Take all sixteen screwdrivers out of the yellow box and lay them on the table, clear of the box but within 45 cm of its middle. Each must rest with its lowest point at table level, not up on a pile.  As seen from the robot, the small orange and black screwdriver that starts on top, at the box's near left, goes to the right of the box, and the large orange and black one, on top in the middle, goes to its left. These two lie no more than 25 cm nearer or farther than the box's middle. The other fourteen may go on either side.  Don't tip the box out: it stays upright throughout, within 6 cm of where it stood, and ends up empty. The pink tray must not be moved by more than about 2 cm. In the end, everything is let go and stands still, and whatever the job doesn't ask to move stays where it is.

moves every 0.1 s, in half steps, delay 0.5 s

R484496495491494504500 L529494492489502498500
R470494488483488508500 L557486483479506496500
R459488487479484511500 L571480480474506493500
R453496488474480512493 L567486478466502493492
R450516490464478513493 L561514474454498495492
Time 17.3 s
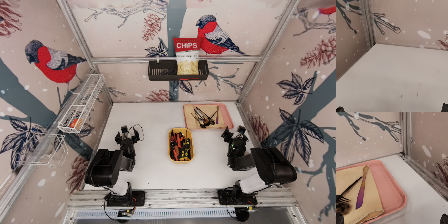C551 R611693373536512592592507463088 L433694373468513594595504532088

R449524487461478514500 L558528467448498496500
R447522484461478514500 L555524464450496497500
R446518481461478514500 L556518462452496498500
R449516480464480513500 L554512462454496498500
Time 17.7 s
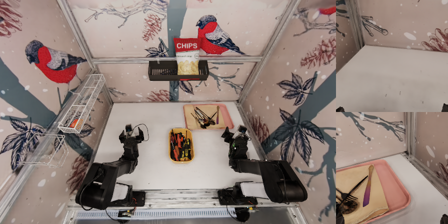C551 R608688371531516594594509467086 L445686371476518595597502524085

R448510477466480514494 L553504460456496499492
R446508476466478514494 L553504460456496499492
R451502477467480515500 L553506460457496502500
R448498477470480514500 L553504460457496502500
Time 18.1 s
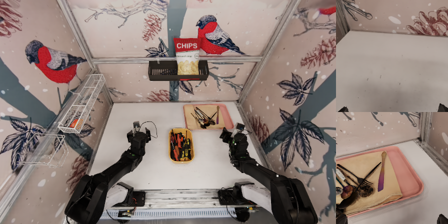C551 R601688369520532593596510475082 L458685368482538591598504518081

R447496475469478516500 L554502458458496503500
R447496475470480514500 L551498459461498502500
R447492475472480515493 L554498458461500499492
R446492474472478515493 L559498457459500498492
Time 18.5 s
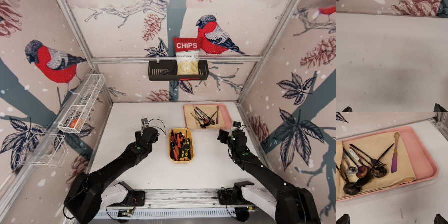C551 R594688367509547588598513483077 L471682364488554583599503513074

R447496475470480514500 L560496459459502498500
R447494475470478514500 L564496457459502498500
R446492474469478516500 L562496453459502498500
R448492473470478514500 L559496454461504499500
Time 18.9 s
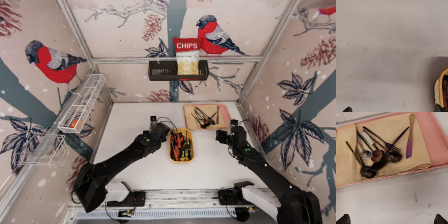C551 R587687365498558581598517490074 L483680361490568573599503510070

R445490471470478514494 L562496453458504500492
R443492470470478514494 L562494453458504500492
R446490469472480515500 L561494455460504501500
R448490470472480515500 L559496450457506502500
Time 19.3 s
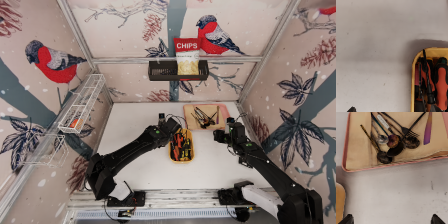C551 R579686362485569570597523497070 L498676356496581559600500506066

R446488469469478516500 L557496448456506503500
R448488470470478514500 L556496450458506503500
R443486467469476516493 L529510461466504505500
R444486465469476516493 L501524472473500509500
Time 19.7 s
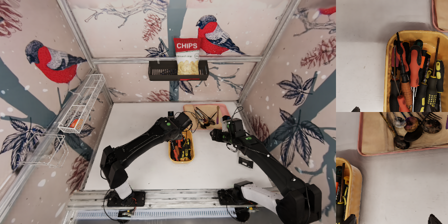C551 R572684359475577559596529503065 L511673353502589545600497502059

R447486468472478515500 L483528482481498512500
R453486469474480515500 L486522492488498509500
R461488469478482512500 L488516500491498506500
R466488472481484512500 L487514502494498506500
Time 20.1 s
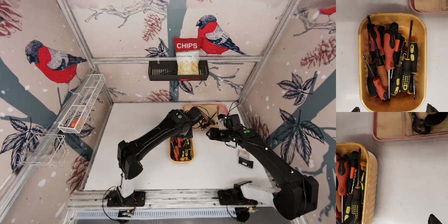C551 R566683357466582547593535507062 L522670350507594533600493498059

R468488476483486508500 L490514501494498506500
R470488479486486508500 L491516499496500507500
R470488479486486508500 L493516500496500507500
R477490481489488507500 L490518501495500509500
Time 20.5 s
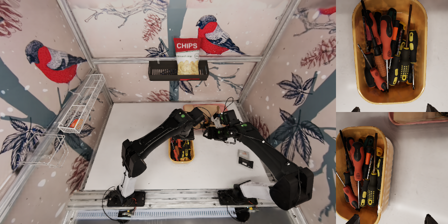C551 R560682355458584533590542509059 L521673348506596527600495498059

R482490484491490506500 L489518503495500509500
R487490487495492504500 L491520504495500509500
R487490490498492503500 L491520504493500507500
R489490491498492503500 L492520502493500507500
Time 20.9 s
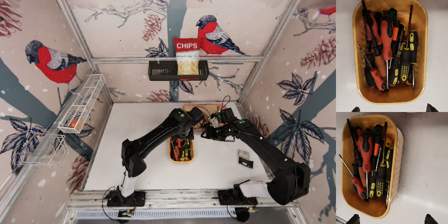C551 R556681353454585526589545510059 L521673348506596527600494499059

R489490491498494503500 L491516499496500507500
R491492495499494502500 L491514499496500507500
R494496494 L492514498496500507500
L492514498496500507500
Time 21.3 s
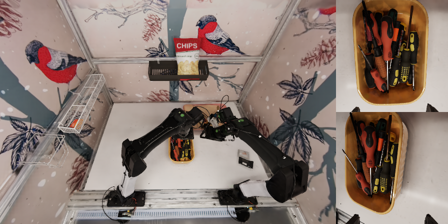C551 R555681352452585522588547510059 L521674349505596526600495499059

L492514498496500507500
L492512498496500507500
L492508498497500505500
L494504499
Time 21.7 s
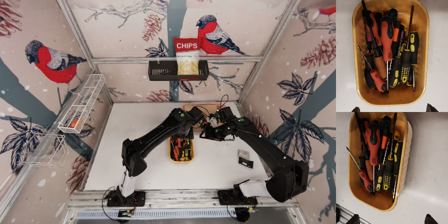C551 R554680351451585521587548512059 L521674349505596526600495499059

L496500500
hold
hold
hold
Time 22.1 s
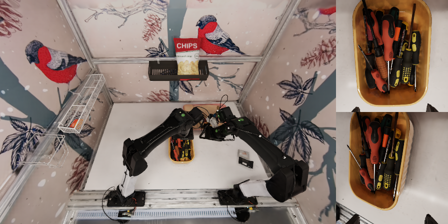C551 R554680351451585520587548512059 L521675349504597525600496499059

hold
L501520522500500500481
L503542542497500501481
L505558557496498500490
L512570561496500500500
L514570558495502497500
L517556545496504495500
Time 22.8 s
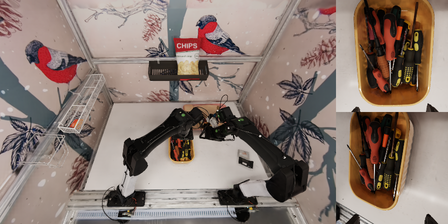C551 R554680351451585520587548512059 L519677350502597524600498499045

L516556547496502495500
L515560549496502495500
L516546538
L517544541
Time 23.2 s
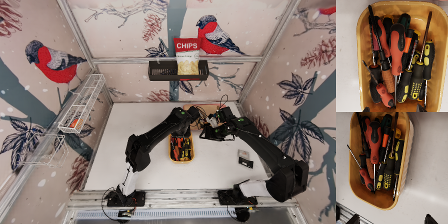C551 R554680351451585520587548512059 L518687358499598520600501502040

L519540542501502494500
L518528535501502494500
L518536525
L519532514502502492500
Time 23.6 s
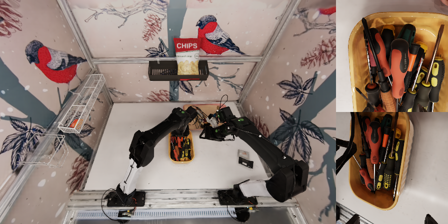C551 R554680351451585520587548512059 L518698365497599516600503502040

L518522509504502493500
L514522504501502494500
L514520504501500494500
L512522503
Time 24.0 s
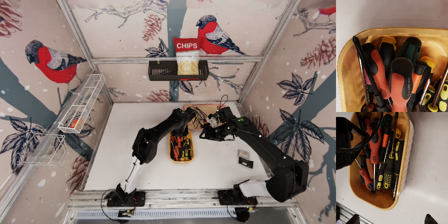C551 R554680351451585520587548512059 L518705369497599515600503502040

L512522503
L512520503
L512518503
L512512503
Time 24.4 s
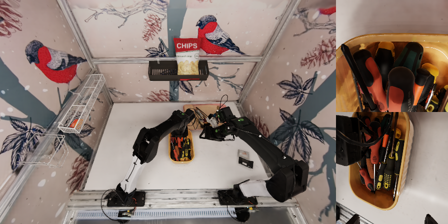C551 R554680351451585520587548512059 L518709369497599515600503501040

L511512505
L511512505
L510516504
L509516505501500498500
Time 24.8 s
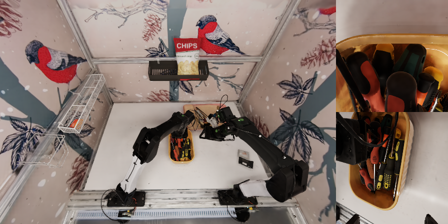C551 R554680351451585520587548512059 L519712369498599516600502501040

L510514504
L508510502
L506508501
L506506501
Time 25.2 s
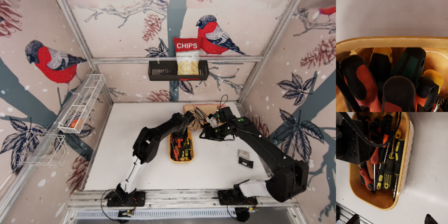C551 R554680351451585520587548512059 L519713370498599516600502501040

L506506501
L506506501
L504504500
L503502499
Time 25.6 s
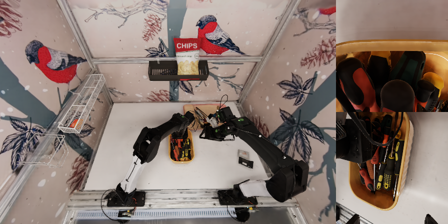C551 R554680351451585520587548512059 L519714370498599516600501501040

hold
hold
L500502500500500500460
L500502500500500500460
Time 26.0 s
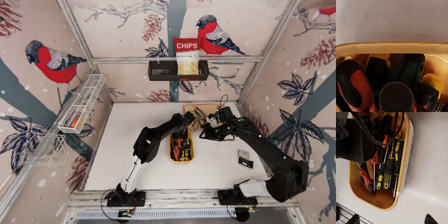C551 R554680351451585520587548512059 L519714370499599517600501501040

L500502500500500500470
L500502500500500500470
L500482500500500500470
L500464500
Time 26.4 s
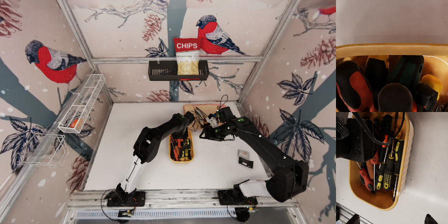C551 R554680351451585520587548512059 L520714370499599517600501501030

R493502500 L500434500500500493490
R486504503502498497500 L503406502501500487490
R479504504501496494500 L504386500503500480490
R485504505 L502398501503500483490
R479504508501498491500 L494384501505500480490
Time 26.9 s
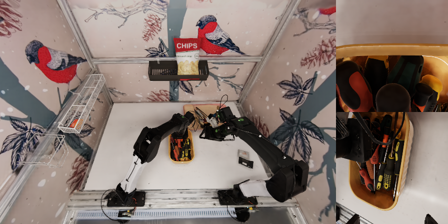C551 R554680351451585520587548512059 L520713370499599516600501501030

R470504510502496489500 L492372502506502475490
R459504510503494488500 L489358503506502471490
R448508512503492480500 L463378510505502480490
R439512514503492476500 L436408512501504491490
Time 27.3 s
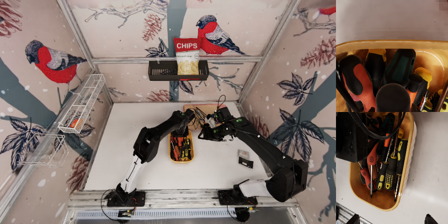C551 R551681351452586519588545514059 L520706371503599514600497502030

R432512515504492474500 L418440511497506501490
R434518511502492471500 L413462512494506506490
R436520512502492466500 L415470511496508507490
R434520511503492464500 L415476511499508506490
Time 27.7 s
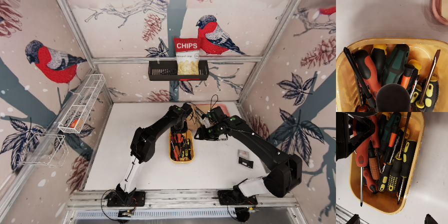C551 R545681351456588518589540519059 L518696372510598514599489503030

R463518507501496472500 L443474505501508503490
R470518503501496472500 L441476504500508504490
R475518503501496472500 L446470507502508504490
R465516507501494472500 L444474508501508506490
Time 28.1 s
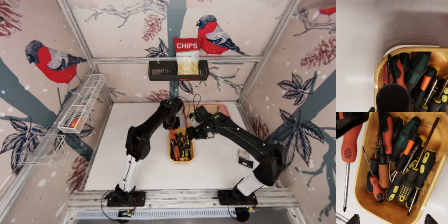C551 R528683354466593517591528530059 L503694376506599508600494505030

R467520501500494474500 L445476506501506506490
R482522498497496475500 L449478504501506506490
R498516499496500479500 L462478500501506506490
R505518496496502483500 L474482500502506504490
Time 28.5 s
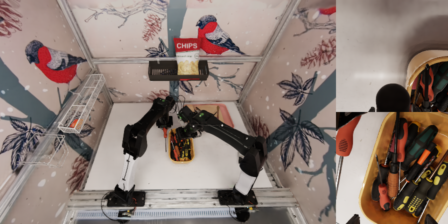C551 R520684355474595518592518534059 L495696378503600505600497503030

R508522491497502486500 L483484501503504502490
R506526490497502489500 L486490503
R505526491496502491500 L488488504
R504530493496502491500 L489490507506502501490
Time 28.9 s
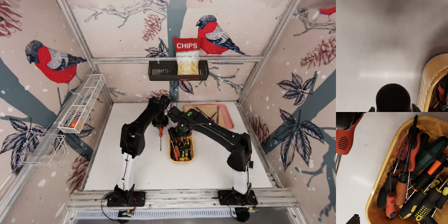C551 R512685356482596519592510539059 L487697379501600503600499502030

R501534494496502491500 L489492510506502501490
R500536496496502491500 L489492510
R500536496496502491500 L489490510
R505530496498502492500 L490490508
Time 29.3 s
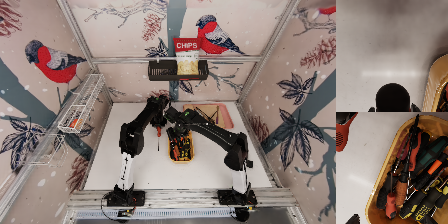C551 R511685355483597519592509539059 L486698379500600502600500501030

R507526497498502492500 L490490505
R508522498498502492500 L491488504
R507518500498502492500 L492486505
R507518500498502492500 L492486505
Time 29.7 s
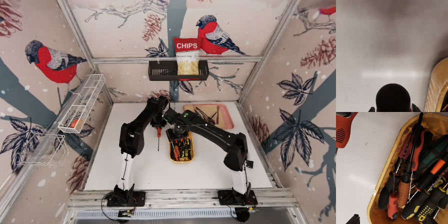C551 R510687354484597519592508538059 L486699380501600503600499501030

R508518498497500493500 L493484503
R507516497497500493500 L493486503
R507510497 L496486502
R507508497 L497486501
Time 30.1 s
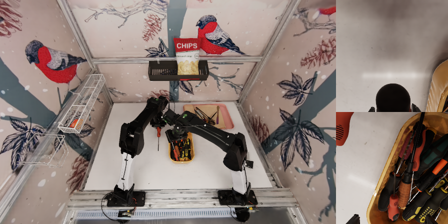C551 R510688354484597519592508538059 L486699380500600503600499501030

R507506497 L500486500
R504502498 L500486500
L500486500
L500486500
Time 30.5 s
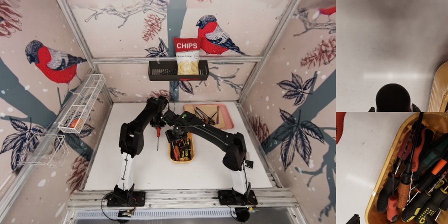C551 R511690355486597518593506538059 L485699381499600504600501501030

L500488500
L502490501
L502494501
hold
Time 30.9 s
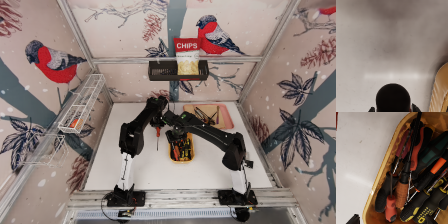C551 R511690354487598518593505537059 L485699381499600504600501500030

hold
hold
R493522500507502504460 L502530501
R484542499513502510460 L502560501
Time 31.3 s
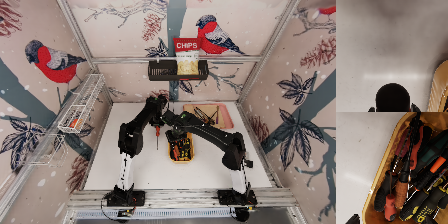C551 R511690354488598518593505537059 L485698381500600505600500500030

R481538500514502511480 L500566500
R475512506517504518500 L501580503
R470490514523504524500 L504582509
R477484514520504521500 L505576508
R481494512516504517500 L505566508
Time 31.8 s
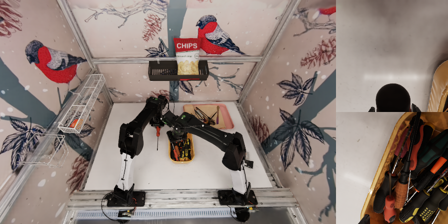C551 R512697353491598516593502537019 L485700381500600505600500500030

R480502514512504515500 L505560510
R484496511510502513500 L504554505
R487494510510502511500 L502554501
R487492510510502511500 L501558498
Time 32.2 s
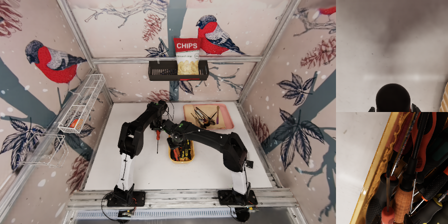C551 R512706351490598520593502537019 L484711380499600504600501500030

R488494509508502510500 L499558494494500501490
R489498507506502509500 L500558493492500502490
R488496509506502509500 L498556492492500502490
R486498508506502509500 L498556492492500502490
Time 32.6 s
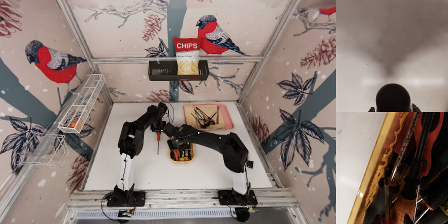C551 R512710351488597521593503537019 L485714381500600507600500500030

R489494507506502509500 L497554489492500502490
R489496507505502508500 L497550486491500504514
R489498507505500508500 L497548486489500503514
R492502505504500505500 L497546486489500503513
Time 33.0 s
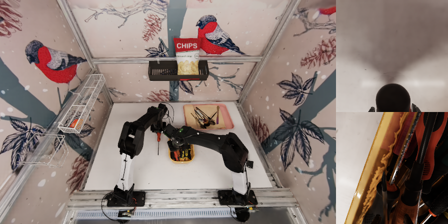C551 R512713351488597522593503537019 L485716382501600508600499500030

R494504501 L497546486489500503500
L496542488491500504500
L497528489494500501500
L500510496
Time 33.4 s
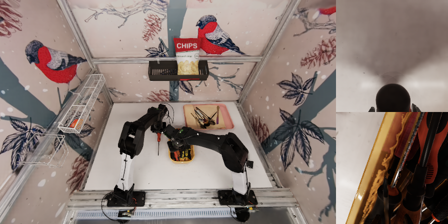C551 R511713352487596523593504536019 L485717382501600509600499500042

hold
L502494504
R504498500 L503494502
R504498500 L502496501
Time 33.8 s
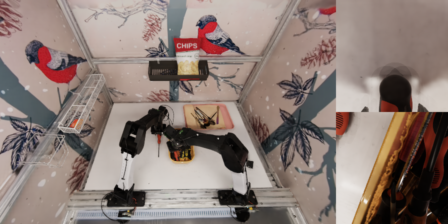C551 R510714352485596524593505537019 L484723380499600504600501500043

R506498499 L502496501
R504498500 L502496501
R504498500 L502496501
R504496500 L502496501
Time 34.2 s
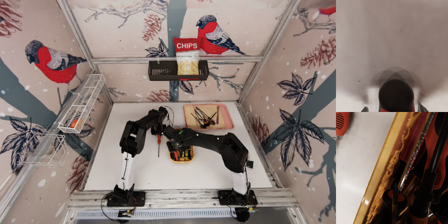C551 R510714352484596524593506537019 L484723380499600505600501500043

R504496500 L502496501
R503496499 L502496501
R502496501 L500496500
L500496500
R500496500 L502496501
R500496500 L500496500
L500496500
R499496502499500502481 L502496501
R499496502499500502481 L500496500
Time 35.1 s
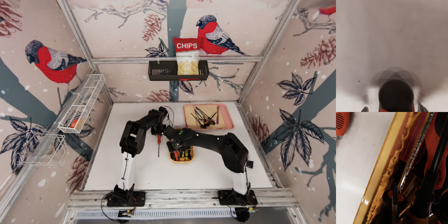C551 R510714352485596524593506537019 L484723381499600505600501500043

R494496501501500503494 L500496500
R493496500 L500496500
R494498501 L500496500
R496498502 L500496500
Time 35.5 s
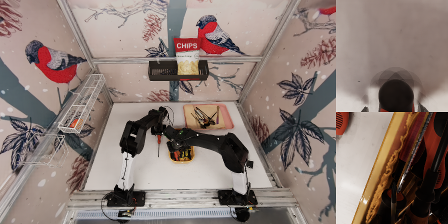C551 R511714351486596524593505537004 L484723381499600505600501500043

R494498501 L500490500
R494498501 L500484500
R496480502 L500486500
R498462503 L500490500
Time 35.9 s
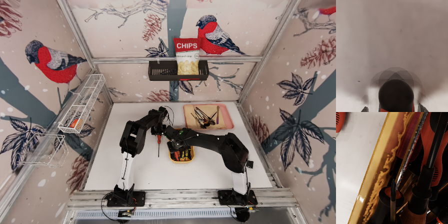C551 R511714351486596524593505536002 L484723381500600505600500500043

R499432502 L501484503
R499406502 L501476503
R498390503 L502470504
R501418503 L501476503
R527426491494502499498 L500454500
R552426480489504495498 L500432500
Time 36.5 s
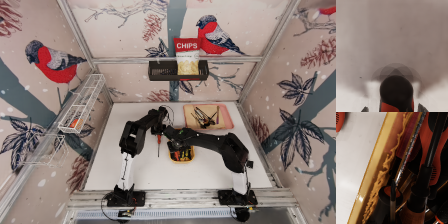C551 R511710351487596523593504536002 L484721380499600505600501500043

R573444472483510494498 L500410500
R583462469482512496498 L501402498
R587488462480514495498 L499406490
R562510468483510494498 L496442483492500502500
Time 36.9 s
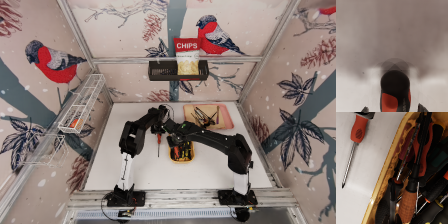C551 R511698352485596525593506536002 L484718381500600505600500500043

R558518467480510495498 L512452470493500503500
R558518467480512497498 L528458458493502503500
R574516463479514496498 L544444455499502502500
R553506474485512498498 L540448469
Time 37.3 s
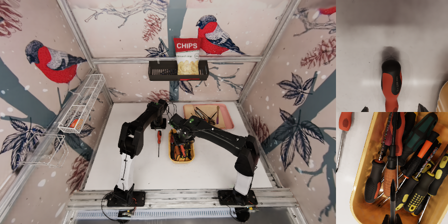C551 R525690348490598518596505529002 L486701383501600509600499500043

R551506475487510499498 L545462464506500499505
R553510471484512499498 L550480460506498499505
R569516465480514497498 L563492454506498499500
R556510474484512499498 L555500464
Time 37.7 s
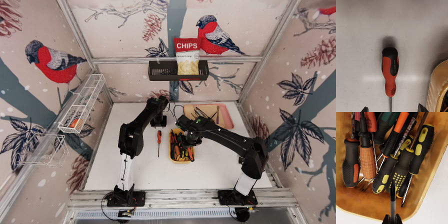C551 R536693343495599510597503523002 L490695378501600507600499498043

R556510471483510497498 L558502467507498500500
R558512467480508497498 L557502469510496499500
R571516461479510496498 L562500463513496498500
R558512467482506496498 L554498472513496498500
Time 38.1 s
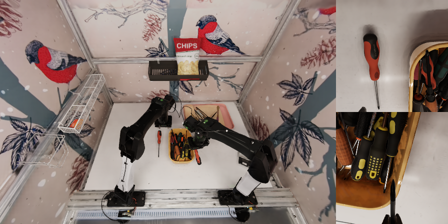C551 R544694340497600504599503516002 L497690372503600509600497496047

R556510466482506496498 L558496475513496498505
R559512466480506497498 L558498475513494498505
R572516460479510496498 L564500469513494498500
R558512463480506497498 L552500476512496500500
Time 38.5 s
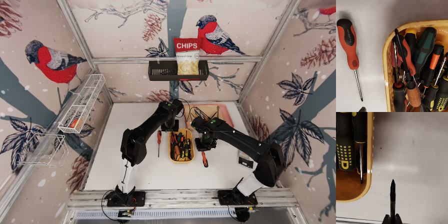C551 R555695337499600498600501508002 L508689365505599512600496494047

R530508474487500499498 L555498475512496500500
R508510486490496501498 L549498481512494500500
R501512491492496502498 L552496485513494498500
R500512493492496502498 L550500488513496498500
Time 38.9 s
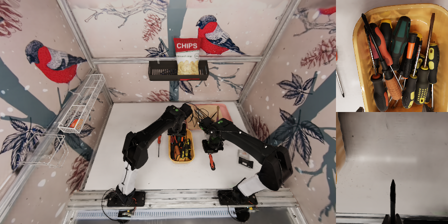C551 R566697333501600490600499501002 L518688359507598516600494492051

R499512494493498503498 L542504493512496500500
R499512497493498503498 L531510500508494502500
R498512499494498501498 L518520513505494503500
R497512501494498501498 L510530522504494505500
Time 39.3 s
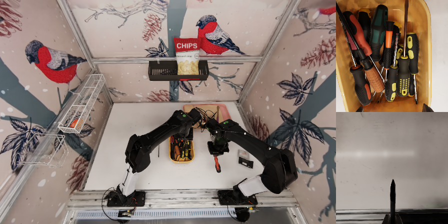C551 R570698330502599487600498500002 L527686352510598520599492490051

R497514501494498501498 L503540525502496508500
R498514499494498501498 L503540523500496507500
R498516499493498500498 L503542523500498507500
R498516499493498500498 L500542526500498507500
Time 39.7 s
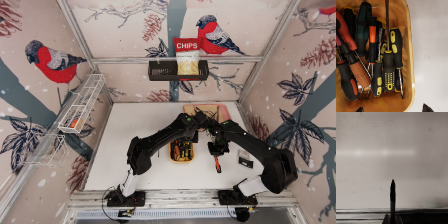C551 R570698330502599487600498500002 L532684350512597523599490490051

R498516499493498500498 L500544523500498507500
R499516497493498500498 L499546521499498509500
R499514497493500500498 L499544516499500509500
R499512497493500500498 L499542513499500509500
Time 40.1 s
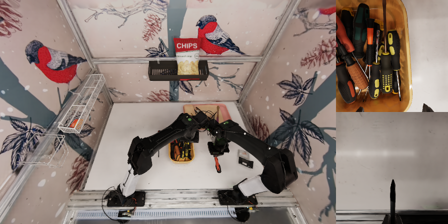C551 R570699331501599487600499501002 L532685350512597523599490491051

R497512498493500500498 L499540513499500509500
R497512498493498500498 L498540511499500509500
R497510498494498501498 L500538512499500509500
R498506499 L498538511499500509500
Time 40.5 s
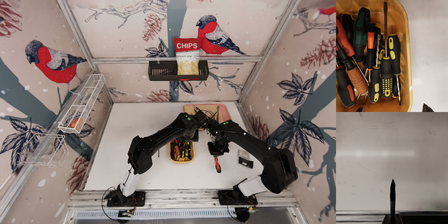C551 R570699331501599487600499501002 L532686352512596524599490492051

L498534511499500509500
L498520508
L499506506
L499498502
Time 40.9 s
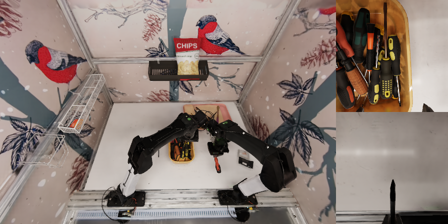C551 R570700331502599485600498501002 L532687352512596524599490491051

L499496502
L500496500
hold
L500496500
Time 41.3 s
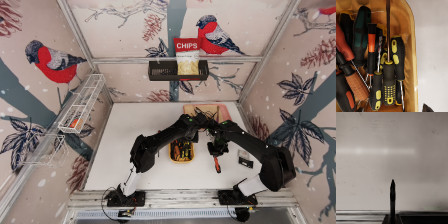C551 R570701331501599484600499501002 L532691354508597523599494491051

hold
L500496500
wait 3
R501522498 L505508526503500495468
R503544499 L509518555505500491468
R504562500 L516528578509500489483
R502572508 L519542587509500489500
R499578513505500503498 L528546585509504489500
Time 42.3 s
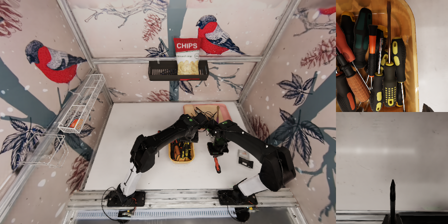C551 R570701330501599484600499501002 L532691354508597523599494491051

R497562517508500502498 L528532564506506490500
R493550519510500504498 L531526561507506488500
R491542523510500504498 L529524560507506488500
R493528519508500502498 L527518545506504490500
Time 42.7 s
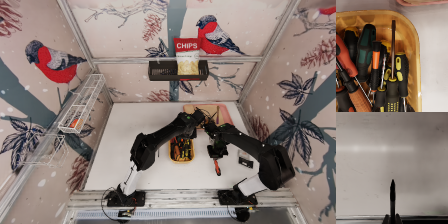C551 R572709328502598481600498501002 L531695364509596526599492494021

R494526513 L521532527504504490500
R495522511 L519540507500504493500
R498518508 L519536500500504493500
R499516506 L515534498499504494500
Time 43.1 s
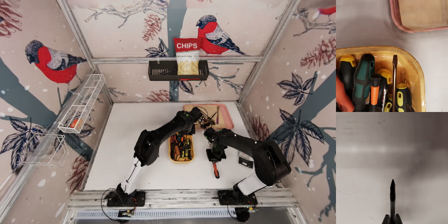C551 R572719328502598482600498501002 L532700374512595530599490493021

R498514508 L515532498499504494500
R499512506 L514532497499504494500
R500510504 L512534496
R500506504502500501516 L512532496
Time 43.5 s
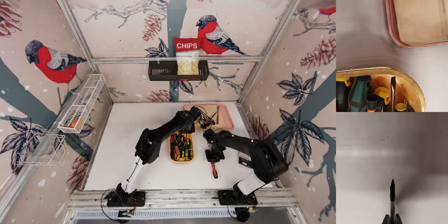C551 R572723329502598483600498501002 L533705377513594531599489492021

R500502504502500501516 L514528497
R501502503502500501513 L514520497
L514520497
L512522496
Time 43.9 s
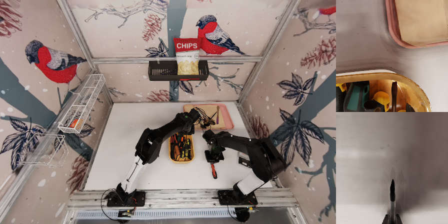C551 R571725329501599483600499501004 L533709377513594531599489492021

L510524495497502498500
L507528493496502500500
L507526493496502500500
L509524494496502500500
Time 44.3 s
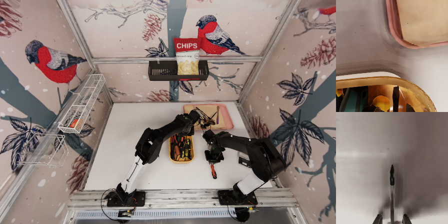C551 R571726330501599484600499501017 L533711378514594532599488492021

L508524491496502500500
L508524491496502500500
L507522493
L507520493
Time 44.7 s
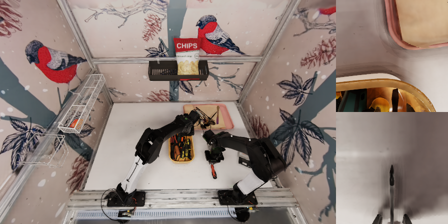C551 R571726330501599484600499501017 L533712378514594532599488492021

L506520494
L506514494
L505506496
hold
hold
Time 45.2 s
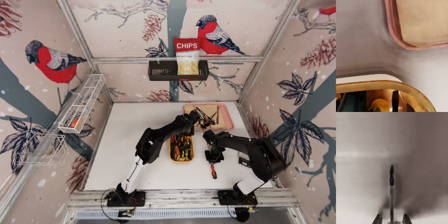C551 R571726330501599484600499501017 L533713378514594532599488492021

hold
hold
R499482502 L500498500500500500479
R500464500 L500498500500500500479
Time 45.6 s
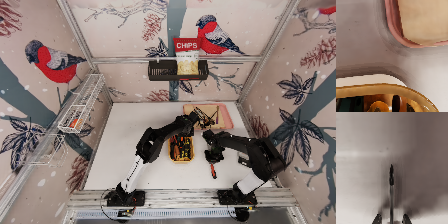C551 R571726330501599484600499501017 L534715377514594530599488491021

R499452502 L500498500500500500494
R499442502
R499430502 L497478501
R501422494 L494458499
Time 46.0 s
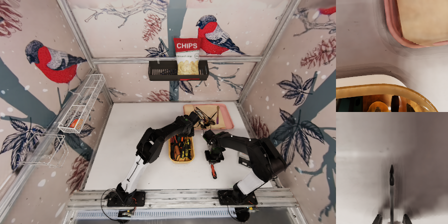C551 R571725330501599484600499501017 L534715377514594530599488491006

R502400492 L488410500499500494496
R505384489495500497500 L483364504500500488496
R491366492495498497500 L463342491501500487496
R477358491493498496500 L437336480500498488496
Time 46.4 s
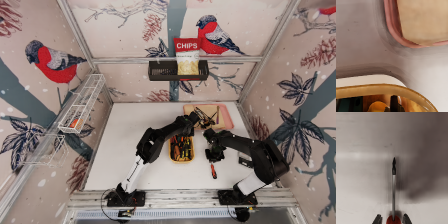C551 R571719331500599486600500501017 L534715377514594530599488491005

R484398483491500495509 L441372478500500493496
R468438483493496496509 L437420468499500497496
R457472485493496496505 L434466459496500502496
R434472504500492500500 L419488448493500507496
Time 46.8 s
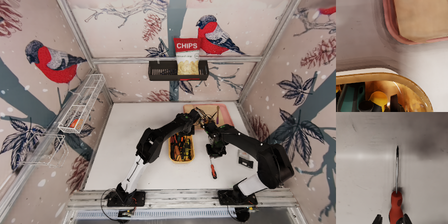C551 R569705334498599489600502501017 L533705377516595528599486492005

R444474515503496502500 L437480466
R441478520505498503508 L439470474504500500496
R434484523507498504508 L437470473506500499496
R417484529511494505500 L426476464503500502496
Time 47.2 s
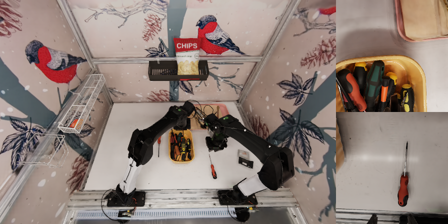C551 R562692336498600491600502505026 L521694371515596525599486494005

R430486525510496504500 L442472476
R431486528511496505507 L441474478504500500496
R427486530511498505507 L436480475503498502496
R414486536513496506500 L421486463502498504496
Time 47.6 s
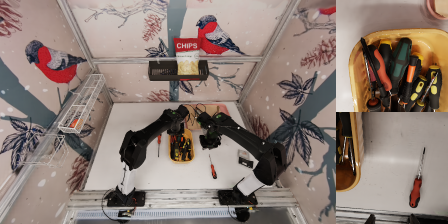C551 R553690339496600494600504509033 L511696365511597522599490496005

R431486528511496505500 L437482473
R432488531513496506508 L438480471503500502496
R431486533514496504508 L435484472502500504496
R416484538516494505500 L420490462501500506496
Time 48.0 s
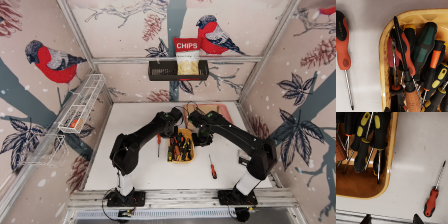C551 R543689343494600498599507512040 L502696360509598520600492497005

R431488528512496503500 L434488469
R434490527512496503508 L437488468501500506496
R439490526512496503508 L442488472501500506496
R437488527512496503500 L437494468500500507496
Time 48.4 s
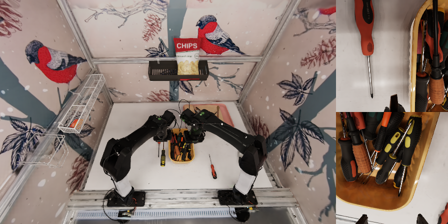C551 R532688348490599503598509516047 L492697355506598518600494499005

R442492521511496502500 L442492472500500507496
R452492517509498501500 L451490477501502506496
R467494512507498500500 L462490481501502506496
R482500510 L471494489501502506496
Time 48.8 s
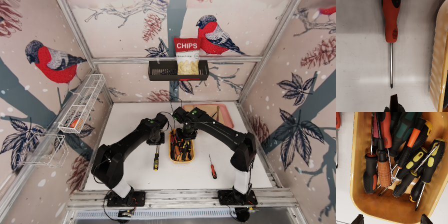C551 R520687353486599509597512521054 L481698349504598517600496501005

R492508509 L480496495
R494512510 L482500498
R494512510501500498500 L482498498
R497516512 L483498501
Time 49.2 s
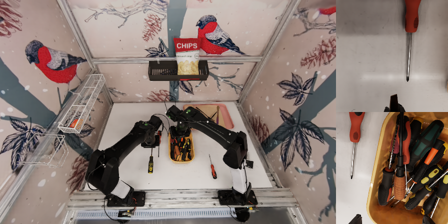C551 R513687356484598513596513524054 L475698346502599516600498501005

R499520513 L486498503
R498520511 L486500503
R500520512 L486500503
R499514509 L488496504
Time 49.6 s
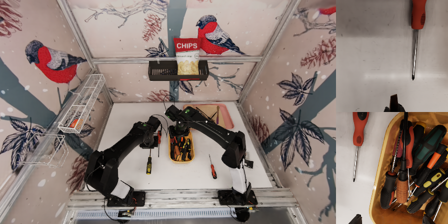C551 R513687357484598513596513524054 L474699346501599515600499501005

R499512506 L489494503
R498510503 L490494501
R498510503 L490494501
R499510502 L488494500
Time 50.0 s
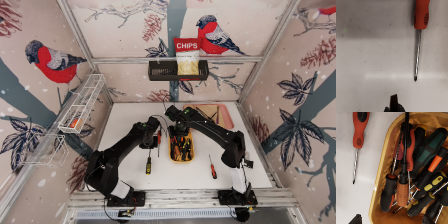C551 R513688358484598513596513524054 L474700346501599515600499500005

R499510502 L491494499
R499508502 L494494499
R501504503 L497494498
L497494498
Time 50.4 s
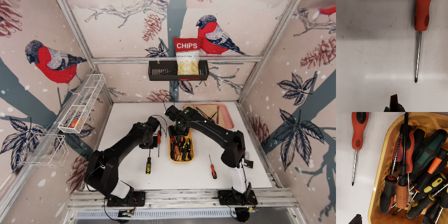C551 R513689358483598514596513524054 L473701347501599515600499500005

R501496503 L499498497
R501496503 L499500497
R501496503
R499496502
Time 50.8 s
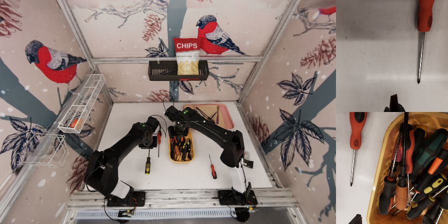C551 R513690358485598513596512524054 L473700347500599516600500500005

R499496502
R499496502
hold
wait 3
R498520522502500501460 L500524500
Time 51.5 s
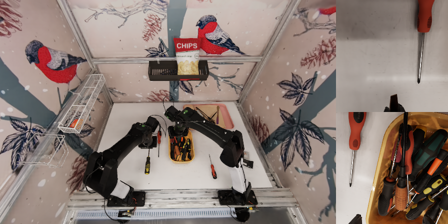C551 R512690359484598513596512524054 L472700347500599517600500500005

R493538545508500502460 L500546500
R490552562511500505479 L502560501
R489560564511500505500 L505570510
R490564555510498504500 L510578518
R491550541510498504500 L510568518
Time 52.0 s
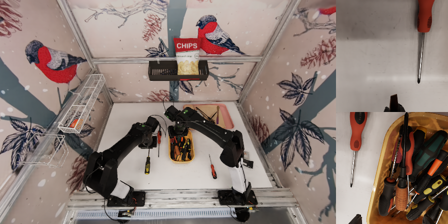C551 R513691360485598514596512524026 L472702346500599516600500500005

R493550524508498502500 L511556521
R493550512 L511542523507500497496
R494542506 L511534521507500497496
R495538504503498502500 L508534514
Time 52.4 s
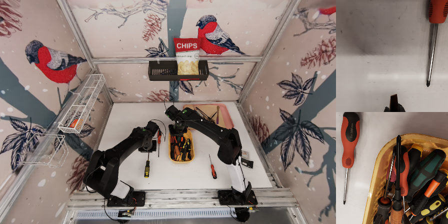C551 R512700369484597517596512524015 L471713344499599514600501500005

R493532503 L505532510
R495526504 L505526510
R497526501 L505524508
R497524501500500500500 L505520508
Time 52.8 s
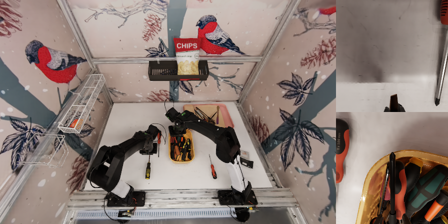C551 R513706370484597518596511524015 L472719345499599515600501500005

R498524499 L504520505
R498526499 L504518505
R498526499 L502518504
R498524496497500501500 L502514504499498502514
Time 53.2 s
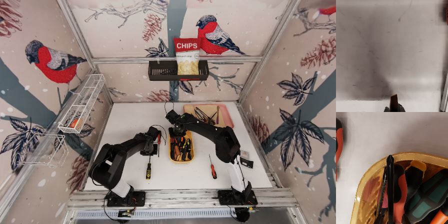C551 R512710371483597519596512525015 L472722346500599517600500500005

R498524492496498502500 L503514502499498502514
R498520492 L503512502499498502511
R498516492 L501510503
R496512495 L501510503
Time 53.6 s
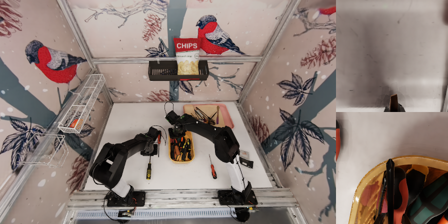C551 R512712371484597519596511525015 L472723346500599517600500500006

R496510495 L501510503
R496508495 L501510503
R499508494 L501506503
R499506494
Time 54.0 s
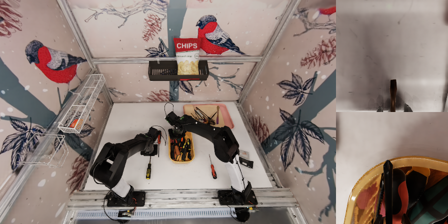C551 R512714371484597519596511525015 L472723346500599517600500500017

R498506496
R498506496
R499506494
R499506494
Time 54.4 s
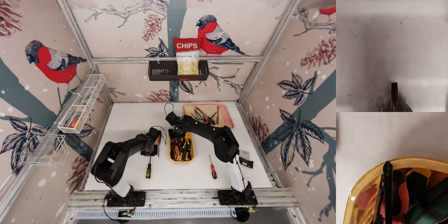C551 R512714371484597519596511525015 L472725346499599517600501501017

R498506496
R498506496
R499506494
R499506494
R498506496497500501484
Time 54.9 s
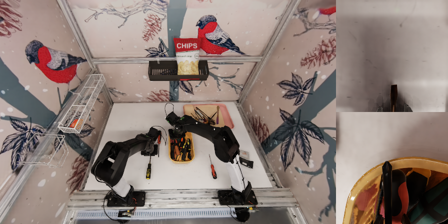C551 R512714371483597519596512525015 L472725347499599517600500501017

R498506496497500501484
R498506496498500499495
R501506498
R501506498
R501506498 L500494500
R501506498 L500488500
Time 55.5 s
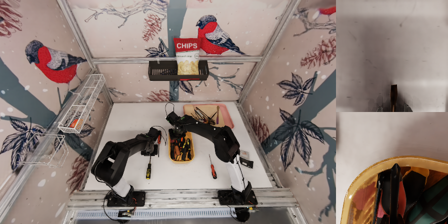C551 R512714371482597518596513525005 L472725347499599517600501501017

R503488499 L500488500
R506470499 L502488501
R509440501 L502484504
R513412501 L503478507
R514384504 L505474508
R513398506 L505474510
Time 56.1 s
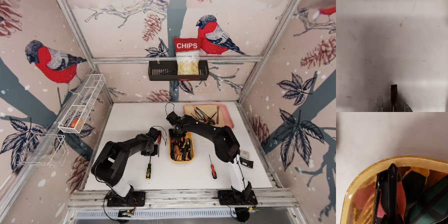C551 R512714371482597518596513525005 L472725346499599517600501501017

R541396487500502500496 L506450513505500496500
R569394472498504496496 L506428513505500496500
R590400461496506495496 L506408513508500495500
R596404458500508500496 L504404509505500496500
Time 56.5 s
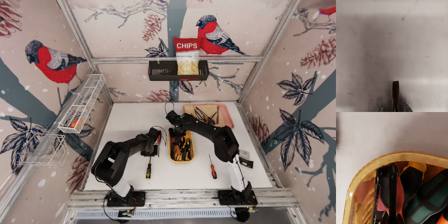C551 R512708371484597516596512524005 L471725345498599515600502501017

R598424452500508500496 L500408500
R569442465 L496436495
R561454469501506503496 L503430495
R564458469501506503496 L509418496
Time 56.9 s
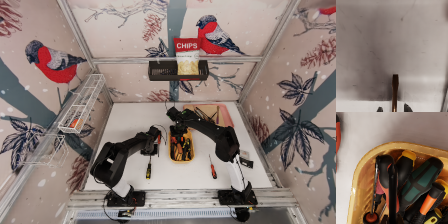C551 R518702369488598513597509523005 L472718347499599516600501501017

R578458461501506503496 L518398504
R561448474504506505496 L515418502
R558446475506506506496 L531440500499502497511
R562452472505506503496 L548458502495506497511
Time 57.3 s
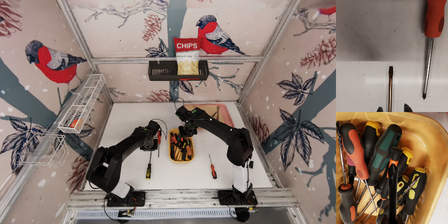C551 R530699362491599509598507519005 L472709347499599516600501501017

R577462458502506501496 L570458512494508494506
R560458471503504502496 L556468516497506493500
R560458471503504502496 L558476512495504492509
R564462469503504502496 L565480512494504491509
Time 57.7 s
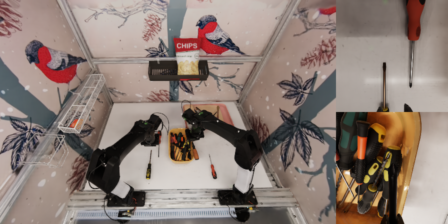C551 R540699357494600506599505514005 L476696349501598518600500500022

R578468457500506500496 L585480519495506490505
R563464466 L570484515495506490500
R560464467502504501496 L567484513495504490510
R565468463500504500496 L570482515495504490510
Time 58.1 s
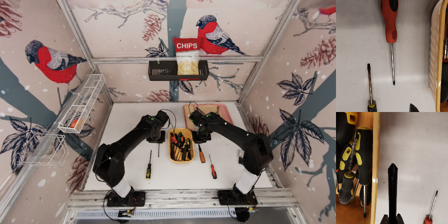C551 R550699352496600503599504511005 L486692352502599516600499495031

R579472452498506499496 L586480520495506490505
R565470460 L572484513496506491500
R559470461501502498496 L564484511494506491509
R557472465499502497496 L558484510493504493509
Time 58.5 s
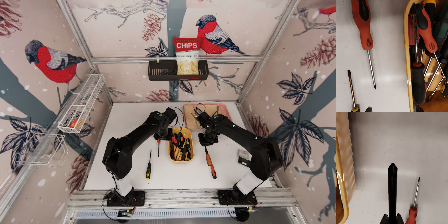C551 R560699347497600501600503507005 L497691355505599514599496490040

R559476461 L560482513494504491505
R555474464499502497496 L555488506494504491500
R546472467501502498496 L542490500493504493500
R535472474 L532490498493502496500
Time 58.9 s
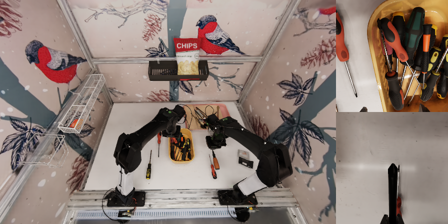C551 R570700342499600498600501504005 L509690359508599513599494486049

R525478482 L524496496495502497500
R517482487 L517504492
R514484492 L515508491
R510482495 L513506494
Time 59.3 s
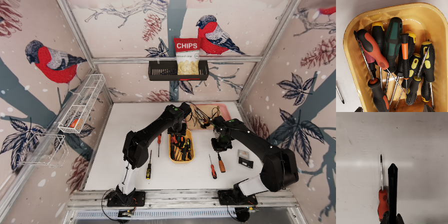C551 R578700338500600495600500501005 L518689362511599512598491483053

R511484497506500499496 L513512494
R510486499506500499496 L515516495497498498500
R510486499 L515516495
R512486500 L515514495
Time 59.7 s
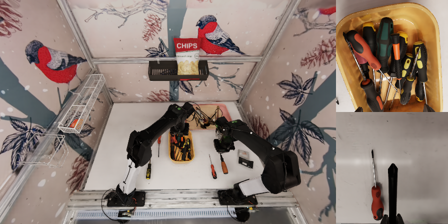C551 R580701337500600493600500501005 L520689362511599511598491482053

R510484499 L509510496
R511484497 L506508499
R509482496 L506506499
R509482496 L504504500
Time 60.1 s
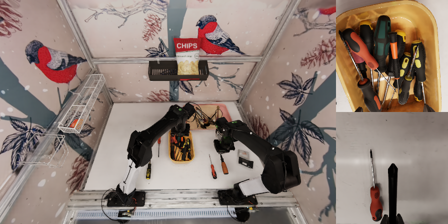C551 R580702337500600493600500501005 L522690361511599511598491483053

R509482496 L504504500
R507482497 L504504500
R504484498 L503502499
R502490501
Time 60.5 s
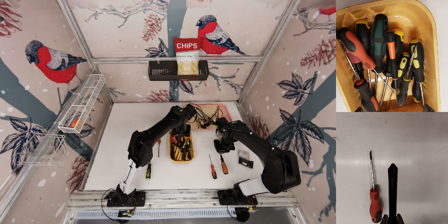C551 R580702337500600494600500501005 L522691360511599510598491483053

R501494503
R500496504
R500498504
R498498503
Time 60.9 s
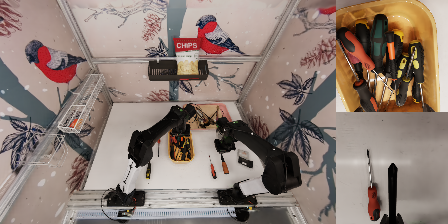C551 R581700336500600494600500501005 L523692361511599510598491483053

hold
hold
hold
hold
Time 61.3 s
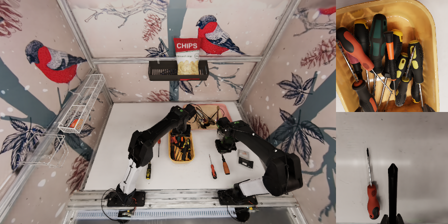C551 R581700336501600495600500501005 L523692361512599510598490483053

R499528502 L515524507505494491470
R499556502 L530550512510490480470
R500566500 L533550515512488477483
R500582500 L538530519515488472500
R499588506 L544508524522488469500
R499578506 L537494520520490472500
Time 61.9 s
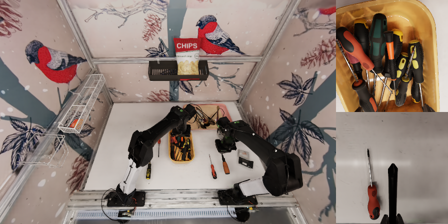C551 R581700337500600495600500501005 L523693361511599510598490484040

R498568508 L528498515515494479500
R497556512 L522500514512496484500
R498546508 L517492510510498487500
R499544502 L515490507508500491500
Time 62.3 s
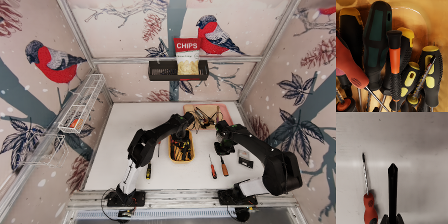C551 R582710336501600495600499501005 L524709360515598509599486490024

R501542498 L515488509508500491500
R500540496 L513494506507500493500
R501538494 L510500504506500494500
R501532494 L510502504506502494500
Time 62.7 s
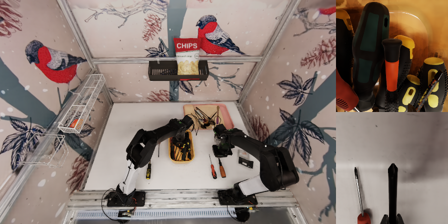C551 R581718337500600496600500501005 L525715360518598512598482493024

R501528494 L510502504506502494500
R502524489 L510496504505502496500
R502522489496500500514 L510498504505502496500
R503520488496500500514 L510502504505502496500
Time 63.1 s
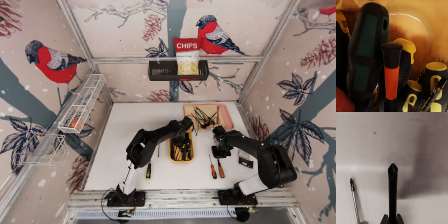C551 R581721337500600497600500501005 L525717361520597513598481493024

R503520488494500499511 L507506504506500499500
R503520488 L502510504
R502516489 L502508504
R501510494 L503508502
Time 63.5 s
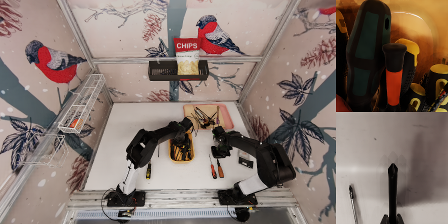C551 R581722338500600498600500501012 L525718361520597514598480493024

L503508502
L503508502
L503508502
L503506502
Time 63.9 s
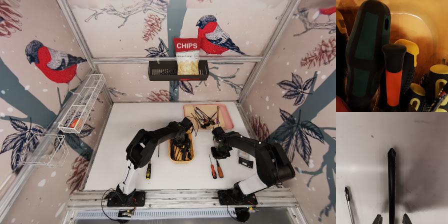C551 R581725336501600495600500501017 L525718361521597515598480493024

L503506502
L503506502
L503506502
L503506502
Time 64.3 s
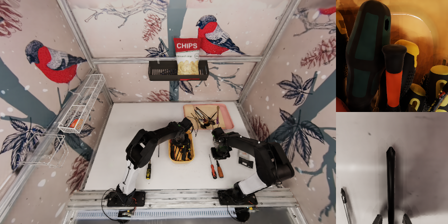C551 R581725337501600495600500501017 L525718361521597515598480493023

L504506500
L503506502
L504506500
L504506500502502501476
L504506500502502501476
L501506498501502503489
L501506498501502503489
L501506498501500503489
R501494498 L501506498
R501486498 L501506498
R500488500 L498490499
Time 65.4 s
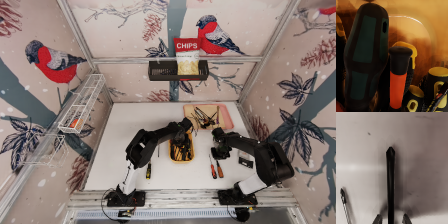C551 R581725337501600495600500501017 L526718361522596516598479493012

R499488502 L496474500
R499484506 L488446500
R498480508 L484416499
R496476510 L482392506
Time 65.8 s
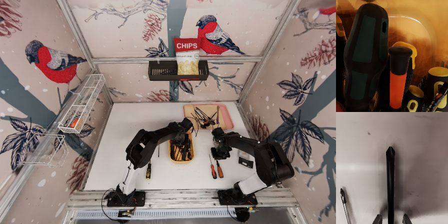C551 R581725336501600495600499501017 L526718361521596516598480493012

R497452512506500501500 L468364502
R496430514508500502500 L450346490505500496490
R496436514508500502500 L454366491505500496490
R498426508506500501500 L442396481504498498490
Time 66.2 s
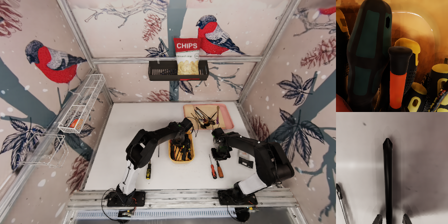C551 R582725335501600493600499501017 L524717360518597514598482493012

R500420500 L431432467500498500490
R500406500 L415454455497498505490
R488398504 L409458453497498505490
R477400500502502501500 L414458457501498503490
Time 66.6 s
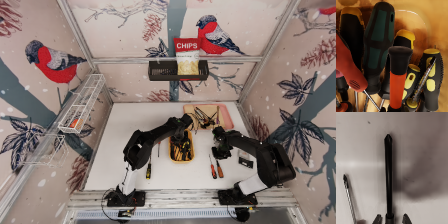C551 R581718336501600495600499501017 L520702359518597514598483493012

R469402497500504500500 L417462456502498501490
R475428491 L439462470
R457450497503508499512 L440464472504498500490
R441468501506514499512 L436468470503498502490
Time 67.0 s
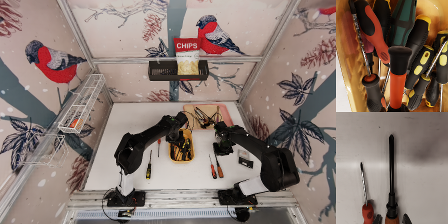C551 R581705339500600496600500501017 L509700352514599510599487495012

R417470512511516497507 L423472462502498504490
R435474519513516498500 L437468473
R436478524513520498509 L436468470505498503490
R434480527515522498509 L431472467502498504490
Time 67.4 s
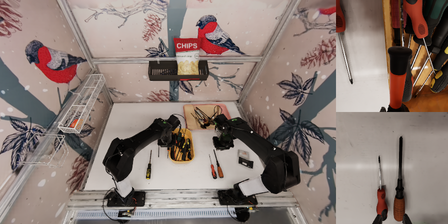C551 R577696339500600497600500500023 L501699347512599509599489496012

R416480533517522499505 L422476459501498506490
R431482528514518499500 L434474469
R432480531517520499509 L435474465504498505490
R428480533519520500509 L431476463501498506490
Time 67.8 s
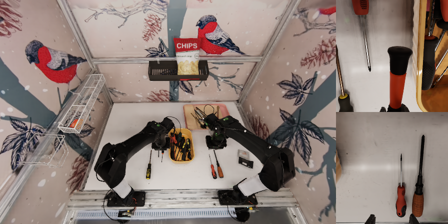C551 R566693340501600500600499495033 L492699341509599507600491497012

R414478534520520498500 L420480455500498507490
R429482527516518501500 L433478464
R437482527516518501509 L436480463501500506490
R443482524514518499509 L439482465
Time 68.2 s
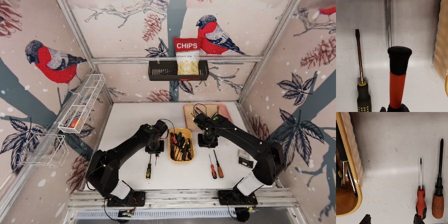C551 R554693343502600504599498489042 L483699336507600506600493498012

R440480524515516498500 L439484465501500506490
R444484519515514498500 L445482466
R458486514513512498500 L456482473501502506490
R468486513511510497500 L461484476
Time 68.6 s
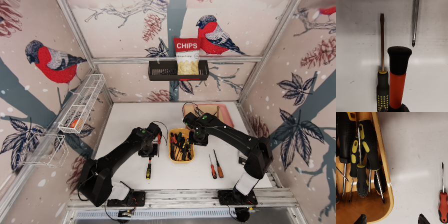C551 R541691347503599510598499481052 L473699330504600505600496500012

R476490509510508499500 L470488484
R481496505508504498500 L479492489
R483502501508502498500 L483494494
R486502503508502498500 L486490496
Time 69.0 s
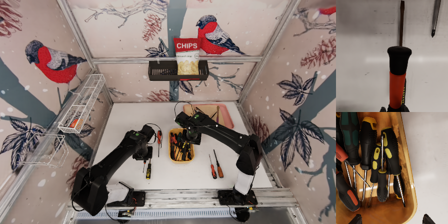C551 R534691349504599514597499477054 L467699327502600504600498501012

R485504502508502498500 L487490502
R485506502508502498500 L489490503
R485508502507502497500 L489492503
R486510503507500497500 L489492503
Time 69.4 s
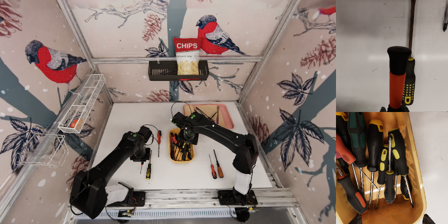C551 R531691350505599515597499474054 L464701325500600502600500500012

R489506503507500497500 L490490501
R491502504507500500500 L490488501
R491500504507500500500 L490486501
R493500503506500499500 L490486501
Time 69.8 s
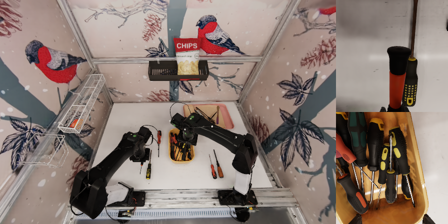C551 R530692349506599515596498474054 L464702325500600502600500499012

R493496503506500499500 L491486499
R493496503506500499500 L493486500
R493496503 L495488497
R495496504 L497492498
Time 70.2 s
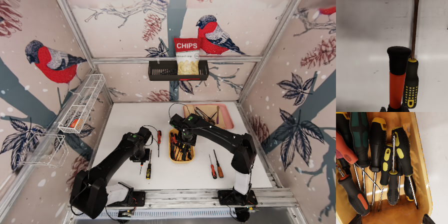C551 R529693350506599516596499474054 L464702326500600502600500499012

R495498504 L498496499
R497498505
R496498502
R496496502 L501496503
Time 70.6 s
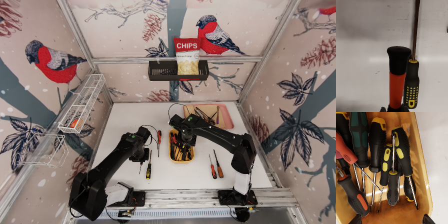C551 R529693349507598517597498474054 L463701326501600505600499500012

R497496501 L502496504
L502496504
L502498504
hold
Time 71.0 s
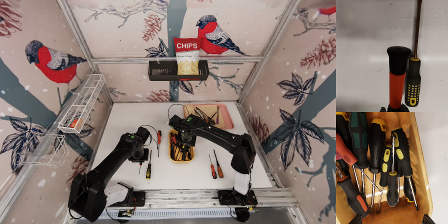C551 R529693350507598518596497474054 L462701325500600504600500500012

hold
hold
R491522499505498510473 L502530501500498500490
R484546499508496521473 L502560501
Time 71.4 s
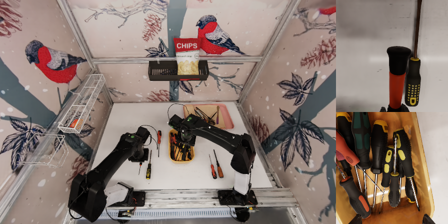C551 R529693350507598518596498474054 L462700325500600504600500500012

R485546498508496521486 L499564497
R483538497509496524500 L500578500
R479528504511494528500 L503582507
R484520499509494524500 L504572505
R488526497508494521500 L502562504
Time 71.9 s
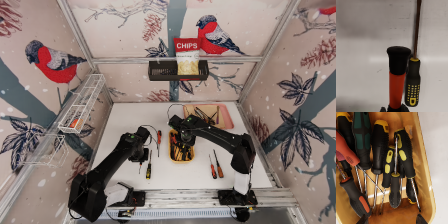C551 R529699349506598518597499474028 L462704325500600504600500500012

R487530499508494521500 L505552508
R493540496506494518500 L502550504
R492540498503496514500 L502548501
R488522504503496511500 L500534500
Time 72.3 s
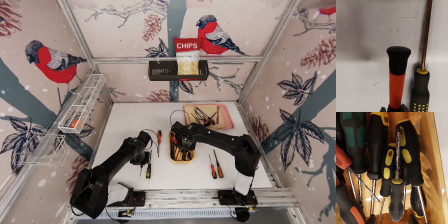C551 R529707348499598521597506475028 L462715325499600502600501500012

R490514505504496509500 L501528498
R494520501500496507500 L500526496
R500528496 L498526492
R503530495 L497526489
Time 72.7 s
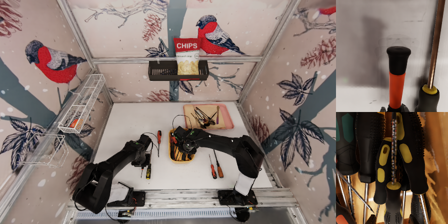C551 R529714346495597523597511476028 L462721326500600504600500500012

R503530495 L497520489496498502515
R503532495 L496518488494498501515
R503526495 L496516488494498501513
R503524495 L496514488
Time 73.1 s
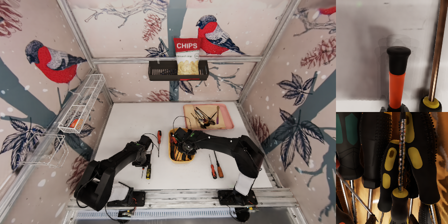C551 R528716347492597525596514476028 L463723327501600506600499499012

R503524495 L497512486
R510526495497498498500 L496512488
R514526497498498496500 L496512488
R514522497 L499508490
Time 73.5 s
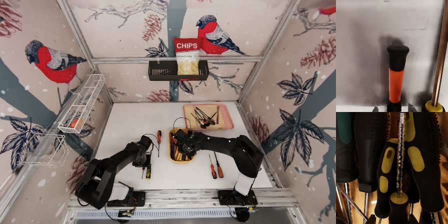C551 R528718347492597525596514477028 L463724327500600505600500500025

R514518497 L500504496
R515518495
R515518495496498495500
R515518495496498495500
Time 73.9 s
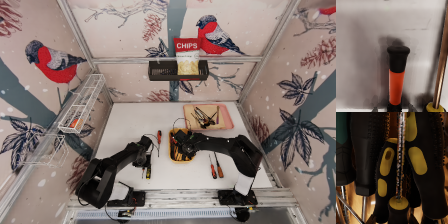C551 R528720347492597525596514477028 L462725326500600504600500500025

R515518495496498495500
R513518494
R511518493
R511518493
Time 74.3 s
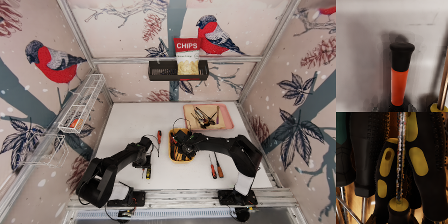C551 R528720347492596525596514477028 L462725326500600504600500500025

R511518493
R511518493
R511518493
R512516491
R512492491
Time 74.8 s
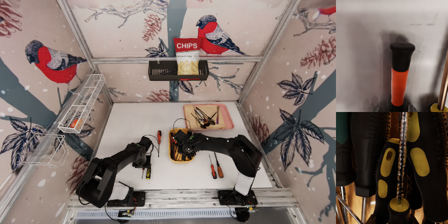C551 R528720347491596525597514478028 L462725326500600504600500500025

R512466491
R511442493
R508418495
R496430488500502493500
R491448476499506486500
R494472468497508482500
R494488464495508478500
R505514477496508483500
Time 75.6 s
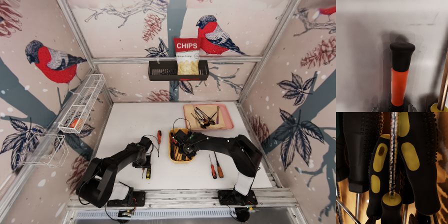C551 R529717346495597522597510478028 L462725326500600504600500500025

R513526490499508490500
R511516497500508496500
R507516500503506499500
R500514504504504500500
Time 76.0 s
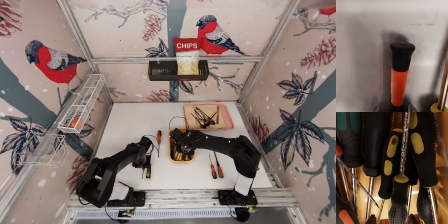C551 R526713343501598521597504478028 L462725326500600504600500500025

R500516504
R499516506
R498514503
R501514503
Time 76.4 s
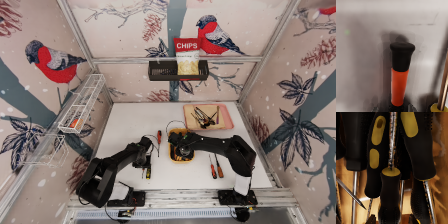C551 R528717341507598519597498476028 L462725326500600504600500500025

R502512501
R502510501
R502508501
R502506501
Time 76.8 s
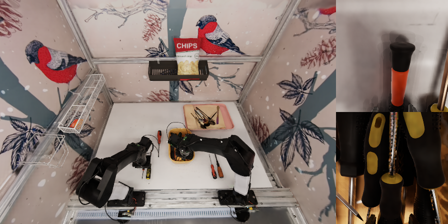C551 R528721342506598520597499476028 L462725326500600504600500500025

hold
R503502499
R506502499
R506502499
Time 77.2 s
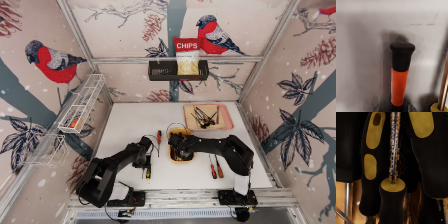C551 R528723342506598521597499476028 L462725326500600504600500500025

R506502499
hold
hold
hold
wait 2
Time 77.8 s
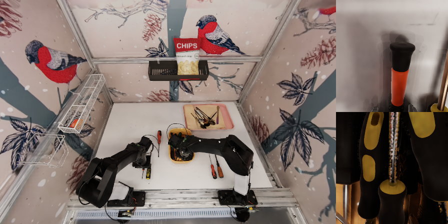C551 R528724342506598521597499475028 L462725326500600504600500500025

hold
R501498498498500499471 L498470499
R501498498498500499471 L498440499
R500498500500500500473 L501440503
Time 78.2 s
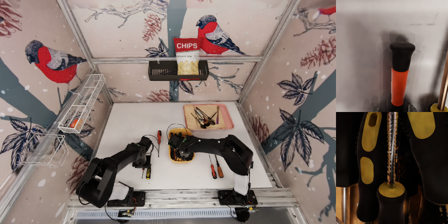C551 R528724342506598521597499474028 L462725326500600504600500500025

R498498499500500500474 L504422509506500499500
R498498499500500500474 L501418503
L500420500
R498478499 L503406502
R498460499 L503398499
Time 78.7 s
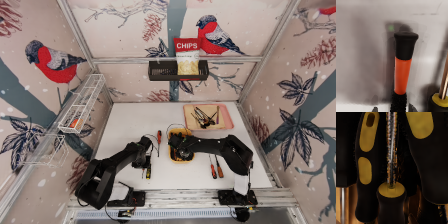C551 R528724342507597521597499474027 L462720325500600503600500501025

R497416501 L523392516
R493372503 L544392532502498504500
R497360501502498508490 L560428539501496506511
R507366493503496511490 L562460545500494507511
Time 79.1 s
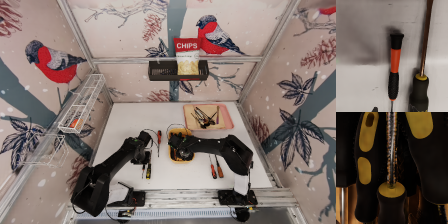C551 R529724342508598521597498474026 L463707327500600504600500501025

R523388481499494506490 L556480546501490510506
R524422480496494502490 L540484541505490508500
R538448472491490504490 L545480549509490505507
R550464460487484506490 L549478554510490506507
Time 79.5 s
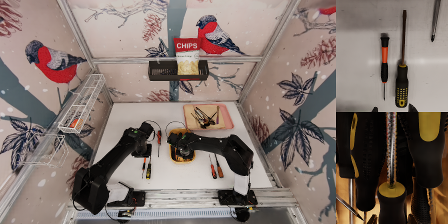C551 R528710342508598520596497474026 L471693333501600505600499499033

R564470450483480508490 L563478565510492506500
R554476458485484509490 L550484552509494505500
R550482460485484509490 L545484549509492505506
R547486458485482512490 L547482550509492508506
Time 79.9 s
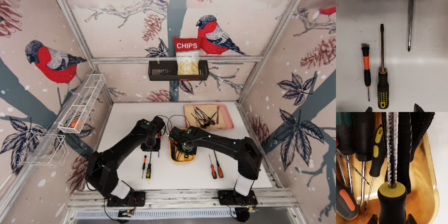C551 R533701339509598518597496477025 L480692339498600504600502501040

R556488450483480513490 L561480561510494506500
R544484459487482513490 L550484549509494505500
R540484461487482513490 L543486545507494507507
R536488464487482513490 L536484541506494509507
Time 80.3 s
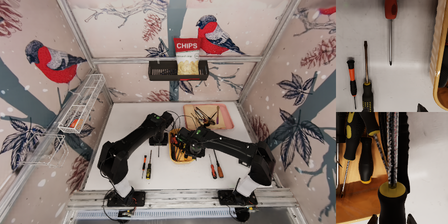C551 R542698333508599512598494483025 L488691346496600505600504503044

R539492463485482512490 L541484544507494507500
R533490466488484512490 L535488535506496509500
R524490472491486511490 L524490526505496508500
R516492477493488512490 L515490521505496508500
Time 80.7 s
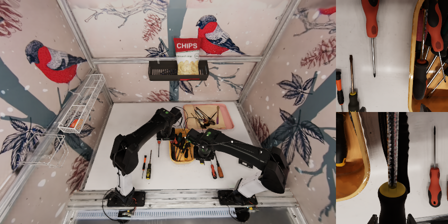C551 R551698326506600505599494491025 L498690354495600507600505504050

R507498488495492511490 L509496512505496508500
R499502494498494511490 L507502507505496508500
R493504500498496511490 L508508502505498508500
R489502503500498512490 L507506504506498506500
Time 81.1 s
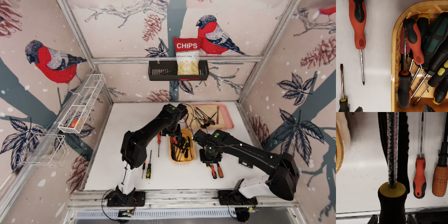C551 R558697321505600499600495497025 L506689360494599509600506505054

R489502507502498513490 L507506507507498504500
R488504509502498513490 L508508510507498504500
R488504509502498513490 L508510510507498504500
R485504509502500513490 L506512509507498504500
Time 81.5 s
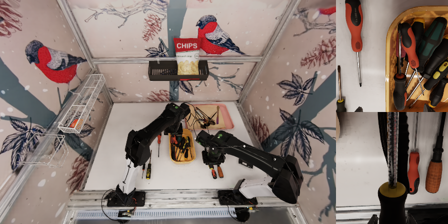C551 R561698319506600497600494500025 L508690360492599509600508506054

R486502508503500511490 L504510509505498503500
R486500508501500510490 L502508508504498505500
R487500506501500510490 L501504510505498503500
R487500506501500510490 L501504510505498503500
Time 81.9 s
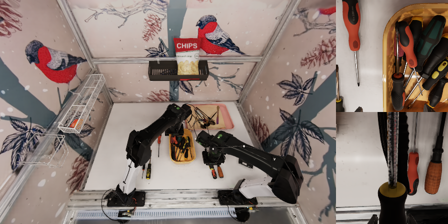C551 R561699319506600496600494501025 L509690360491599510599508506054

R487498506501500510490 L501502510505500503500
R488498504501500510490 L500502507505500503500
R492498502500498507490 L500502507
R494498501 L501502506
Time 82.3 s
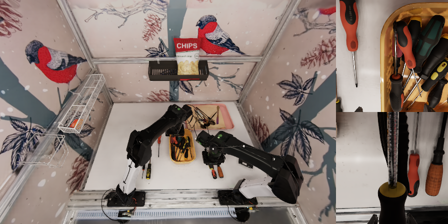C551 R561699320505600497600495501025 L509691360491599510599508507054

hold
hold
hold
hold
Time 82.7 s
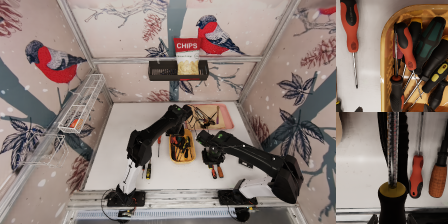C551 R560700320502600497600498501025 L509691361490599511599509507054

hold
hold
hold
hold
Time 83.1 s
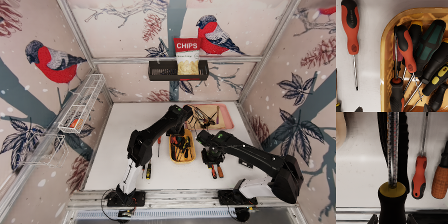C551 R559700320501600496600499501025 L509692361490599512599510507054

R529504513504500490490 L502518501503498502460
R556508527505500480490 L502540504508496502460
R575510539509498475490 L502556504510494504479
R584510542510496469490 L500550504512494503500
R589512543509492466490 L504536509514494499500
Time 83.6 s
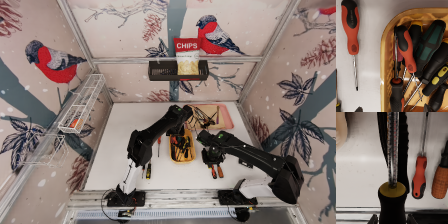C551 R559699321500600497600500501025 L509692361490599512599510507045

R587510542508492465490 L501528510514494499500
R588512545509492463490 L501522510513496498500
R587512549509490463490 L500520507511498497500
R587514549509490463490 L500518507509498496500
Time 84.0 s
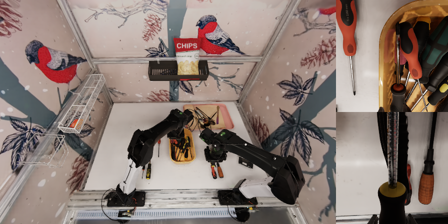C551 R569701326509600500600491499025 L508703360484598512599515509015

R586520551509490463490 L500514504507498497500
R585526552510492461490 L501508506505498496500
R569526547509492466490 L500502504
R547542538506492475490 L499506502
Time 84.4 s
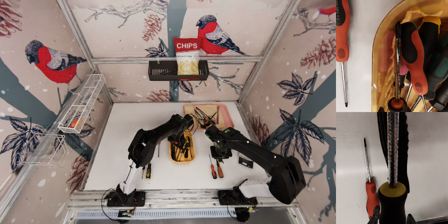C551 R581702331522598503598478499025 L508709360483597515598516510015

R525552527505494484490 L496508500
R515558521505496489490 L496506500
R510552518505496491490 L497506501
R506540520507498493490 L497506501
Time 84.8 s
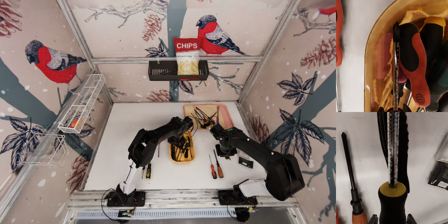C551 R594706337537593507593463500025 L509712361484597516598515511015

R505532519508500495490 L496508500
R506526518506500494490 L496510500
R506524513504500493490 L496508500
R507522511504500493490 L496508500
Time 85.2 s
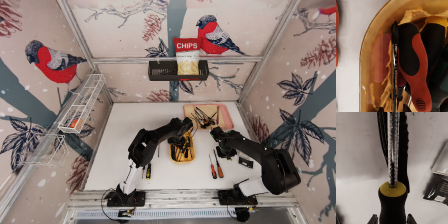C551 R596714338540592507592460502025 L509714361484597516598515511015

R506516509502500492490 L496508500
R507516507501500494490 L495508497
R507516507501500494490 L498510496
R509516505500500493490 L496510495
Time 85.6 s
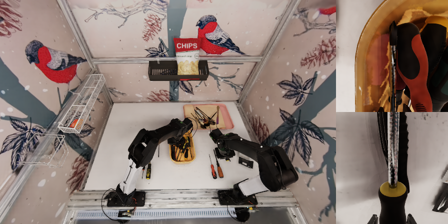C551 R595719339539592509592461502025 L509715361484597517598514511015

R509516505500500493490 L496508495
R509510505500500493514 L495506497
R510506504500500493513 L495506497
R508506502500500493512 L495504497
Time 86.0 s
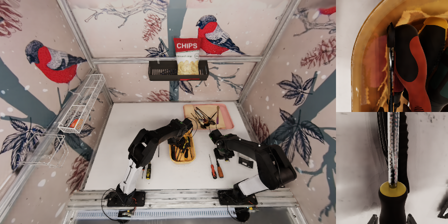C551 R595721339539592510592461502025 L509716361485597517598513511015

R509506501500502493500 L495504497
R509506501500502493500 L495504497
R507504500499500494500 L495504497
R506502499 L497502498
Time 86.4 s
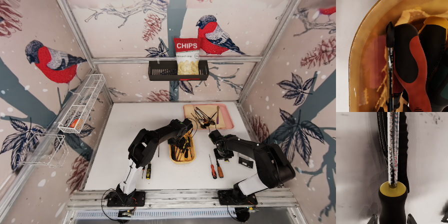C551 R595722340539592510592461502037 L509716361485597518598513511015

hold
hold
hold
hold
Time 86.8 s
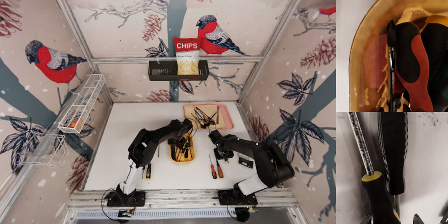C551 R596723340541591510591459502037 L508717360484597517598514511015

hold
R498476499 L500500500500500500485
R498452499 L500500500500500500485
R499430502
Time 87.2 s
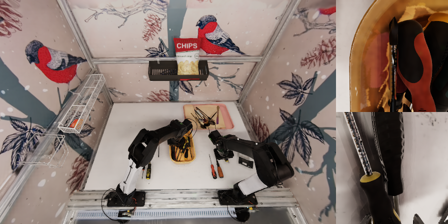C551 R596723340542590510591458502037 L508717360484597517598514511015

R497412505
R499402502 L503480502
R500398493 L506462501
R488394493 L512416503
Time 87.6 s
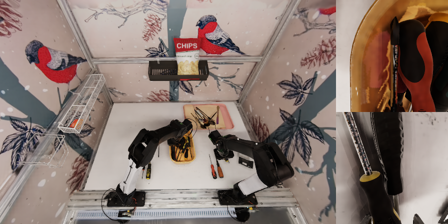C551 R597721340542590509590457502037 L508717360484597517598514511004

R476390493 L520378503
R452412494494496506500 L501378491498502499496
R430440492494490510500 L475404473492504502496
R418466492491488515500 L447430456487504506496
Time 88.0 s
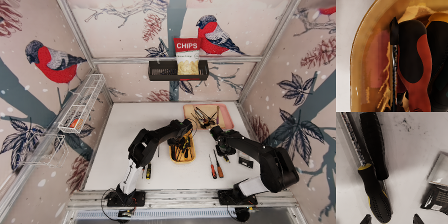C551 R596709342541590511591458501037 L508716360484597517598515512005

R434482490489492514500 L458438462490504501496
R427486497492494516507 L448446463494504494496
R417488501494492517507 L435464457494506491496
R401488505495490520500 L421478454492508490496
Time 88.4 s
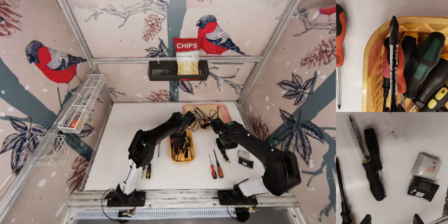C551 R590694344540590514591459503037 L511701362486597519599512512005

R418490504496492518500 L448478470496508488496
R421490503495494520500 L455480474499508486496
R415488504495492520500 L455484474501510484496
R400488506494490522500 L440488463498510485496
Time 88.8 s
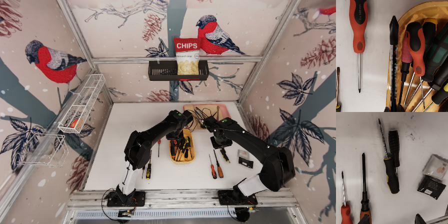C551 R580693345535593513592463510043 L502696356483598514598516511005

R414490503496492518500 L454482476499508486496
R416490500496492518506 L457482478501510484496
R413488500495492520506 L453488473499512483496
R398486505494488522500 L439492462496512483496
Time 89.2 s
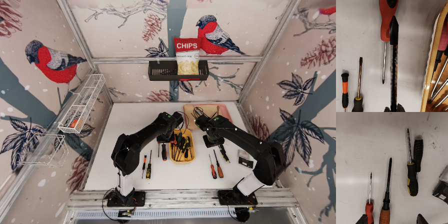C551 R569692347529595514594469515043 L491696351485598510598515509005

R416488503493490519500 L454486472498510487496
R418490499494490517500 L457486474499512486496
R414490499493490519500 L454492472498512487496
R398488501495488520500 L440496461497512486496
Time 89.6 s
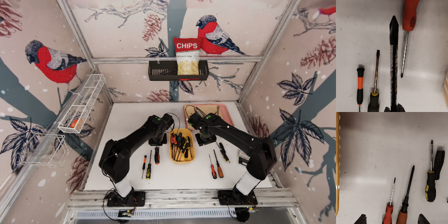C551 R555691350521597515595476521048 L479697345489599508599511508005

R414490499494490517500 L453490469498510487496
R418490496492490516506 L458490472499514486496
R425490496492490516506 L463492473498514487496
R422488497492490516500 L459496470496512488496
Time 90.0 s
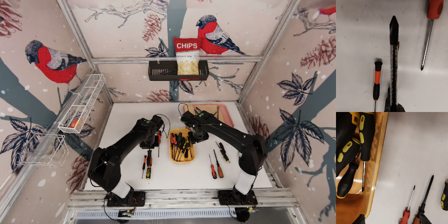C551 R545691352515598515595482526048 L470697341491599506599508507005

R430490492492490516500 L465494474497512489496
R441490489492490514500 L475492475499514490496
R452492487493492512500 L485494479499512490496
R460498485495494509500 L495496485501510491496
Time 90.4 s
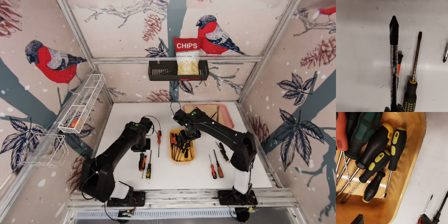C551 R533690355508599515594488530054 L460697337495600505600505506005

R467504482496494507500 L501500494501508491496
R469508481496496507500 L507504497500508493496
R472506485496496507500 L507500500502506492496
R473512483495498504500 L508502502502506492496
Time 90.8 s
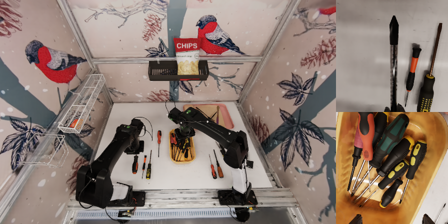C551 R525690357503599514594492533054 L453697334496600503600504504005

R473516483495498504500 L507504504502504492496
R472514485497498505500 L507504504502504492496
R473512486 L507504504501504494496
R477508488 L508502502501504494496
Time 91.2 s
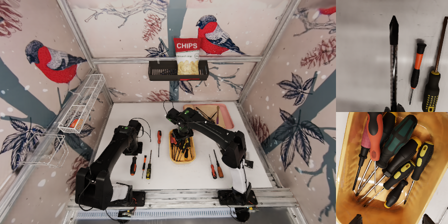C551 R523690356503599514593493535054 L452698333496600502600504502005

R480506487 L508500502501504494496
R481504488 L508498502501504494496
R481504488 L506498501501504494496
R481502488 L507498500501504494496
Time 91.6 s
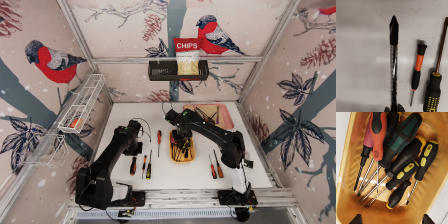C551 R522692355503599513593492535054 L452699333497600503600503502005

R481502488 L506498501501502494496
R483502490 L506498499
R488502493 L504498500
R492500498
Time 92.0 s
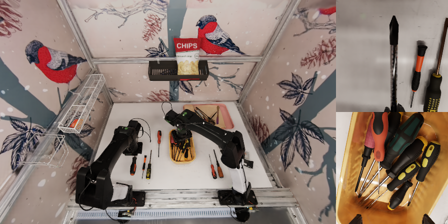C551 R522692355503599513593493535054 L452699334497600503600503501005

hold
hold
hold
hold
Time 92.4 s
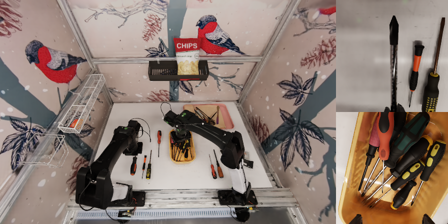C551 R520693353502599512593494536054 L453699334499600503600501501005

hold
hold
hold
hold
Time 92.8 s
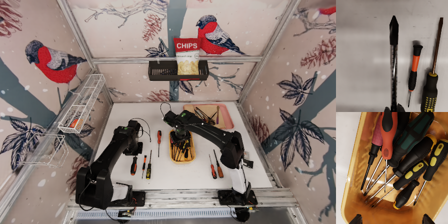C551 R519693353501599512593495536054 L453699334500600503600500501005

hold
hold
hold
R493530503506504501463 L498526499
R487558506511508502463 L498552499
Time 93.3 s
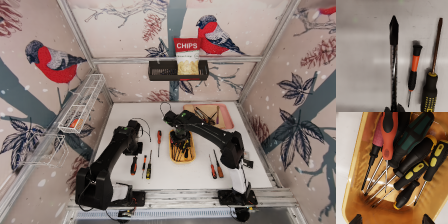C551 R519693353501599512593495536054 L453699334500600503600500501005

R487570506512510503480 L500560500
R488564509515510502500 L501566510
R487556513518512504500 L503572518
R493542512517510503500 L501564517
R499542509512508503500 L501556517
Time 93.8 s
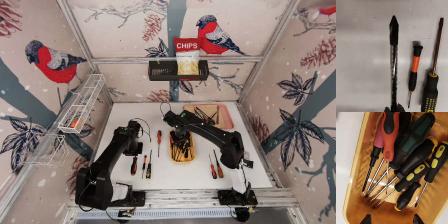C551 R519699353502599512594494534018 L453704332499600501600501501005

R501536510511504502500 L504544521507500500496
R504526509508504502500 L503532518
R505522508506502501500 L502530513
R505522508 L500528512
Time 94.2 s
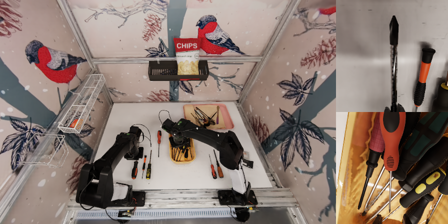C551 R518709352503599516595493530017 L453715331499600501600501500005

R507524504 L500528507
R508526502 L501528503
R510526504 L501520506
R510528504 L500516504
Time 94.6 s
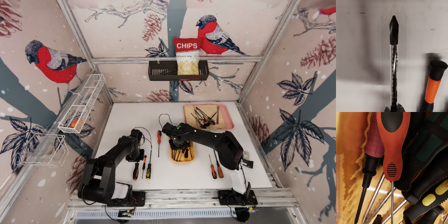C551 R517714352502598517595493529017 L453719333500600503600500500005

R511522502 L500512504
R511522502501502494500 L499510502497498501514
R511522502501502494500 L500508500497500501514
R512522500 L499508497496500500511
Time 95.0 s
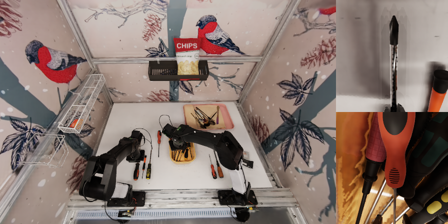C551 R517716353500598518596494529017 L453723333500600504600500500005

R510522499500502496500 L501508498
R510516499 L499508497
R513514498 L500506500
R513514498
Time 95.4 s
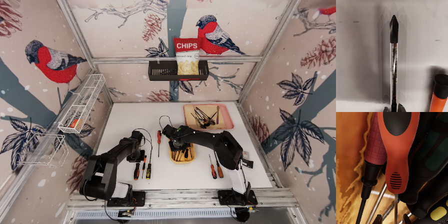C551 R517719353501598518596494529017 L453723333500600504600500500017

R514512497
R513512498
R513512498
R510508499
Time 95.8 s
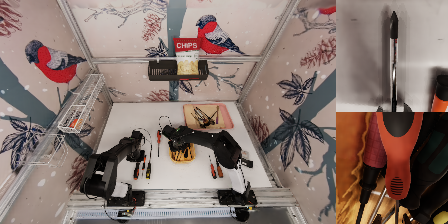C551 R517720353501598518596494528017 L453724333500600503600500500017

R507504500
R504502500
hold
hold
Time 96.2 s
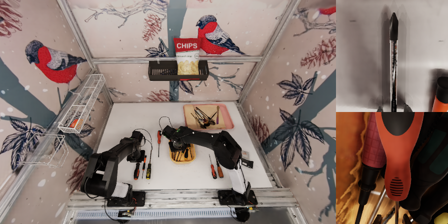C551 R517721352501598518596493528017 L453724333500600503600500500017

hold
R502500501500500500483 L502486501
R502500501500500500483 L500474500
L502462501
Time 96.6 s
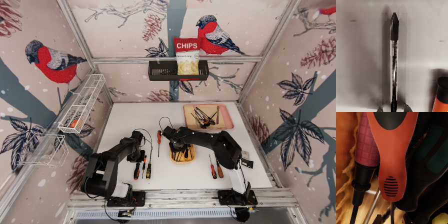C551 R518721352502598518596492528017 L453724333500600503600500500017

L501454503
R500484500 L500438500
R500468500 L499428494
R496424500 L498408492
R490382501 L498394487
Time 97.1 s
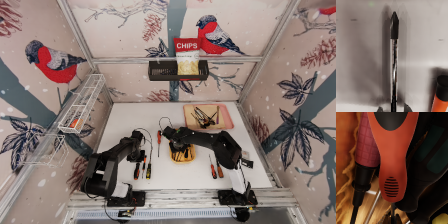C551 R518721352502598518596492528002 L453723333500600502600500500017

R503360488501502503499 L521382492496502502500
R524358465500504504498 L543378491494506501500
R553396441494508501499 L565412493494510501511
R564426431493510503498 L572454493492510502511
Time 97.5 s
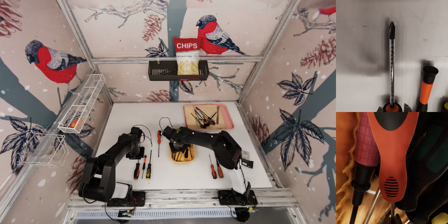C551 R518718352504598517596491528002 L453710336500600505600500500017

R566458430493512503498 L574486494488510504506
R548476445493508503498 L555496499491504504500
R540480450495510509498 L558488510499504502507
R537478448495510511498 L563486515502504501507
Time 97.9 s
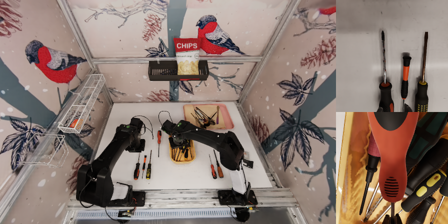C551 R521702350503598518596492525002 L462692340502600509600498494024

R546476441494510513498 L578486522502508501500
R530470455498508515498 L564490518502506501500
R529472457498510515498 L562492517502506501508
R534478453497510512498 L564490518502506501508
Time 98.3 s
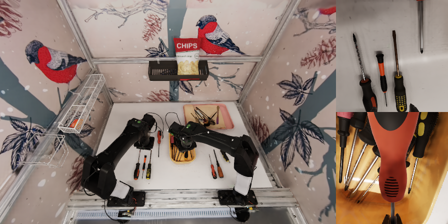C551 R530700342507599514597490521002 L471692340502600505599499487030

R545484443495512511498 L580488523504510500500
R533482454495510511498 L562492517503508502500
R534480453495510511498 L561492516503506502507
R538482450495510511498 L564490518503508502507
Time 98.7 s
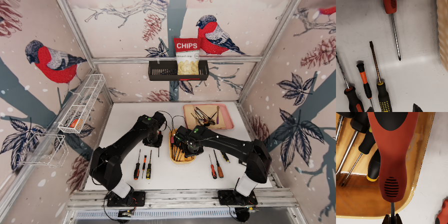C551 R538699335506599512598492516002 L482691343503600505598498481037

R551486440494512510498 L577488524503510502500
R539484451494510510498 L561492516502508504500
R538484453494510510498 L554494515502508504507
R535488454493510507498 L548494510501506506507
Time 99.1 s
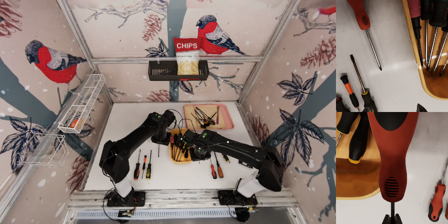C551 R546699328505599511599494511002 L494690347504600506597497474044

R539490451491510506498 L551492513502508504500
R533488457493508507498 L546496509501506506500
R528488466493508507498 L534498507501506506500
R521490470494506506498 L523498505501504506500
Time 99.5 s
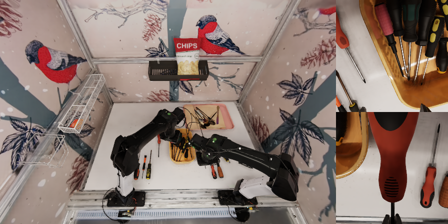C551 R553698321503600509600496507002 L506689351506600507595497468050

R512496481494504506498 L513504498500502507500
R505500489495502504498 L509510494500500507500
R501502494495502504498 L509514494502500508500
R498498496497502505498 L506512494503498507500
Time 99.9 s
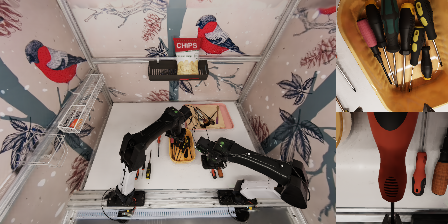C551 R560698315502600507600498503002 L516688354507599507593496463054

R497500498499502506498 L507514497503498507500
R496502500499500506498 L507516497503498507500
R494504501499500506498 L505518496503498507500
R493500503499500506498 L505520496503498507500
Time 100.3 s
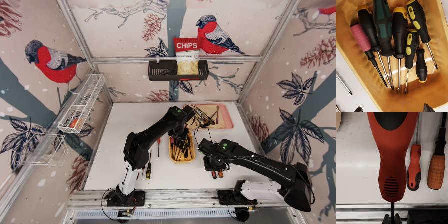C551 R561699313503600506600497502002 L518689353506600507592497462054

R493498500499500506498 L501518498503498507500
R493496500499500506498 L498514499501496506500
R494496499497498505498 L498512499501498506500
R495496497497498505498 L498512499501498506500
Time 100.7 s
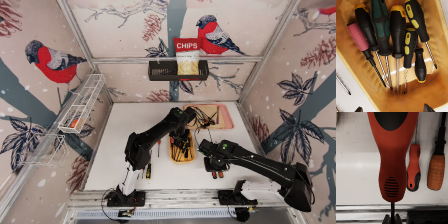C551 R562700314503600506600496501002 L519689353506600507592497462054

R495496497497498505498 L498512499501498506500
R495494497 L498510499501498506500
R496494500 L498508499
R496494500 L498504499
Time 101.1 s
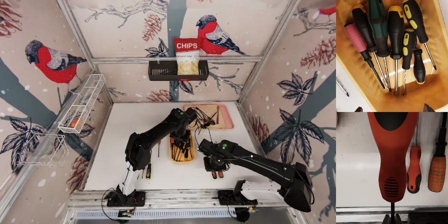C551 R561700314503600506600497501002 L519690353506600507592498462054

R497494501
R497494501
R499494502
R499496502
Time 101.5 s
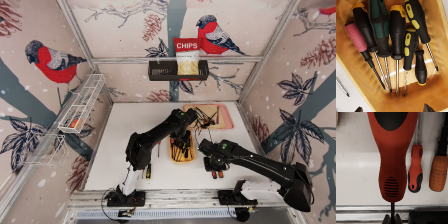C551 R561700314502600504600498501002 L519691353503600508593500463054

R499496502
R499496502
hold
hold
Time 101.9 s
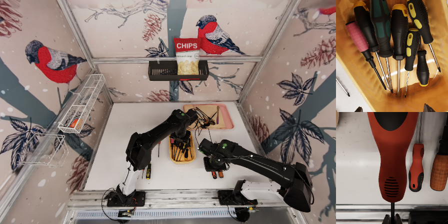C551 R561700313502600504600498501002 L519692353503600508593501463054

hold
hold
R500526500 L506524490505500496460
R500554500 L513552480510498492460
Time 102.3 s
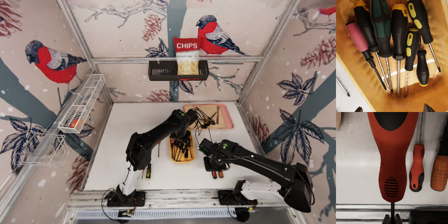C551 R561700314501600504600499502002 L519692353503600508593501463054

R503566499 L515554476512498491478
R500580500 L520540482517496487500
R495586504 L524530491519496484500
R494574506 L518518497517494484500
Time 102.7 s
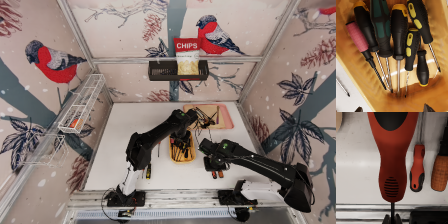C551 R561700314501600504600499502002 L519693353503600508593501463036

R493564507 L514522504513496487500
R489554510 L513526513511496490500
R494552506 L510534513510496492500
R498548503 L509534512509498494500
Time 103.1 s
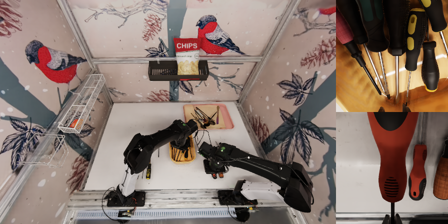C551 R562710313502600504600498502002 L519707345501600509593502462014

R499536502 L509530512506498494500
R500532500 L508528510505500496500
R501530498 L506528509
R505526496 L501526506
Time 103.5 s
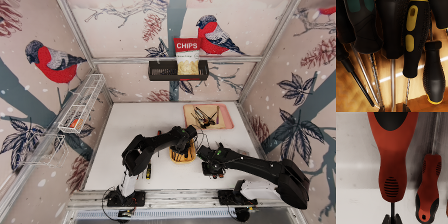C551 R561718313501600504600499502002 L519714344503599511593501464014

R505524496 L500528504
R506522494 L501524506
R509522494 L501522503
R510520492498502496516 L499522502
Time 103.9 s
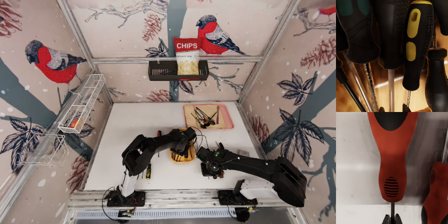C551 R561721314500600505600500502002 L519718344505599513593500464014

R510518492498502496516 L499522502
R510516492498502496513 L499522502
R510516492 L497522501498498503500
R509514494 L497516501
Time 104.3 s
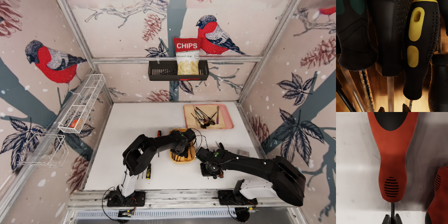C551 R560722314500600505600500502002 L520720344506599514593500464014

R505508496 L497512501
R503504499 L499506502
L499504502
L499504502
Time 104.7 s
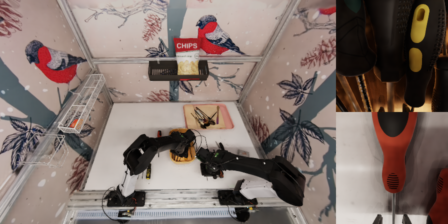C551 R560723314499600506600500502017 L519723344505599514593500464014

L499504502
L499504502
L499504502
hold
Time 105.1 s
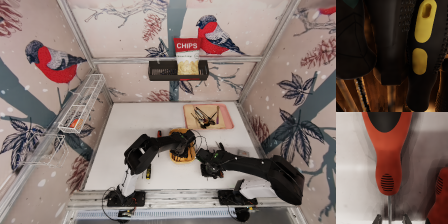C551 R561724313500600505600500501017 L519724344505599513593500464014

hold
hold
hold
hold
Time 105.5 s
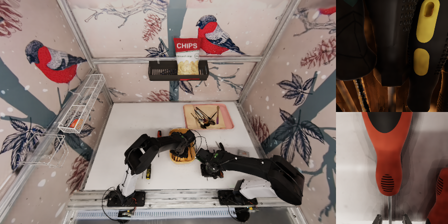C551 R561724313500600505600500501017 L519724344504599513593501464014

R501494498 L502498501501500498486
R501488498 L502498501501500498486
R500488500 L502498501501500498495
R499488502 L502498501501500498495
R497476505 L502482501501500498495
R495464504 L502466501
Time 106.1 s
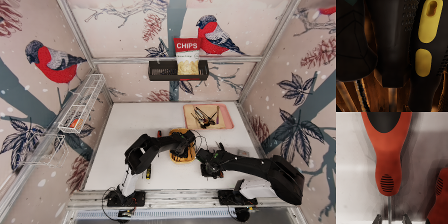C551 R561725313501600505600499501017 L519724344504599513593501464006

R494440506 L502424501
R491422506 L505382503
R495394504 L500350507
R501376498 L492336505
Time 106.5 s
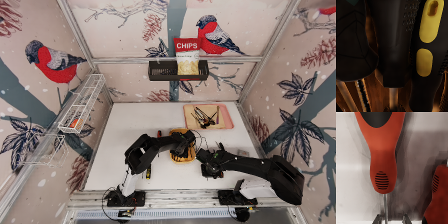C551 R562724313502600504600498501017 L519724344504599513593501464006

R500382507498502499500 L463370510501496498495
R498396515496506495500 L437412515496492502495
R496412521495508492500 L416446521494486506495
R501442514494506491500 L437462515495492504495
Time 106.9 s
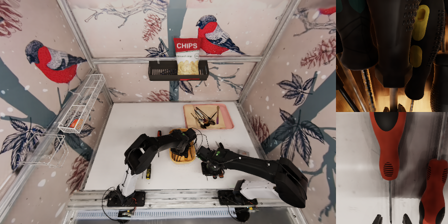C551 R560712315499600506600501501017 L521711346505599513594500465006

R491462530497512493512 L448464520498494499495
R482476545496516495512 L451462526500494496495
R465478565499522497507 L443462535501490494495
R467480557503518499500 L451464531504492493495
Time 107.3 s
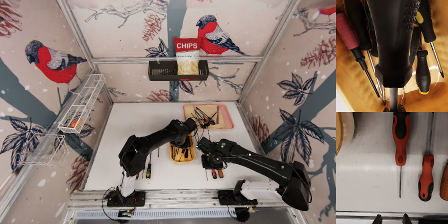C551 R557697318498600507600502499017 L515700349503599513595501470006

R465480556504518500509 L452464529504492493495
R464480562503518499509 L450466528502494492495
R457480577503522499505 L442470533501492494495
R467484562503518499500 L451472526501494494495
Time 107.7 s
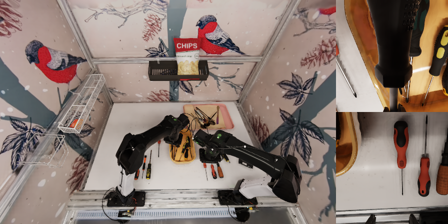C551 R553694325503600504600498492029 L506700354500599511597503477006

R470484557503518499509 L451472526501494494495
R469482558503520499509 L452470529501494494495
R459480574503522499500 L446470535501492494495
R469486558501518498500 L455472531503492495495
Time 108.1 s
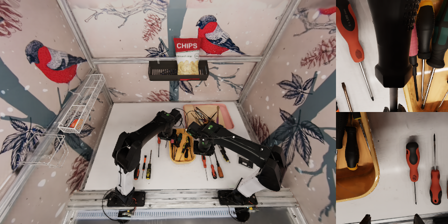C551 R545692337504600505598497482038 L495698361499599510599502486006

R475488553499518497508 L456478529500494496495
R479488546499518497508 L461484525500496496495
R477486549499518497505 L463486526498496496495
R481490542499516497500 L466492524498496496495
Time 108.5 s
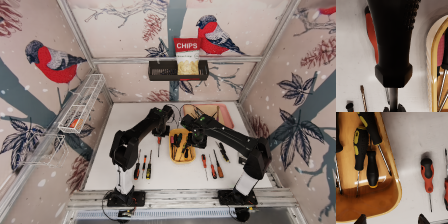C551 R538691347504600507596498473046 L486697366499599510600502494006

R489492533498514496500 L474494519498496496495
R496492521498510496500 L484494511
R498498511500508496500 L492498509
R497504501500504496500 L496500510
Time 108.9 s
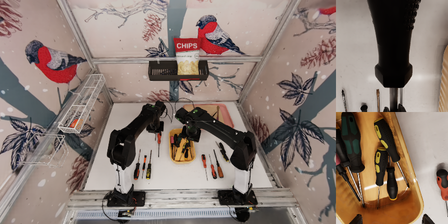C551 R533690356504600507594498466054 L478695371499599510600501500006

R494508499 L498506508
R496510500 L500504504
R493514500 L500506504
R489514498 L499510506
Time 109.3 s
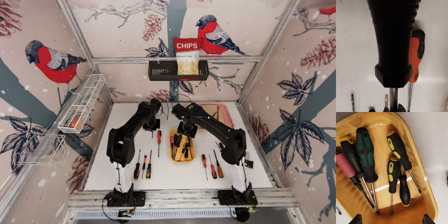C551 R531690360505600507592498462054 L475696373498600510600501502006

R488514497500500496500 L500512504
R486516496 L499514502
R488512497 L500512500
R491506499 L501508498
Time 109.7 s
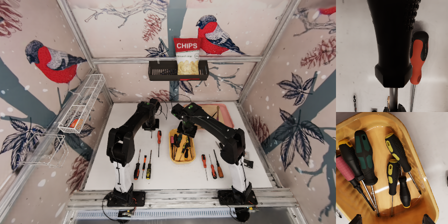C551 R531690360506600507591497460054 L474696374499600510600501502006

R493500500 L501506498
R493500500 L501506498
R493500500 L502506497
R493500500 L502506497
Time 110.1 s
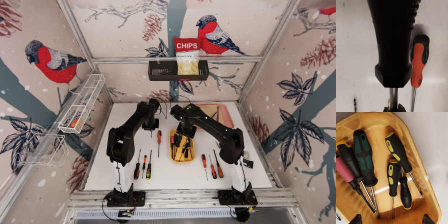C551 R530692360508599507591495460054 L474697375499599510600501502006

R493500500 L502504497
R494500501 L503500499
R496498502
R499496502
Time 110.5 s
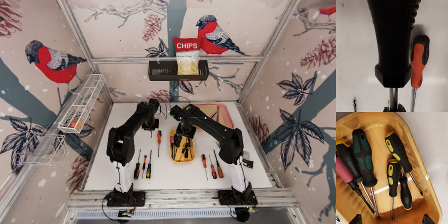C551 R530692360508599507591495459054 L474698375500600510600500501006

hold
hold
hold
R506528499501502491481 L499526502
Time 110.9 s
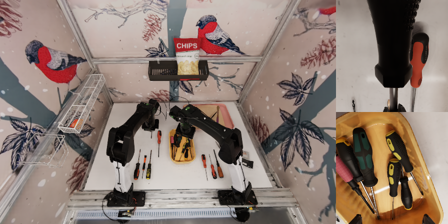C551 R529693360509599507591495460054 L474698374500600509600500500006

R512558496500502481481 L499552502
R514570492499502476489 L500562500
R517582492496502472500 L501570503
R518580494498504473500 L503574511
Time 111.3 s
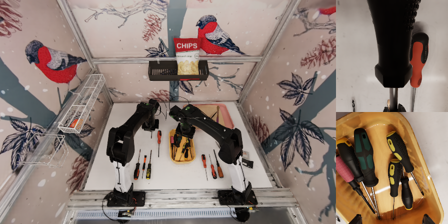C551 R529693360509599507591495460054 L474698374500600509600500500006

R519560495499504478500 L504560512
R515552498499502486500 L503552514
R510548499501502494500 L505542515506500499495
R508552498 L504538512
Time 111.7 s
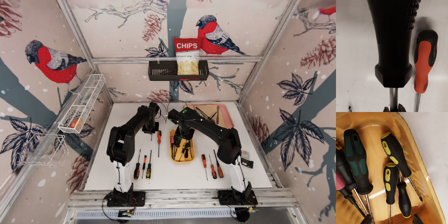C551 R530702359519598507590485459036 L473709373500600507600500500006

R509558496 L502538508
R507548497 L501530506
R506542499499500497500 L501524506
R506536499 L502516504
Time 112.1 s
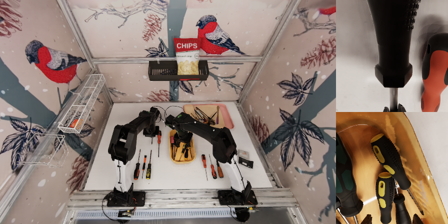C551 R532710359525597506589480459036 L474717373500600508600500500006

R507534497 L501514503
R511534493496500495500 L500510500502498501514
R511532493496500495500 L498508499500498500513
R512526491496500495500 L499506497499498502510
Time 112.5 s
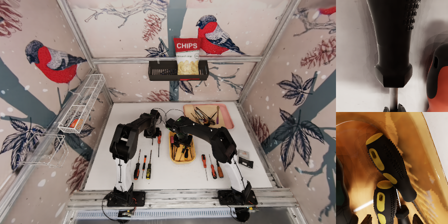C551 R532716358525597507589480458036 L474722374500600508600500500006

R511524493496500495500 L499504494
R511524493496500495500 L497506493
R509526494496500495500 L497506493
R508526491495502497500 L497506493
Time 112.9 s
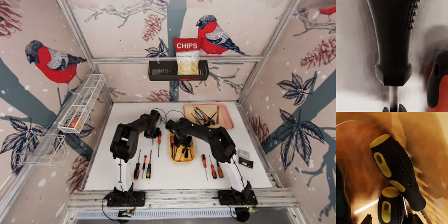C551 R531720359525597507589480458036 L474723375501600510600499500017

R508522491495502497500 L497506493
R509518489495500497500 L497504493
R510514487495500497500 L499504494
R512514488493500496500 L498502496
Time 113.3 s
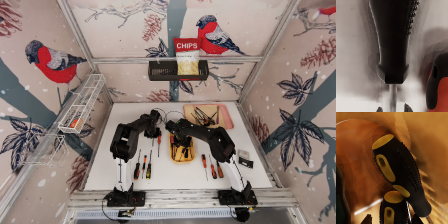C551 R531722359525597508589481458036 L474723375501600510600499500017

R512512488493500496500
R510512487493500496500
R510510487493500496500
R509508489495500497500
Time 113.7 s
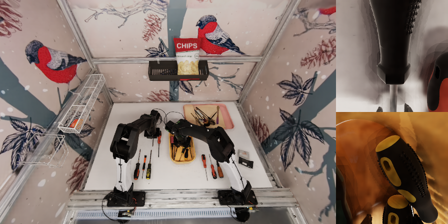C551 R531722360524597508589481458036 L474723375500600509600500501017

R508506491
R510506492
R507504493
R507504493
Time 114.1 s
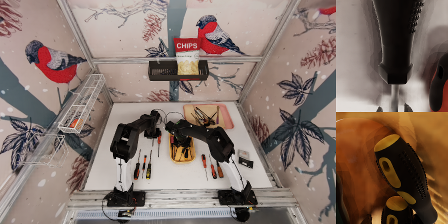C551 R531723359525597507589481458035 L474723375500600509600500501017

R507504493
R507504493
R507504493
R507504493
R507504493
R507504493
R507504493
R506504494
R506504494497500498465
R506504494497500498465
R498504499499502502475
R498504499499502502475
R498504499499500502475
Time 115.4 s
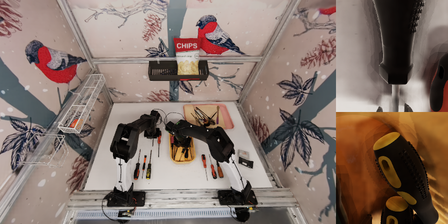C551 R531723359525597507589480458035 L474723375500600509600500501017

hold
hold
R496486500
R492468502
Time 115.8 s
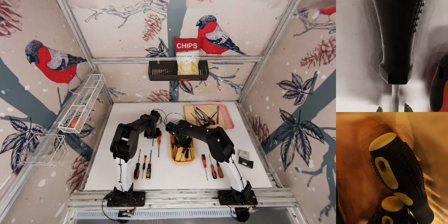C551 R532723358526596506588478458026 L474723375500600509600500501017

R486440503500502507490 L500496500
R480412509504502512490 L500492500
R474388515510500518490 L502488501
R476400516512500519490 L502488501
R474388519515500521490 L501488503
R474372524518500525490 L501488506
R468354529522500530490 L501486506
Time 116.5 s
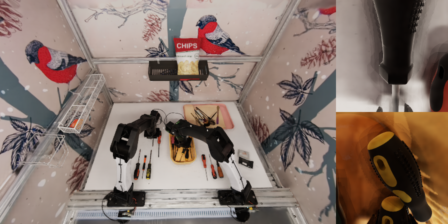C551 R532720357527596503588477459026 L474723374500600509600500501017

R474374526521500527490 L503486507
R509388524519494523490 L503474507
R543404526514488520490 L502460508
R557412533515486518490 L504452509
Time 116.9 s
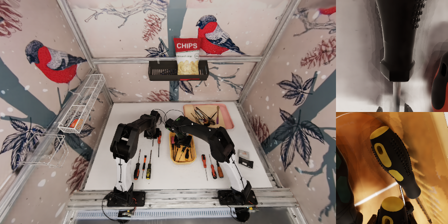C551 R530712358523597502589480458026 L473723374499600508600501501017

R567424539516484519490 L502440508
R567438539517482518490 L501428506
R567450539517478518490 L501418506
R536452541520482517490 L502434504506502499500
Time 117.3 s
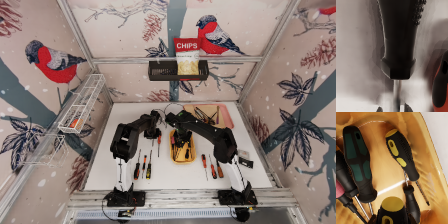C551 R530703358517598504590486460026 L473722374499600507600501501017

R534452544522482518490 L504426498
R540452546522480518490 L504418493
R555452543520478517490 L506398494
R545450544523484516490 L506410494
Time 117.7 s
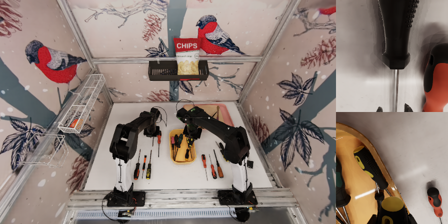C551 R546699360515599502592486464026 L474715375499600508600501501017

R548450548524482515490 L527424479502506501509
R552452546524480515490 L545438464499510502509
R562454548522478514490 L565440460499514502505
R547452545523482512490 L548450468499508502500
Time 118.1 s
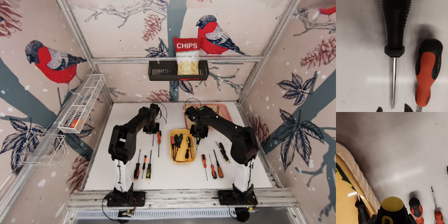C551 R557700362512599500595488471026 L474704376500600509600500501017

R546452547525482513490 L547462470501506503510
R550454545526478511490 L554474465501508503510
R562454545524478510490 L566478461501510503505
R553452547525482509490 L559480468502508501500
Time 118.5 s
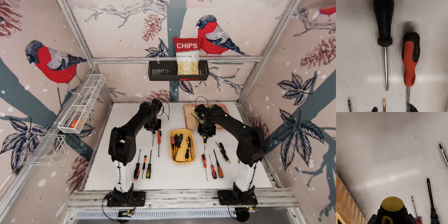C551 R566700364509600499597491476026 L481696372500600509600501495026

R554452550525482509490 L559480473502508501510
R557454549525478509490 L559486473501506503510
R567454548525478509490 L570488470500508504506
R556454546526482507490 L559498473498508503500
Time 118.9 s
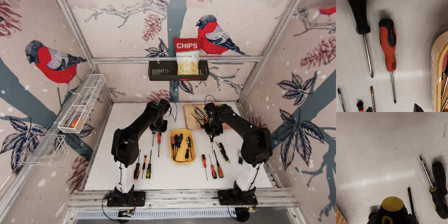C551 R578700366506600499598493483026 L492692366499600508599502487035

R555454548526480504490 L557502472495508504510
R549456546526480504490 L549500474497506505510
R548456548526480504490 L550498477497504505505
R549456551526484504490 L546500474497506505500
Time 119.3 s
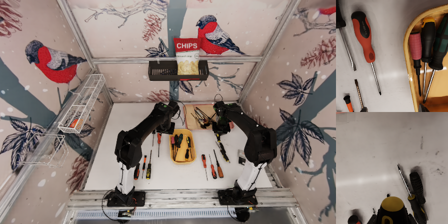C551 R589700368504600498599496488026 L503688361500600510598502480045

R540456553524486503490 L537502478497504505500
R528458550524488503490 L523504486
R518468544521490501490 L516510493
R511476540521492501490 L512516496
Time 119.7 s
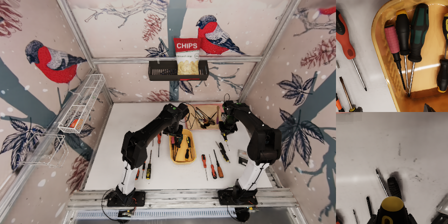C551 R597700369502600498600498495026 L510688358500600509597502476054

R511478540521496501490 L513520498500498504500
R508478540521498501490 L512518500
R511480540520498498490 L512520500
R509484539519498500490 L513520501502500504500
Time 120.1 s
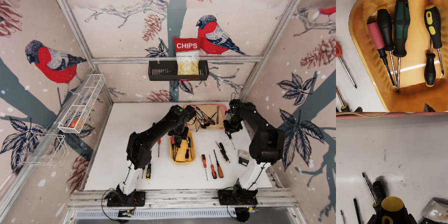C551 R602699371500600500600500499026 L516687355499600508596503473054

R510484537519498500490 L513520501
R510484537519498500490 L513522501
R509480536520500498490 L509522501
R507478537520500498490 L503522502
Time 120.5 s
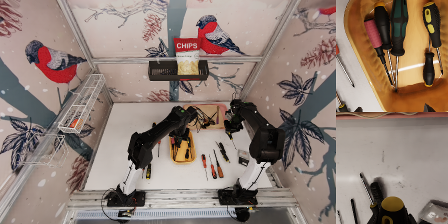C551 R603700371500600500600500500026 L517689354498600507596504473054

R506476536520500498490 L502520501
R506474536520500498490 L502518501
R507474535519500500490 L502518501
R507474535519500500490 L502516501
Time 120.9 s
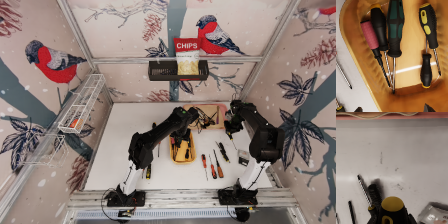C551 R603702372500600500600500501026 L518689354498600509596504473054

R506474532517500499490 L502510501
R505474526516498501490 L502504501
R502478520512498500490
R501482510507500500490
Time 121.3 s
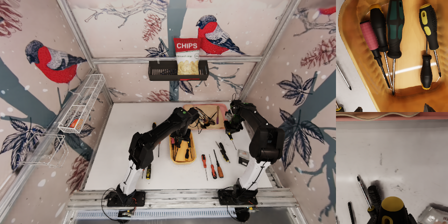C551 R603702372500600501600500501026 L518690354498600509596505473054

R500486504
R498490499
R499492497
R499494497
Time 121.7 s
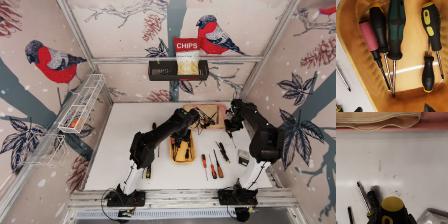C551 R604701375500600506600500501026 L519692354496600508596506473054

R499496497
hold
hold
hold
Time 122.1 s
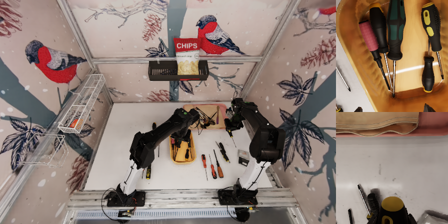C551 R604699376500600507600500501026 L519692354496600509596506474054

hold
R499532497 L500524500507500507467
R498562499 L499552502515502514467
R499566497 L498556499516502517482
R499576502 L496552502518502516500
R501582510 L495546511521500515500
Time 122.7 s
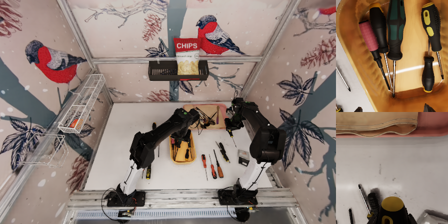C551 R604699376500600508600500501026 L519692354496600509596506474054

R499576509 L491540511518500513500
R499572509 L490544508517500515500
R500570512 L492552509517500515500
R501570506 L491564506512498512500
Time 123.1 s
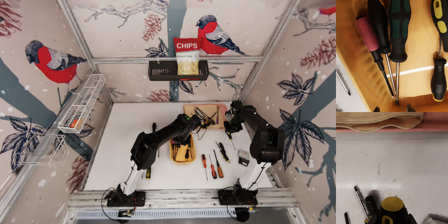C551 R604707374500600507600500501026 L518702352487598514594517471022

R500566500 L494566506507498507500
R498554499 L495550509505498503500
R498546499 L496540510
R499546497 L498534508
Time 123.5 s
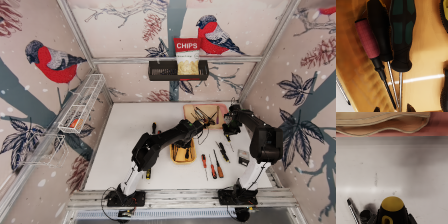C551 R604713375500600510600499501026 L517707352481596520593525472022

R500544493494500501490 L495528504
R499544490493500500490 L493528503
R499542490492500502490 L492528502
R498538492492500502490 L490526501
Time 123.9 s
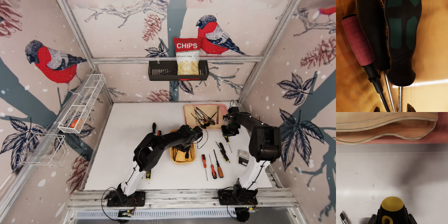C551 R604717376501599511600499501026 L517715352478595522592528472022

R499536490492500502516 L490526501499498506500
R499534490493500500515 L492524502
R499534490493500500514 L496524500498498503500
R500534488493500500500 L499520497498498499500
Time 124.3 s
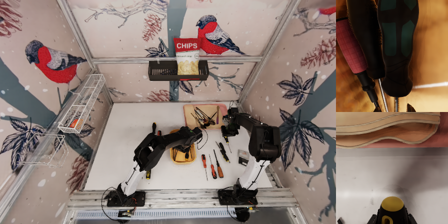C551 R604719376501599511600499501026 L517718353479595523592527473022

R500530488493500500500 L501514498
R500520493494500501500 L498512496
R501506498 L496510495
L494510494
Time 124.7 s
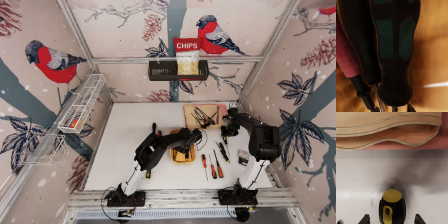C551 R604720377500599512600500501039 L517722352477595522592528472022

L494510494
L493510493
L494510494
L496506495
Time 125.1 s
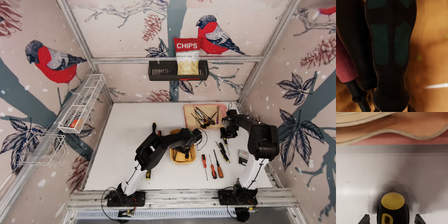C551 R604724375500600508600500501039 L518722353479595523592527473022

L499504497
L499504497
L499504497
hold
hold
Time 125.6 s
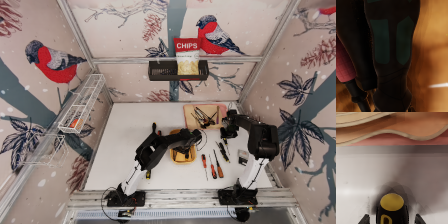C551 R604724375500600508600500501039 L517723352478595523592528473022

R500468500 L498502499497500501478
R500438500 L498502499497500501478
R500416504 L498502499497500501493
R499398502 L501500498498500499495
R499388494 L501500498497500501495
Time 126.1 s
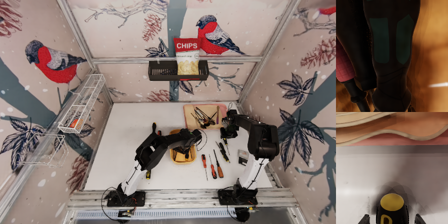C551 R604724375500600508600500501039 L517723352478595522592528473022

R497392489 L501500498497502501495
R477400481 L504488498
R458410472 L506476499
R445412466496502502500 L507464497
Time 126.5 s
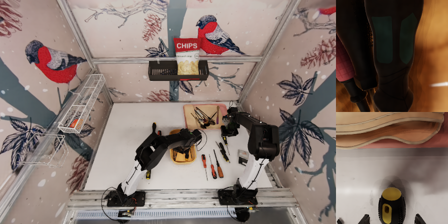C551 R604716377500600508600500501039 L517723352478595522592528473006

R453434473 L506466499
R445450475 L508440502
R438468471499506502500 L516414505507500500495
R420474470500506504500 L521392504508500498495
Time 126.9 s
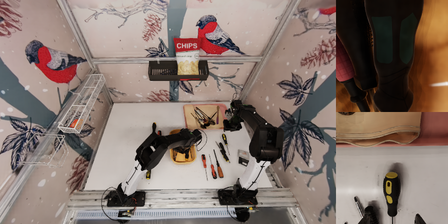C551 R604702378500600510600500500039 L517723352478595521592528473006

R436476477 L517410503508500498495
R436478475502506504505 L498412499506500501495
R432482473501508503505 L485406498
R418484469501506503500 L485388502504498500495
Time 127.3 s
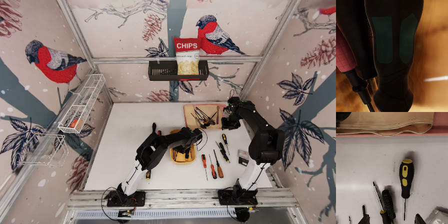C551 R594696375498600507600502500040 L519716351478596518592527472006

R410484466500506504500 L463404515506492494495
R412482467501508506500 L435430519505488491495
R412482467501510506500 L408448523504486490495
R434482474502510504500 L426448525507490488495
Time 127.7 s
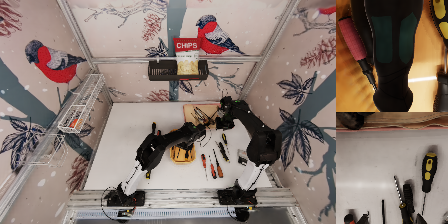C551 R585694373497600508600503499044 L520708351478596518592527471006

R432480473502510504505 L439446531512492481495
R429480475504510505505 L442452533513494480495
R415478474504508505500 L432460531511494479495
R430478480504508505500 L447460533513496482495
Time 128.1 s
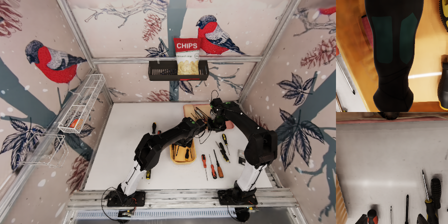C551 R570694369495600507600505499044 L513701351477596513593526476006

R430478485504508505500 L445460536513494482495
R428484484502510504500 L445460536514496481495
R415488478501508503500 L432462534513494482495
R430496480499506502500 L442460533515496483495
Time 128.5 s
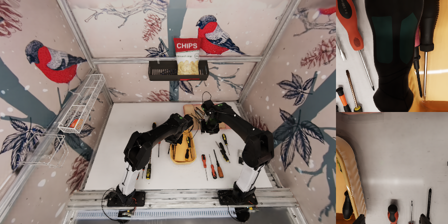C551 R559693365494600506600507497048 L501699354481598510596521482006

R432498481499508502500 L444460534517496484495
R431496483499510502500 L441462534515498483495
R414492480501508503500 L431464535513496482495
R430494480501506503500 L442462533514496485495
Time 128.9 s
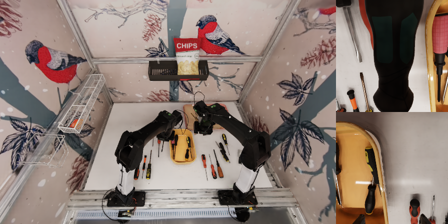C551 R545690361490599508599510496048 L488699358487599507598514490006

R435496479499508502506 L443462531515496488495
R442496483499508502506 L451464526515500488495
R438496486502508501500 L451466526515500488495
R442498483 L452464525515498491495
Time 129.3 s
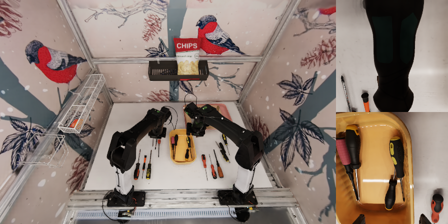C551 R535690359489599508599512494048 L479698361492599506599509495006

R454498483500506500500 L461462525517500492495
R469498490 L476462520516502493495
R479506492 L484468518518504494495
R484512492 L491472518517504496495
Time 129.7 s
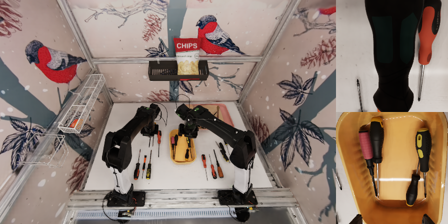C551 R525689357486599508599514492054 L470698364496600504600504500006

R485516491 L493478519517504499495
R485516493 L494476517517504499495
R485518493503500495500 L492480516517502499495
R485522493501500494500 L490480517514502499495
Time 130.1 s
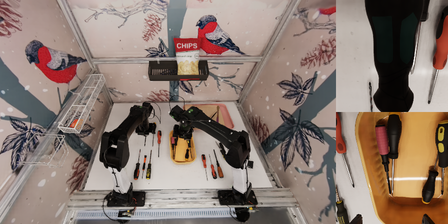C551 R519689355485599507598515490054 L464698366498600504600502502006

R485524493501500494500 L491480518514502499495
R489522495504500493500 L493478519516502501495
R492516498505500496500 L494478517516502501495
R496512500505500496500 L494478517514502499495
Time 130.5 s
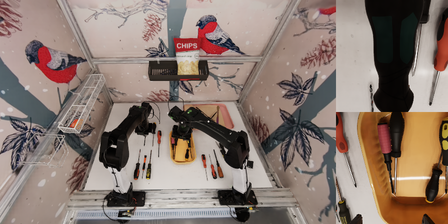C551 R517689354485599507598516489054 L464699366499600504600501501006

R498510499505500496500 L493476515514502499495
R497506501505500496500 L495476516514502499495
R498506499503500495500 L495476516514502499495
R498504499 L497476512514502499495
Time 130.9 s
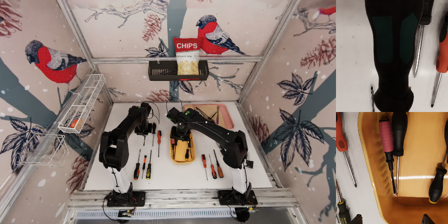C551 R516692354486599507598515489054 L463700367499600505600501501006

L496478510512500500495
L497484505507500500495
L498494503
hold
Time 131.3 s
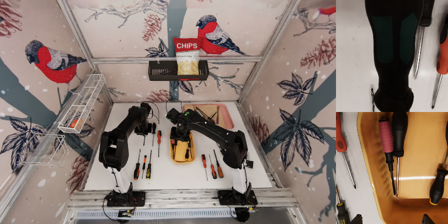C551 R516692354486599507598514489054 L463700367499600506600500501006

hold
hold
hold
hold
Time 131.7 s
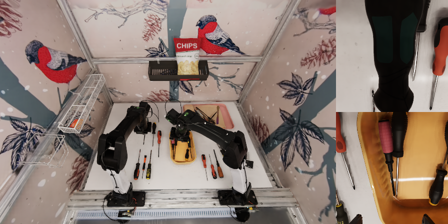C551 R516693353488599508599513489054 L463697368501599511600499500006

R489526498506502506462 L499522502
R480554497513502510462 L500544500
R472576497518504516480 L498564499
R470536507521504520500 L500552500
R467516515523506524500 L502554508
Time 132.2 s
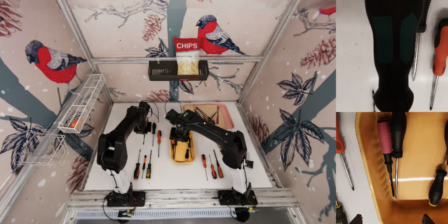C551 R516694354488599508599513489045 L463697368501599511600499500006

R470514514523506524500 L503566511
R482522503520506517500 L500574507
R488530500513504513500 L500574504
R489522507512504512500 L502562508
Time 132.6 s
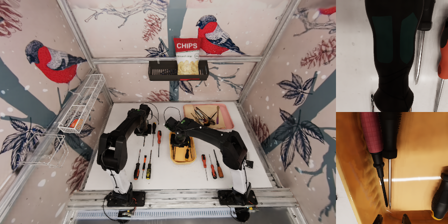C551 R516709349491599507599510489017 L463704367500600510600500500006

R489506514510504511500 L502544508
R492502514509502508500 L501540506
R494506510506502506500 L501540503
R499514506 L500542500
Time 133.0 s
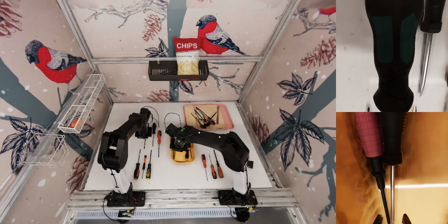C551 R514717348487598513598515488017 L463712367500599510600500500006

R501518503 L499540497
R502522504 L499534497
R502524504 L501528498
R503518502 L499524497
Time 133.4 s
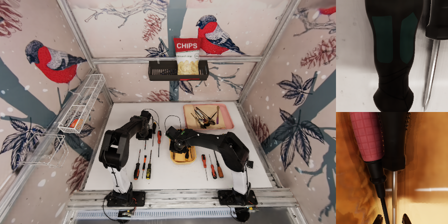C551 R513719349484597516597518487017 L463716368501599513600499500006

R502516504 L499522494494498501514
R503516502 L500520493494498501514
R504518500 L498520492494498501511
R507520497498500499500 L499520490493500503500
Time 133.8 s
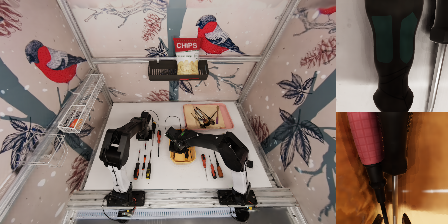C551 R513722349483597517597519487017 L463719369501599513600499500006

R507516497 L497520489492500502500
R507516497 L499514490494500501500
R507516497 L500508493
R507516497 L500502496
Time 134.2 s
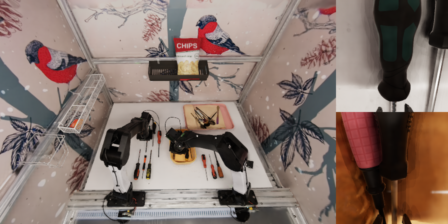C551 R513723349483597517597520487017 L463720370501599514600499500018

R507516497
R507516497
R507516497
R507516497
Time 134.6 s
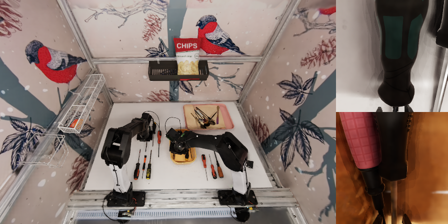C551 R513723349483597517597520487017 L463722368500599511600500500018

R507516497
R507516497
R507516497
R507516497
R507516497
R507516497498500499483
R507516497498500499483
R510516495
R508512495
R508512495
R508512495
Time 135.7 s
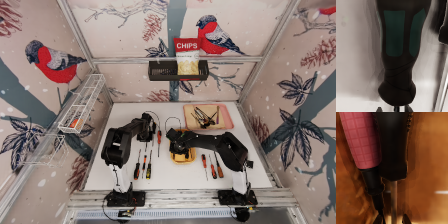C551 R512723349482597518597521487005 L463722368500599511600500500018

R508512495
R508512495
R508512495
R508512495
R508512495
R508512495
R508512495
R508512495
R508512495
R508512495
R508512495
R508512495
R508512495
R508512495
R512494496 L500486500
R515478495 L500474500
R520448494 L500470500
R524420491 L501468503
R527392491 L502468508
R514396499 L502474508
R515366507506498509496 L502454508
R527350505506498509496 L502434508
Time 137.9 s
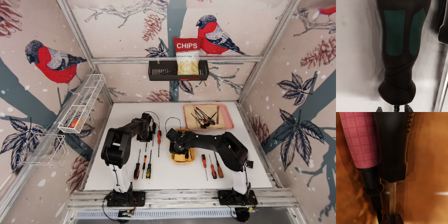C551 R513724349482597518597520487005 L463722368500599510600500500018

R553364497504496505496 L503416511
R572386493503494502496 L503414507
R589418484500492496496 L499422497
R595450479498490492496 L511422490
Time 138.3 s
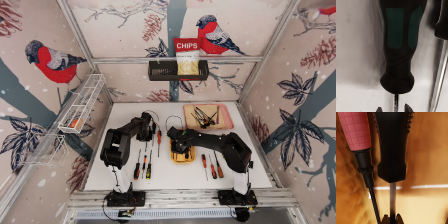C551 R517715347486598514598515487005 L462719367500599510600500500018

R597468475498488492496 L522416488
R597472475500488493496 L530406486496502500500
R566466484503490499496 L524428484
R561464488504490500496 L540450477495504497510
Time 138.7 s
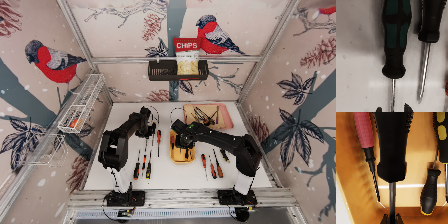C551 R525700347486598516598516487005 L463708370501599513600499500018

R565466490504488500496 L558472470491504495510
R582472485504488498496 L582474470493508493505
R566470489503490499496 L570476482495506492500
R564468488504488498496 L569484484495504492507
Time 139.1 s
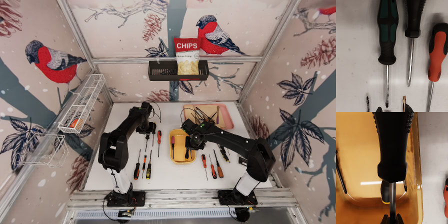C551 R540700343493599511599508489005 L467696370501599514600499499018

R567472487504488498496 L572494483493504493507
R583474483504488498496 L584498481490504494500
R568474485504490498496 L572502486491504495500
R565472486504488498496 L573502484491504495507
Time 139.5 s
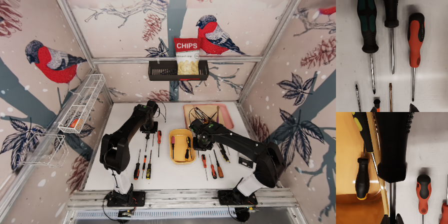C551 R552700342495599510600505492005 L478691366504599512600497494029

R569476486505486496496 L575500485493504493507
R583478483504486493496 L587496485494504491500
R568476485505488496496 L573500484493504493500
R539480494507490497496 L573502484491504495508
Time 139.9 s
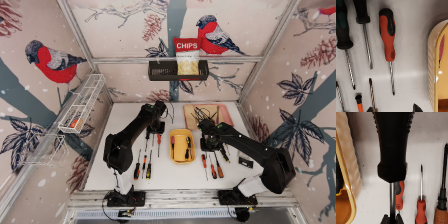C551 R563699340498600509600503494005 L489690363507599510599494490035

R517488499506490499496 L576502483491504495508
R511492502504494500496 L588500483491506495500
R507490504506494501496 L573502481491504495500
R505488508508496502496 L568502481491504495507
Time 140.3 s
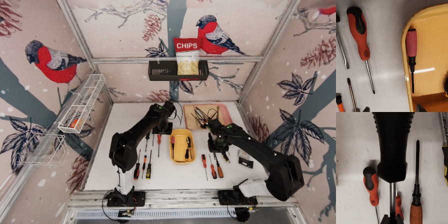C551 R573699338500600508600500497005 L500689361511599509599491487040

R504488509508498502496 L561504481490502496507
R504488509508498502496 L563504485490504496500
R504488509508500502496 L560506483490504496500
R505488508506500501496 L548508483492504498500
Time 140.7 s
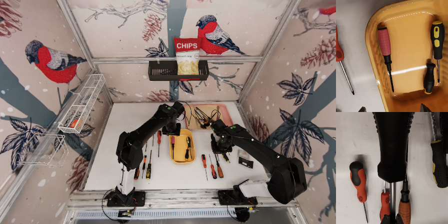C551 R575700337501600507600499500005 L513687359514599508598487483047

R505486508506500501496 L533508485491502499500
R505488508506500501496 L525514490493502500500
R505488508506500501496 L521520492494500501500
R505490508506498501496 L519526493493500503500
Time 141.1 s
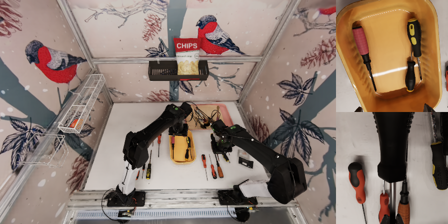C551 R575700337501600507600499501005 L523687357517598506597484481054

R503490507 L516524493
R501490506 L517528496
R501490503 L518528497
R501490503 L518528497
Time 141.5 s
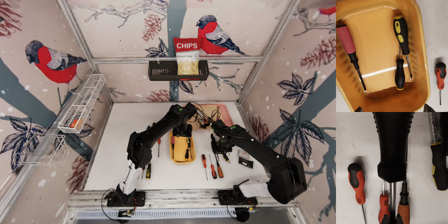C551 R575700337501600508600499501005 L525687356517598505597484481054

R501490503 L517530496498502503500
R501492503 L512530496
R501494503 L508528495495502504500
R501496503 L507524497495500504500
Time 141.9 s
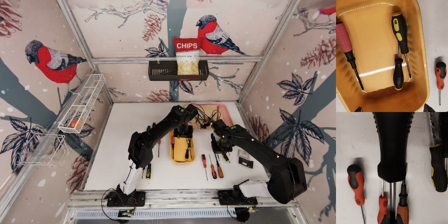C551 R576700338501600508600499501005 L526688355517598504597484482054

L506524499495500504500
L506524499495500504500
L506524499495502504500
L506518499
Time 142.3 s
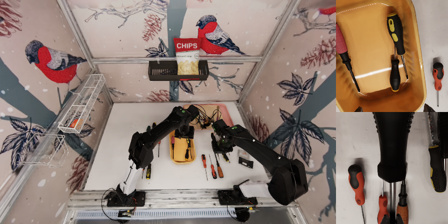C551 R576699338500600510600499502005 L528689354518598504597484481054

L504508498
L503498499
L503492499
L502494501
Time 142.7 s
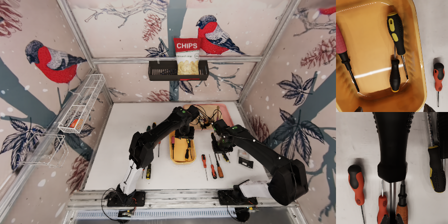C551 R576699338500600510600499502004 L528691354516599503597485482054

L502494501
L500494500
L500494500
L500494500
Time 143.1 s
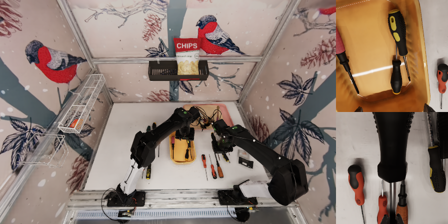C551 R576699338500600510600499502004 L528692354515599502597485481054

L500494500
L500496500
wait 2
R498522499 L510522483506500499485
R498542499 L521544466509498496485
R499564497 L529560450512498496492
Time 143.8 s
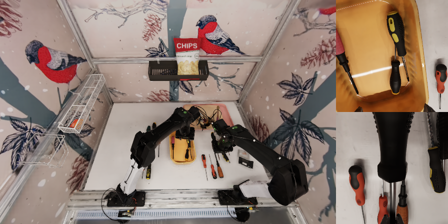C551 R576699338500599510600500502004 L529692354516599503597485481054

R500558496 L529534471515494491500
R499564502 L527528483518492490500
R497572505 L519530484519490493500
R499578502 L508536479515488495500
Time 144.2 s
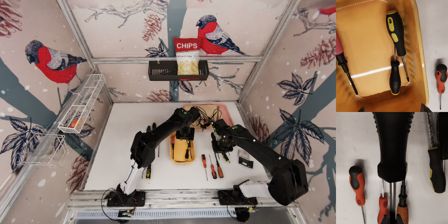C551 R576700339500599511600500502004 L529696351515599502597486480040

R500574500 L506540487511490497500
R497564505 L506538501509492496500
R497556505 L501538514509492496500
R498550503 L498544515508492498500
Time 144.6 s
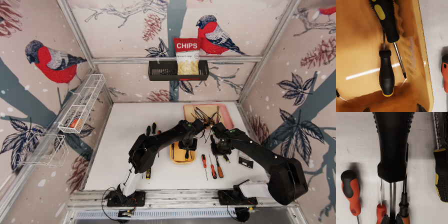C551 R576710338500599510600499502004 L532706342514599504597487478040

R499536502 L494536513506492499500
R499532497 L495534511504494500500
R501532494 L494534510503494502500
R504532490 L490540508502494504500
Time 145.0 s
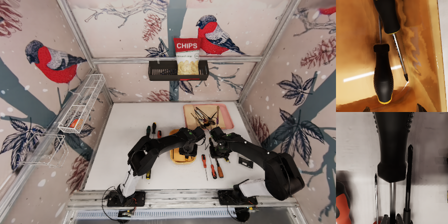C551 R576717338500599510600499502004 L534712339515599506597487479040

R503530488 L487544506501494506500
R504524490496502500514 L485546505501494506500
R503522488494502499514 L485544505500494504500
R503522488494502499511 L487536506500494504500
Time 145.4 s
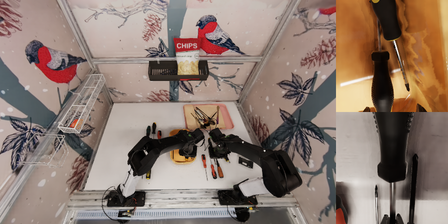C551 R576720339500599512600500502004 L534715340517598508597485479040

R505522484492502498500 L489534507500494504500
R505520484492502498500 L488534504500494504500
R505518484494500499500 L487536502500494504500
R502512489 L485536498497496505500
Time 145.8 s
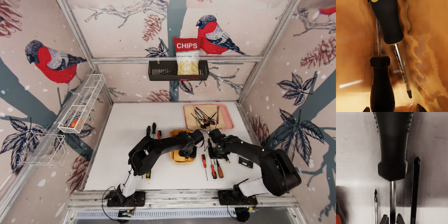C551 R575721340499599513600501502017 L534719340517598508597485479040

R501504494 L487532499497496505500
R498500499 L487528499499496506500
L487524499499496506500
L486524501499496506500
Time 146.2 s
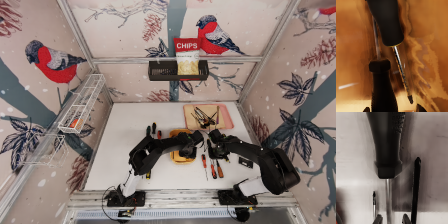C551 R576723339500599511600500502017 L534720340517598509597485479040

L485524502499494506500
L485524502499494506500
L487520499499496506500
L490512501
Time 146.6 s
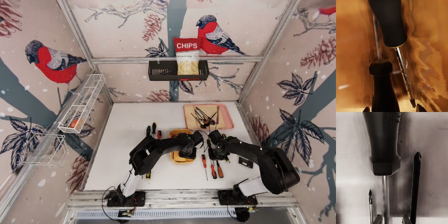C551 R576724338500599510600499502017 L534721340517598508597485479040

L496504502
L496504502
L496504502
L496504502
L496504502
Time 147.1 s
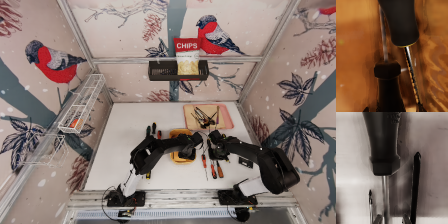C551 R576724338500599510600499502017 L533724339515599508597487480040

L496504502
L496504502
L496504502
L497504501
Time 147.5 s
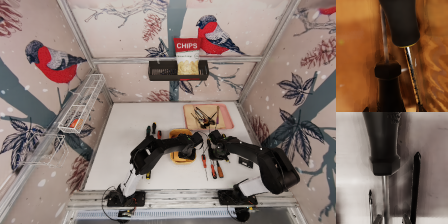C551 R576724338500599510600499502017 L533724339515599508597487481040

L496504500
L496504500
L497502498498500499460
L497502498498500499460
L502500497498500499477
L502500497498500499477
L502500497498500499477
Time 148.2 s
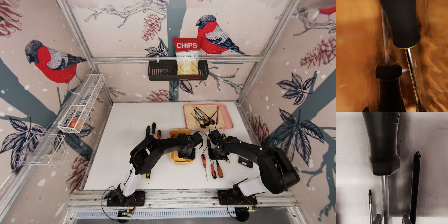C551 R576724338500599510600499502017 L533724340515599508597487481040

hold
hold
L488498500
L476496501
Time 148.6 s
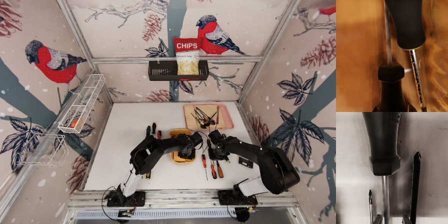C551 R576724338500599510600499502017 L532724340514599509597488481024

L465482504
L455468508
L457438504
L469410497
L484380495502506497490
L504382498504506490490
L505372503506506487490
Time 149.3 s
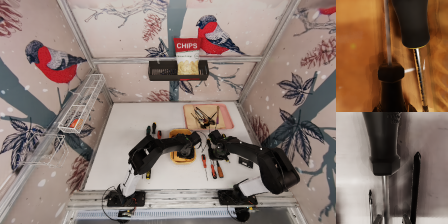C551 R576724338500599510600499502017 L528724342515599509598487483024

L499372502505504489490
L490364496504504490490
L494380494504504490490
R500492500 L471400487505502491490
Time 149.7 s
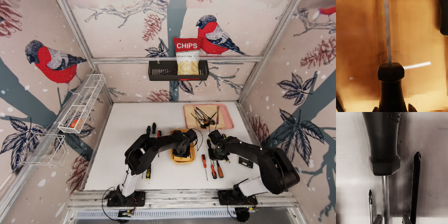C551 R576724338500599510600499502017 L523717341510599506598491483024

R500484500 L444420477503500495490
R499476502 L422428473505498496490
R499476506 L443438479503500495490
R498466508 L445450478506500494490
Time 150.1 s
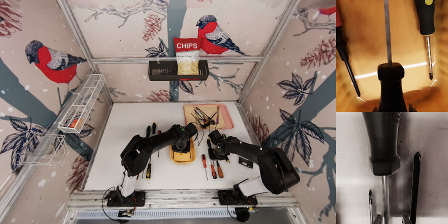C551 R576724338500599510600499502017 L522705343511599508598490483024

R500458504 L442464476506500494490
R498448503 L423472472505500496490
R499456502 L445464483509500494490
R501448498 L447462486510500492490
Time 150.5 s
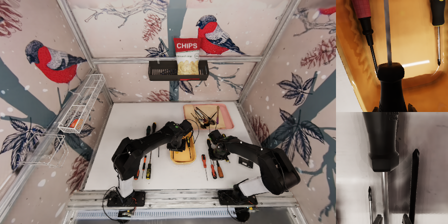C551 R576722338501600510600499502017 L511698340509599508599492486024

R502436497 L445466483510502492490
R501418498 L428472477509500494490
R501432498 L446468485510500492490
R491436495 L448468485510502495490
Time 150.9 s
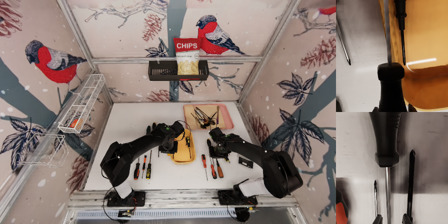C551 R576716339500599512600500501017 L500699337506600507599494489024

R482436496495500497500 L444474484508502495490
R471424501496498495500 L426478478508500495490
R475442503496498495500 L444474484509502494490
R465466504494498491516 L446474481509504496490
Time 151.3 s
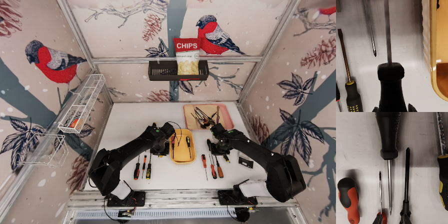C551 R575705340499599513600501501017 L487698334505599509600496492024

R451484507492498486516 L443478479509504496490
R432486519495496485508 L429482475508502498490
R447486521500500488500 L445480483509502496490
R449488525502502489512 L447478484508506498490
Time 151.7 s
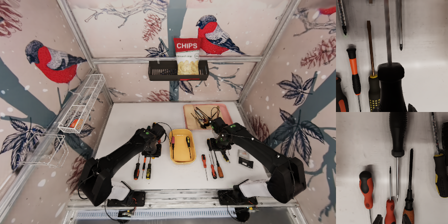C551 R571694342498599514600502502017 L476698332504599510600497496024

R447488526501502487512 L442484481506506499490
R429490531501498487506 L428484477507504497490
R445494525500498488500 L447482479507506497490
R451496522500500488511 L454482479509510496490
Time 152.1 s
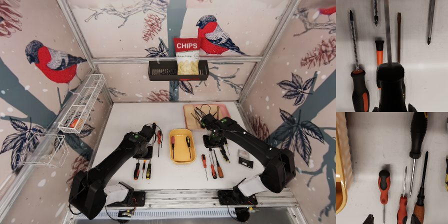C551 R560691345502599511600498506035 L464698329502599512600498499024

R458494519501500487511 L460486480507512497490
R452492520501500487506 L457486483508508495490
R459496517501498487500 L468484487508510495490
R471498513500500488500 L477484491509512494490
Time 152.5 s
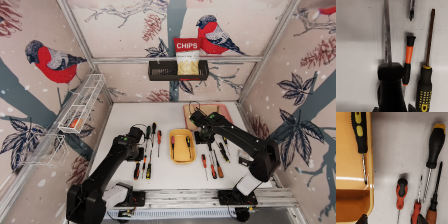C551 R549690349504599511600495508044 L452699326499599513600500505024

R481500507500500488500 L488484493509512494490
R489508503502500489500 L498488499509512494490
R491514499502500489500 L510490504510512492490
R492518498501500491500 L515492507510510492490
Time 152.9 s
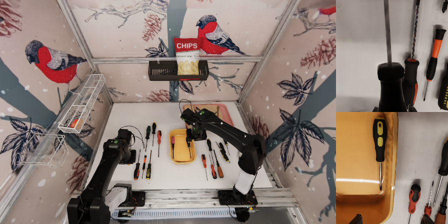C551 R540688353507599512599492509054 L442699323497599512600503506024

R496518500501500491500 L515490509511508493490
R494520501502498492500 L513490513511506493490
R493520503502498492500 L512490515511504493490
R492522502502498492500 L512490515511504493490
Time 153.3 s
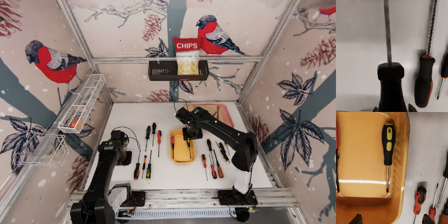C551 R537688354509599512599490508054 L439700322496599511600503503024

R493522500502500492500 L512490515511504493490
R496520502502500492500 L513488513511504493490
R499518502501500494500 L513486513511504493490
R501516503501498494500 L514484511511504493490
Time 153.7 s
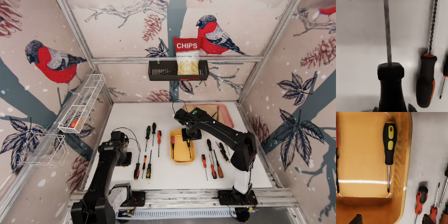C551 R536689353510599512599489508054 L439701322496599511600503502024

R501516503501498494500 L514484511511504493490
R501516503501498494500 L514484511511504493490
R501514503501498494500 L513484510511504493490
R500510500 L511486509510504495490
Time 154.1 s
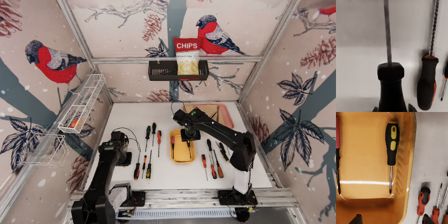C551 R535690353510599513599489508054 L439702322496599511600504502024

R500504500 L507490507507502497490
L503494507
L500496504
L498496503
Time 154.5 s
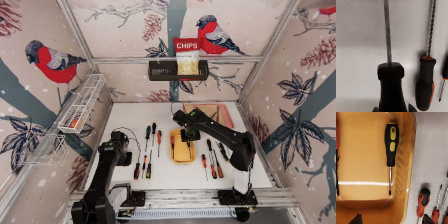C551 R535692353512598513599487508054 L440701323498599513600502502024

L498496503
L500496504
L500496504
L499496502
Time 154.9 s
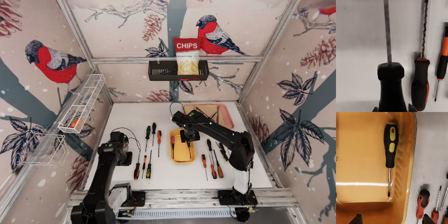C551 R535692353513598513599486509054 L441700323500599515600500501024

hold
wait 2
R501528503503502502461 L498528499
R501558506509504505461 L498554499
R502564508510506506480 L499566497
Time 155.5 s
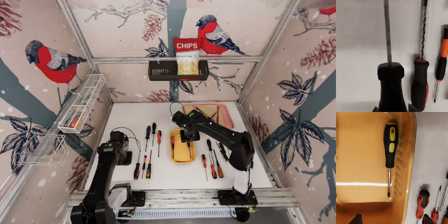C551 R535692353513598513599486509054 L441700324500599516600500501024

R499552513515506509500 L500580496
R492538521519506514500 L499586502
R493522519518506513500 L498572503
R491522518514504511500 L498562503
R490522520514504511500 L499550509
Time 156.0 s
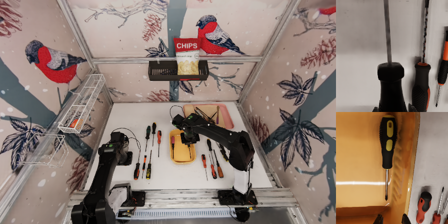C551 R538705351517598510598482508016 L441706323500599516600500501024

R492532516511502509500 L500550504
R494534513509502508500 L501546498
R492520516507502507500 L500532500
R492518516507502504500 L499526497
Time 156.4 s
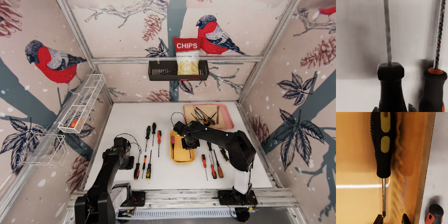C551 R539712351516598513598483506016 L441715323500599515600500501024

R494520513505502503500 L500526493
R499526509 L500528488
R501528506 L501528487
R500524507 L501522487496500500514
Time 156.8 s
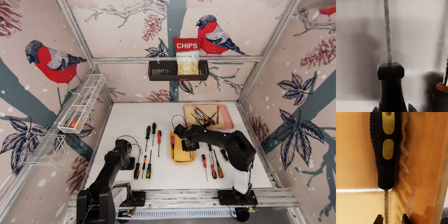C551 R539718351514598516599485506016 L440721324500599517600500501024

R500522507 L501518487496500500514
R501516506 L501516487496500500513
R501516506 L502516485
R503516507 L502516482494500499500
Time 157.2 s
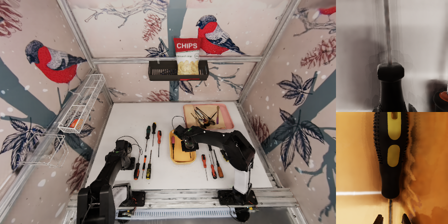C551 R538721351513598517599486505016 L440723325499598518600500500024

R503518502 L501514484494500499500
R503518502 L501508491
R503512502 L502504497
R503508502
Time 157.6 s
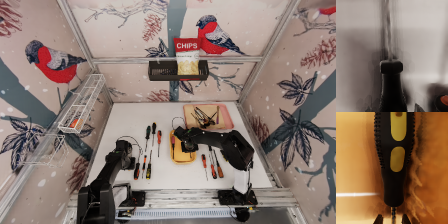C551 R538723352513598517599486505016 L440723325499598518600500500037

R505508503
R506508501
R506508501
R506508501
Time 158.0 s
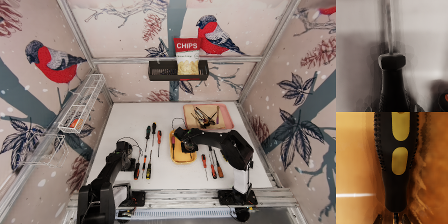C551 R538724352512598517599487505016 L440725323500599516600500500037

R507508500
R506508499
R506508499
R506508499
R506508499
R504508498
R504508498
R504508498498500496484 L500470500
R504508498498500496484 L500440500
R504506498 L499428502
R504506498 L500412504
R504506498 L501412494
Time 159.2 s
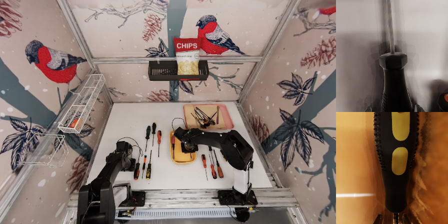C551 R538725352512598517599487505016 L441725323500599516600500500037

R505506496 L500410488
R502492497 L508408491
R500480496 L516408489
R499474497 L516424489494498501500
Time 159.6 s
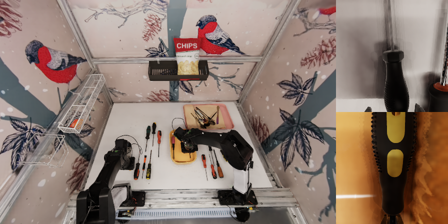C551 R538725352512598518599487505004 L441716325500598518600500500037

R497446498 L535440493495496504500
R492418498 L550454498494494506500
R483396501 L560458506496494507500
R482382503503500507496 L561464516501488510505
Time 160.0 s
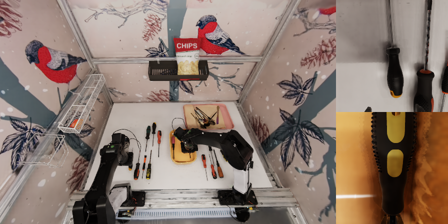C551 R538725352512598518599486505004 L441703326500598518600500499037

R487374499503500507496 L562472522503484511505
R493372493503498507496 L561480523505484510500
R516386493502500513496 L562482529507482511500
R541402495500500519496 L564480533510482511500
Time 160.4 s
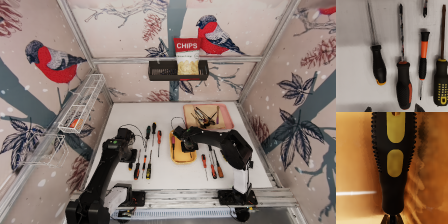C551 R538718353516598515598483504004 L452694327501599516600500492038

R560416497497500524496 L570478538513484510500
R552434499496500521496 L550480533512484507500
R549450500495496523496 L552480534512486507506
R549460500496494526496 L558478536512486507506
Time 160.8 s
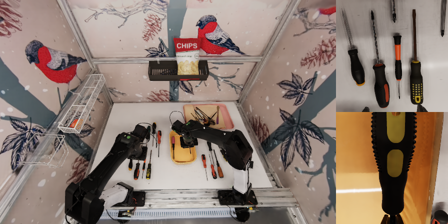C551 R538707353515598515599484504004 L465693329497599514600504491041

R557464500497494528496 L572478540513490510500
R540458508502494527496 L554482531511490509500
R535454512504492531496 L550482529511490509500
R537458513504492531496 L553482528510490511500
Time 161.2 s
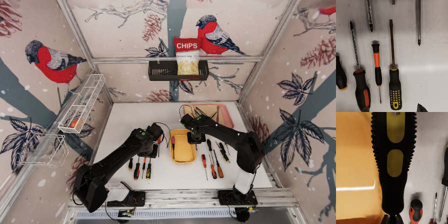C551 R548701355511599512599489500004 L475693332495599516600507493044

R548460510503492533496 L569480533510494511500
R539460510506492529496 L553484525508494510500
R510458506507490523496 L548484525507492511505
R486460503510488518496 L550482526509492512505
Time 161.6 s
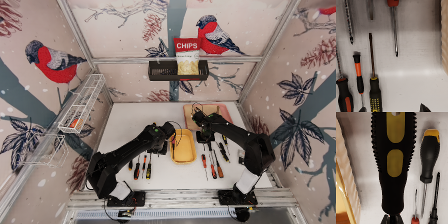C551 R560701354506600506600494498004 L487692336492598518599509494047

R476462501511488516496 L566482531509494512500
R477460503512490515496 L547486522507496511500
R480462502510492513496 L541488521506494513500
R480462502510494513496 L538486519508494514500
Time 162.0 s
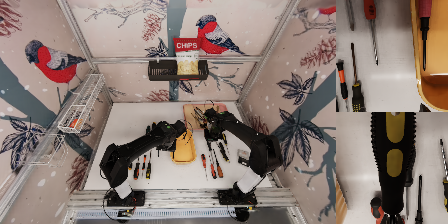C551 R570701356497600502600503495004 L500691341490598520599511494050

R483466504510494511496 L543484522508494514500
R486474503506496509496 L534490516506496513500
R491486504504498505496 L520490513505496515500
R495492504 L505490508505496515500
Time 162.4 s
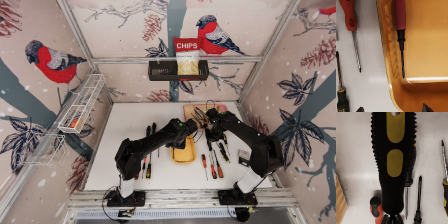C551 R569700356495600503600505498004 L512690344488597521599513494051

R498496503 L493496512506496513500
R499496502 L483502513504496512500
L478506517504496512500
L481506516504496512500
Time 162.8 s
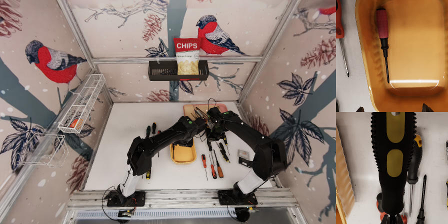C551 R567697356491599506600509500004 L521689347487597522599515494051

L481510519504496512500
L479512522506496513500
L480508521505498510500
L481506519505498510500
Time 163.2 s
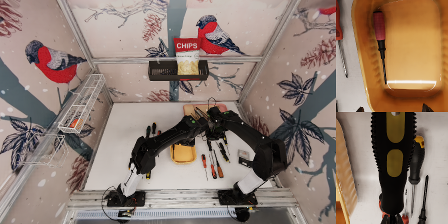C551 R567696356490599506600510500004 L521689347486596522598516494051

L482508517505498510500
L483508516505498510500
L484508514505498510500
L484506511505498510500
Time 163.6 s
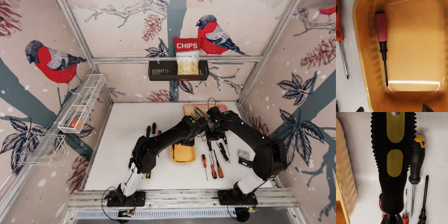C551 R567696356490599506600510500004 L520691349484596522598518495051

L484506511505498510500
L484506511504498509500
L485504509504498509500
L488504509504500509500
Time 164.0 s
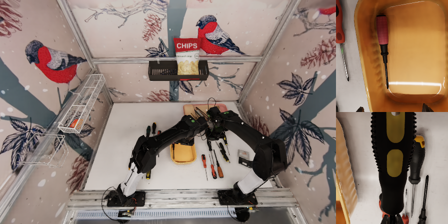C551 R567696356490599506600510500004 L520691350484596523598518495051

L490504505502500508500
L493500500
L496498500
L498496499
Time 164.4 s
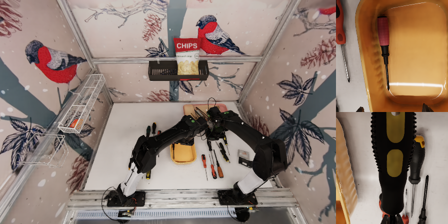C551 R567696356490599506600510500004 L520691350483596524598519496051

L501496498
L503496499
L503496499
L504496500
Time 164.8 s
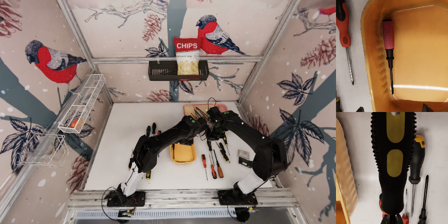C551 R567696356490599506600510500004 L518692351479595525597523496051

L504496500
L504496500
L503500499
hold
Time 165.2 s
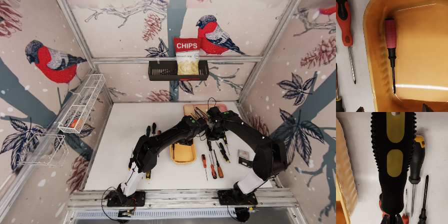C551 R567696356490599506600510500004 L518692351478595524597523496051

hold
R499518502 L494518522503498502480
R499536502 L488536547506496506480
R497550501 L480550567509494508489
R496564502 L473560578510494511500
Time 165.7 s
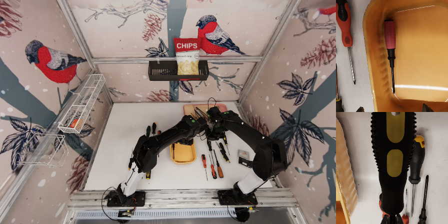C551 R567696356490599506600510500004 L518691351479595525597523496051

R493570507 L473560578512496512500
R492562509 L479546560510498511500
R491572511 L482546557510498511500
R491582511 L482548557512498512500
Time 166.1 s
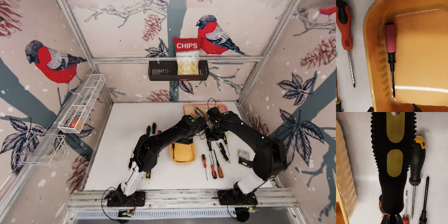C551 R567699355490599506600510500004 L517695356477594525597524498032

R493586507 L484552544510500506500
R496582507 L488552530510500504500
R495566509 L492552514506500501500
R496556510 L496550510
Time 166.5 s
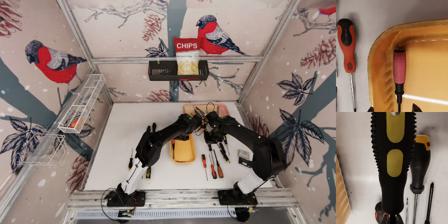C551 R566706355490599507599510500004 L513703365471592527595530502032

R497542505 L499536509
R499538502 L498532508
R500538500 L496530507
R500538496 L492532505
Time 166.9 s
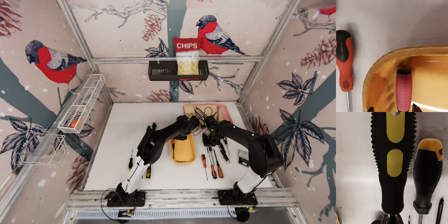C551 R566716355490599506600510500004 L510712370467590529594533503032

R502538492494498499496 L493532503
R502532492495498497514 L495530504
R502528492495500497514 L495530504
R502528492495500497511 L493524503
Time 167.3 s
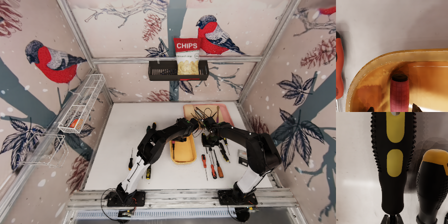C551 R565719357489599509599511500004 L511716370468590530595532503032

R504528490492500498500 L493522503500500504500
R505528489492500498500 L493522503
R504524490492500498500 L494524501
R502514492 L496520502500500500500
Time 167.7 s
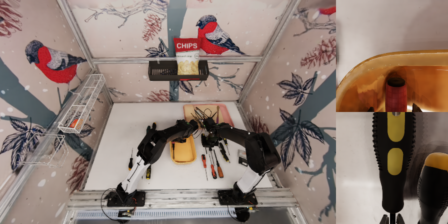C551 R565720357489599509599511500016 L511719370469590531595532503032

R501504498 L496514502
L496512500
L494510499
L494510499
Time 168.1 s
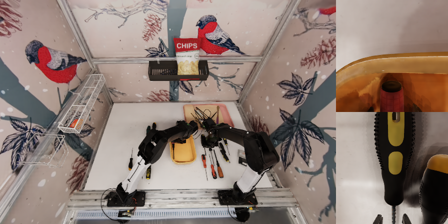C551 R565723356490599506600510500017 L511722370468590530594533503032

L494508499
L494508499
L494508499
L494508499
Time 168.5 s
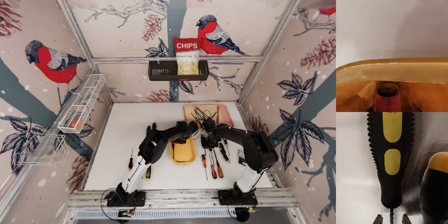C551 R565724356490599506600510500017 L511723370468590530595532503032

L494508499
L494508499
L494508499
L494508499
L494508499
R500470500 L494508499497500501468
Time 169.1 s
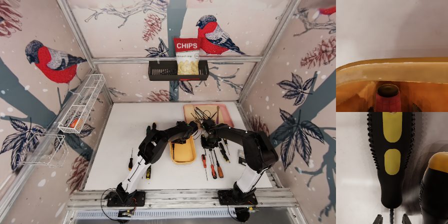C551 R565724356490599506600510500017 L511723370468590531595532503032

R501440498 L494508499497500501468
R501424503 L497506498497500501478
R501402503506500501516 L497504498497500501478
R503394495506498501516 L497504498497500501478
R506402487502498501509 L497504498
R507402481500498500523 L499490497
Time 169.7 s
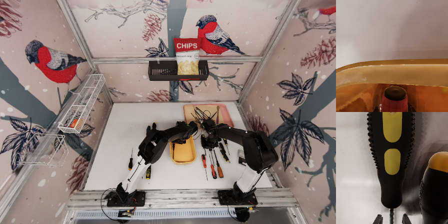C551 R565721356491599504600509500017 L511723370468590531595532503022

R510404476498498499522 L502476497
R511410474500498500511 L504468498
R508434479 L511438497497500493490
R505458484 L524412499501500484490
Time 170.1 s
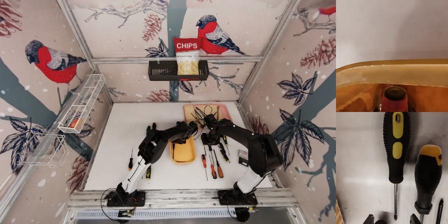C551 R565708356490599507599510500038 L511723370468590531595532503022

R504478490 L533390499500500477490
R502480497 L532396498504500479490
R499480502 L532378501505500473490
R498480503 L530368497506502471490
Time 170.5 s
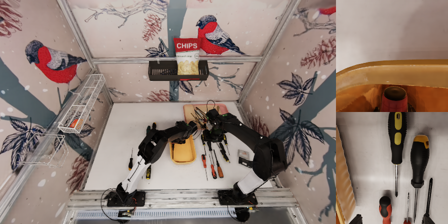C551 R566698355490599507599510500054 L509722370467590528594533503022

R500482504 L532356498505502468490
R500484504 L527374498508502472490
R499490502 L495392497506502475490
L460410492502502478490
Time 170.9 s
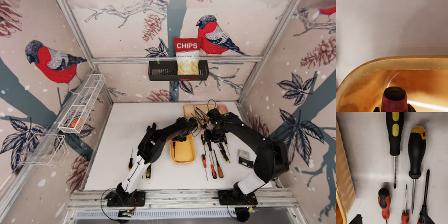C551 R567697353491599504600509499054 L512715370473593526596528503022

L443418493502502478490
L436430501505502480490
L443442505509506482490
L443456505510508483490
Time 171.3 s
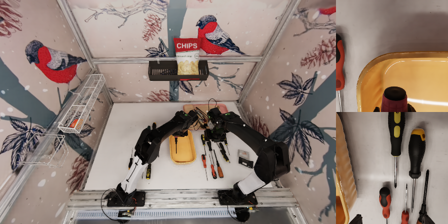C551 R567695353490599507599510501054 L513702371483595525599517503022

L467462508509508485490
L465460511512508484490
L462458516513508482490
L444460510512508484490
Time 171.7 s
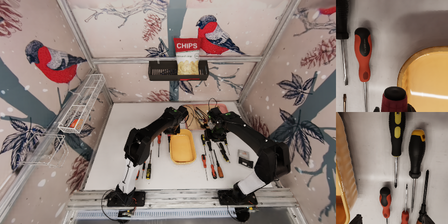C551 R567695353490599507599510501054 L497698369486597521599513505022

L460454515514506485490
L462454516516508486490
L459460517516508486490
L445464513513510487490
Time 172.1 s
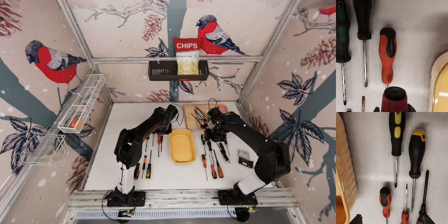C551 R567695353490599507599510501054 L488699370488597519599511504022

L457460516515508488490
L460458520515508488490
L458460519515510488490
L446462516513510487490
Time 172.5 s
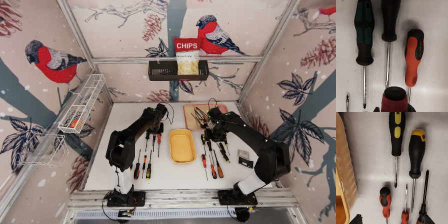C551 R567695353490599507599510501054 L477699370491598518600509504022

L456462515513508490490
L462460516515508491490
L471460517517510492490
L471462517515510491490
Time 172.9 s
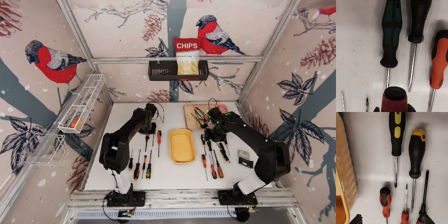C551 R567695353490599507599510501054 L464700370494598517600505504022

L470462519516508493490
L479460520516508493490
L488460519516508493490
L499460516516508493490
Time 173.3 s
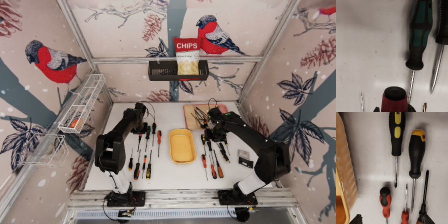C551 R567695353490599507599510501054 L455700370496599516600503504022

L506466518515506495490
L509470520517506496490
L509474520517506496490
L508476521517504496490
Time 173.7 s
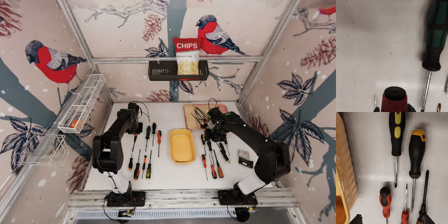C551 R567695353490599507599510501054 L447700371497599516600502503022

L507476523515502498490
L509474524517502496490
L510474522514502497490
L509474520514502497490
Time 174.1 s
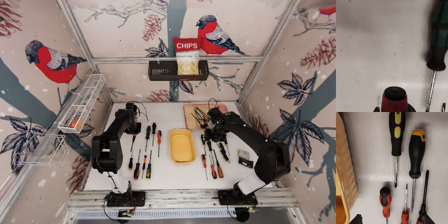C551 R567695353490599507599510501054 L446702371498599515600502502022

L511472521514502497490
L512472519514504497490
L512472519514504497490
L513472517512502496490
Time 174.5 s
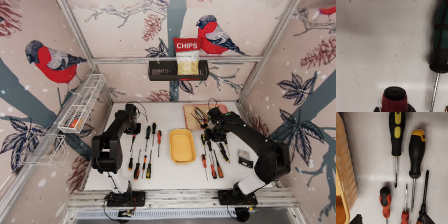C551 R567695353490599507599510501054 L445702371498599516600502502022

L511472516511502497490
L510472513511502497490
L506474513510500499490
L504478512508500498490
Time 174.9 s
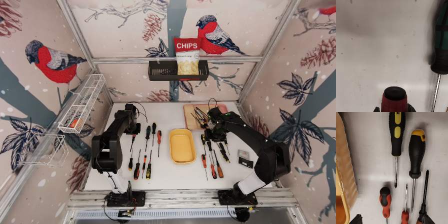C551 R567695353490599507599510501054 L445702371498599517600502501022

L504486509
L502496504
hold
hold
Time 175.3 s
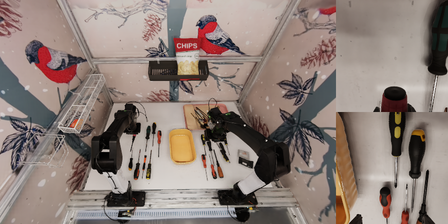C551 R567695353490599507599510501054 L445701372499598520600500501022

hold
L500532500
L500562500
L499568497
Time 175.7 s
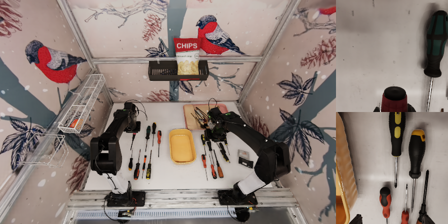C551 R567695353490599507599510501054 L446699374500597522600500501022

L501584494
L502592501
L500588500
L499584497
L500570500
L498564499
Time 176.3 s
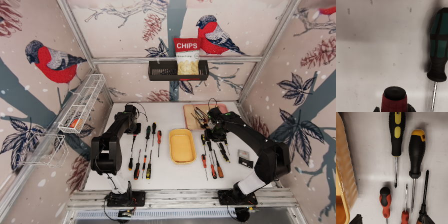C551 R567695353490599507599510501054 L446704374500597524600500501022

L499564494
L499558490494498501490
L499552490493498500490
L498544487493498500490
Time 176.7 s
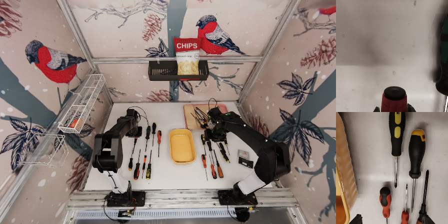C551 R567695353490599507599510501054 L446714374500597524600500500022

L498542487493498500490
L499538483492498502514
L497536482490498501514
L497534482490498501512
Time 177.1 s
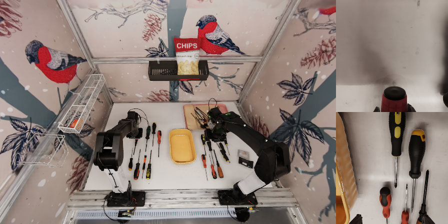C551 R567695353490599507599510501054 L446719375500597526600500500022

L495534481490498501500
L496536479490498501500
L495532481490498501500
L497480486493498500500
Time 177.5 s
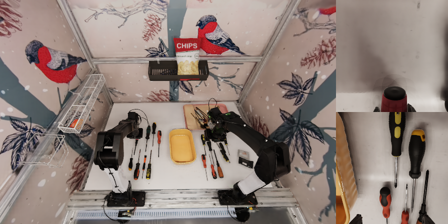C551 R567695353490599507599510501054 L446719376500596527600500500034

L496428495
L497386493500498500509
L499356494504500500509
L498348480504500500516
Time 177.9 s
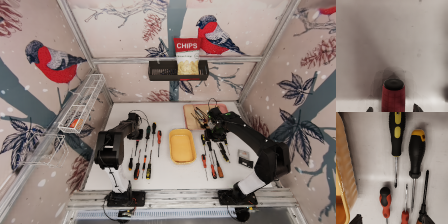C551 R567695353490599507599510501054 L446723373500597523600500500034

L498358466499500502512
L497406463494500501506
L497446467493500500500
L498476473493500500500
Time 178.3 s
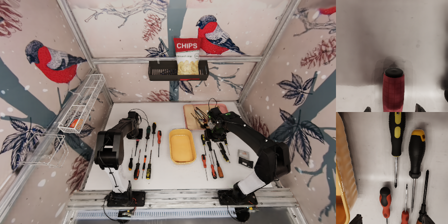C551 R567695353490599507599510501054 L446713374500598522600500500042

L499482483
L498480492
L498478496
L497478501
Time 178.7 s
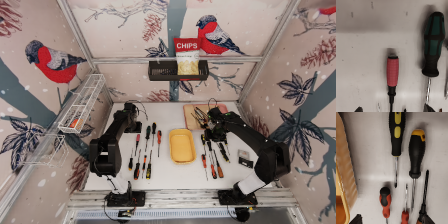C551 R567695353490599507599510501054 L446697371500597522600500501054

L500480504506500501500
L500484504
L501494503
hold
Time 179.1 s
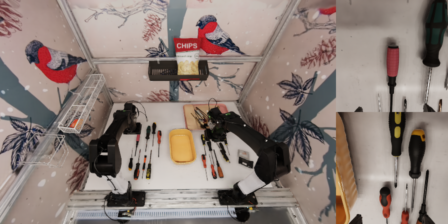C551 R567695353490599507599510501054 L446697369500598519600500501054

hold
hold
hold
hold
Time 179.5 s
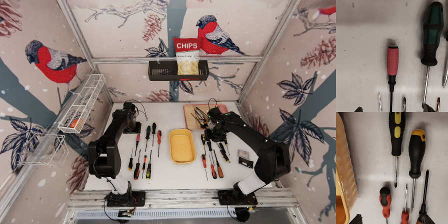C551 R567695353490599507599510501054 L446695370500598522600500501054

hold
hold
hold
hold
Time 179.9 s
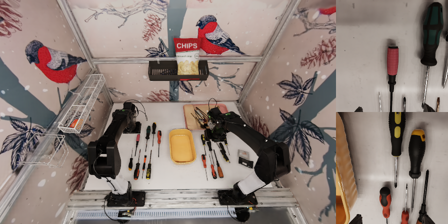C551 R567695353490599507599510501054 L446695370500598522600500501054

hold
hold
hold
hold
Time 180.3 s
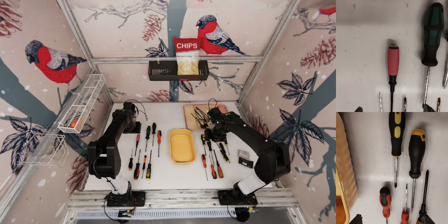C551 R567695353490599507599510501054 L446695370500598522600500501054

done
